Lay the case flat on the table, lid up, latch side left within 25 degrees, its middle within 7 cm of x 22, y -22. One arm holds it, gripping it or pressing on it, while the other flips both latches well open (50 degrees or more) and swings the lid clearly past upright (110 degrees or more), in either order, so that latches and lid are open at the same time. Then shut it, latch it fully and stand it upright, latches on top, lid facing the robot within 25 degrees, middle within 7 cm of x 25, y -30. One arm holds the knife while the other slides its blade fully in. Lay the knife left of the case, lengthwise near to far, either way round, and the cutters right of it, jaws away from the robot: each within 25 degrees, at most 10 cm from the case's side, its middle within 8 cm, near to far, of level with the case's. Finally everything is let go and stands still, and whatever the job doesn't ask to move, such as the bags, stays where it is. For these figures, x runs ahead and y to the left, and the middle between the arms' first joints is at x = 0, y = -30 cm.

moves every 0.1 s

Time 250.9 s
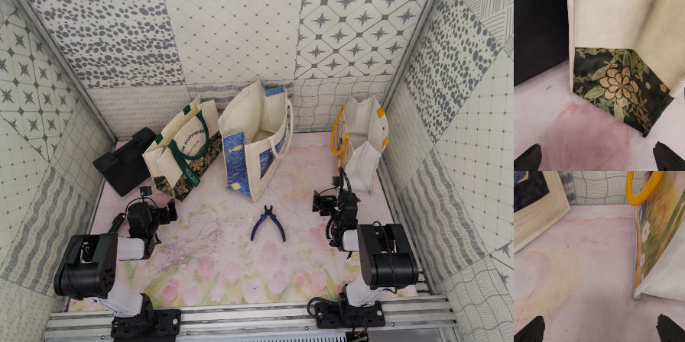C556 R557730386491544590600505507095 L405735379494550586599495510095

R500492475493500500486 L500492475493500500486
R500485450487500500486 L500484450487500500486
R489482433480497498480 L489480433479502502481
R478493428473493497486 L478488429472504504488
R456525440464486494484 L456517440461509508488
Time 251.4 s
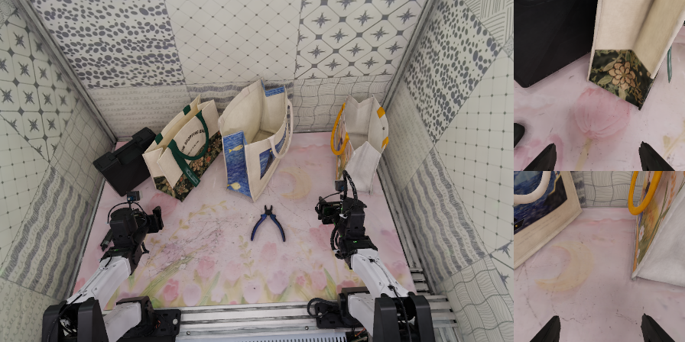C556 R552717370487550586599504512067 L399722363491558581599500512069

R440541454461481491491 L445531452455515509493
R433542467464479488488 L441532463455522509492
R434536473469480488492 L445528468458527508495
R436524480475481488489 L447520472462530508493
R435515485479481490492 L444511476466530508495
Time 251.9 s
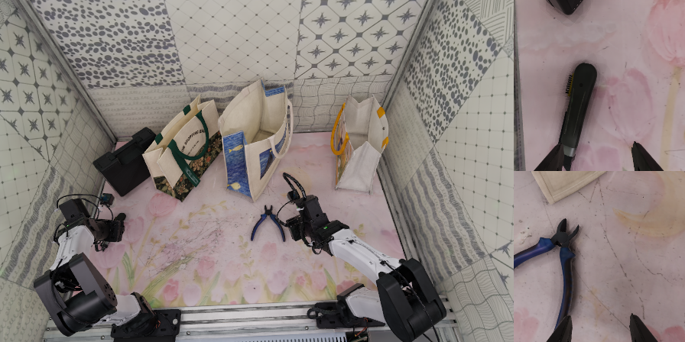C556 R522731357474583550589501545048 L369732351492591541599512494057

R459508491486489493500 L465506481477524505500
R484503494492496496500 L488504483485517502500
R502500495496501498500 L506501485492511500500
R503498498 L506498491495506499500
R502496500 L503497496498503499500
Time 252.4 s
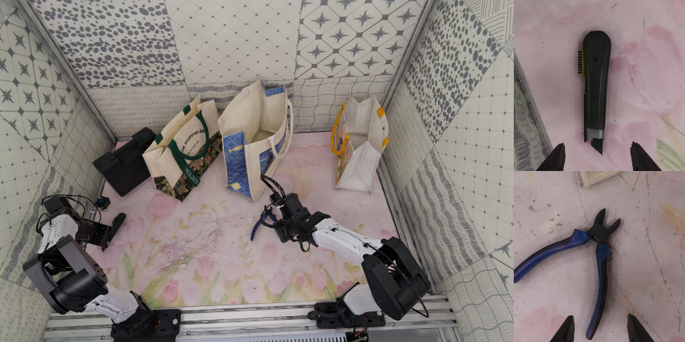C556 R515734354474588540585501552046 L362734346495596527596512476056

R501495501 L502496497
R500495502 L501496500
R500495502 L501496501
R500497501 L500496502
L500497501
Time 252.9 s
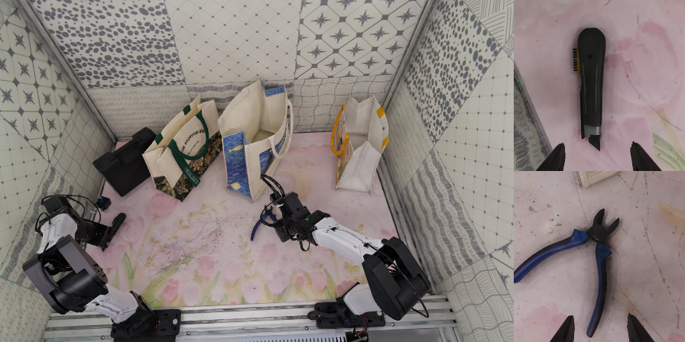C556 R515733354475589539586501551046 L363733346496597526596511474056

L500498501
R500498501 L501499501
R500498501
hold
hold
hold
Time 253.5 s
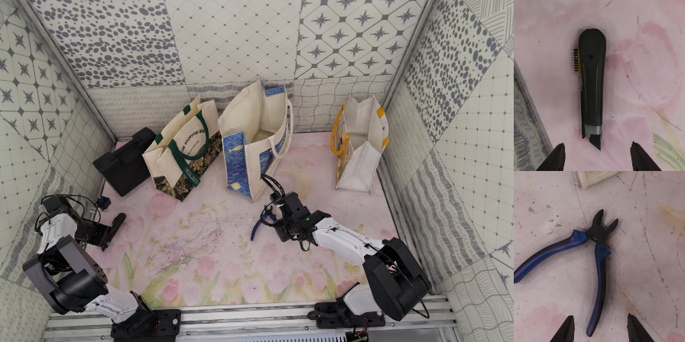C556 R515732354475588540586501551046 L363733346496597526596511474056

hold
hold
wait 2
R496509509 L497511507499500498500
R492519517 L493521515499500497500
R490528522 L492530518498500496500
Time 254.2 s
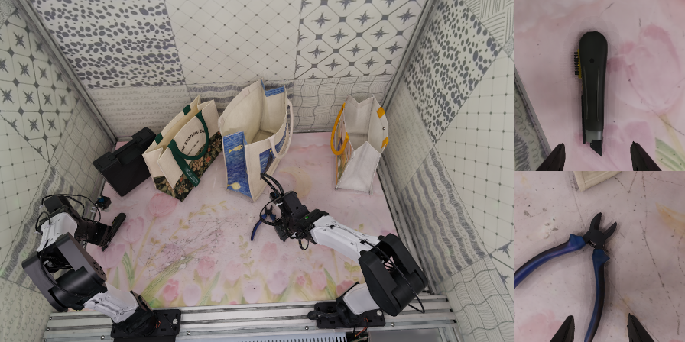C556 R514735357476589539586501550046 L362736347498597526596509474056

R489533521 L491534519499499497500
R490530517 L493531515
R489528515503498502500 L495529514
R492520510503498502500 L498523509
R495514504 L501518503
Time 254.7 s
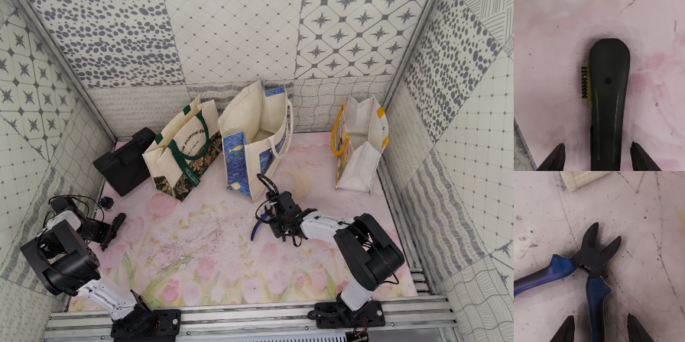C556 R511744363476588541587501550046 L360744352498596527596509475056

R498509499 L502513500
R500510496 L503511499
R502512494498498499500 L503511498497500498500
R502512493497498498500 L504511497497500497500
R502512493497499498500 L504510497497500497500
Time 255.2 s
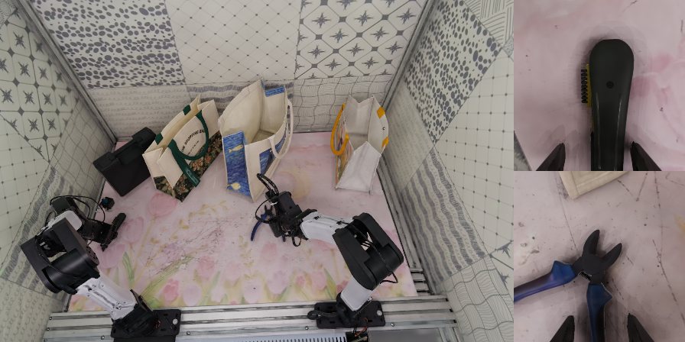C556 R511744364475587542587501550046 L359746352498596527596509475056

R502509495 L503506497
R501505496499499499460 L502503498499500499460
R500503498499499500460 L501502499500500500460
R500503498499499500478 L501502499500500500464
R501503498499500499488 L501501499500500500475
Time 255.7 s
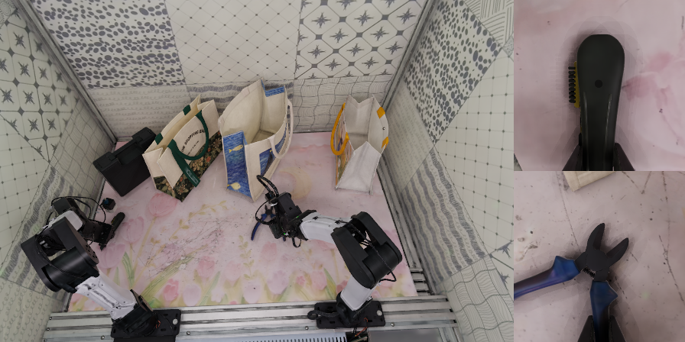C556 R511746363475588541586501551013 L360747352499597526597507475026

R502495498499500499488 L503491498499500500475
R501487498499500499488 L506481498499500500475
R501479498 L508471497
R501471498 L508461498
R500472500 L503454501502500502490
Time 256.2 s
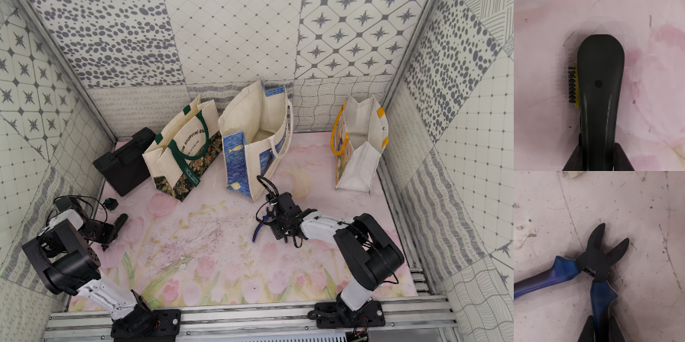C556 R512745360477590537586501551013 L364744350503597522597503474026

R497474506503500502490 L500450504504499504490
R494476510505500503490 L498461504503499503490
R492476512506500504490 L499473502502499503490
R491476513506501504490 L497482501
R491475514507501505490 L496485502502500503490
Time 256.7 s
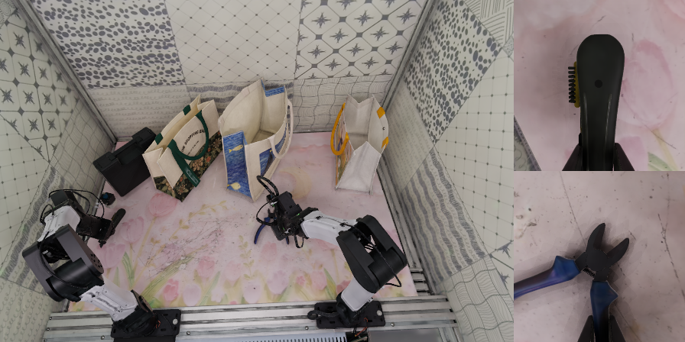C556 R513744359478591535586500551013 L365736350503597523597503475026

R491477513507501505490 L494484503503500503490
R494485509505501503490 L494484504503500504490
R497494505 L494485504503500504490
R499499503 L494488504503500503490
L496494502
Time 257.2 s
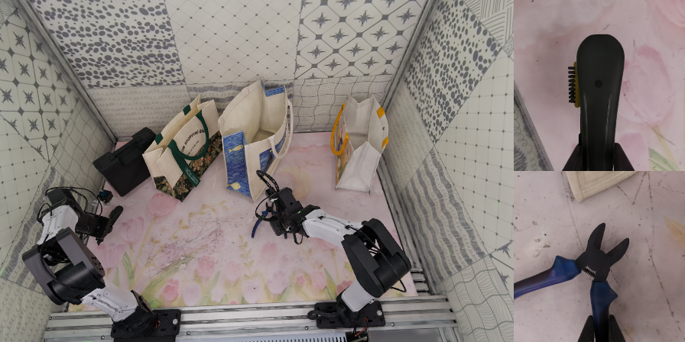C556 R511739362476589540586501551013 L364732351500597526597507475026

L498499500
hold
hold
hold
hold
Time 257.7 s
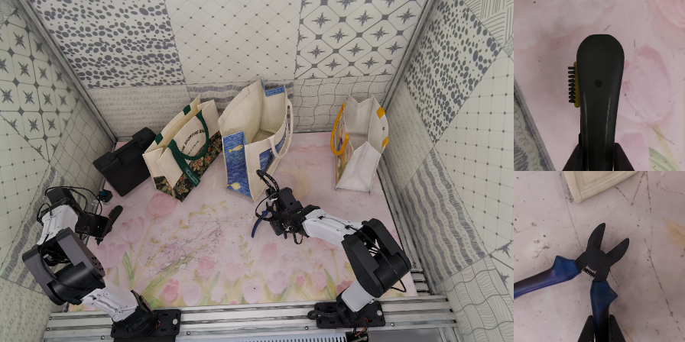C556 R511739362476588540586501551013 L364732351500597526597507475026

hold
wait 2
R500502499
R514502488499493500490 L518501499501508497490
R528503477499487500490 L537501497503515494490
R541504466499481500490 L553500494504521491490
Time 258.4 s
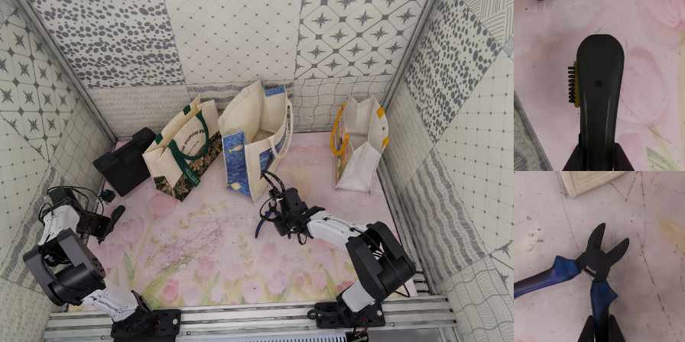C556 R517738361474588540585500553013 L368732352502596526594507468026

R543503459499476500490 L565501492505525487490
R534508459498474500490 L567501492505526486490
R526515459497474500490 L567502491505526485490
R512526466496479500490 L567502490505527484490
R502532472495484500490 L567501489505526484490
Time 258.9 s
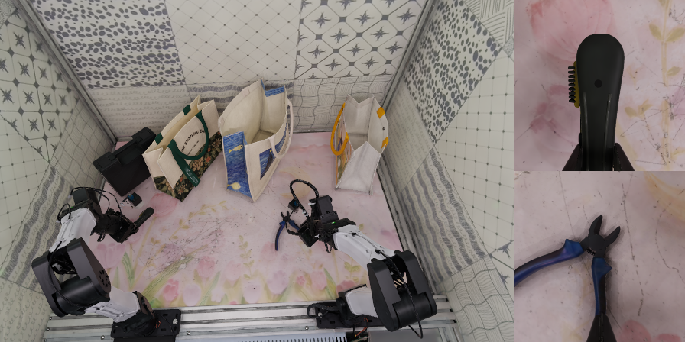C556 R532740354468587537574498568001 L390732351523593528579499439026

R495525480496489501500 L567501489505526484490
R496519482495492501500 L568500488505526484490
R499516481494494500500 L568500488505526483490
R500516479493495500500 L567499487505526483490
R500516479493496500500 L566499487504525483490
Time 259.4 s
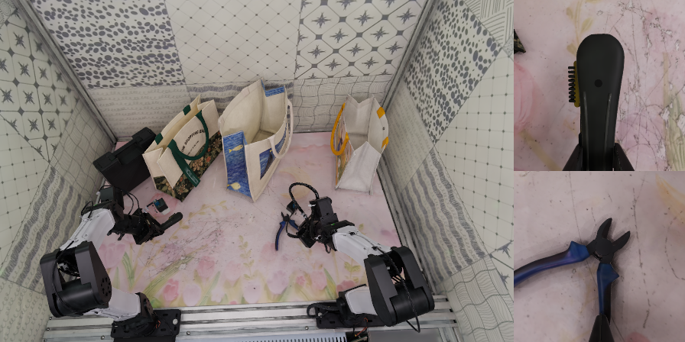C556 R530742354465586538570497571000 L411732350542588523556495417026

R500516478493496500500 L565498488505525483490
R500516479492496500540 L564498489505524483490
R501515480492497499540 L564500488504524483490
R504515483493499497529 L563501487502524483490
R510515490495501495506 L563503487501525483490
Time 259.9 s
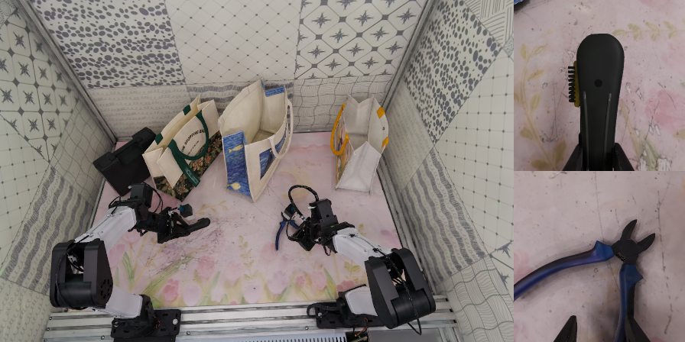C556 R527742351458585533565503576042 L437731348561579510521497402026

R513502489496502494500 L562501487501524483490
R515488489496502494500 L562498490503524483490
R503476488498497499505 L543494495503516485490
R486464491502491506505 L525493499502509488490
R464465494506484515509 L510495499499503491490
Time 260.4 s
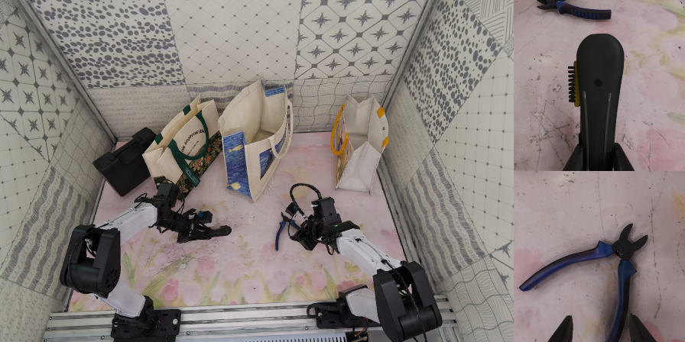C556 R527735349457583534563502577050 L454732346570572498497500400026

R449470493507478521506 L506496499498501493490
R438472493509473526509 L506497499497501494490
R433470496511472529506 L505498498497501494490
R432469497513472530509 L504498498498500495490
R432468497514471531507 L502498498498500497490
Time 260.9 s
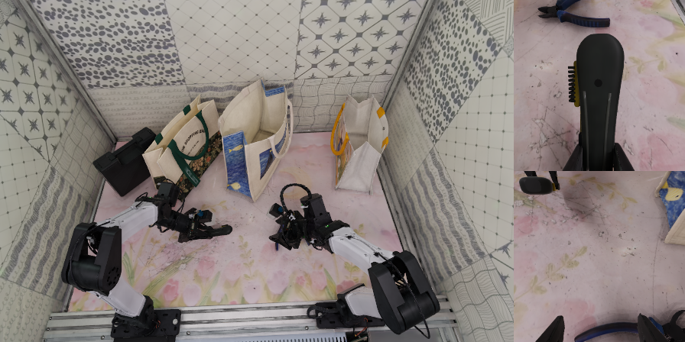C556 R505727347425563522534508594064 L455732346573569496496499400026

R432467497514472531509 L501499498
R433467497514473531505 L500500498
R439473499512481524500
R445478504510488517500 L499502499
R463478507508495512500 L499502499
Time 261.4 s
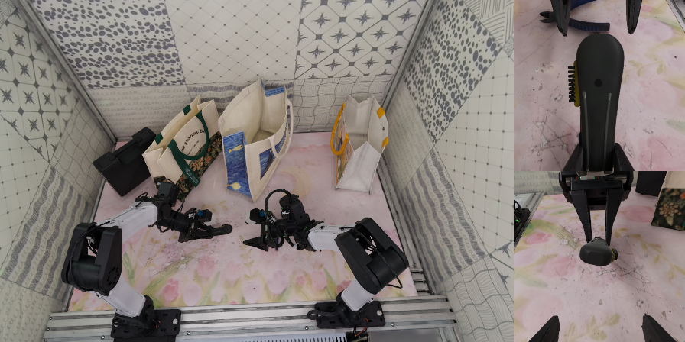C556 R482724345408540504506505600070 L455731346574567496496499400026

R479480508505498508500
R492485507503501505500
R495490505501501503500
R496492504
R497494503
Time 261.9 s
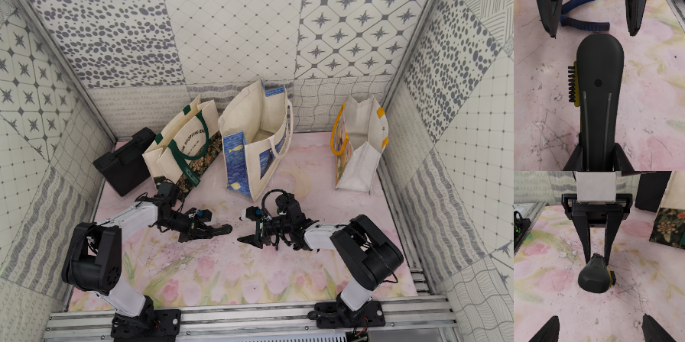C556 R479721346406535504505502600070 L455731346574567496496499400026

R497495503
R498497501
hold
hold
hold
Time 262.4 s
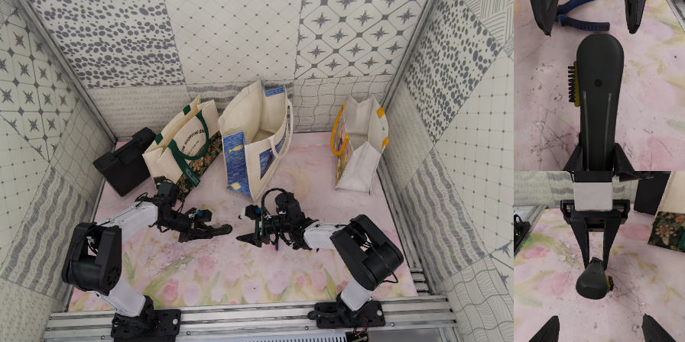C556 R479720346406534505506502600070 L455731346574567496496499400026

hold
R493496499
R487492498
R478499500
R474511504
R472522507499502499500
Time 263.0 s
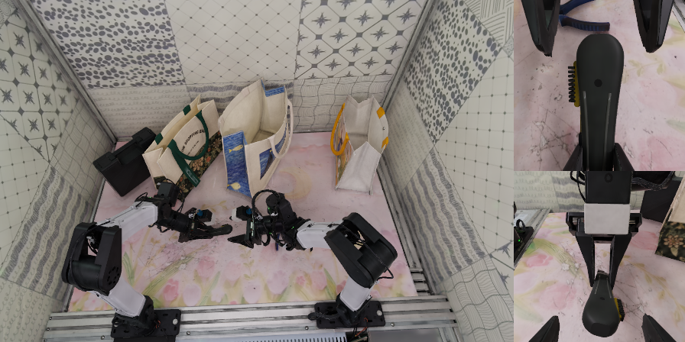C556 R471720345406533502503502600070 L455731346574567496496499400026

R472525508499503499500
R482513508501503500500
R491501509503504501500
R498495508503504501500
R499497507502503501500
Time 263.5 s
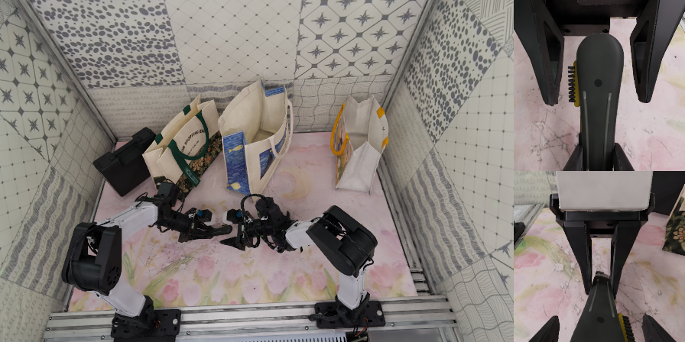C556 R465725346406535503504503600070 L455731346574567496496499400026

R500498505501502501473
R500498504501501500473
R500500503501501500486
R501501502
R501502501
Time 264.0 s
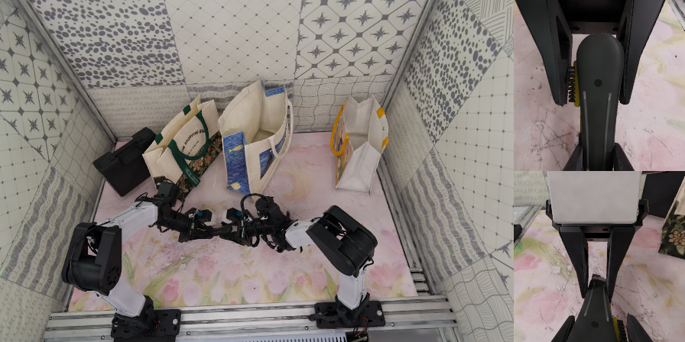C556 R464725347406534504505502600044 L455731346573568496496499400026

R501502500
R501502500
R501502500
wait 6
R500501499500500500495
R501501499500500500495
R501501499500500500495
R501501500500500500495
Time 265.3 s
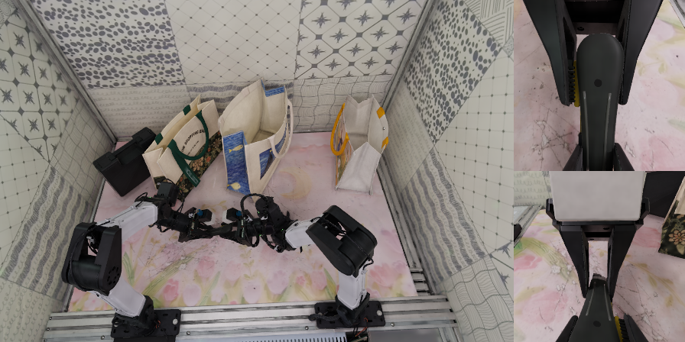C556 R464725347406534504505502600039 L455731346573568497496499400026

R501501499500500500495
R500500499500500500495
R500500499500500500495
R505497499500500500509
R510493498
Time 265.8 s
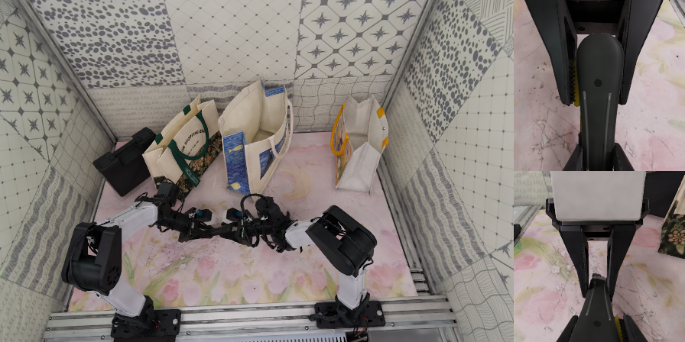C556 R464725347406534504505502600038 L455731346573568497496499400026

R514490497
R518486496
R520484497
R522483497 L496503501
R522483498 L494505503501499504490
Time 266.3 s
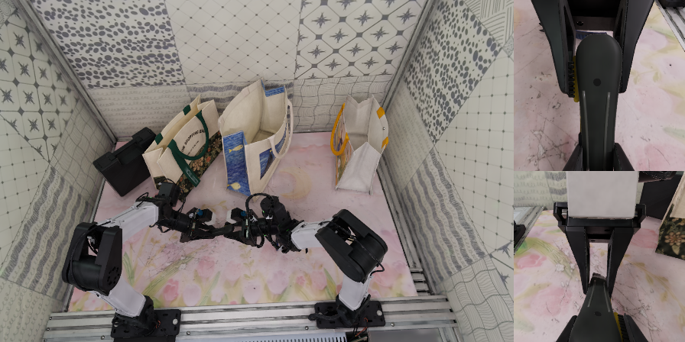C556 R469721345406534505505501600039 L457730345577564494495498400026

R522483498 L493506503502499505490
R522483498 L493507503502499505490
R523483499 L492508504501498506490
R522482499 L492507503501498505490
R520480498 L495505502500498504490
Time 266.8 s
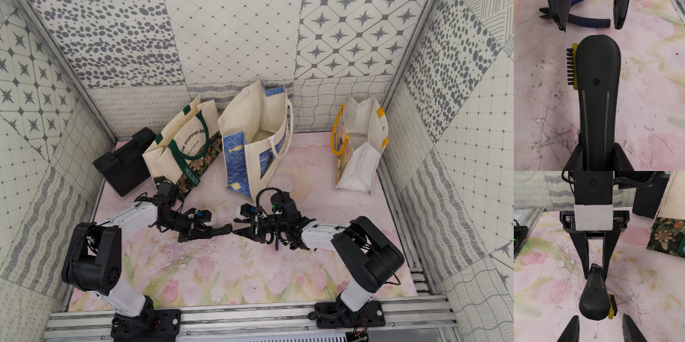C556 R476716347406534507507501600037 L454732346572569497497499400026

R517482493499498500514 L503498499
R516487490498497499513 L508494498500502495490
R517489490497497499506 L509493498500502494490
R517490490497497499500 L508493499500501495490
R512494490497497499500 L508493499500501495490
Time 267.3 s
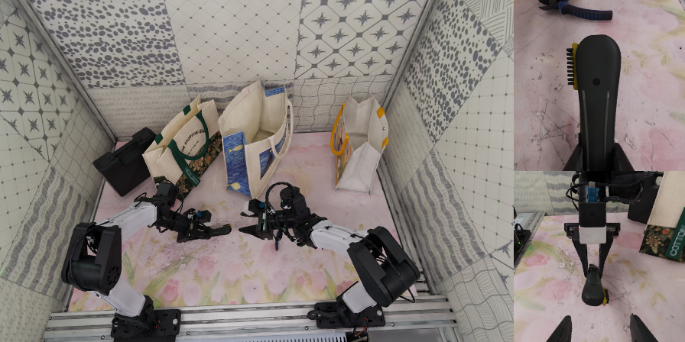C556 R482710347406533508508500600050 L453733346571570497497499400026

R507497490497497499500 L507494499500501495490
R504499490497497499500 L505495500500501496490
R503499491498497499500 L502497500
R503498492498497500500 L501498500
R503497493
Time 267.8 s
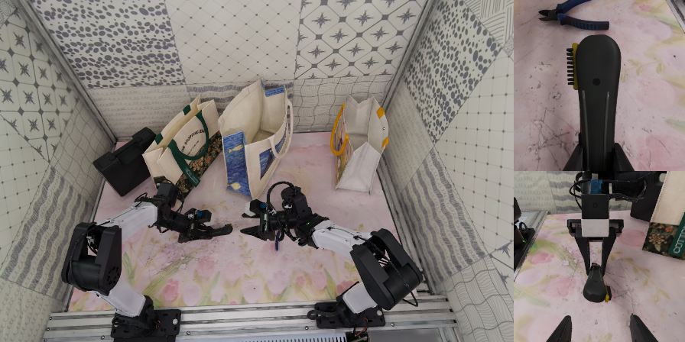C556 R483711346406534505506501600050 L455731345574567496496498400026

R502497495
R502498497
R501500498
hold
hold
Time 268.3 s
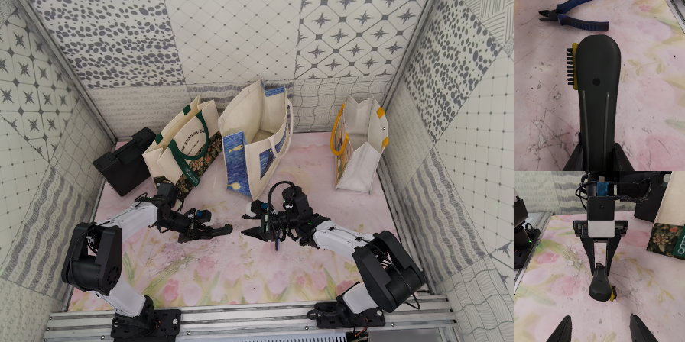C556 R483710344406534503504503600050 L455731345574567496496498400026

hold
hold
R490512503501501500512
R479523504501501500512
R469531507500501500510
R464531508
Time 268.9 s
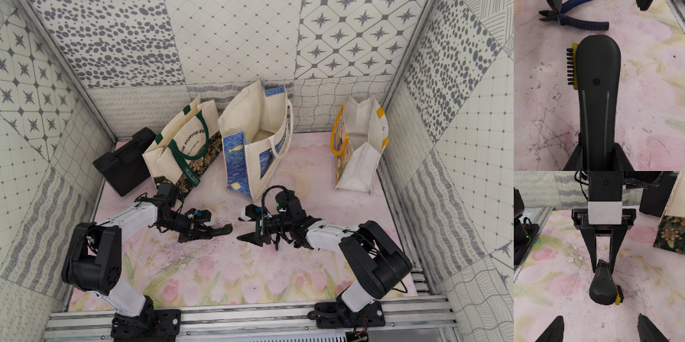C556 R478718344407536501502505600064 L455731345574567496496498400026

R463523511502503501500
R460514514504504503500
R469502516505504504500
R479494515505505504500
R489490514505505504500
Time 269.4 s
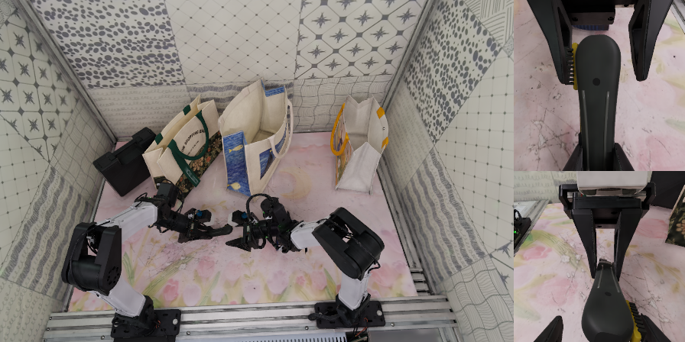C556 R469726344407536501503505600065 L455731345574567496496498400026

R491491511504504503500
R491493509503503502478
R492495508502502502478
R493496506501502501489
R496499504
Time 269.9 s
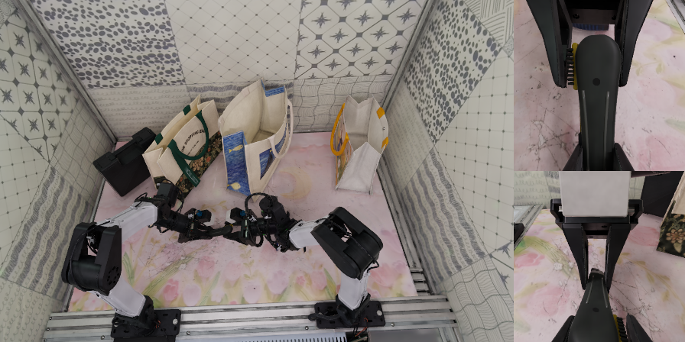C556 R467724346406534504505502600044 L455731345574567496496498400026

R498501501
R499502500
hold
hold
hold
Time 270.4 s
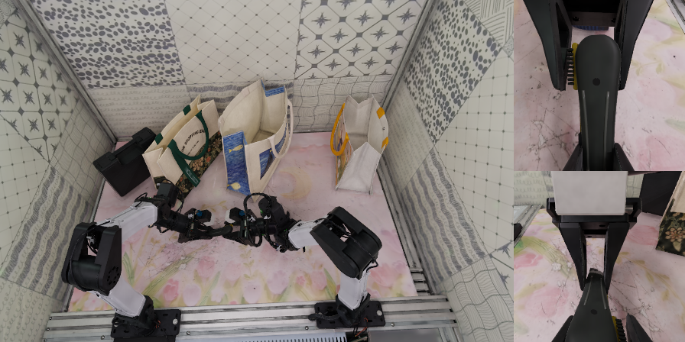C556 R467724347406534505506502600044 L455731345574567496496498400026

hold
R499498500
R497495500
R498496500
R499498500
R501500499499500499495
R501501499499500499495
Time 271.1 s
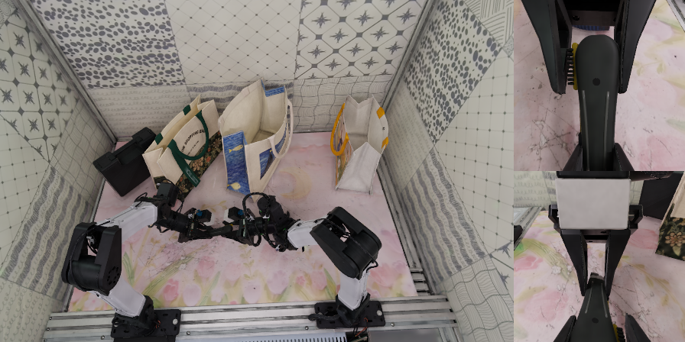C556 R466723347406534505505501600040 L455731346574567496496499400026

R502501499499500499495
R502501500499500499495
R502501500499500500495
R502500500499500500495
R502500500499500500495
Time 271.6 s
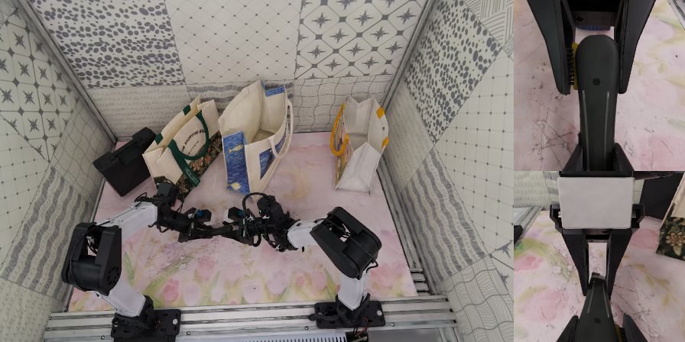C556 R466723347406534505505501600038 L455731346574567497496499400026

R505497499499500500509
R509494498
R513491497
R516489497
R519487497 L499502500
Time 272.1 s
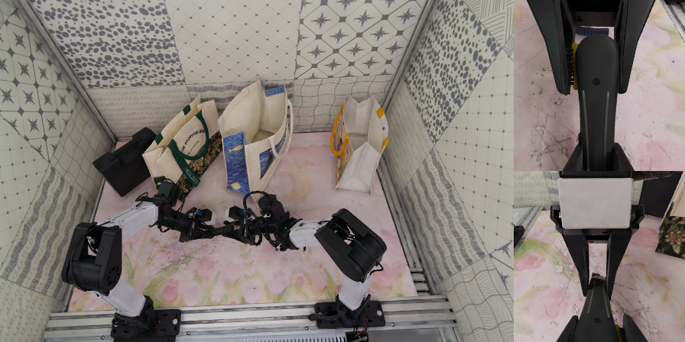C556 R467722346406535505506502600038 L456730346575566496495498400026

R520487496 L496504500
R522487497 L494507500500499504490
R523488497 L491509501500498506490
R524488498 L489511501500498507490
R523488497 L489511501500498507490
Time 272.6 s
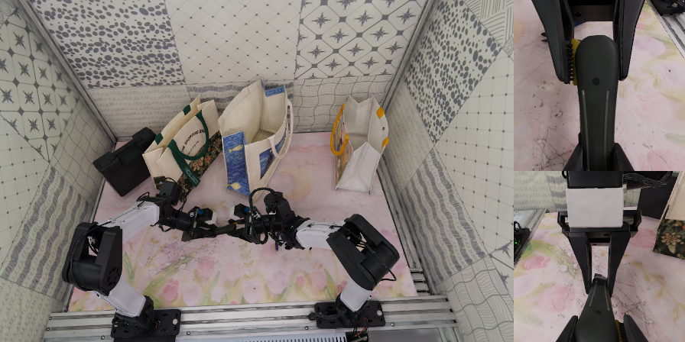C556 R471717345406535504506503600039 L459728345579561494493500400026

R524487498 L487513501500497508490
R526487498 L484515501499496509490
R528486499501499501514 L482517502499495511490
R529486499501500501511 L479520502499495513490
R525487496501499501506 L485515500498496509490
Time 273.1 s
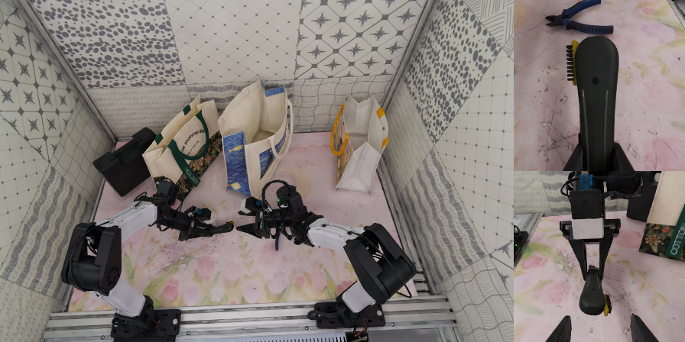C556 R480710348406534508509502600051 L455731347574568498497501400026

R517494488500496500500 L499505495
R512501487499496499500 L505499495498502498490
R509504490499497499500 L507496496499502496490
R505505491500497500500 L506496497499501496490
R504505493 L506495498499501496490
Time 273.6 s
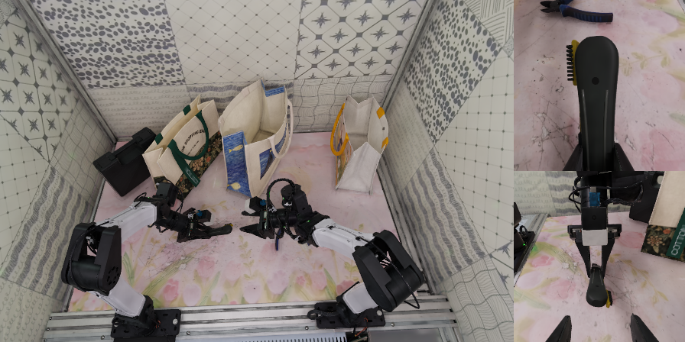C556 R482709347406534506507502600051 L453732346571570497497499400026

R504504494 L506496499499501496490
R503504495 L505496499500501496490
R502502496 L503497500
R501499497 L502498501
R500497499
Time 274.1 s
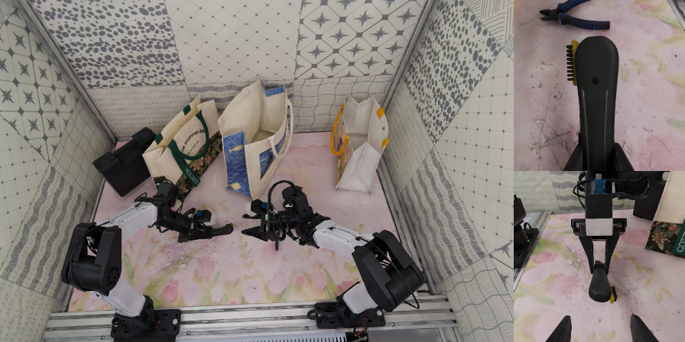C556 R483710345406534504505503600051 L455731346574568496496499400026

R500497500
R500498501
hold
hold
hold
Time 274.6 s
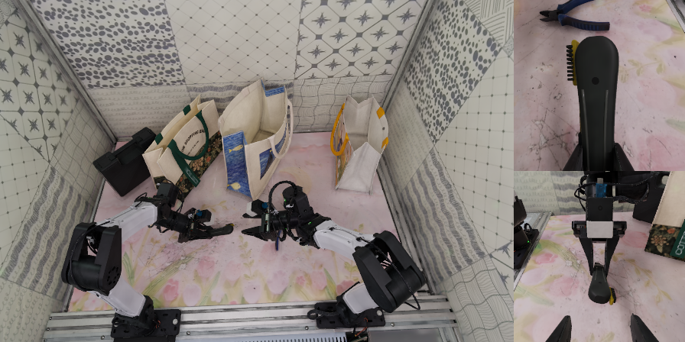C556 R483710345406533504505502600051 L455731346574567496496498400025

hold
hold
R521502499496509494490 L491502497497487504490
R542503497493518488490 L482504494494474507490
R560506496490525482484 L475504492492464510490
R566512495488528479489 L470500500493458512490
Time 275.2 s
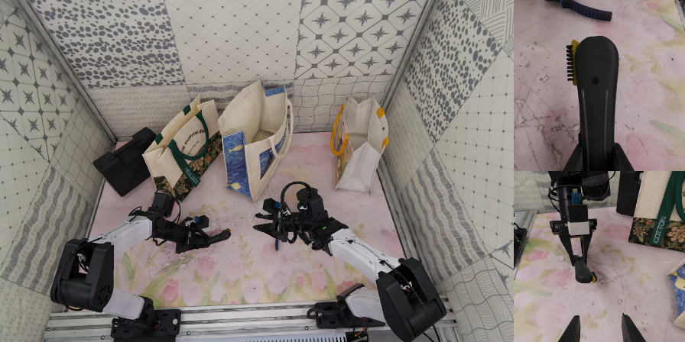C556 R495704345410538519521500598033 L452733339571571504515490402025

R568525494483530476485 L468501508494454513490
R571534491479531475489 L466504508493452514490
R573534488478531474484 L464506507492451514490
R574531487479531475489 L463506506492450515490
R573524487480530475485 L463506505492450515490
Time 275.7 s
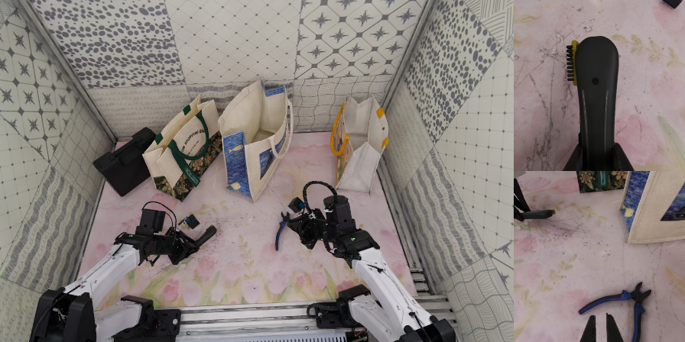C556 R522710344435563543558505581005 L442734335551582527563486424025

R573517488482529476490 L462507503492449515490
R551511490487520482500 L459507501491448515490
R530509490490511488500 L456508499491448515490
R512506491493504493500 L455507498492447516490
R506502495496502495500 L454505497493447516490
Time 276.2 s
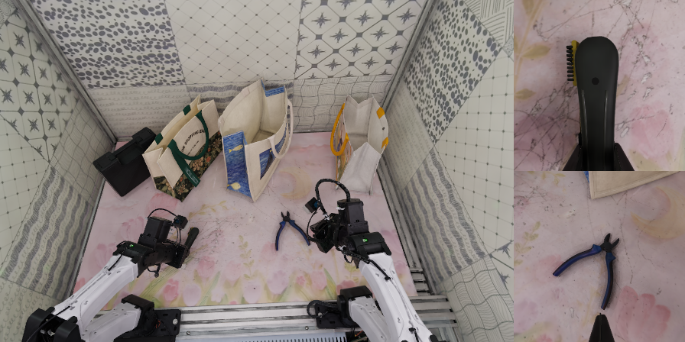C556 R536713342455577546574503567000 L432738331521593531594489468025

R504498498498501496500 L460510499496456515490
R504497500499501497500 L465513504500464513490
R502497500 L474518508503475510490
L481522509505483508490
L487513512508489506490
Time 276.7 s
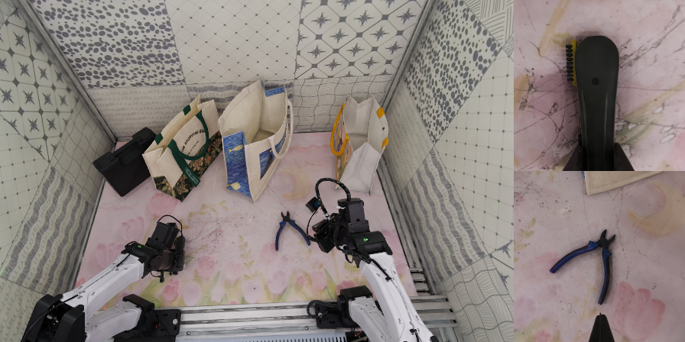C556 R538713342458578546575501566000 L426746328503597526600497499026

L490502515509492505490
L490499510507494505490
L489498509506495505490
L489498508506495505490
L489498508505495505490
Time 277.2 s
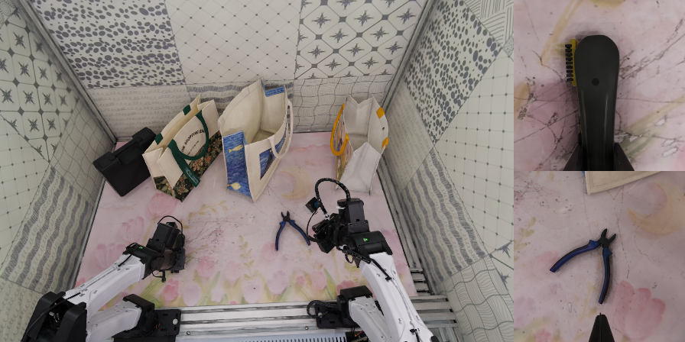C556 R538713342458578546575501566000 L426747329502596529600497501026

L490498507505496505525
L491498506504496504525
L494497505504497503521
L497498503502498502500
L499484499
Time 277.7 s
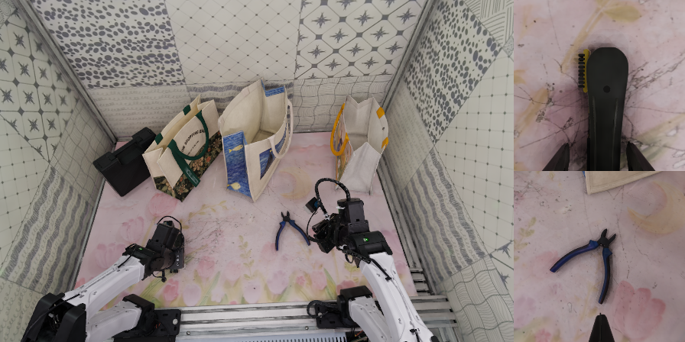C556 R538713342458578546575501566000 L423746331497594533600501505049

L499470496
L489451503503501500500
L479439512507501500500
L463438518510502501500
L457441520510504502500
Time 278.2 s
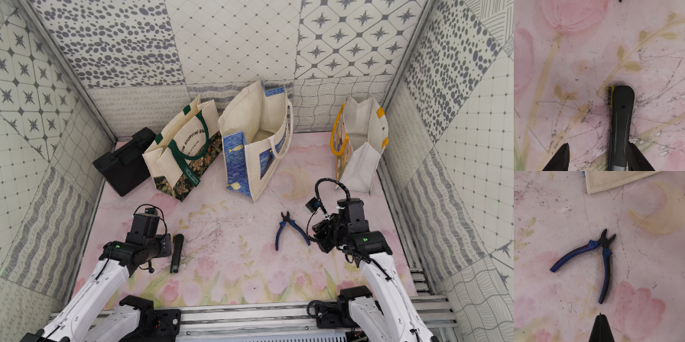C556 R538713342458578546575501566000 L416728336495590544599500511049

L457443525511509502500
L461441531513512502500
L466442540513518501500
L469445548512521502500
L471452559510526502500
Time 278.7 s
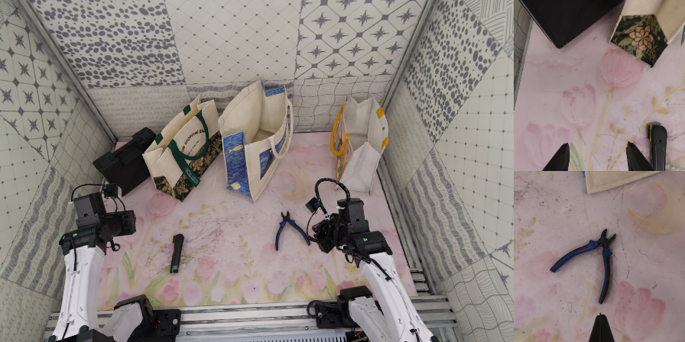C556 R538713342458578546575501566000 L391705350491582557599503512049

L472454566510528503500
L473456572510530504500
L473455573510531505500
L475460572508532506500
L477468570506531505500
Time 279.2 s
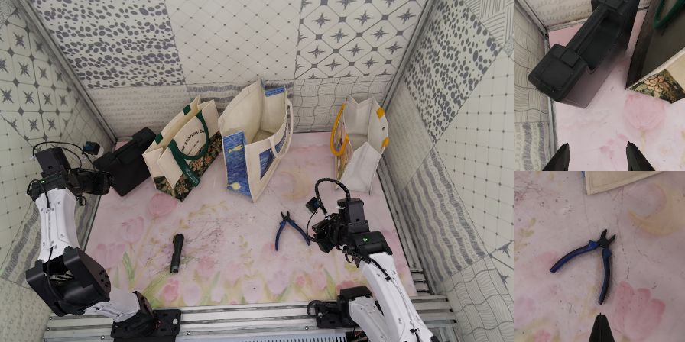C556 R538713342458578546575501566000 L372690380501578563598511485049

L489484566504532505508
L500497563503532504508
L509509560501532504512
L514513560501531503508
L519511538501524501500
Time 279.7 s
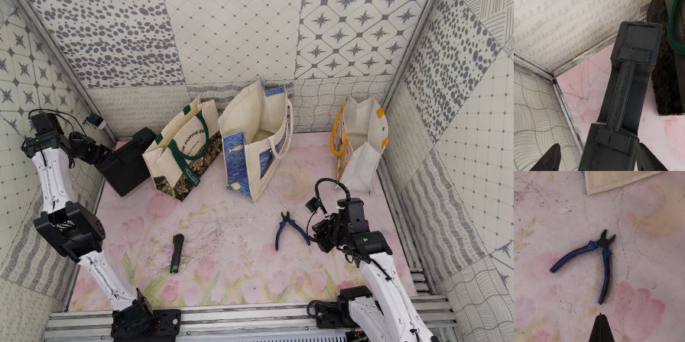C556 R538713342458578546575501566000 L364690409512576563587522457064

L520508514500517498500
L518503495498511496500
L514496497501508496500
L512495499502507496500
L511496500502506496500
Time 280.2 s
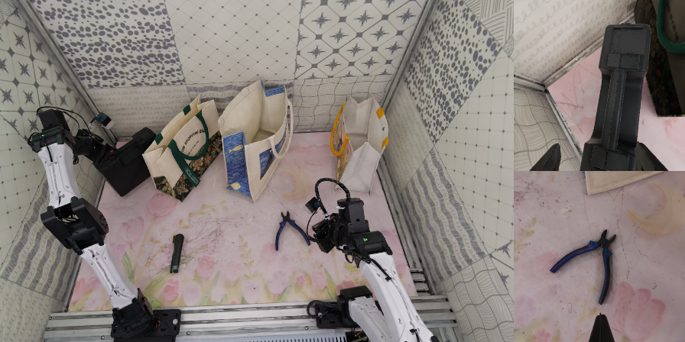C556 R537713342458578546575501566000 L367693410517578560583521449064

L509497500502505496500
L506497501501503497500
L504498502
L501500502
L500505501
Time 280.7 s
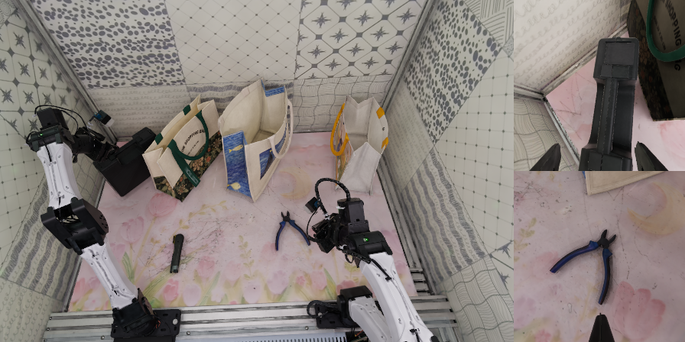C556 R537713342458578546575501566000 L369690410522576562582520446064

L499508500
L499506500
L499503500
L499502500
L499502500
L499502500
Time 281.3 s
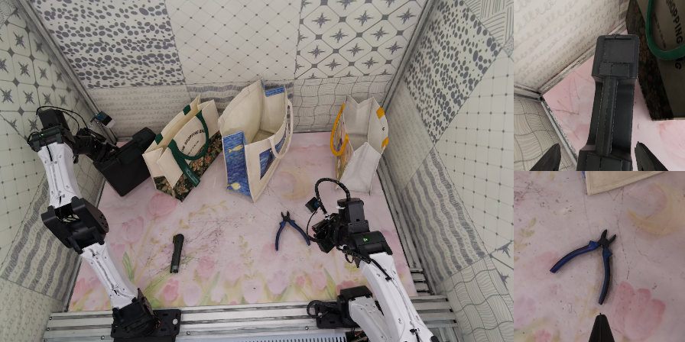C556 R537713342458578546575501566000 L369691410523576561582519446064

hold
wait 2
L509508508500505500500
L518516517500511500500
L522525523500513500500
L526528524501514500500
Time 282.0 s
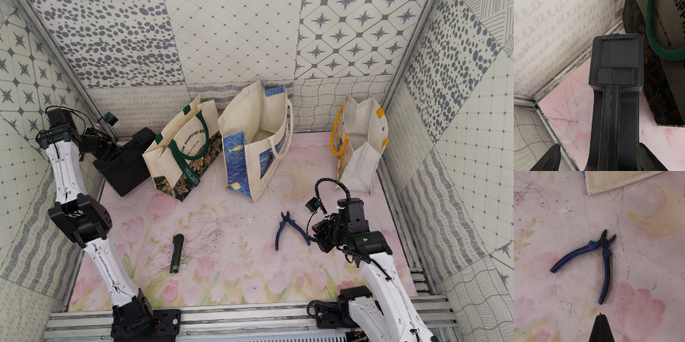C556 R537713342458578546575501566000 L372698416527577558577518440064

L522528520501510499500
L514524519503506500500
L506512515504503500500
L503505511504502500500
L502498508504501500500
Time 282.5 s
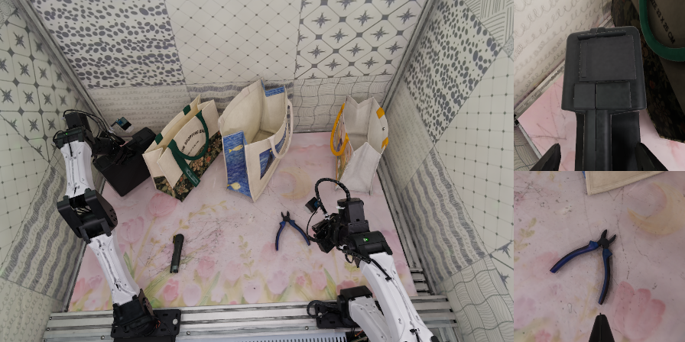C556 R537713342458578546575501566000 L376707420531578555574517435064

L502497507504501500500
L502498506503501500500
L502498505
L503499504502501500460
L503500503501501500460
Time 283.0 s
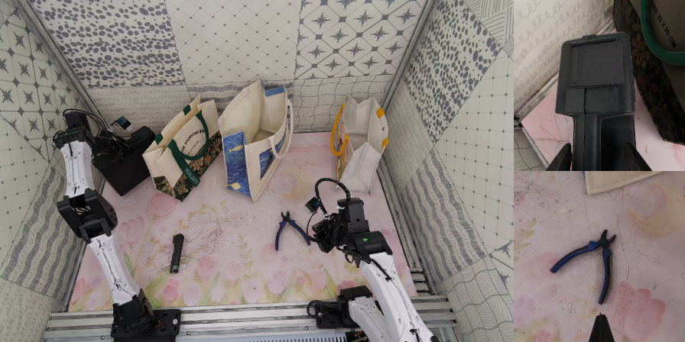C556 R537713342458578546575501566000 L376706421531577557574518435041

L501501502501501500460
L501501501501501500464
L500492496501501500464
L498483492501501500464
L497474487
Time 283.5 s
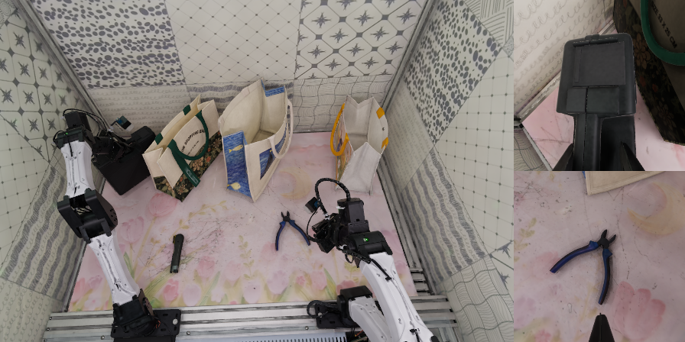C556 R537713342458578546575501566000 L376706421531577556573519434037

L495465483
L497466484
L497468488
L496476491502499499481
L496477494503499500481
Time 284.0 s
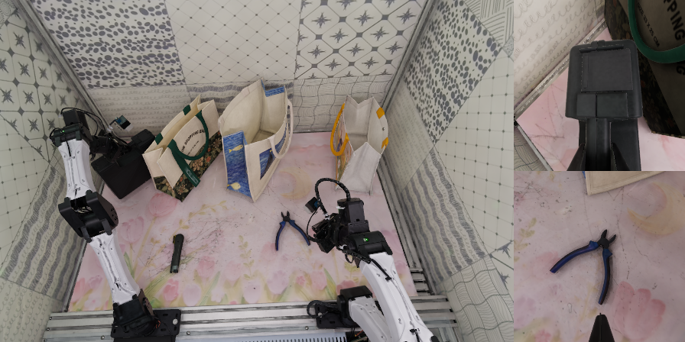C556 R537713342458578546575501566000 L377704418533579552572515432020

L495474497505499501481
L494473497506498501490
L495474498506499501490
L496476498506499501490
L499477499506499501490
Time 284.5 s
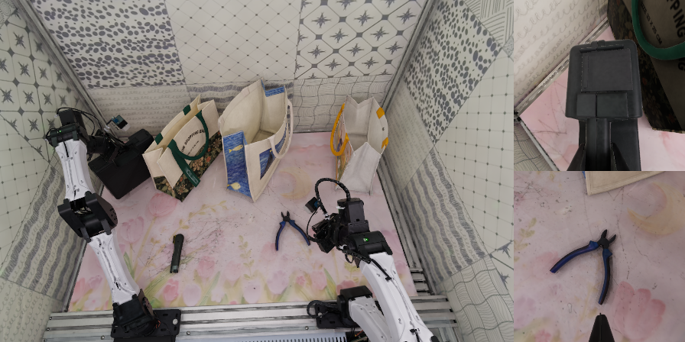C556 R537713342458578546575501566000 L375702417532578553573516434020

L502481499505500500490
L503484500504501500490
L503490501503501500490
L503496502
L502502501
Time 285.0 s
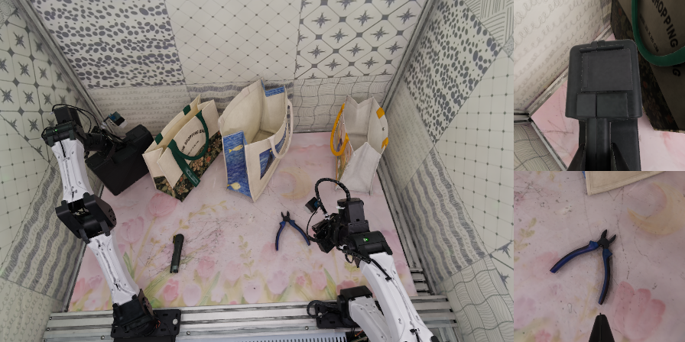C556 R537713342458578546575501566000 L375697417531577557573519434020

L502502501
L502502501
L502502501
L501502501
L501503501
L500504500
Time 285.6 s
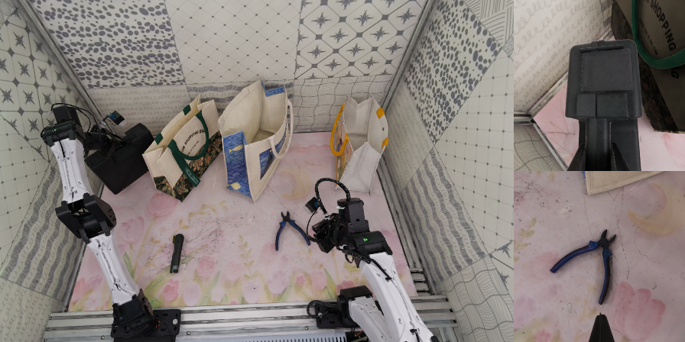C556 R537713342458578546575501566000 L376696417531576558573520434020

L500507500
L500507500
L486509487498487499490
L471511475497475499490
L467504454499467500490
L460480449506463506490
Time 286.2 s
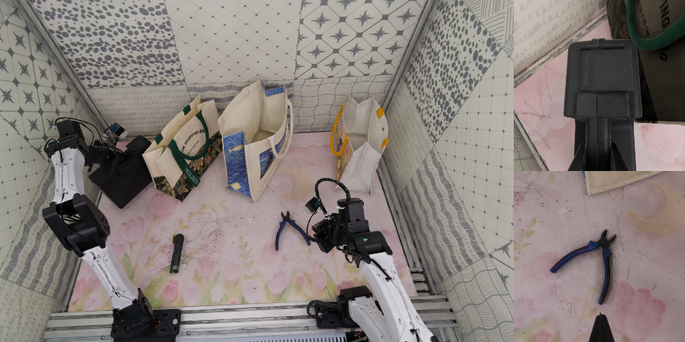C556 R537713342458578546575501566000 L376703405527579555583509446019

L463480439506465508490
L472485435505469508490
L485489435505476507490
L493490435505481507490
L503488438505495506490
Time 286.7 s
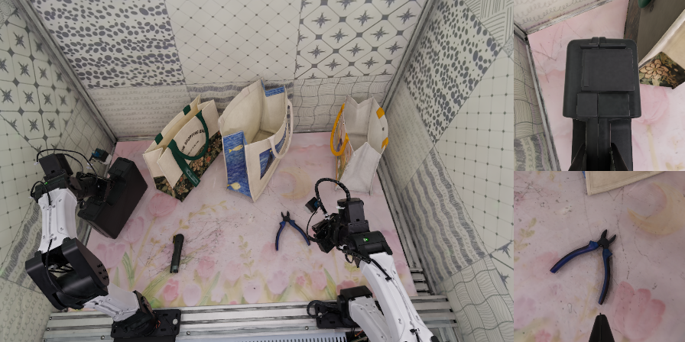C556 R537713342458578546575501566000 L375699374508579561595512472019

L512486441505509506490
L524487448504523506490
L538493451502534504490
L553500457499541502490
L563504460498544500490
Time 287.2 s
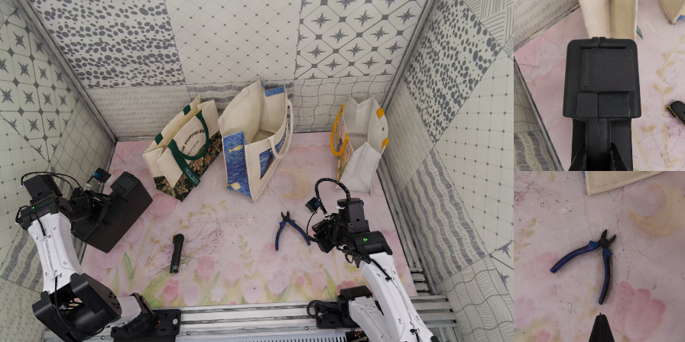C556 R537713342458578546575501566000 L385693356521576561583518447019

L572504466498544500490
L578500471500545500490
L582498474501545499490
L579499474500543498490
L576501475499540498490
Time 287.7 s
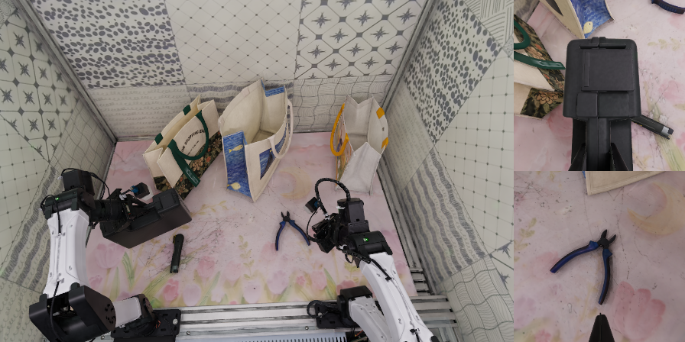C556 R537713342458578546575501566000 L415693349550577539540519411019

L573502475499538498490
L571504477498536498490
L568507479498534498490
L565511482497531499490
L563513485497528499490
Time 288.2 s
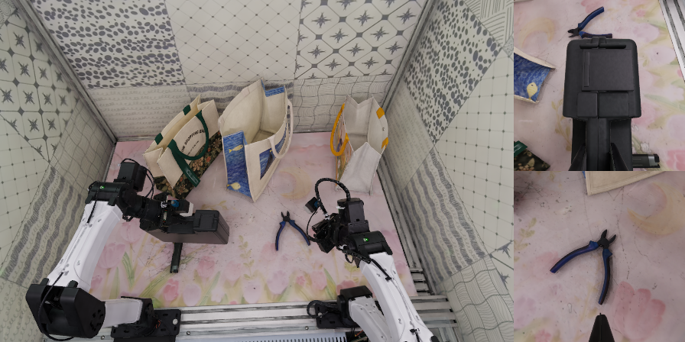C556 R537713342458578546575501566000 L445695341563577509492518402019

L561513488498527499490
L561513491499526499490
L562513491499526499490
L562514490500526499490
L541509493500518499490
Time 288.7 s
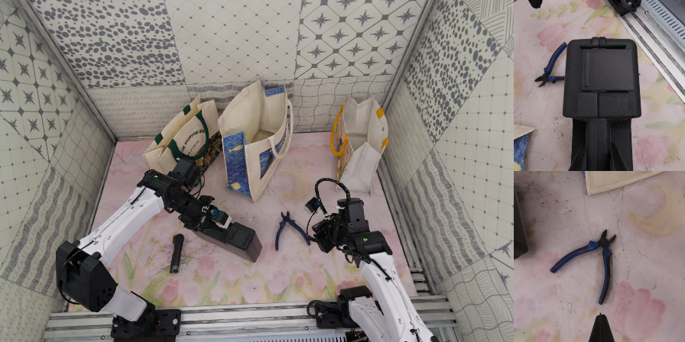C556 R537713342458578546575501566000 L471701337562577485457518412019

L520505496499510499490
L503502499499503499490
L498501500
L498502499
L498502499
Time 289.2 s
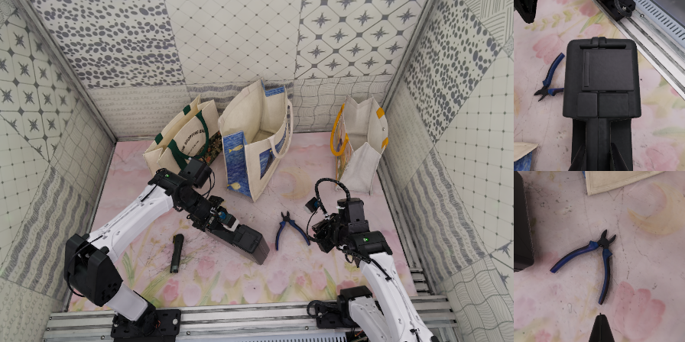C556 R537713342458578546575501566000 L474701337562577483452519414019

L498502499
L499502498
L499502498
L500501497
L500500498
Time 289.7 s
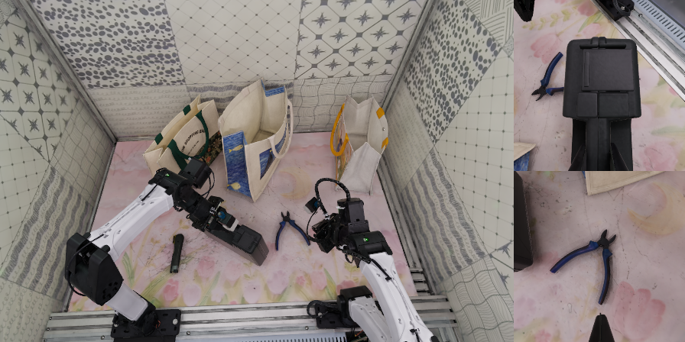C556 R537713342458578546575501566000 L474702337562577482452518414019

hold
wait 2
L500504500
L500509500
L500514500500500499490
L500518499
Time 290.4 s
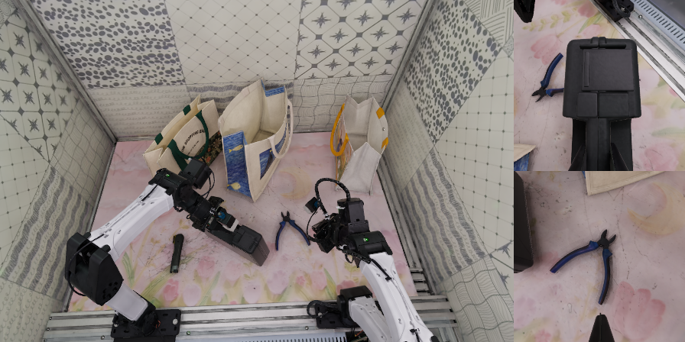C556 R537713342458578546575501566000 L474702337562576481452518414019

L499516499
L499513500
L498513500
L498513500
L498513500
L498513500
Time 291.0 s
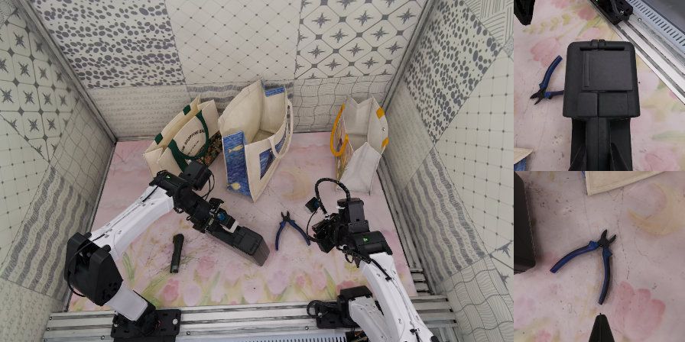C556 R537713342458578546575501566000 L475703336564574480452519414018

L498512501501500502540
L497512503501500503540
L496510503500499504536
L495508500499499505509
L488496502499498509505
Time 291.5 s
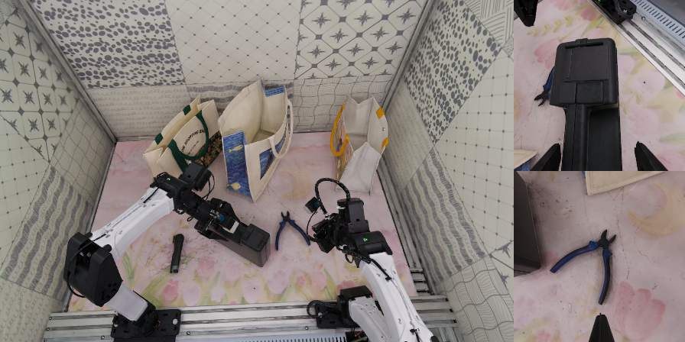C556 R537713342458578546575501566000 L475704337565573482452522415064

L482484505501497513500
L477471508501494516500
L473463508501490518500
L478475501491471517500
L484490495481452515500
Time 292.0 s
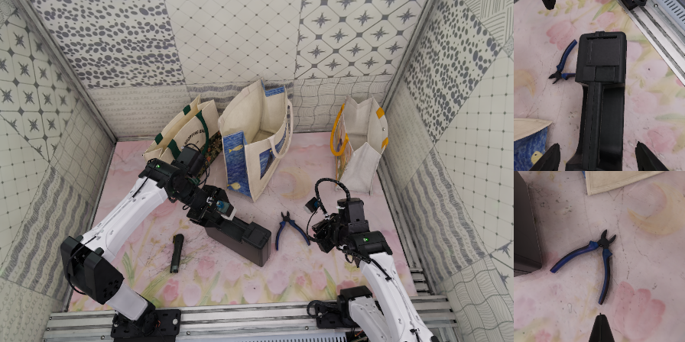C556 R537713342458578546575501566000 L470694342557582492463517409064

L490499492476438512500
L495496494477430509500
L500492501479425506500
L501493506480422505500
L500495509479419504500
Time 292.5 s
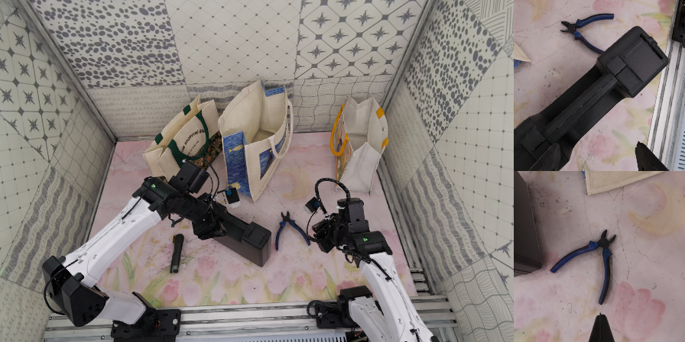C556 R537713342458578546575501566000 L470695337545589508539488408064

L498495509480418503500
L495494509480417501500
L494492509481416499500
L493491509482416497500
L492493507482417496500
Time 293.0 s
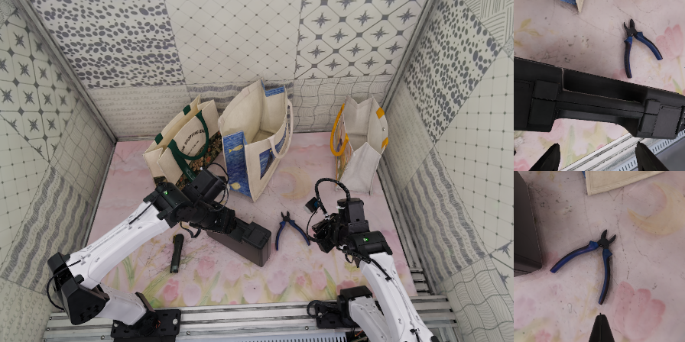C556 R537713342458578546575501566000 L472695337530593519594473481064

L490495505482418495500
L490494504482418495500
L490494503483419495500
L489495501483419495500
L488496499488441498500
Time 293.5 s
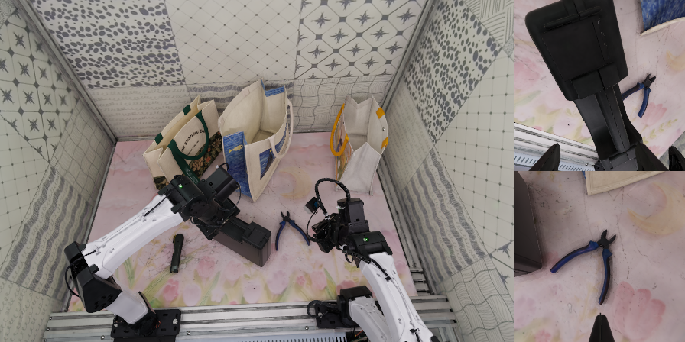C556 R537713342458578546575501566000 L473695339519596518567474569064

L488495498494462500500
L489495499498480502500
L491494500501489503500
L493493501502493503500
L493493501503495503500
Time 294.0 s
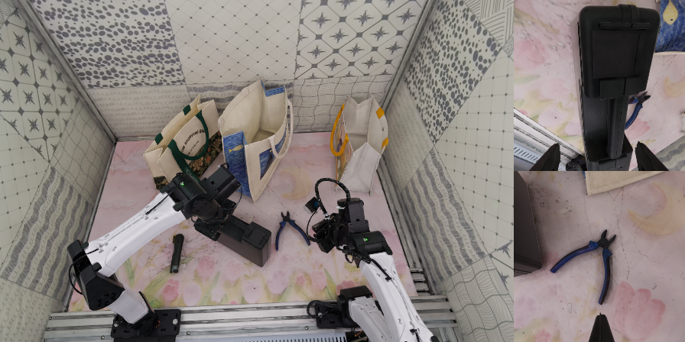C556 R537713342458578546575501566000 L471694339517597518548476584064

L495495501502498503500
L496498500501499503500
L497499500
hold
hold
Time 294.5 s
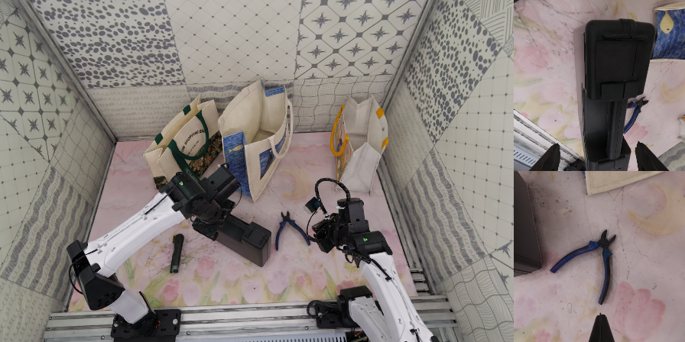C556 R537713342458578546575501566000 L470693339514597520547476585064

hold
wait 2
L509506503494501503500
L517511507488501507500
L523516509482502510500
L522520506478502512500
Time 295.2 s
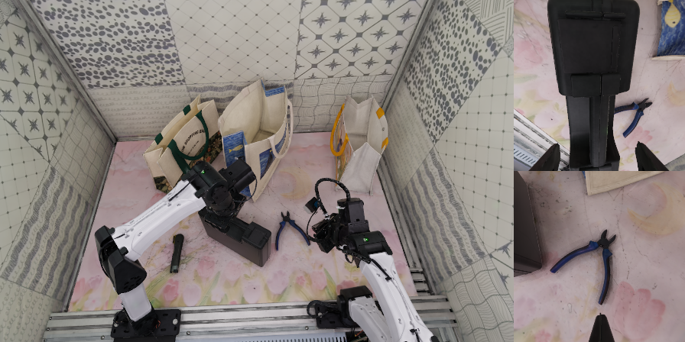C556 R537713342458578546575501566000 L478697344507599511549487586064

L509520497482502509500
L497519491488501506500
L486518487491500504500
L488520490494500502500
L493511495497500499500
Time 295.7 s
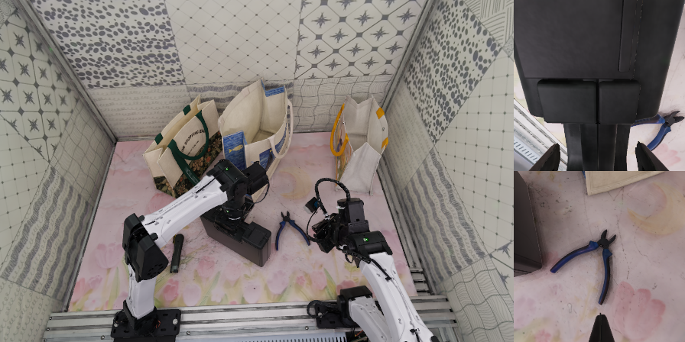C556 R537713342458578546575501566000 L479708343497600497550504586064

L498500499500500496500
L499492501501500495500
L497492499500500496500
L496493498499500496500
L496493498499499497500
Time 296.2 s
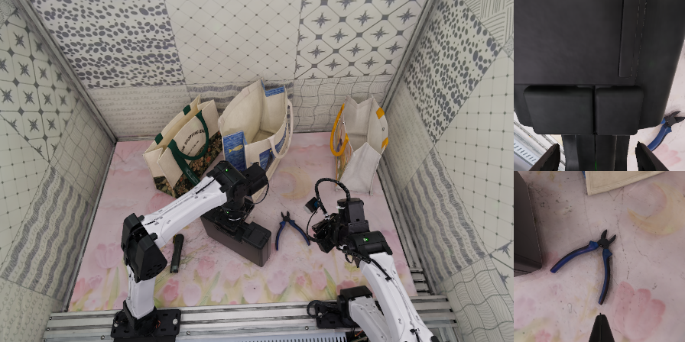C556 R537713342458578546575501566000 L479708343499600497550503586064

L497494498500499497460
L498497498500500498460
L499500498499500500460
L501502500499500500474
L498489500503502498483
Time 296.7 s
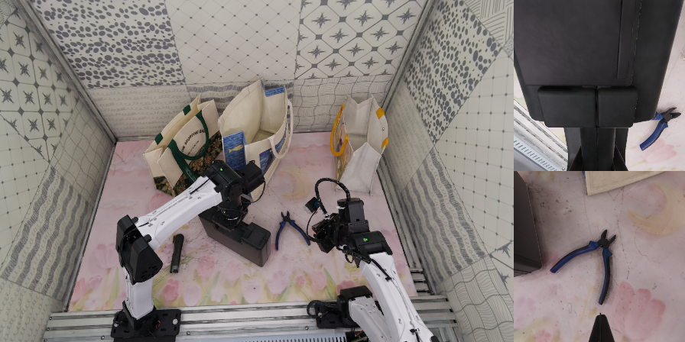C556 R537713342458578546575501566000 L478706343502600498550501586018

L496477500506503496483
L492468499511509493483
L489461498514514489490
L488460498517518486490
L490464501519521484490
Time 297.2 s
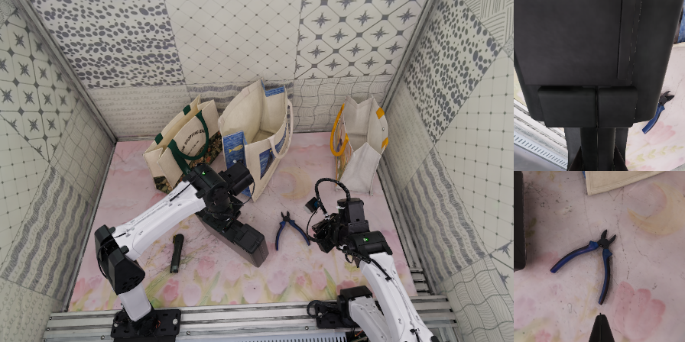C556 R537713342458578546575501566000 L475699340508600504559492580018

L496475505519523482490
L502482507519526481490
L510486510518528478490
L516485511519529475490
L520486512518530473490
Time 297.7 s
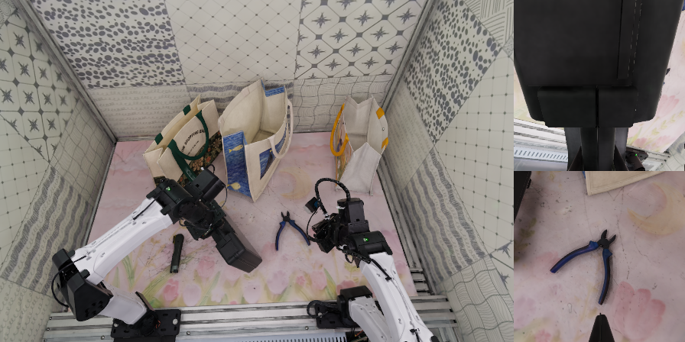C556 R537713342458578546575501566000 L467699336528596511577471557018

L523487512518531471490
L526488512517532470490
L528489511516533469490
L530488510516534468490
L530486509516535466490
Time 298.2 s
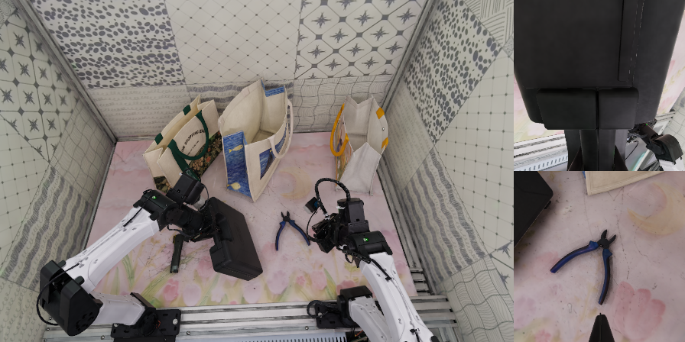C556 R537713342458578546575501566000 L466706336550586502582451530018

L530481509515527471490
L528477507513519477490
L527475507511513482490
L524475508509509484490
L522477508508507486490
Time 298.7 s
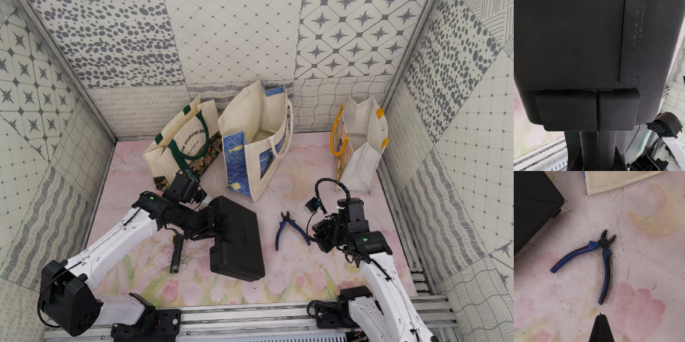C556 R537713342458578546575501566000 L468706336560580498579440514018

L521478508507506486490
L519479508507505487490
L516482508506503489490
L512485507505502492490
L508489506503501495490
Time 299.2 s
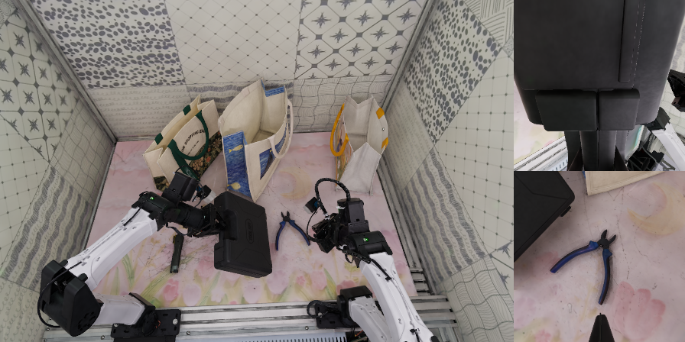C556 R537713342458578546575501566000 L472703337568574499573433508018

L504492504502500497490
L502494503
L501497502
L501498502
hold
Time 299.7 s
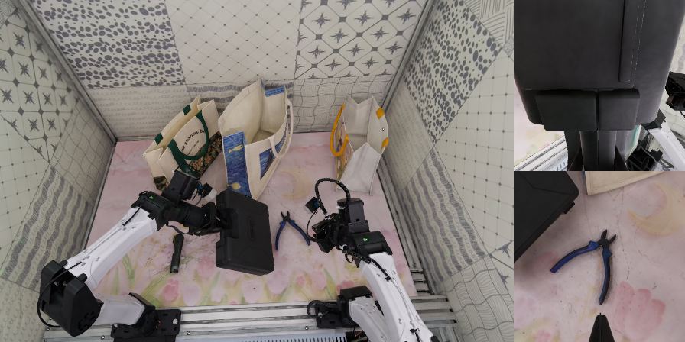C556 R537713342458578546575501566000 L473701338569572500572431507018

hold
hold
hold
hold
L499511500
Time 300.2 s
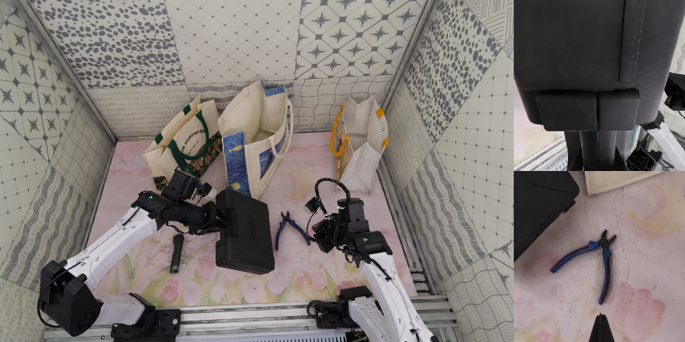C556 R537713342458578546575501566000 L473701338569572501572431507018

L498521500
L498530499
L497538497499500500490
L496539496
L497537498
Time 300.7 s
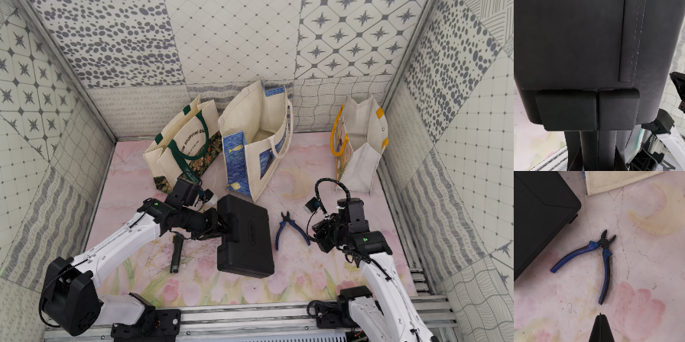C556 R537713342458578546575501566000 L473710337569572500572431508018

L496528500500500497490
L494520501501501495490
L491517499500500494514
L490516497500501494508
L485519495500501495507
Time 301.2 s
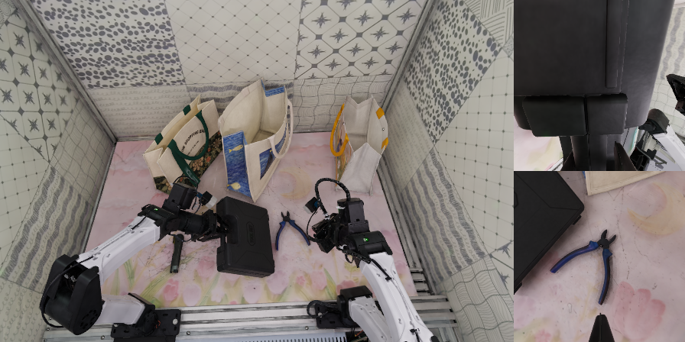C556 R537713342458578546575501566000 L472714339577564502564423506027

L478525493499501497500
L471533492499500498500
L468539490499500499500
L470544488499501500500
L472546487498502500500
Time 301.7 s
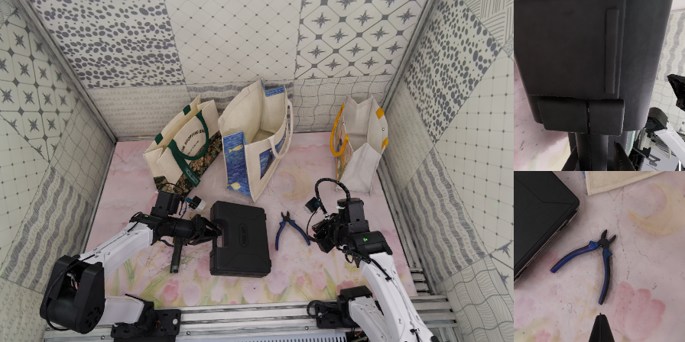C556 R537713342458578546575501566000 L463721340582557504557418505027

R485504488506494496500 L476548487497502501500
R471509475513487492500 L478550486497502503500
R462515465518484488500 L482546484497503504500
R466516467521487487500 L485542483496503504500
R470515475522492487500 L488538482496502503500
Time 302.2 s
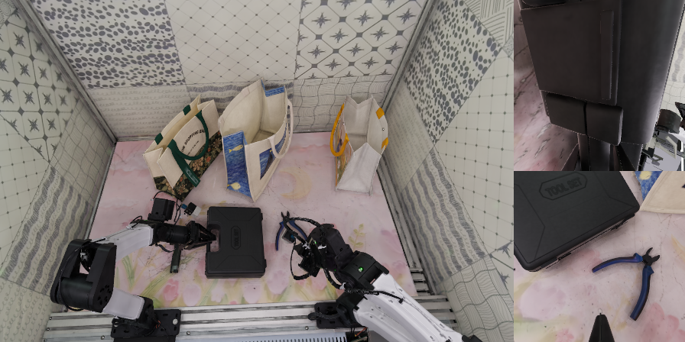C556 R521717325450574544548482586000 L457733341582557505556418504027

R472515481524495487500 L489536481495502503500
R472511485526497489500 L491531481495502503500
R471509487527498491500 L492526480494501503500
R468508488528498492500 L493521479493501503500
R465506488528497494500 L493518478493501503500
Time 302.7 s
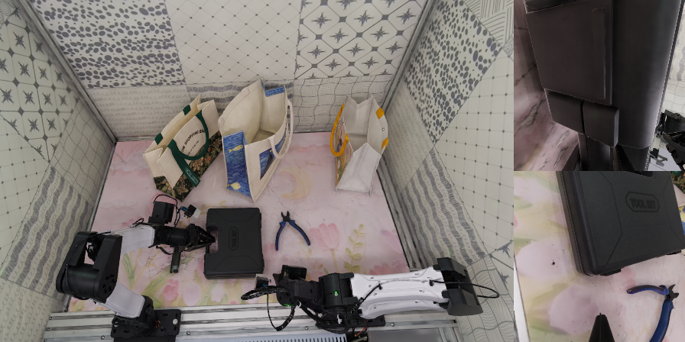C556 R506725309451571551518451586000 L456737341582556506556417501027

R462505491528498494500 L494518478492501503500
R460503494527498494500 L493518478491501504500
R456500499526500493500 L493518478491500504507
R453496501525501494500 L493518478491500504507
R454499503524501491500 L494517479491500504500
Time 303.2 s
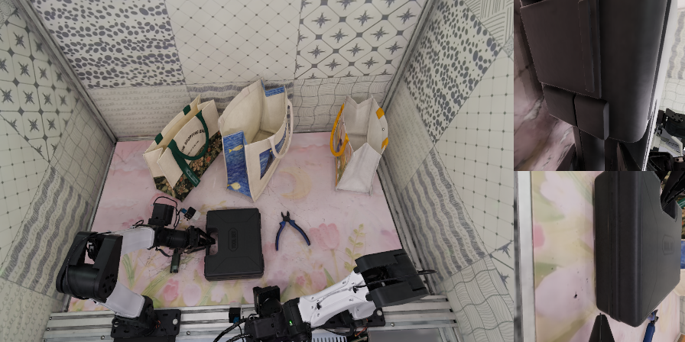C556 R491734303459563566498427569000 L456739339582556504556417502033

R459504504524501488500 L495513485493500503500
R463507505525501486500 L484499491495500503500
R465508505525501483500 L472489493496500503500
R480502506520501487500 L469481501508508503510
R494496508515501492500 L473474509521517504510
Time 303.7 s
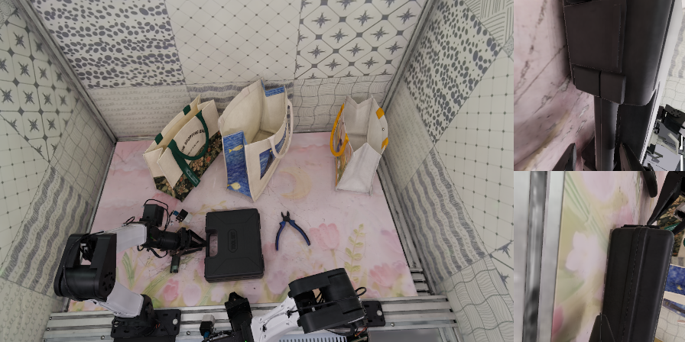C556 R475740301468554578485416552000 L448737338582558503558418501040

R507491509511501495500 L483476513534529505518
R508492508509501496500 L490480514542536506513
R507493507508501497500 L494486514546540507520
R506494506508501497500 L494489515548541508514
R505495505507501498500 L492490518550541508520
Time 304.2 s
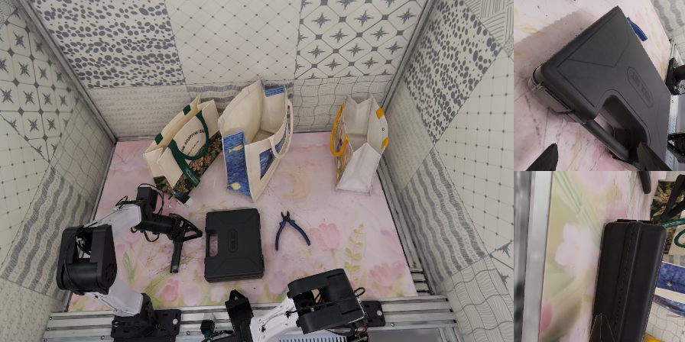C556 R476739303469550581483413547000 L444729348580560502548439436071

R503497504505501498500 L492489521551541509514
R502499502 L491490521551541509520
L491490521551540509514
L492495512536529508507
R498501499 L494500504520518507500
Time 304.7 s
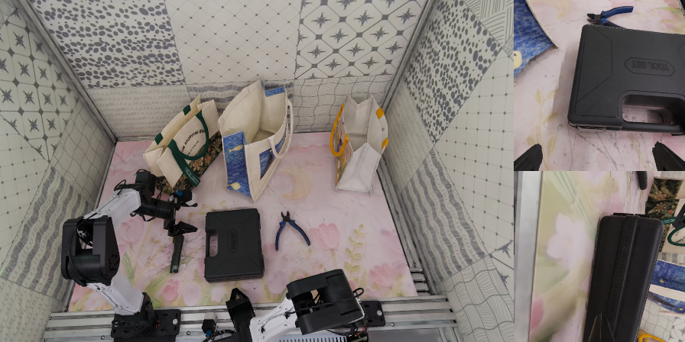C556 R477738304471547583482412544000 L442724357577564506512494401094

R498500499 L494503498508509506500
L495503498502504505500
L495502500500501504500
L496502500499500504500
L496502501498500503500
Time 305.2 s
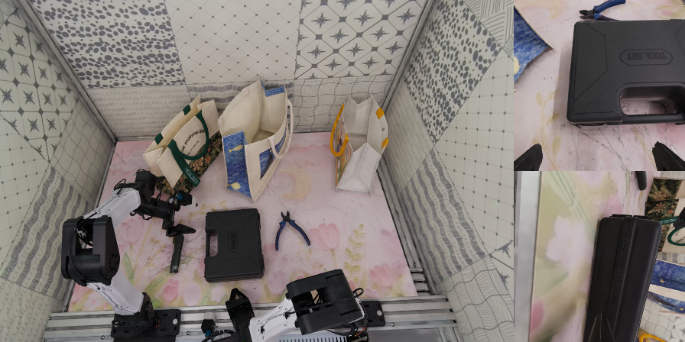C556 R476738304471547583483412544000 L441725357575566505507500400094

L497502500498499502500
L498501500
hold
hold
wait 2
L509507500
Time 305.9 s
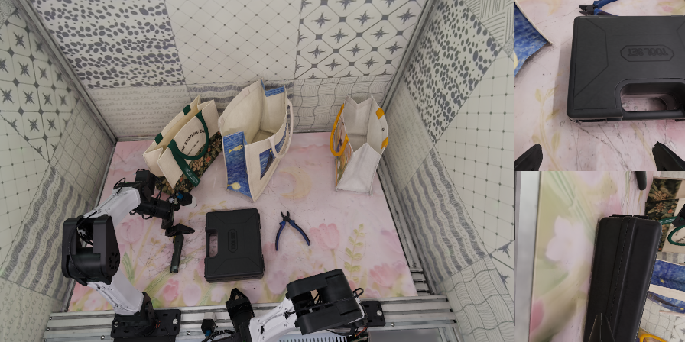C556 R476738304471547583483412544000 L441725357574567504507498400094

L517514501
L524520501
L528524502501499500500
L527525505
L526526508502497500500
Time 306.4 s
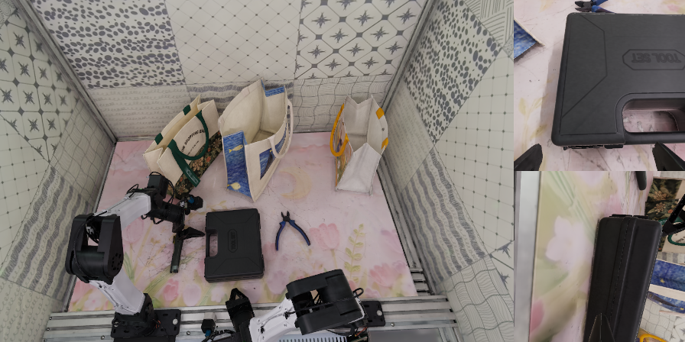C556 R476738304471547583483412544000 L449732356574567503508496400094

R501504506 L518518509502497500500
R502507512499499500500 L511510508502498500500
R504510517 L505504507
R507511521499498499500 L504503504
R504509521 L503503502
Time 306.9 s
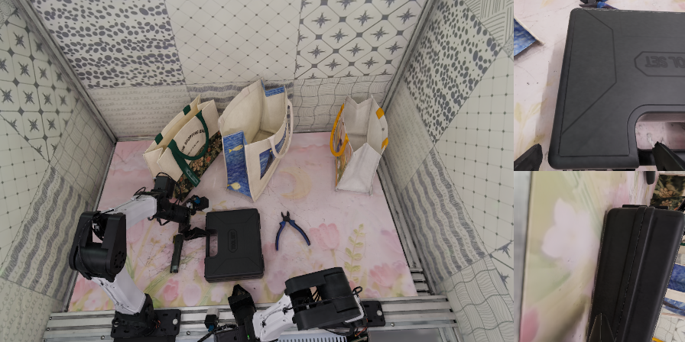C556 R478742308471548583481412544000 L451735358574568505510496401094

R501506519499497502500 L503503502
R498501512499497503500 L503503500501501500470
R497497507499498503500 L502503499501501500470
R497495504499498503500 L502502498500501500484
R499496504 L501502498500500500491
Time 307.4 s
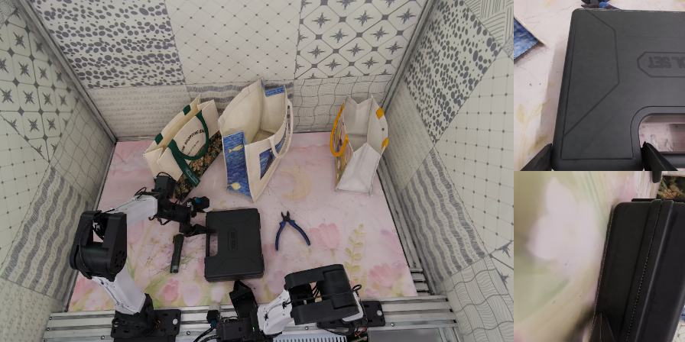C556 R478744311469548582480412544000 L452735359574567506510497401074

R500496504 L501498499500500503491
R502497504 L502493499500500506491
R502497504 L504483499500500513490
R501497504 L506473499500500519490
R500498503 L507463500500500524490
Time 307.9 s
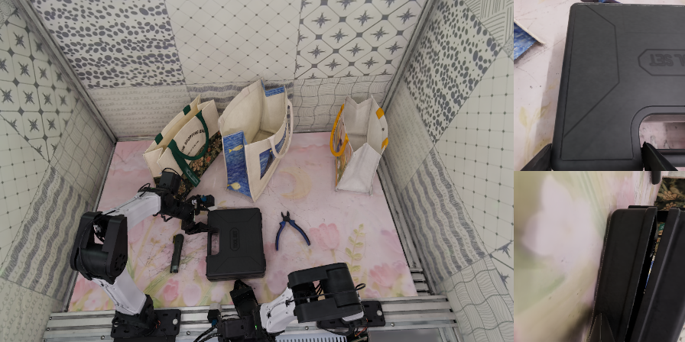C556 R478743311468549581480413545000 L454732359566575505509498400074

R500498502 L507458498499499526490
R500498502 L507459496498498527490
R500498501 L506461496498497526490
L504467495497497524490
L503472496497496521490
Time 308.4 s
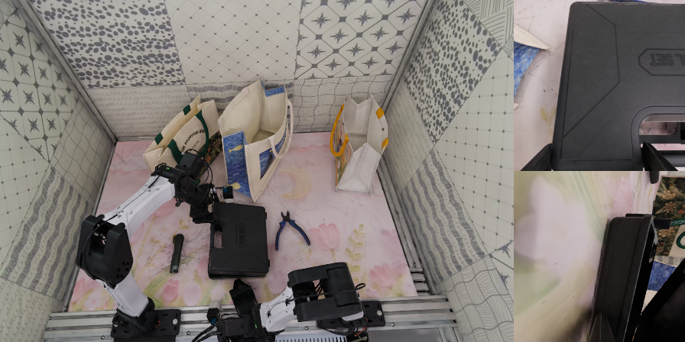C556 R478743312467549581481413545000 L460719360539592503507501400074

R502496489 L500480496496496516490
R503493478 L498484496497496513490
R504480480 L495489496498497509490
R503469484 L494492497499498505490
R505470501 L494493498499499503490
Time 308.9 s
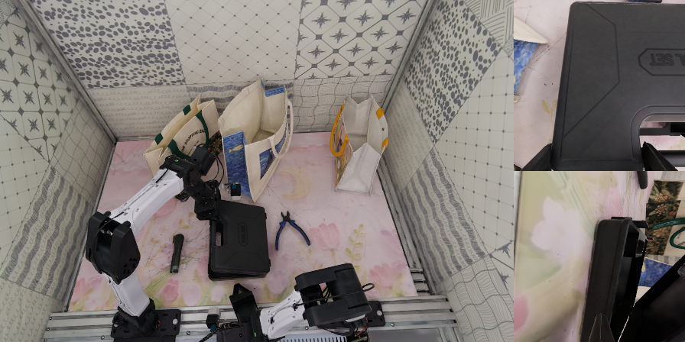C556 R478739307467548581482412545000 L461715360529596502509499400074

R505477512 L495493499
R506494524501501496500 L495493499
R506505533501500494500 L495493499
R506516522500498495500 L495494499
R500520507499496497500 L496495499
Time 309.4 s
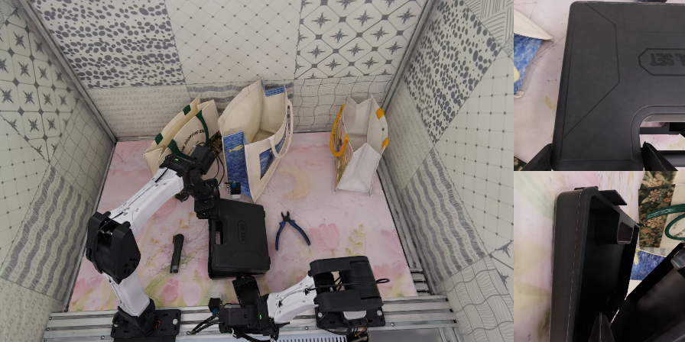C556 R481734317470547583484412544000 L461714361527596503511500401074

R500524499499496498500 L498497496
R501530496499497498500 L499498496
R502527495499498497500 L496503497500502495490
R500519495499498498500 L494508498500501491490
R499514494498498498500 L494511497501502488490
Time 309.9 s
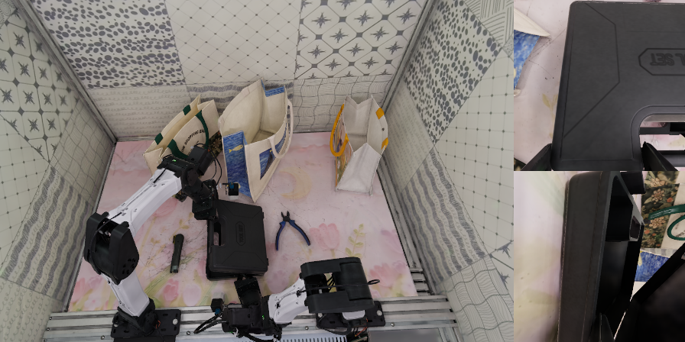C556 R481738317468545584485411543000 L459716360529596502510499401074

R500514495497498497500 L494512497501501487490
R501514495497498496500 L497507497500501490490
R501514495497498496500 L500504497500501494490
R502514495498497495500 L502501496500501496490
R503513496497497494500 L502501496500501496490
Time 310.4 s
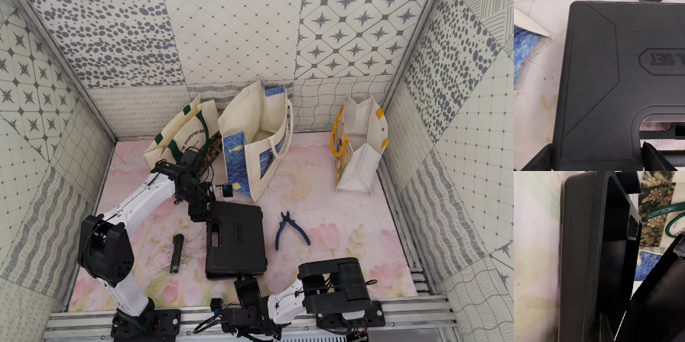C556 R481738318468543584488410542000 L457718360535594503511499401074

R503513496497497494500 L502501496500501496522
R503512496497497494500 L502501496500501496522
R503512496497497494500 L503500497500501497515
R503512496496497495500 L502497502502499497500
R502512496496497495500 L502495504502499498500
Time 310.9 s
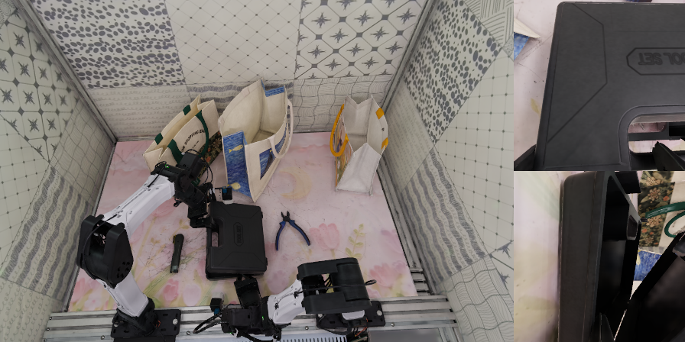C556 R481738318468543585488410541000 L458719358537593500508497400094

R502512496496497495500 L501497504
R502512496496497495500 L495486504
R502512496496497495500 L488474504
R502512496496497495500 L481477503495483493500
R502512496496497495500 L477485500489468487500
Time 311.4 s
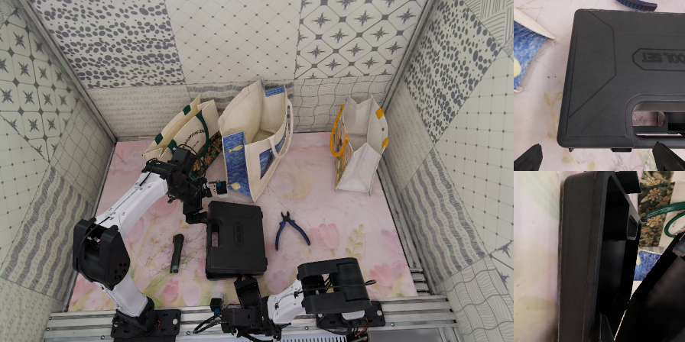C556 R481738318468543585488410541000 L453713359541591504517496401094

R502512496496497495500 L475502496482455481500
R502512496496497495500 L479513498478449478500
R502512496496497495500 L484516503477445475500
R502512496496497495500 L486513509478443473500
R502512496496497495500 L485510512480441473500
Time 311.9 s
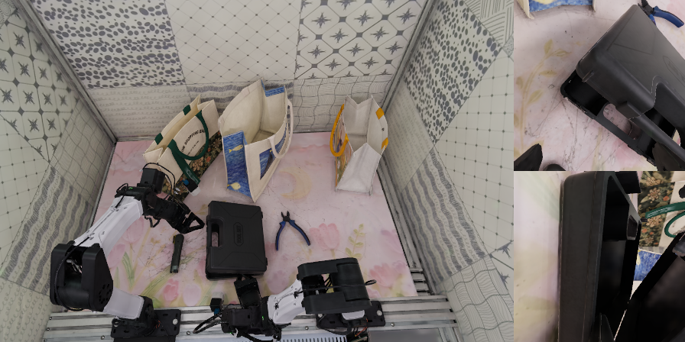C556 R481738318468543585488410541000 L443720353558580514568461438094

R502512496496497495500 L484508515481441473500
R502512496496497495500 L484508517481441475487
R502512496496497495500 L484510519482441476487
R502511496496497495500 L498513520489456495460
R502512496496497495500 L510517521495470514460
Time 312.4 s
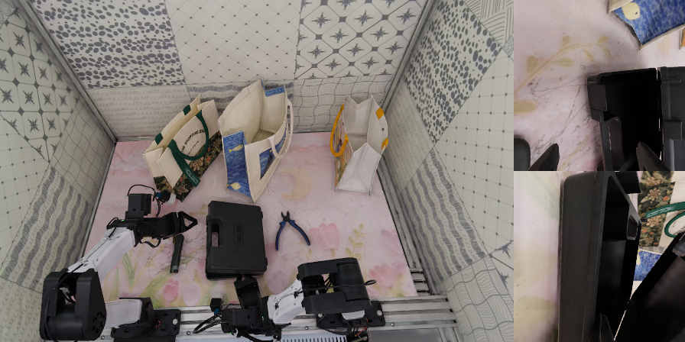C556 R481738318468543585488410541000 L439727352558573535578438500057

R502512496496497495500 L510510522500483517464
R502511496496497495500 L499506520502487513483
R502512496496497495500 L487502523503487508493
R502512496496497495500 L489499520504490506500
R502512496496497495500 L492498518504493504500
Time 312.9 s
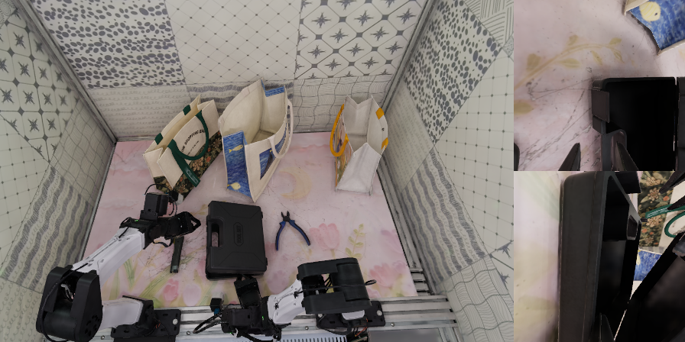C556 R481738318468543585488410541000 L442730354546580538585447508030

R502512496496497495500 L494498516503495504500
R502511496496497495500 L497498513503497503500
R502512496496497495500 L498498509502498502500
R502512496496497495500 L499499503
R502512496496497495500
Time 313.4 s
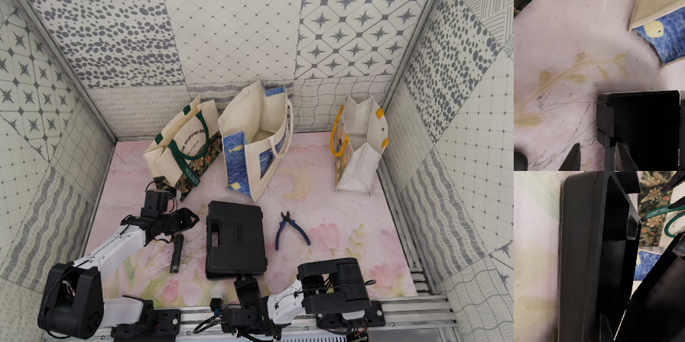C556 R481738318468543585488410541000 L441729358542580542586450510030

R502512496496497495500
R502512496496497495500
R502512496496497495500
R502512496496497495500
R502512496496497495500
R502511496496497495500 L514503501500500499485
R503512496496497495500 L526505503500501499485
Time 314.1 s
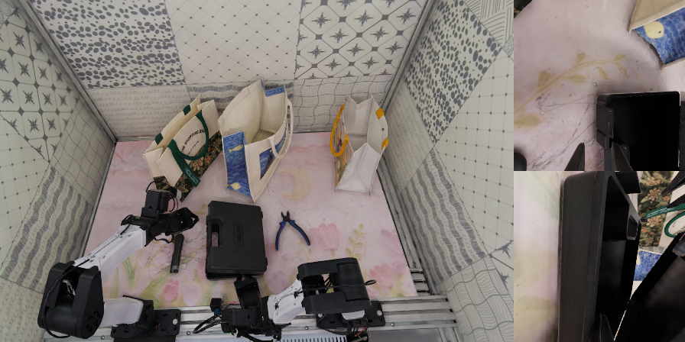C556 R481738318468543585488410541000 L442730358542581541586450510020

R502512496496497495500 L536507506500501500477
R502512496496497495500 L538505509501499500484
R502512495496497495500 L524507510502497500500
R502511496496497495500 L510510509502496499500
R502512496496497495500 L501515507502496499500
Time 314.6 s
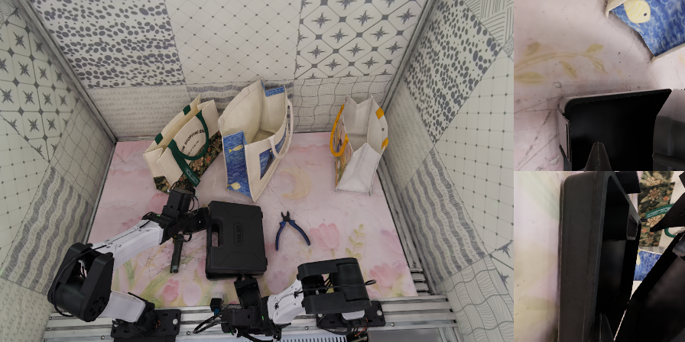C556 R481738318468543585488410541000 L455733360544580540586449507000

R502512496496497495500 L498519504501497500500
R502512495496497495500 L497518499
R502512496496497495500 L496513497
R502512496496497495500 L496510496
R502512496496497495500 L496510496
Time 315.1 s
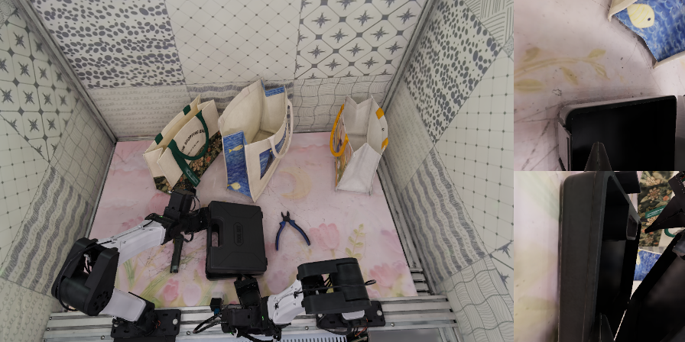C556 R481738318468543585488410541000 L455735361544580541585449508000

R502512495496497495500 L496510496
R502512495496497495500 L496510496
R502512495496497495500 L496509495
R502512496496497494500 L496509495
R502512495496497494500 L488510495
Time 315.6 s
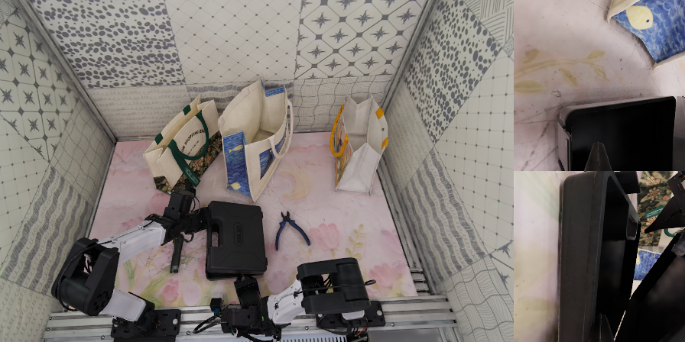C556 R481738318469543585489410541000 L455735361545579542585448507000

R502512495496497494500 L481510494
R502512495496497494500 L474511494498499502500
R502512495496497494500 L471510494
R502512495496497494500 L473510493
R502512495496497494500 L475512492499502502500
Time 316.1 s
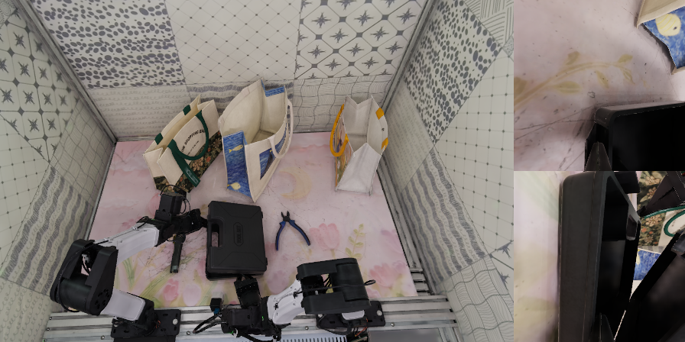C556 R481738318469542585489410541000 L446739361542580542585449512000

R502512495496497494500 L477509492500503501500
R502512495496497494500 L476506493501504501500
R502512495496497494500 L478488488500504501500
R502512495496497494500 L482471484500504501500
R502512495496497494500 L498466469497507499500
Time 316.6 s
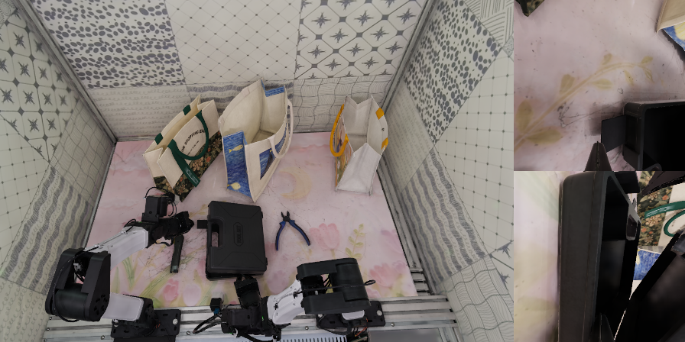C556 R481738318469542585489409541000 L437737358540581543586450512000

R502512495496497494500 L511471459494509499500
R502512495496496494500 L521485449489510499500
R502512495496497494500 L525495442485510499500
R502512495496497495500 L525499441484508499500
R502512495496497495500 L522502440483506499500
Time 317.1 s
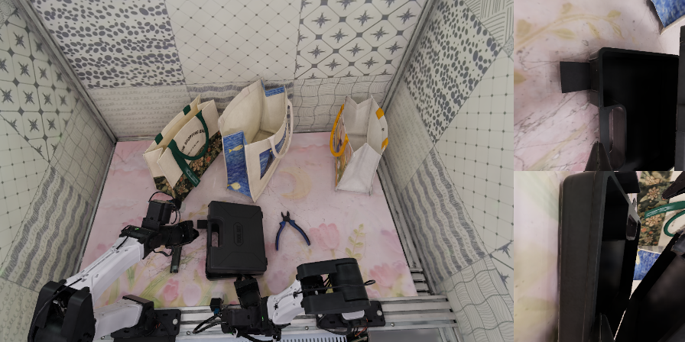C556 R481738318469542585489409541000 L446730343547582532586449505000

R502512495496496494500 L519505439483506500500
R502512496496497494500 L517506439483505501500
R502512495496497495500 L516506441483504501500
R502512495496497495500 L516505442483503501500
R502512495496497495500 L508511459487501502500
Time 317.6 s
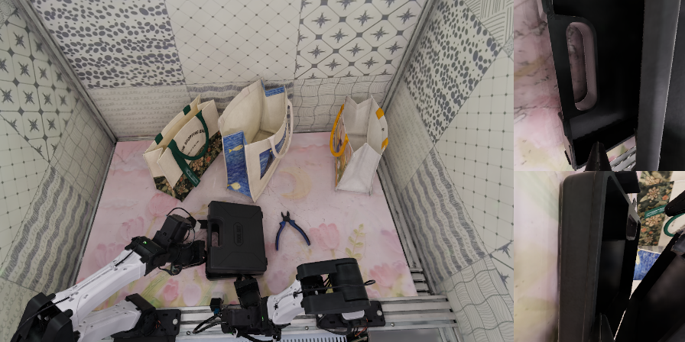C556 R481738318469542585489409541000 L456730325551585515586448503000

R502512496496497494500 L500517475491498502500
R502512495496496494500 L495522488494497503500
R502512495496496494500 L497521494496498501500
R502512495496497495500 L499513498
R502512495496497495500 L500506499
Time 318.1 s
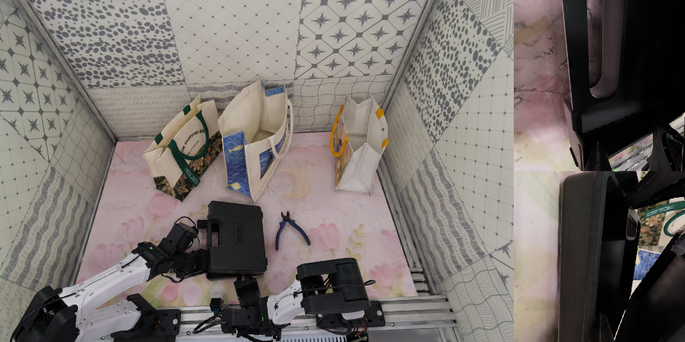C556 R481738318469542585489409541000 L456737319548587509587451508000

R502511496496497495500
R502511496496497495500 L500500497
R502511496496497495500 L499501496
R502511495496497495500 L499501495
R502511495496497495500 L499501495
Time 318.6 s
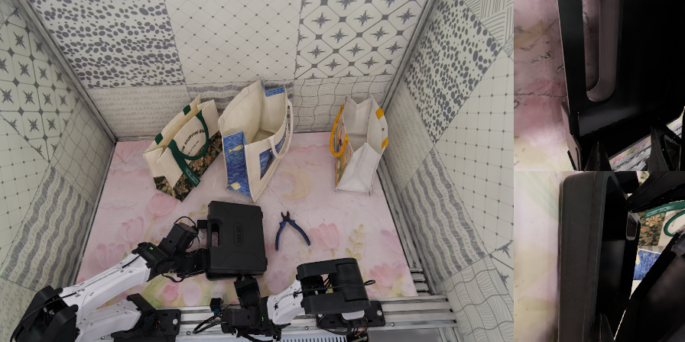C556 R481738318469542585489409541000 L457737319549587510586450508000

R502511495496497495500 L499501496
R502511496496497495500 L491500496
R502511495496497495500 L484500497
R502511496496497495500 L478502496
R502511496496497495500 L477504495
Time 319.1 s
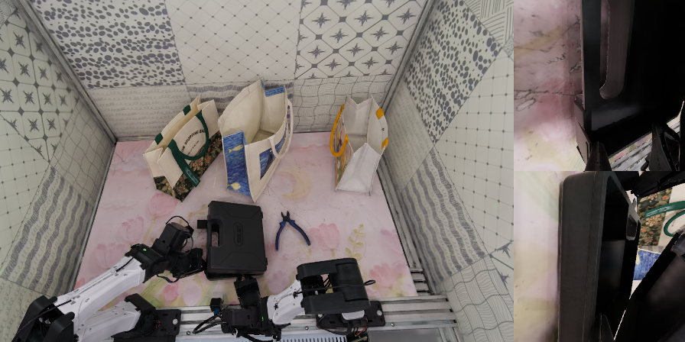C556 R481738318469542585489409541000 L453736320551585511585448510000

R502511495496497495500 L475511492498503503500
R502511495496497495500 L475515491498504504500
R502511496496497495500 L474515491498504504500
R502511496496497495500 L473512491498504503500
R502511495496497495500 L476493495499504502514
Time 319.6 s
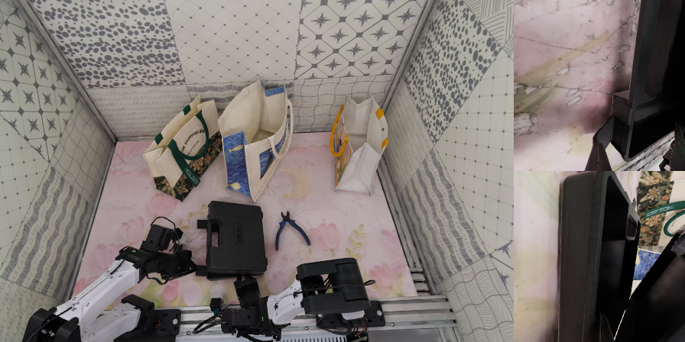C556 R481738318469542585489409541000 L443739319550586511585449512001

R502511495496497495500 L479475499499505501506
R502512495496497495500 L495460510501506494511
R502511496496497495500 L508451523503505486507
R502511496496497495500 L520455527502504480524
R502511495496497495500 L526460529501503476518
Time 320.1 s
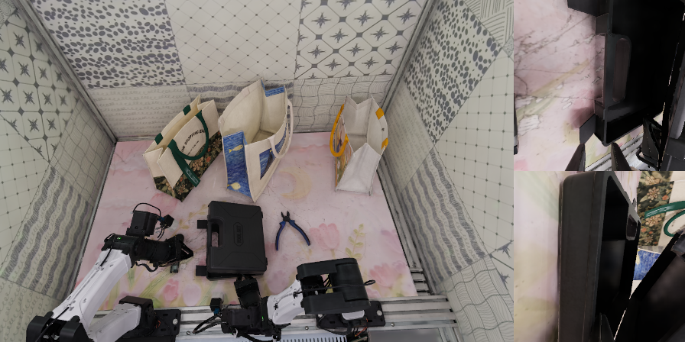C556 R481738318469542585489409541000 L442726327558580513579440511027

R502511495496497495500 L529460532502503474527
R502511496496497495500 L531456539505501472519
R502511496496497495500 L523462532507500478510
R502511496496497495500 L515472521506500485500
R502511496496497495500 L508482511504501492500
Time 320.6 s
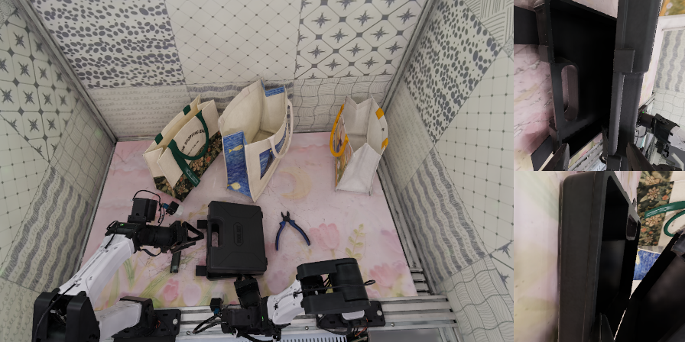C556 R481738318469542585489409541000 L449718336575565515564424510049

R502511495496497495500 L505486508503501495500
R502511495496497495500 L503488507502501496500
R502511495496497495500 L503489507503500497500
R502511496496497495500 L502491506502500497500
R502511496496497495500 L501495503
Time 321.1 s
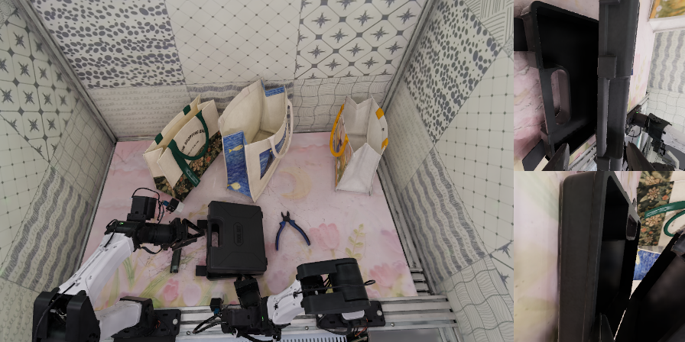C556 R481738318469542585489409541000 L450715337577562516561421508049

R502511495496497495500 L501497502
R502511495496497495500
R502511496496497495500
R502511496496497495500
R502511495496497495500
R502511495496497495500 L509507502500501497500
R502511496496497495500 L519514504500501493500
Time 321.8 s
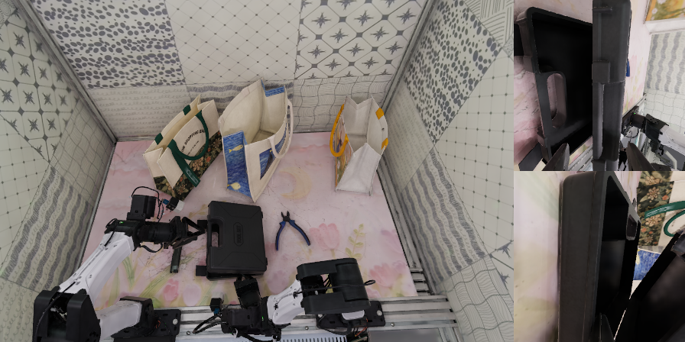C556 R481738318469542585489409541000 L451715339578560517559420507049

R502511496496497495500 L527521505500501490500
R502511495496497495500 L531525503500502489500
R502511495496497495500 L522515505501500492500
R502511496496497495500 L513504506503500494500
R502511496496497495500 L505498504504499496500
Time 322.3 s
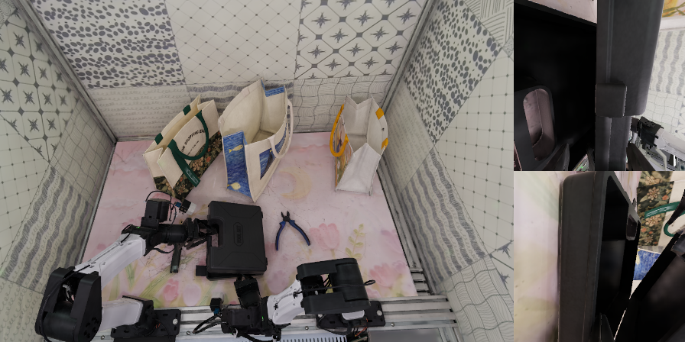C556 R481738318469542585489409541000 L459721341584552516552415507049

R502511495496497495500 L503501499
R502511495496497495500 L501504496
R502512495496497495500 L501505494
R502511496496497495500 L501505494499501500461
R502511496496497495500 L501503496499501500461
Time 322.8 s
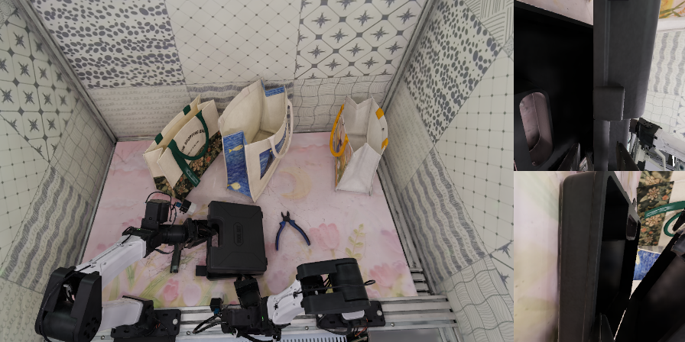C556 R481738318469542585489409541000 L459721341585550516550414506022

R502511495496497495500 L501501498500501500480
R502511495496497495500
R502511495496497495500 L506487499499500509500
R502511496496497495500 L513473499499500517500
R502511496496497494500 L522461502500499523500
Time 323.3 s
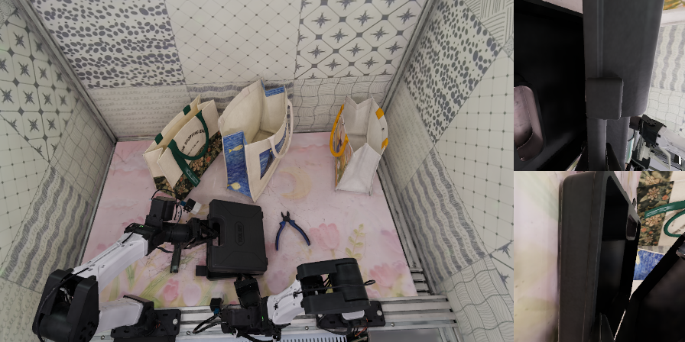C556 R481738318469542585489409541000 L464717340581557513557418505011

R502511495496497494500 L525456505501497525500
R502511495496497495500 L527464505499495527500
R502512496496497495500 L527472506497493528500
R502511496496497495500 L532478507497492525500
R502511495496497495500 L536479507499493523500
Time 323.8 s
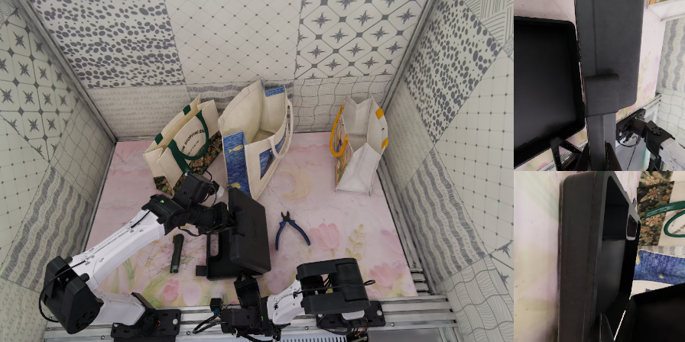C556 R481738318469542585488409541000 L480701341561578511578438504012

R502511495496497495500 L540484507500494519500
R502511495496497495500 L544487507500495517500
R502511496496497495500 L547493508501496514500
R502512495496497495500 L550498507502497513500
R502512495496496495500 L549504508502497511500
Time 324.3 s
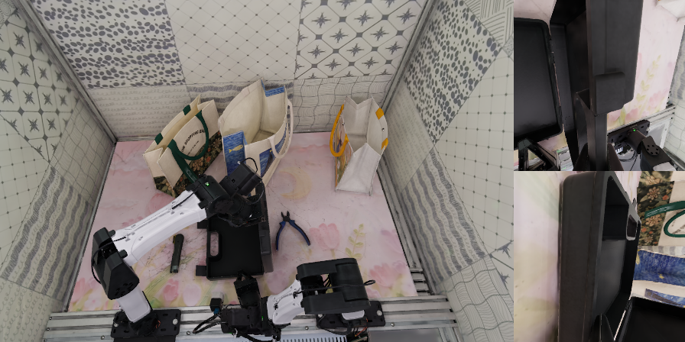C556 R481738318469542585488409541000 L501697342545589511589454508014

R502511495496497495500 L548508508503498510500
R502511495496497495500 L543513507502499507508
R503512495495497495500 L540516507502499506500
R502512495496497495500 L537518507502499505500
R502511495496497495500 L536519507502499505500
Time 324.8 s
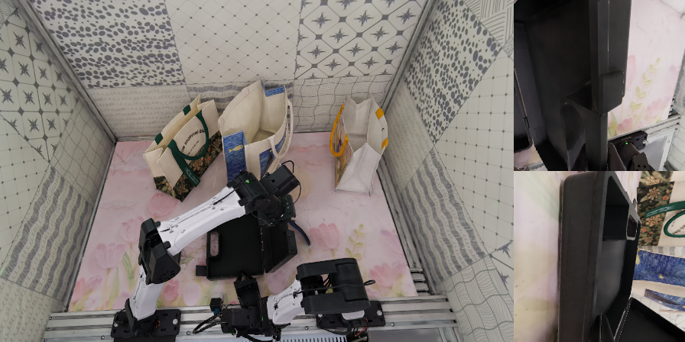C556 R481738318469542585488409541000 L519702344538592511592461508016

R502511496496497495500 L524515506502499504500
R502512495496497495500 L512510506503499503500
R502511495496497495500 L501504505503499502500
R502511495496497495500 L499503505502499502500
R502511495496497495500 L499503505
R502511495496497495500 L499503505
R503512495496497495500 L499503505
R502512495496497495500 L499502504
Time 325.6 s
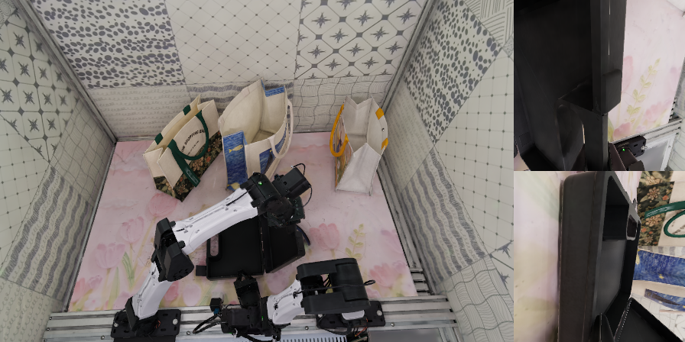C556 R481738318469542585488409541000 L523704344537592511592462508016

R502511495496497495500 L499502504
R502511495496497495500 L499502504
R502511495496497495500 L499502504
R502511495496497495500 L499502504
R502511495496497495500 L498501504
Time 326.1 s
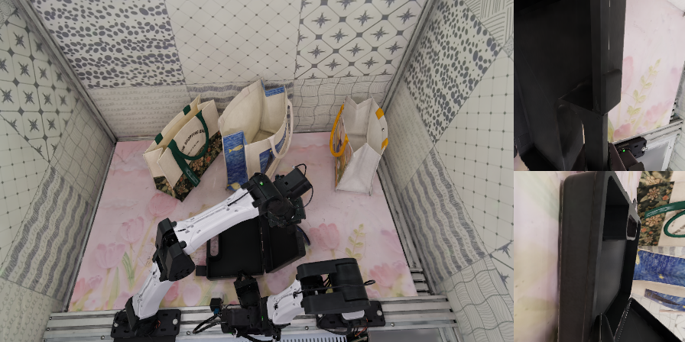C556 R481738318469542585488409541000 L524704344536592511592463508016

R502512495496497495500 L499501503
R502512495496497495500 L499501502
R502512495496497495500
R502511495496497495500
R502511495496497495500 L499501501
R503511495496497495500
R503512495496497495500
R502512495496497495500
R503511495496497495500
R502511495496497495500
R503512495496497495500
R502511495496497495500 L483495501501500500505
R502511495496497495500 L468489500501501499500
R502511495496497495500 L452484499501501497500
R502511495496497495500 L441480500500501498500
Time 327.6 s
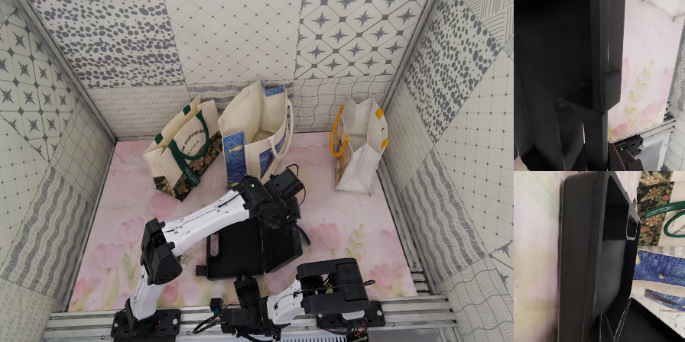C556 R481738318469542585488409541000 L519702344542590514590457508016

R502511495496497495500 L433484499499501499500
R502511495496497495500 L433490499499501498500
R502511495496497495500 L435497498499501496500
R502512495496497495500 L439501498499502495500
R500498496496498495500 L445506498498502492500
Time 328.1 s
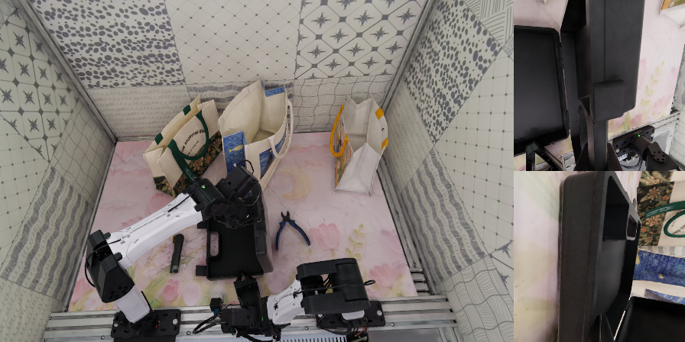C556 R481738318469543585488410541000 L493699343544589515589455508012

R498485496496499495500 L452508497498502489500
R498480481496499496500 L457512495498503485514
R498476467496499499500 L464509490498504480511
R502469458496500505500 L473507489500506476500
R507460459495503510500 L481507489500506475500
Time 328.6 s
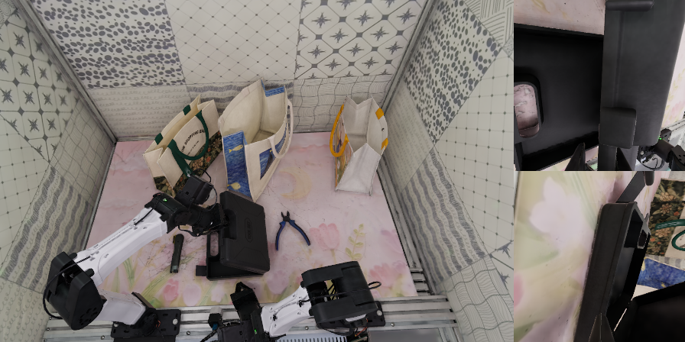C556 R481736306469552580475415546000 L469711344548586516585449513023

R515442478491506518500 L490508490501507475500
R519428492486507525500 L495509491501508475500
R519426509482508529500 L498507492502508474500
R518434520479508529500 L500505493503507474500
R515457536477509525500 L503503493504507474500
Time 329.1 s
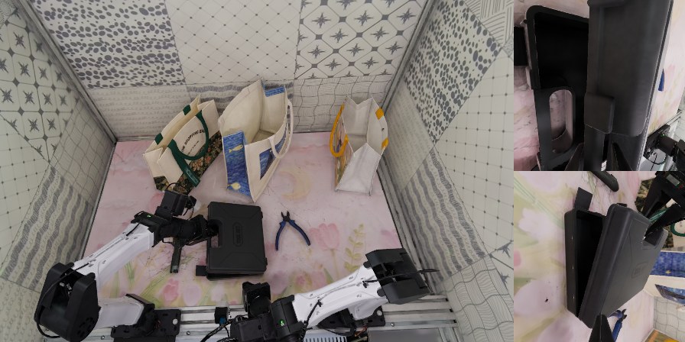C556 R487715305459562567499426567000 L458725342560578516577438514023

R510471544476508523500 L505501494504507474500
R503478547476506523500 L508499495505508475500
R495477546475504525500 L509500496504507475500
R487478549476503526500 L510501496504507477500
R482478551476502526500 L509500495504507477500
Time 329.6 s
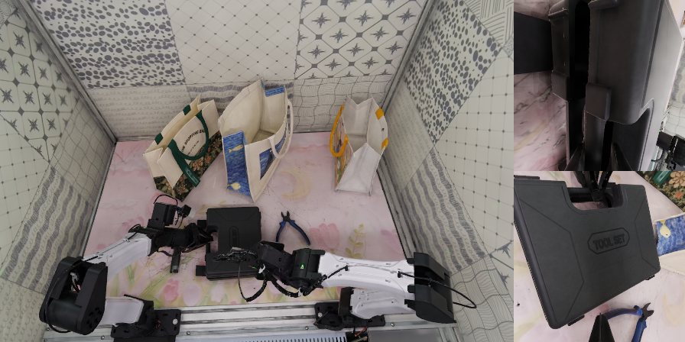C556 R494715327459577548524458587000 L454735341571568517567427513023

R472480553480501524500 L510496495504507478500
R464480555483501522500 L511494496504507479500
R461483557487501519500 L511494495503506484500
R462485559489502517500 L509494493501505489500
R465486562490504515500 L500490490500504492500
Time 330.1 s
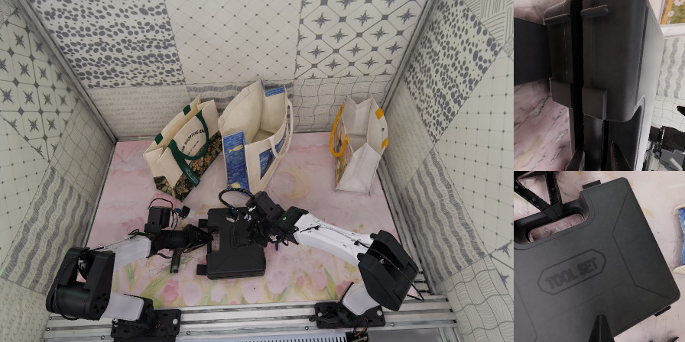C556 R486721347453585525536492593000 L455735342580557518557418507022

R467487564491505513500 L492486489499503493500
R476482546497503511500 L486482487498503494500
R485479526501502508500 L483478485497503494500
R492476510504501507500 L479474493498505499500
R493474510506501506500 L475471500498506503500
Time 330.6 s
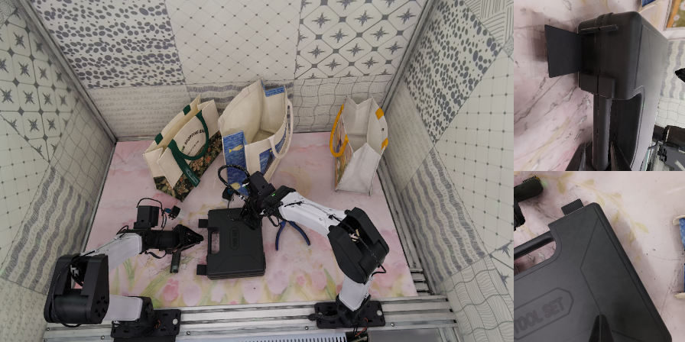C556 R480724358449585516538505592000 L445733343576562520562422508022

R493474512507502505500 L470473507498506509508
R493474513508503505500 L467480507496505513508
R494476513508503505500 L480490496493505508500
R497482510507502504500 L494493488493504501500
R498485508506502503500 L505494484494503496500
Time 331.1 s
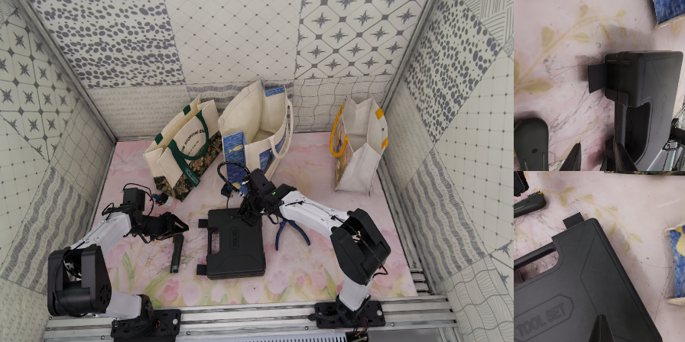C556 R479720360446582519539504592000 L433730348564575516575435505029

R499490507504502501500 L508491488496501493500
R500496505 L509489492497500492500
R500499502 L509488494498500492500
R501502500 L509488495499500492500
R500502499 L509488498500500492500
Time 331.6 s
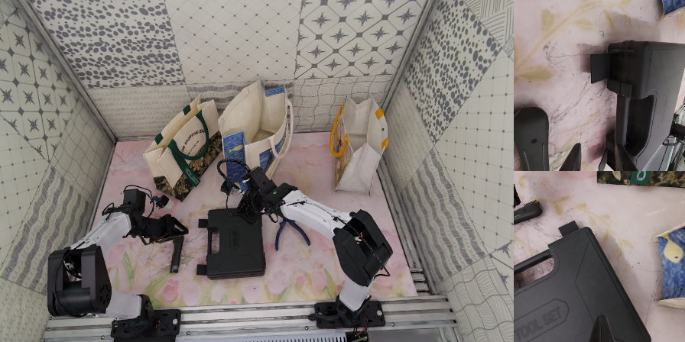C556 R479717362446581523540501592000 L434730346565575513575434507029

R500502499 L508489499501500493500
R500502498 L506491500501499494500
R500502499 L504495501500499496500
R500502499 L502498500
R500502499
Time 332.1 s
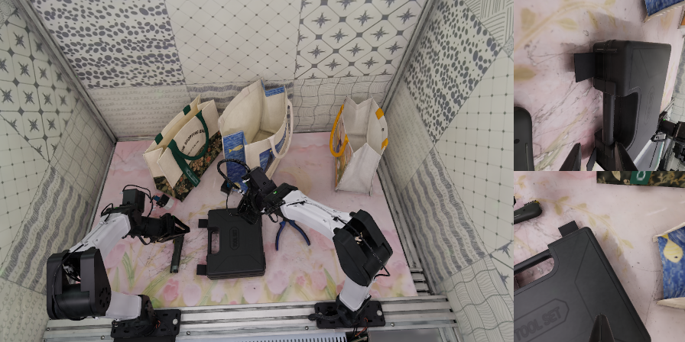C556 R479717362446581523540501592000 L436727346569571514571430506029

R500502498
R500502498 L499502500
R500502499 L499502500
R500502499 L499502500
R500502499 L499502500
R500502499
R500502499
R500502499
R501512500 L500514517503497501481
R501522501 L500525535506493501481
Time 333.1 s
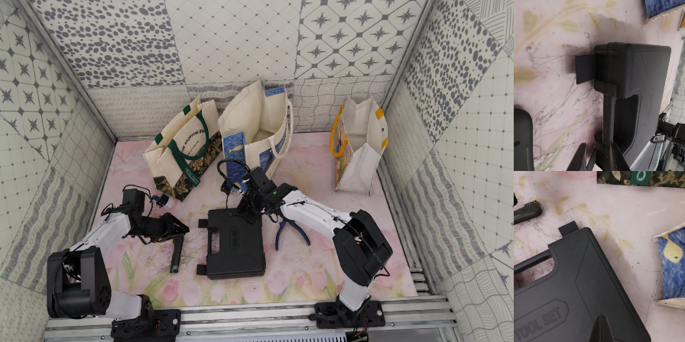C556 R478718362446581523540501592000 L435728348569571515570429508016

R502531502 L501536543508492501479
R503539502 L503540544509491501489
R502534502 L506537534509494502500
R501525503 L509534524509496502500
R500517503 L506521517508498502500
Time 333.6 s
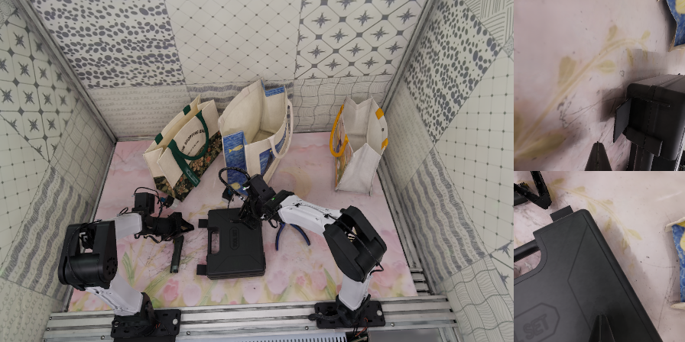C556 R479727361447582522540501592000 L437744356568570522569429512000

R500515503 L503510514507498502500
R501518501 L500501513507499503500
R502520500 L500501509505499503500
R503517499 L501502505503500503500
R503514499 L501502504502500502500
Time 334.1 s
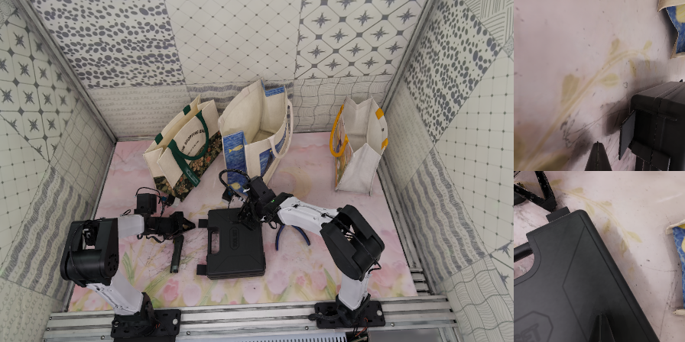C556 R478729362445580524540500592000 L437745359567570526570429509000

R504513499 L501502502
R504513498 L500502501
R504513498 L509501500
R504513498 L518499500
R504512497 L522492500
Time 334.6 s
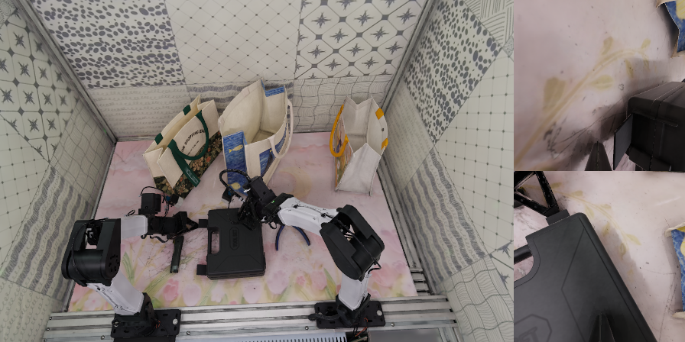C556 R477729363444579524540500592000 L441746359566571526571430508000

R505512497498499498500 L521485502
R505512496498499498500 L518478504
R505512496497499497500 L520470506503499498500
R506512496497500497500 L522471506503499498500
R506512496497500496500 L523475507502499498500
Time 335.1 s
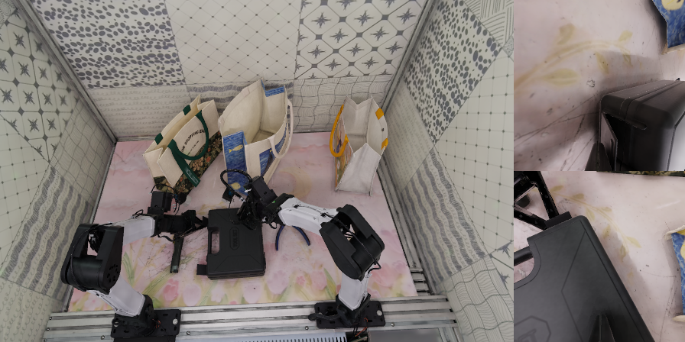C556 R477729363443578524539500592000 L448742359564572525573432510000

R506512496497500496500 L516480508
R506512496497501496500 L511482508502500497500
R506511496497501496500 L508482508503500497500
R506511496497501496500 L507482508504501497500
R506511496497501496500 L507482508504501497500
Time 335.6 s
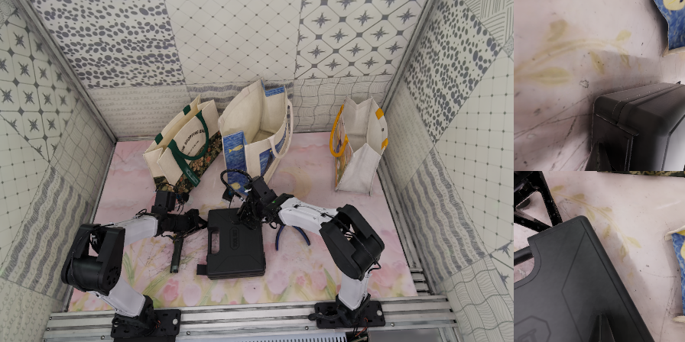C556 R477729363442578524539500592000 L450742359563573525573433513000

R506512496497501496500 L507482508505502497500
R506511496497501496500 L507483507505502496500
R506512496497501496500 L507486505504502496500
R506511496497501496500 L507490503503502496500
R506511496497501496500 L506492502502502496500
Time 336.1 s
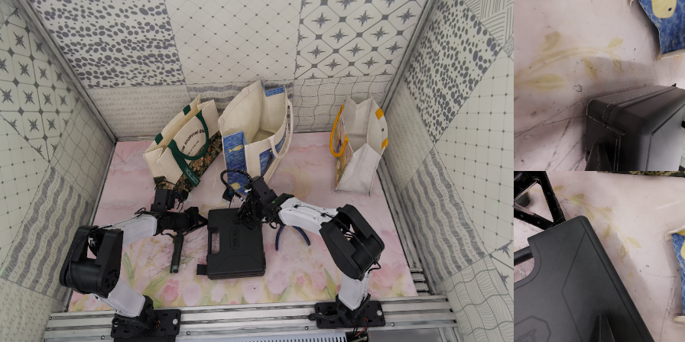C556 R477729363442578524539500592000 L450740360563573527573433512000

R506511496497501496500 L506492502502502497500
R506512496497501496500 L506493502502502497500
R506511496497501496500 L506493502502502497500
R506512496497501496500 L506493502502502497500
R506512496497501496500 L506494502502502497500
R506512495497501496500 L505494502502502497500
R506511495497501496500 L505495501502502497500
R506512495497501496500 L505495501502502497500
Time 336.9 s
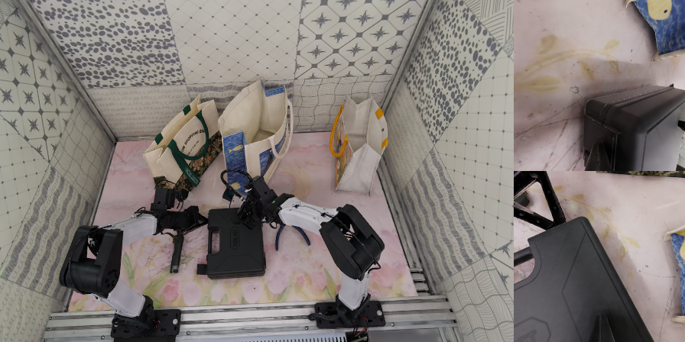C556 R477729363442578524539500592000 L450739361563573527573432512000

R506511495497501496500 L504496500502502498500
R506511495497501496500 L504496500502502498500
R506511495497501496500 L504496501502502498500
R506511495497501496500 L504497500502502498500
R506511495497501496500 L504497500502502498500
R506511495497501496500 L504497500502502498500
R506511495497501496500 L504497500502502498500
R506511495497501496500 L504497500502502498500
R506511495497501496500 L504497500502502498500
R506511495497501496500 L504497500502502498500
R506493493497501496500 L491492497502502498500
R507474490497501496500 L479487494501502498500
R507463478497501497500 L467484491
R507454467 L455493486497499502500
R503456453 L455517462490498509500
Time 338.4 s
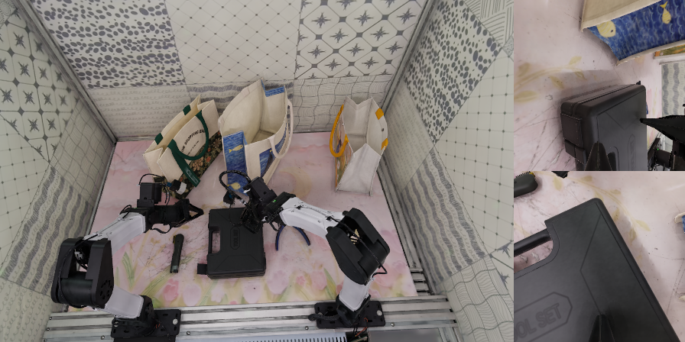C556 R481726356448583519539502592000 L446725363572561532565424498000

R499463446504501504500 L464533437484500512500
R500475442503502504500 L473541418480503513500
R499480445503504504500 L474546411478503514500
R497479449504505506500 L473546412477502514500
R496476451505506507500 L473545412477502515500
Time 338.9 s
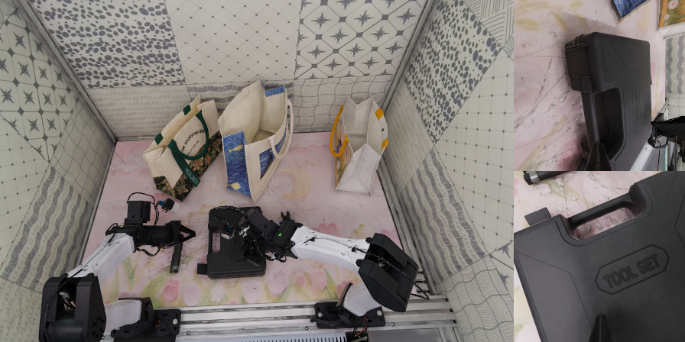C556 R483726328451586516534502594000 L443726341573564524567426494000

R495474472505506508500 L476549417478502514500
R494474493505507509500 L480554422478502514500
R494475507504507509500 L485562440478500513500
R494476509504506508500 L489565457480498512500
R493474508504504509500 L488554472484497512500
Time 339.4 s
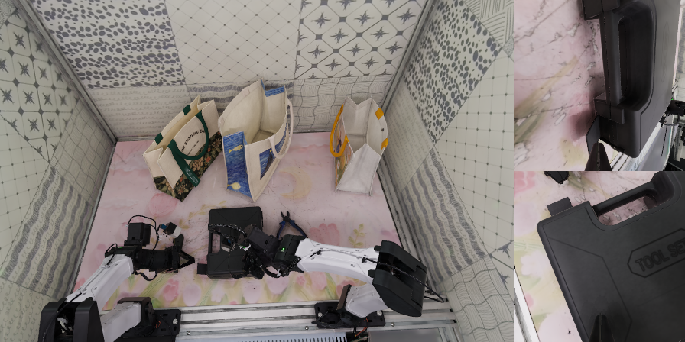C556 R484726322451585518536501593000 L443736324573567514568426496000

R492474507504504509500 L485541480487496512500
R492476506504503508500 L482532483488495512500
R492482505503502507500 L482529482488495513500
R493496504502501504500 L482530479486495513500
R494507503502500503500 L482530478486495513500
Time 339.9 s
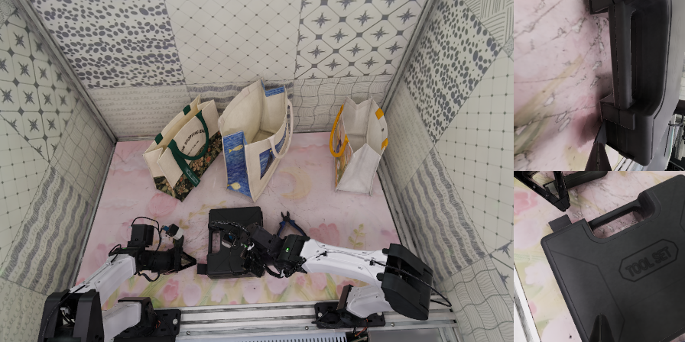C556 R482721323446581522540501592000 L443739323573567514568427496000

R495517502 L482529479486495512500
R499527500 L484523483489496511500
R501529499 L487516490493497510500
R501525498 L491510495496499508500
R500519499 L493507498498499506500
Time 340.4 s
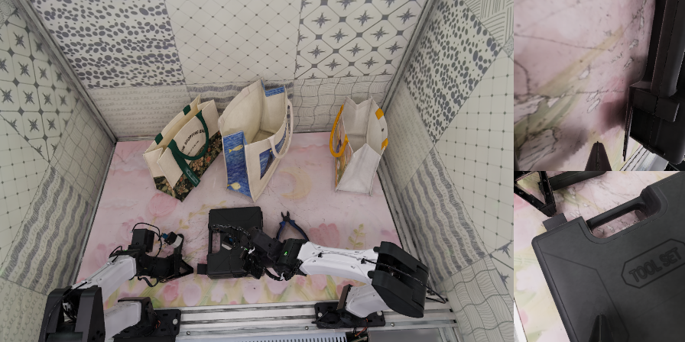C556 R481726324445580523540501592000 L440744319567574508573432506000

R500518499 L496504499499499503500
R501520498 L498501500
R502521498
R503518497
R503514497
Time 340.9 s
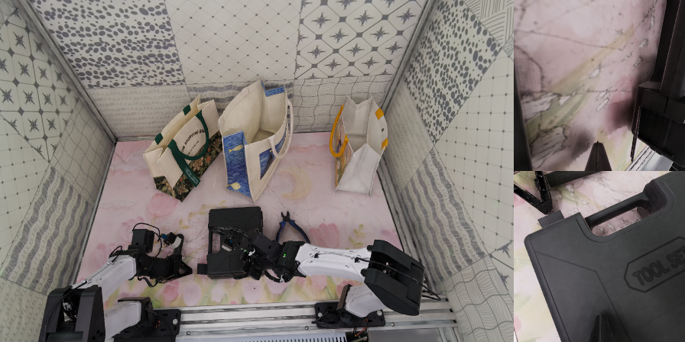C556 R481729324444579523540501592000 L439745318565575508575434507000

R503511497 L510498501
R504512497499499497500 L519497501
R505512497499499497500 L525491502
R504511497499499497500 L525486506
R505511497498499497500 L522480509502496500500
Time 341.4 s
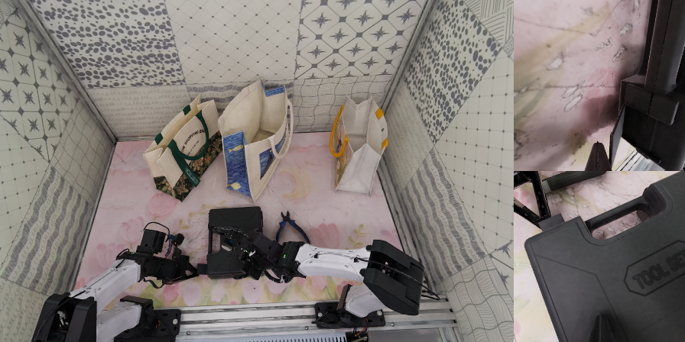C556 R480730324443578524540501592000 L446744316565576505576435506000

R505511496498499496500 L521475511502496500500
R506511496498499496500 L523475513502496498500
R506510496498499496500 L526477514502497498500
R507510496498499496500 L520484512502497498500
R507510496498499496500 L514486513503497497500
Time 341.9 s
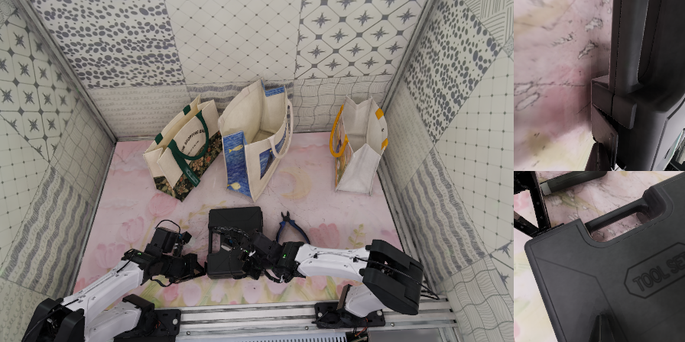C556 R480730324442578524540501592000 L452740316563578504577437508000

R507510496498499496500 L510487514504497496500
R507510496498499495500 L509487514505498496500
R507510496498499495500 L509487514506499496500
R507510496498500495500 L509487514506500496500
R507510496498500495500 L509487513506501496500
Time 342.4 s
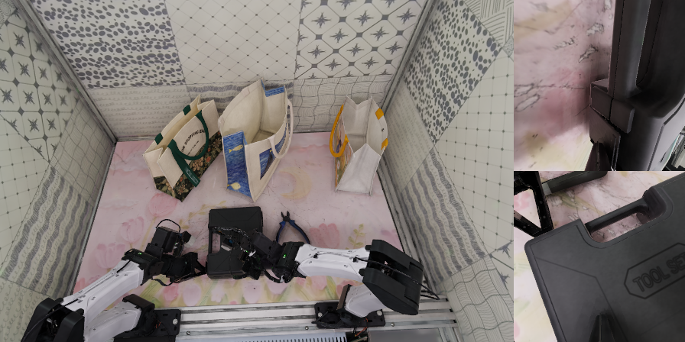C556 R480730324442578524540501592000 L453739318563578506577437510000

R507510496498500495500 L508489511506501496500
R507510496497500496500 L506494505503501497500
R507510497497500495500 L505495502502501497500
R507510496498500495500 L505496502502501498500
R507510496498499495500 L505496502502501498500
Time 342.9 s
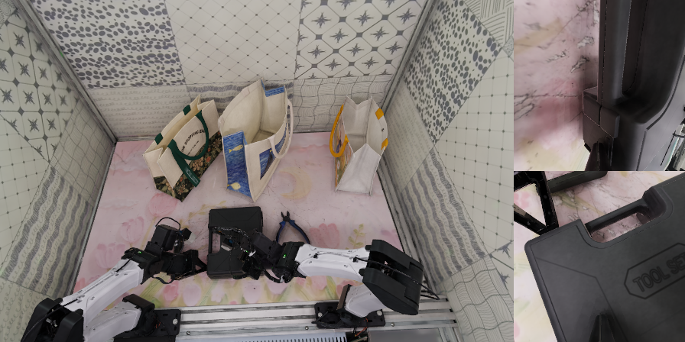C556 R480730325442578524540501592000 L453738319563577508577437509000

R507510496498499495500 L505496502502501497500
R507510496497500496500 L505495502502501497500
R507510496497499495500 L504495502502502497500
R507510496498499495500 L504495502502502497500
R507510496498500495500 L504495502502501497500
R507510496498500495500 L504495502502501497500
R507510496498500495500 L504495502502501497500
R508492498497500496500 L489490504502501497500
R508473499497500496500 L474484507502501497500
R522460503498503496500 L468482514503500494514
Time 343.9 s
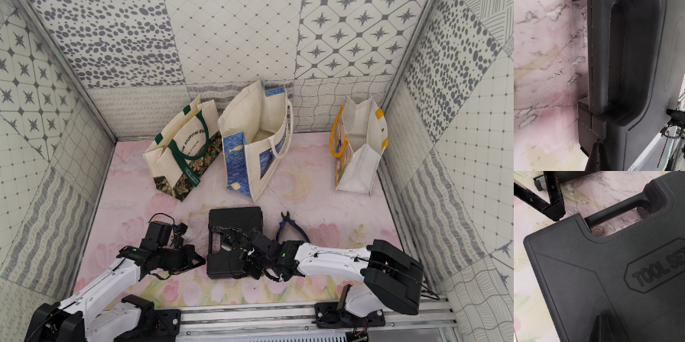C556 R482729324446581523540501592000 L450733325566573516573432506002

R534450510500506499500 L465492509500500494513
R549452517502511503500 L479506502497501491523
R560462520503513505500 L493511502497500488514
R567474519502514504500 L504511508499498485523
R571485515501513502500 L506509514502496484516
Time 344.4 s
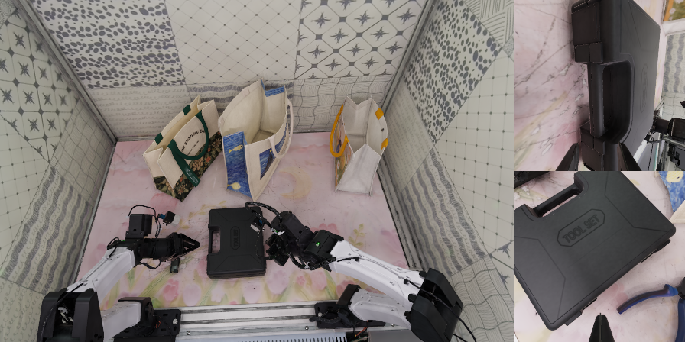C556 R505718334452581534558500581000 L445730335576560524562421502037

R569486513501512502500 L502510508499495488508
R567485512502511503500 L499510500496496493500
R566484512502510504500 L497509493494497497500
R563485511502508504500 L496513488492497499500
R536487504503501503500 L495516486490497501500
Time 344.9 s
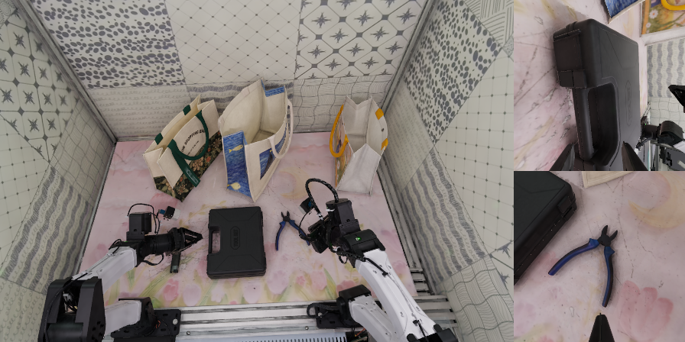C556 R538717343464582545579501561000 L446728340581551529554416497041

R508487498504494503500 L494518484489497501500
R489484496505489504500 L495516486490498502500
R490483499506493504500 L496512489492499502500
R492483501506495503500 L498508492494499502500
R494483502506496503500 L498506495496499501500
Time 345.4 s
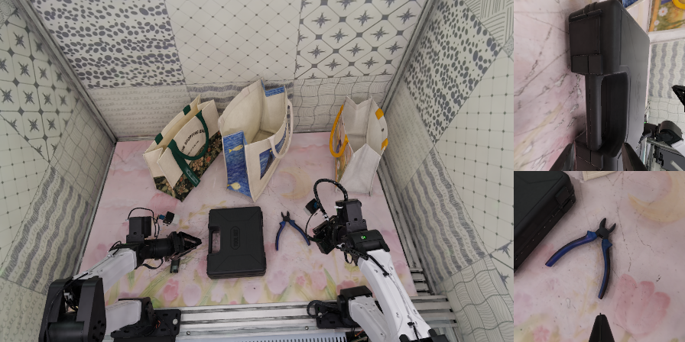C556 R539717341461582543576503564000 L446731337580553527554416504041

R495484503506498502500 L498504497
R496486504505499502500 L499503500
R498490504503500501500 L499501501
R499494503
R500498502
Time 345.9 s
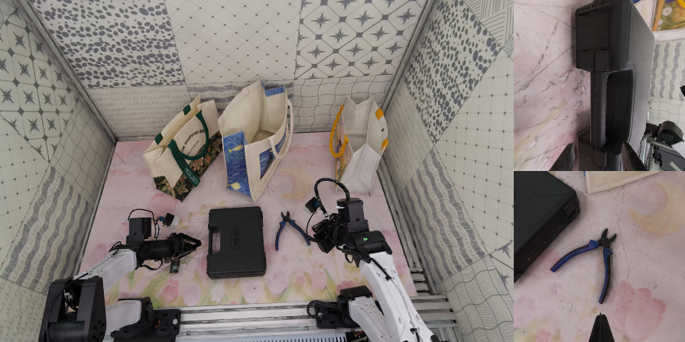C556 R537713342458579546575501566000 L445732336580554526555416506041

hold
hold
hold
L507503503
L513507505
L518509508
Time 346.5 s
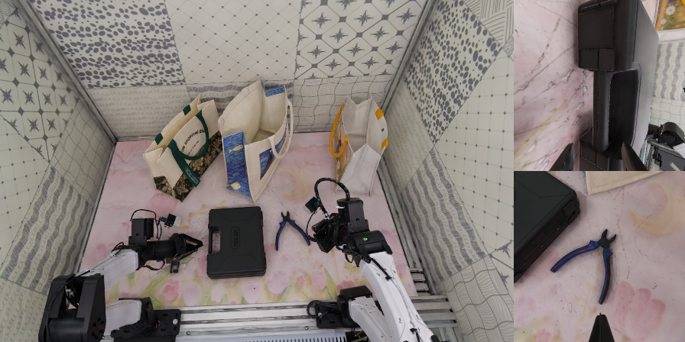C556 R537713342458579546575501566000 L447735336580555525555417508041

L520508512
L519506516504498500500
L519505517504497500500
L519504517504497499500
L520504518504497499500
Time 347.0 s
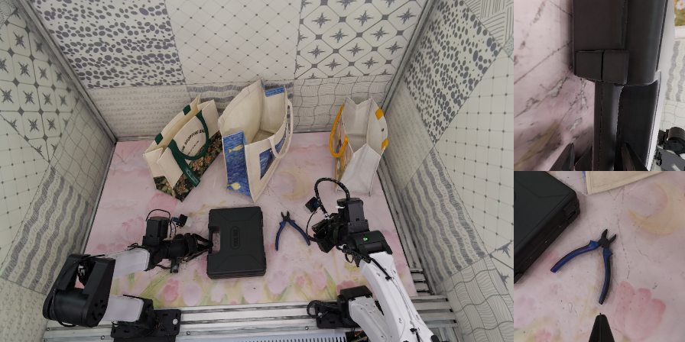C556 R537713342458579546575501566000 L454740338579556523556418509041

L517503517505497499489
L515501515505497499489
L510499513505497499493
L508500510504498499500
L505499508503499499500
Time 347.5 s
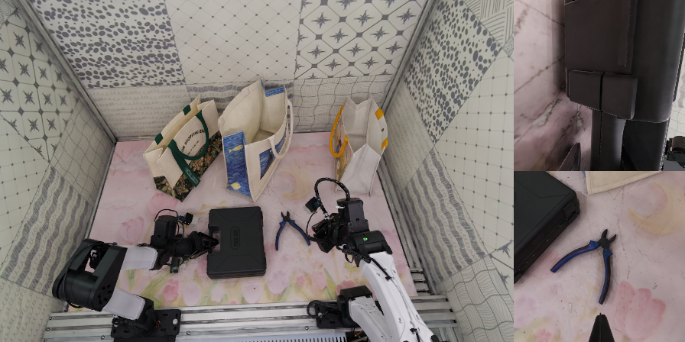C556 R537713342458579546575501566000 L458742341579556526556418509030

L504497506503499499500
L503497504503500499500
L503497504
L505490503
L507484502
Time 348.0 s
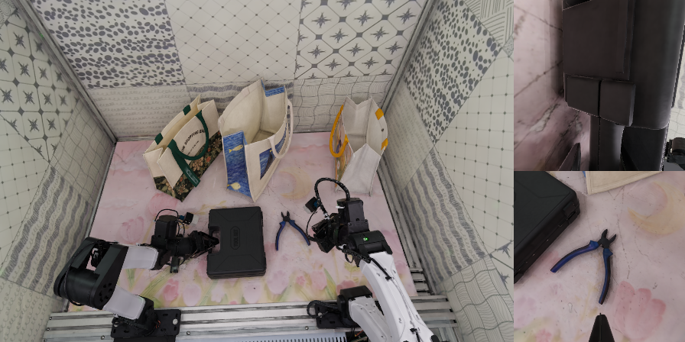C556 R537713342458579546575501566000 L459742342579556527556417508030

L511473503
L513463504
L519456506
L524450508502500498500
L527450508502500497500
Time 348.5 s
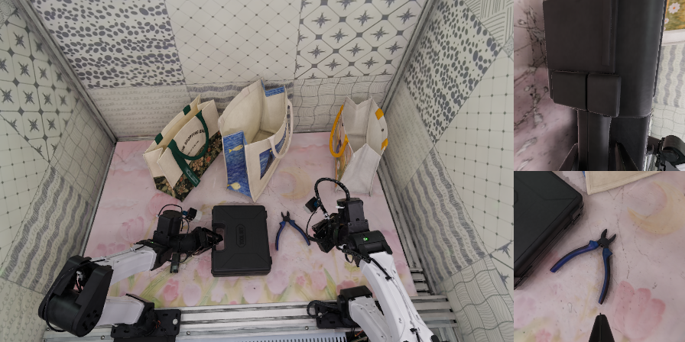C556 R537713342459579546575501566000 L464732341578557526558419508030

L527452508502499497500
L524459507502499497500
L523462507502498497500
L520466508503498497500
L518467509504499496500
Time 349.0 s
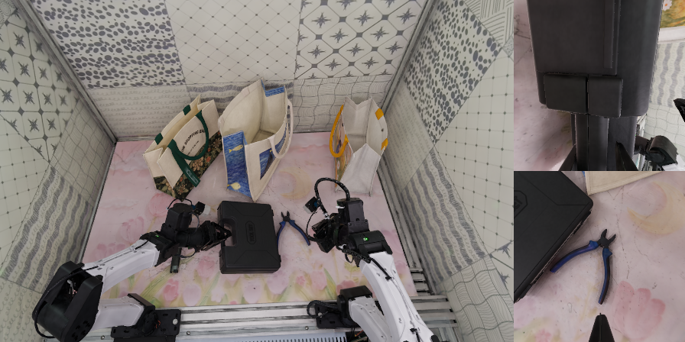C556 R537713342459579546575501566000 L471724341577559524559420510030

L516468510505499497470
L515469510506499497470
L514472509505499498481
L512473509505499498481
L507459508504500500481
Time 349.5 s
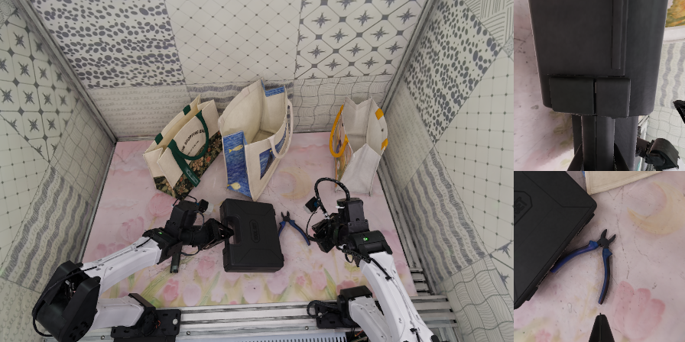C556 R537713342459579546575501566000 L474722342574562525562422510020

L503446508504500502490
L499435506504502504490
L496428503506504505490
L495437501508513509482
L497444499510522510483
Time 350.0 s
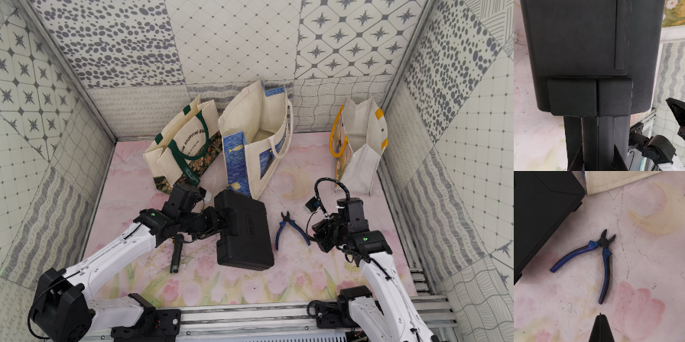C556 R537713342459579546575501566000 L471707343565573520573433509018

L500453499512530511483
L500463499512534512490
L500468496511536512490
L500468494511537512490
L500468494512537511490
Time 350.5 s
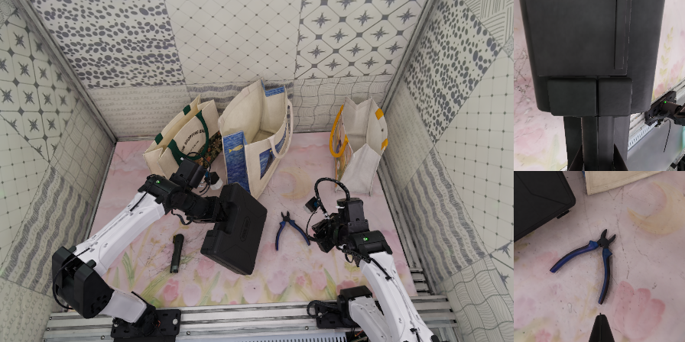C556 R537713342459579546575501566000 L470700344551586502584451476018

L499470494513538510490
L499475493513538510490
L501479491512539510490
L502483491513539509490
L503486492514538507490
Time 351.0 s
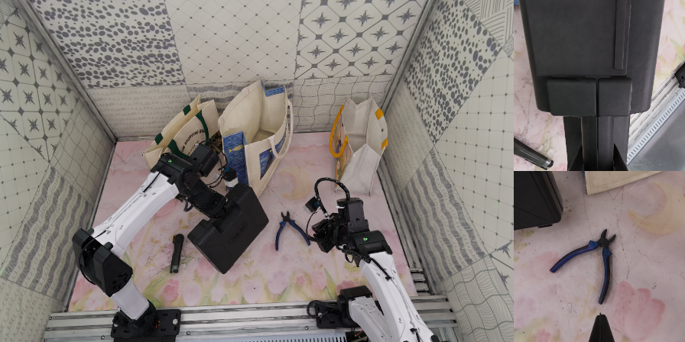C556 R537713342459579546575501566000 L469696345534594493571470436018

L503489494515538505490
L504491495515538504490
L506492498516538503490
L507492499516538503490
L508492500516538502490
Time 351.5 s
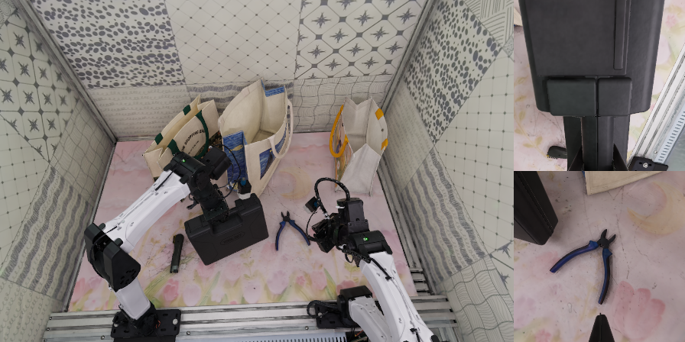C556 R537713342459579546575501566000 L469699344521598494537487408018

L508492501517538502490
L506490501513528500490
L505487502509518498490
L505487503506509497490
L505487502504505496490
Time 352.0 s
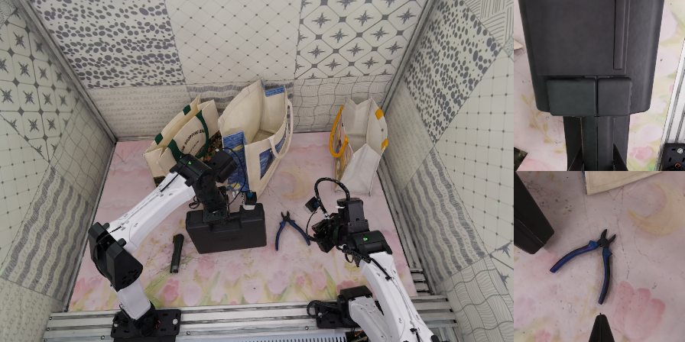C556 R537713342459579546575501566000 L470700344516599498512496401018

L505486502504503496490
L506486502503503496490
L505487501503502496490
L504490500502501497490
L502496497
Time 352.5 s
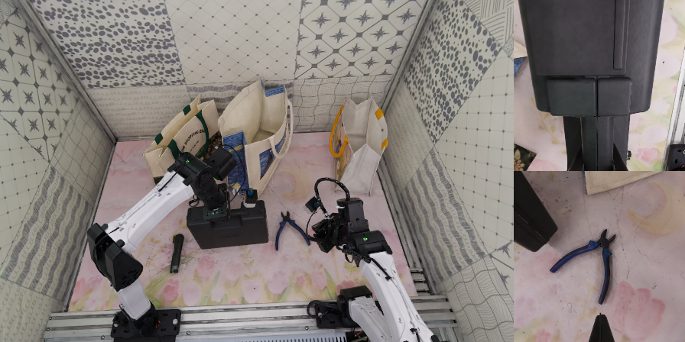C556 R537713342459579546575501566000 L471698345518598501509499400018

L501497497
L500497498
L500497498
L500497498
L500497499
L500497499
L500497499
L500497499
L500498500
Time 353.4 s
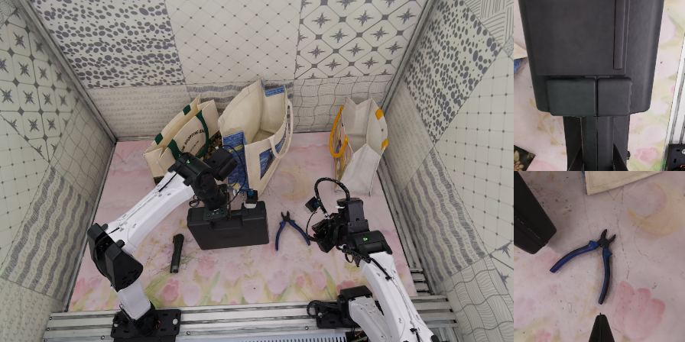C556 R537713342459579546575501566000 L471697345518598500508499400018

L500498500
L500498500
L499498500
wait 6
L500508500
L500514500500500502490
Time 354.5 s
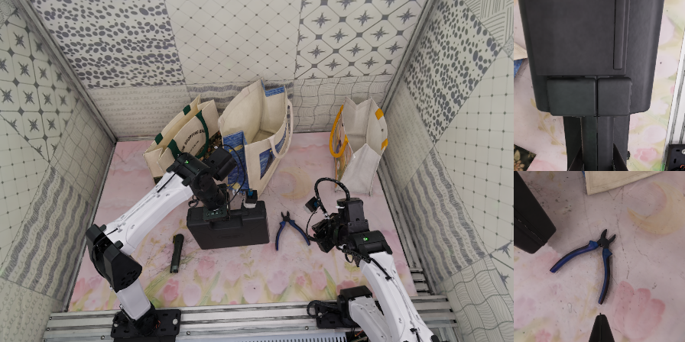C556 R537713342459579546575501566000 L471697345519598501508499400018

L500521500501500503490
L500525501501500504490
L500527502502500505490
L500526504503500505490
L500520505503500504490
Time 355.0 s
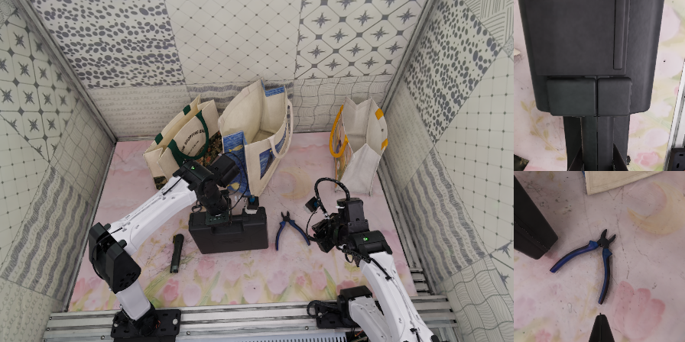C556 R537713342459579546575501566000 L471704343516599499508498400018

L499513505503499503490
L498509504503499503490
L498508503502500503490
L497509502502500503490
L496508501502500503490
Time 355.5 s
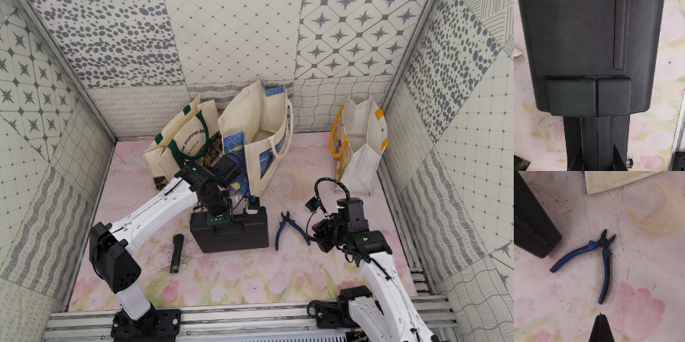C556 R537713342459579546575501566000 L472705344516599501508500400018

L497507501501500503532
L497505501501500503532
L497505502500500503525
L497507500499500503500
L495497499498500503500
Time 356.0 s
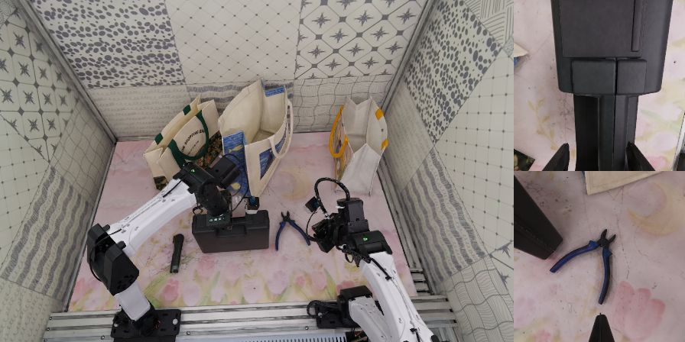C556 R537713342459579546575501566000 L471705345516599504508503400049

L494486498498500503500
L489474495498498500500
L484469492498496498500
L472472482497490493500
L463470475497485487500
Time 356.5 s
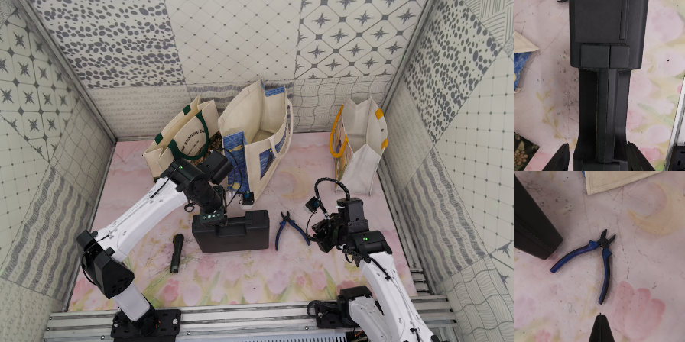C556 R537713342459579546575501566000 L467695343519598508514505401049

L458470469497481483500
L462471469497480480500
L481484480496486485500
L496496491495493491500
L507505499494498496500
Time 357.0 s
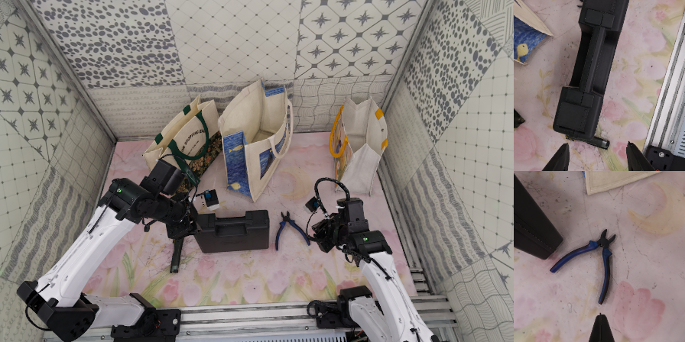C556 R537713342459579546575501566000 L454684333534593516533504406049

L508509501494499498500
L506508501495500499500
L505507501496500499500
L504506501497500499500
L502503501
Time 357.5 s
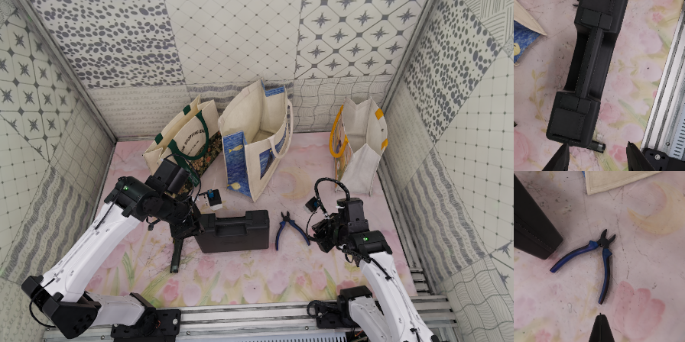C556 R537713342459579546575501566000 L455686333535593513533500406049

hold
hold
hold
hold
R500500500500500500540
R500500500500500500540
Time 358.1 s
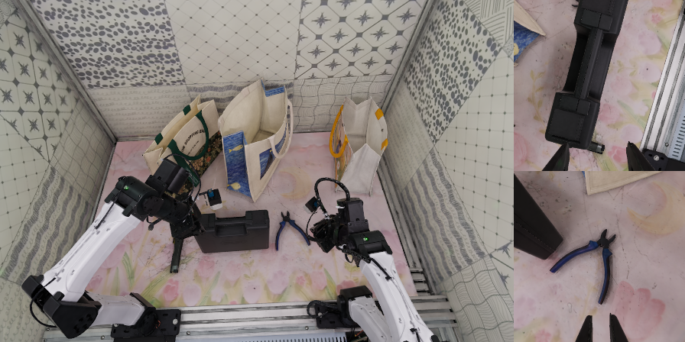C556 R537713342459579546575501566028 L456687334536593512534499406049

R500500500500500500534
R500500500500500500511
R500500500500500500505
hold
hold
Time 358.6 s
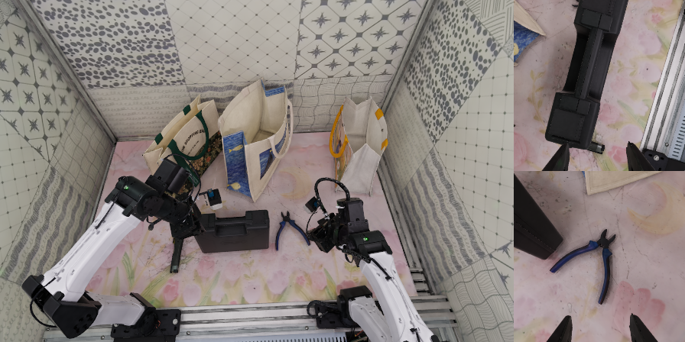C556 R537713342459579546575501566050 L456687334536593512534499406049

hold
hold
hold
hold
hold
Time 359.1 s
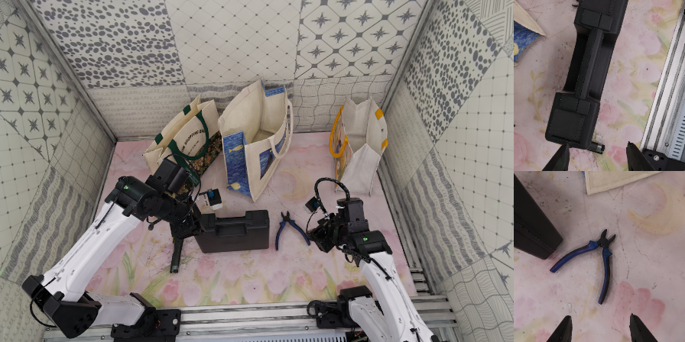C556 R537713342459579546575501566050 L456687334536593512534499406049

hold
hold
hold
hold
hold
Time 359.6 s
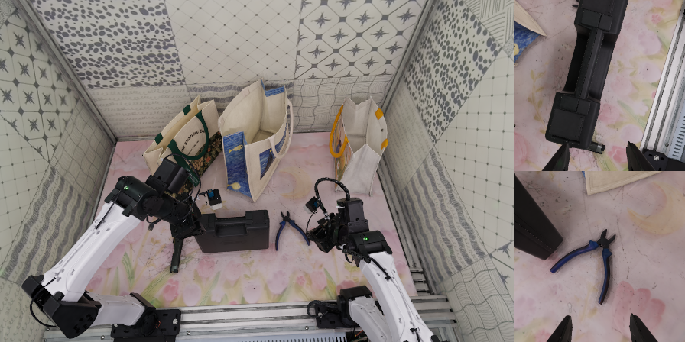C556 R537713342459579546575501566050 L456686334536593512534499406049

done
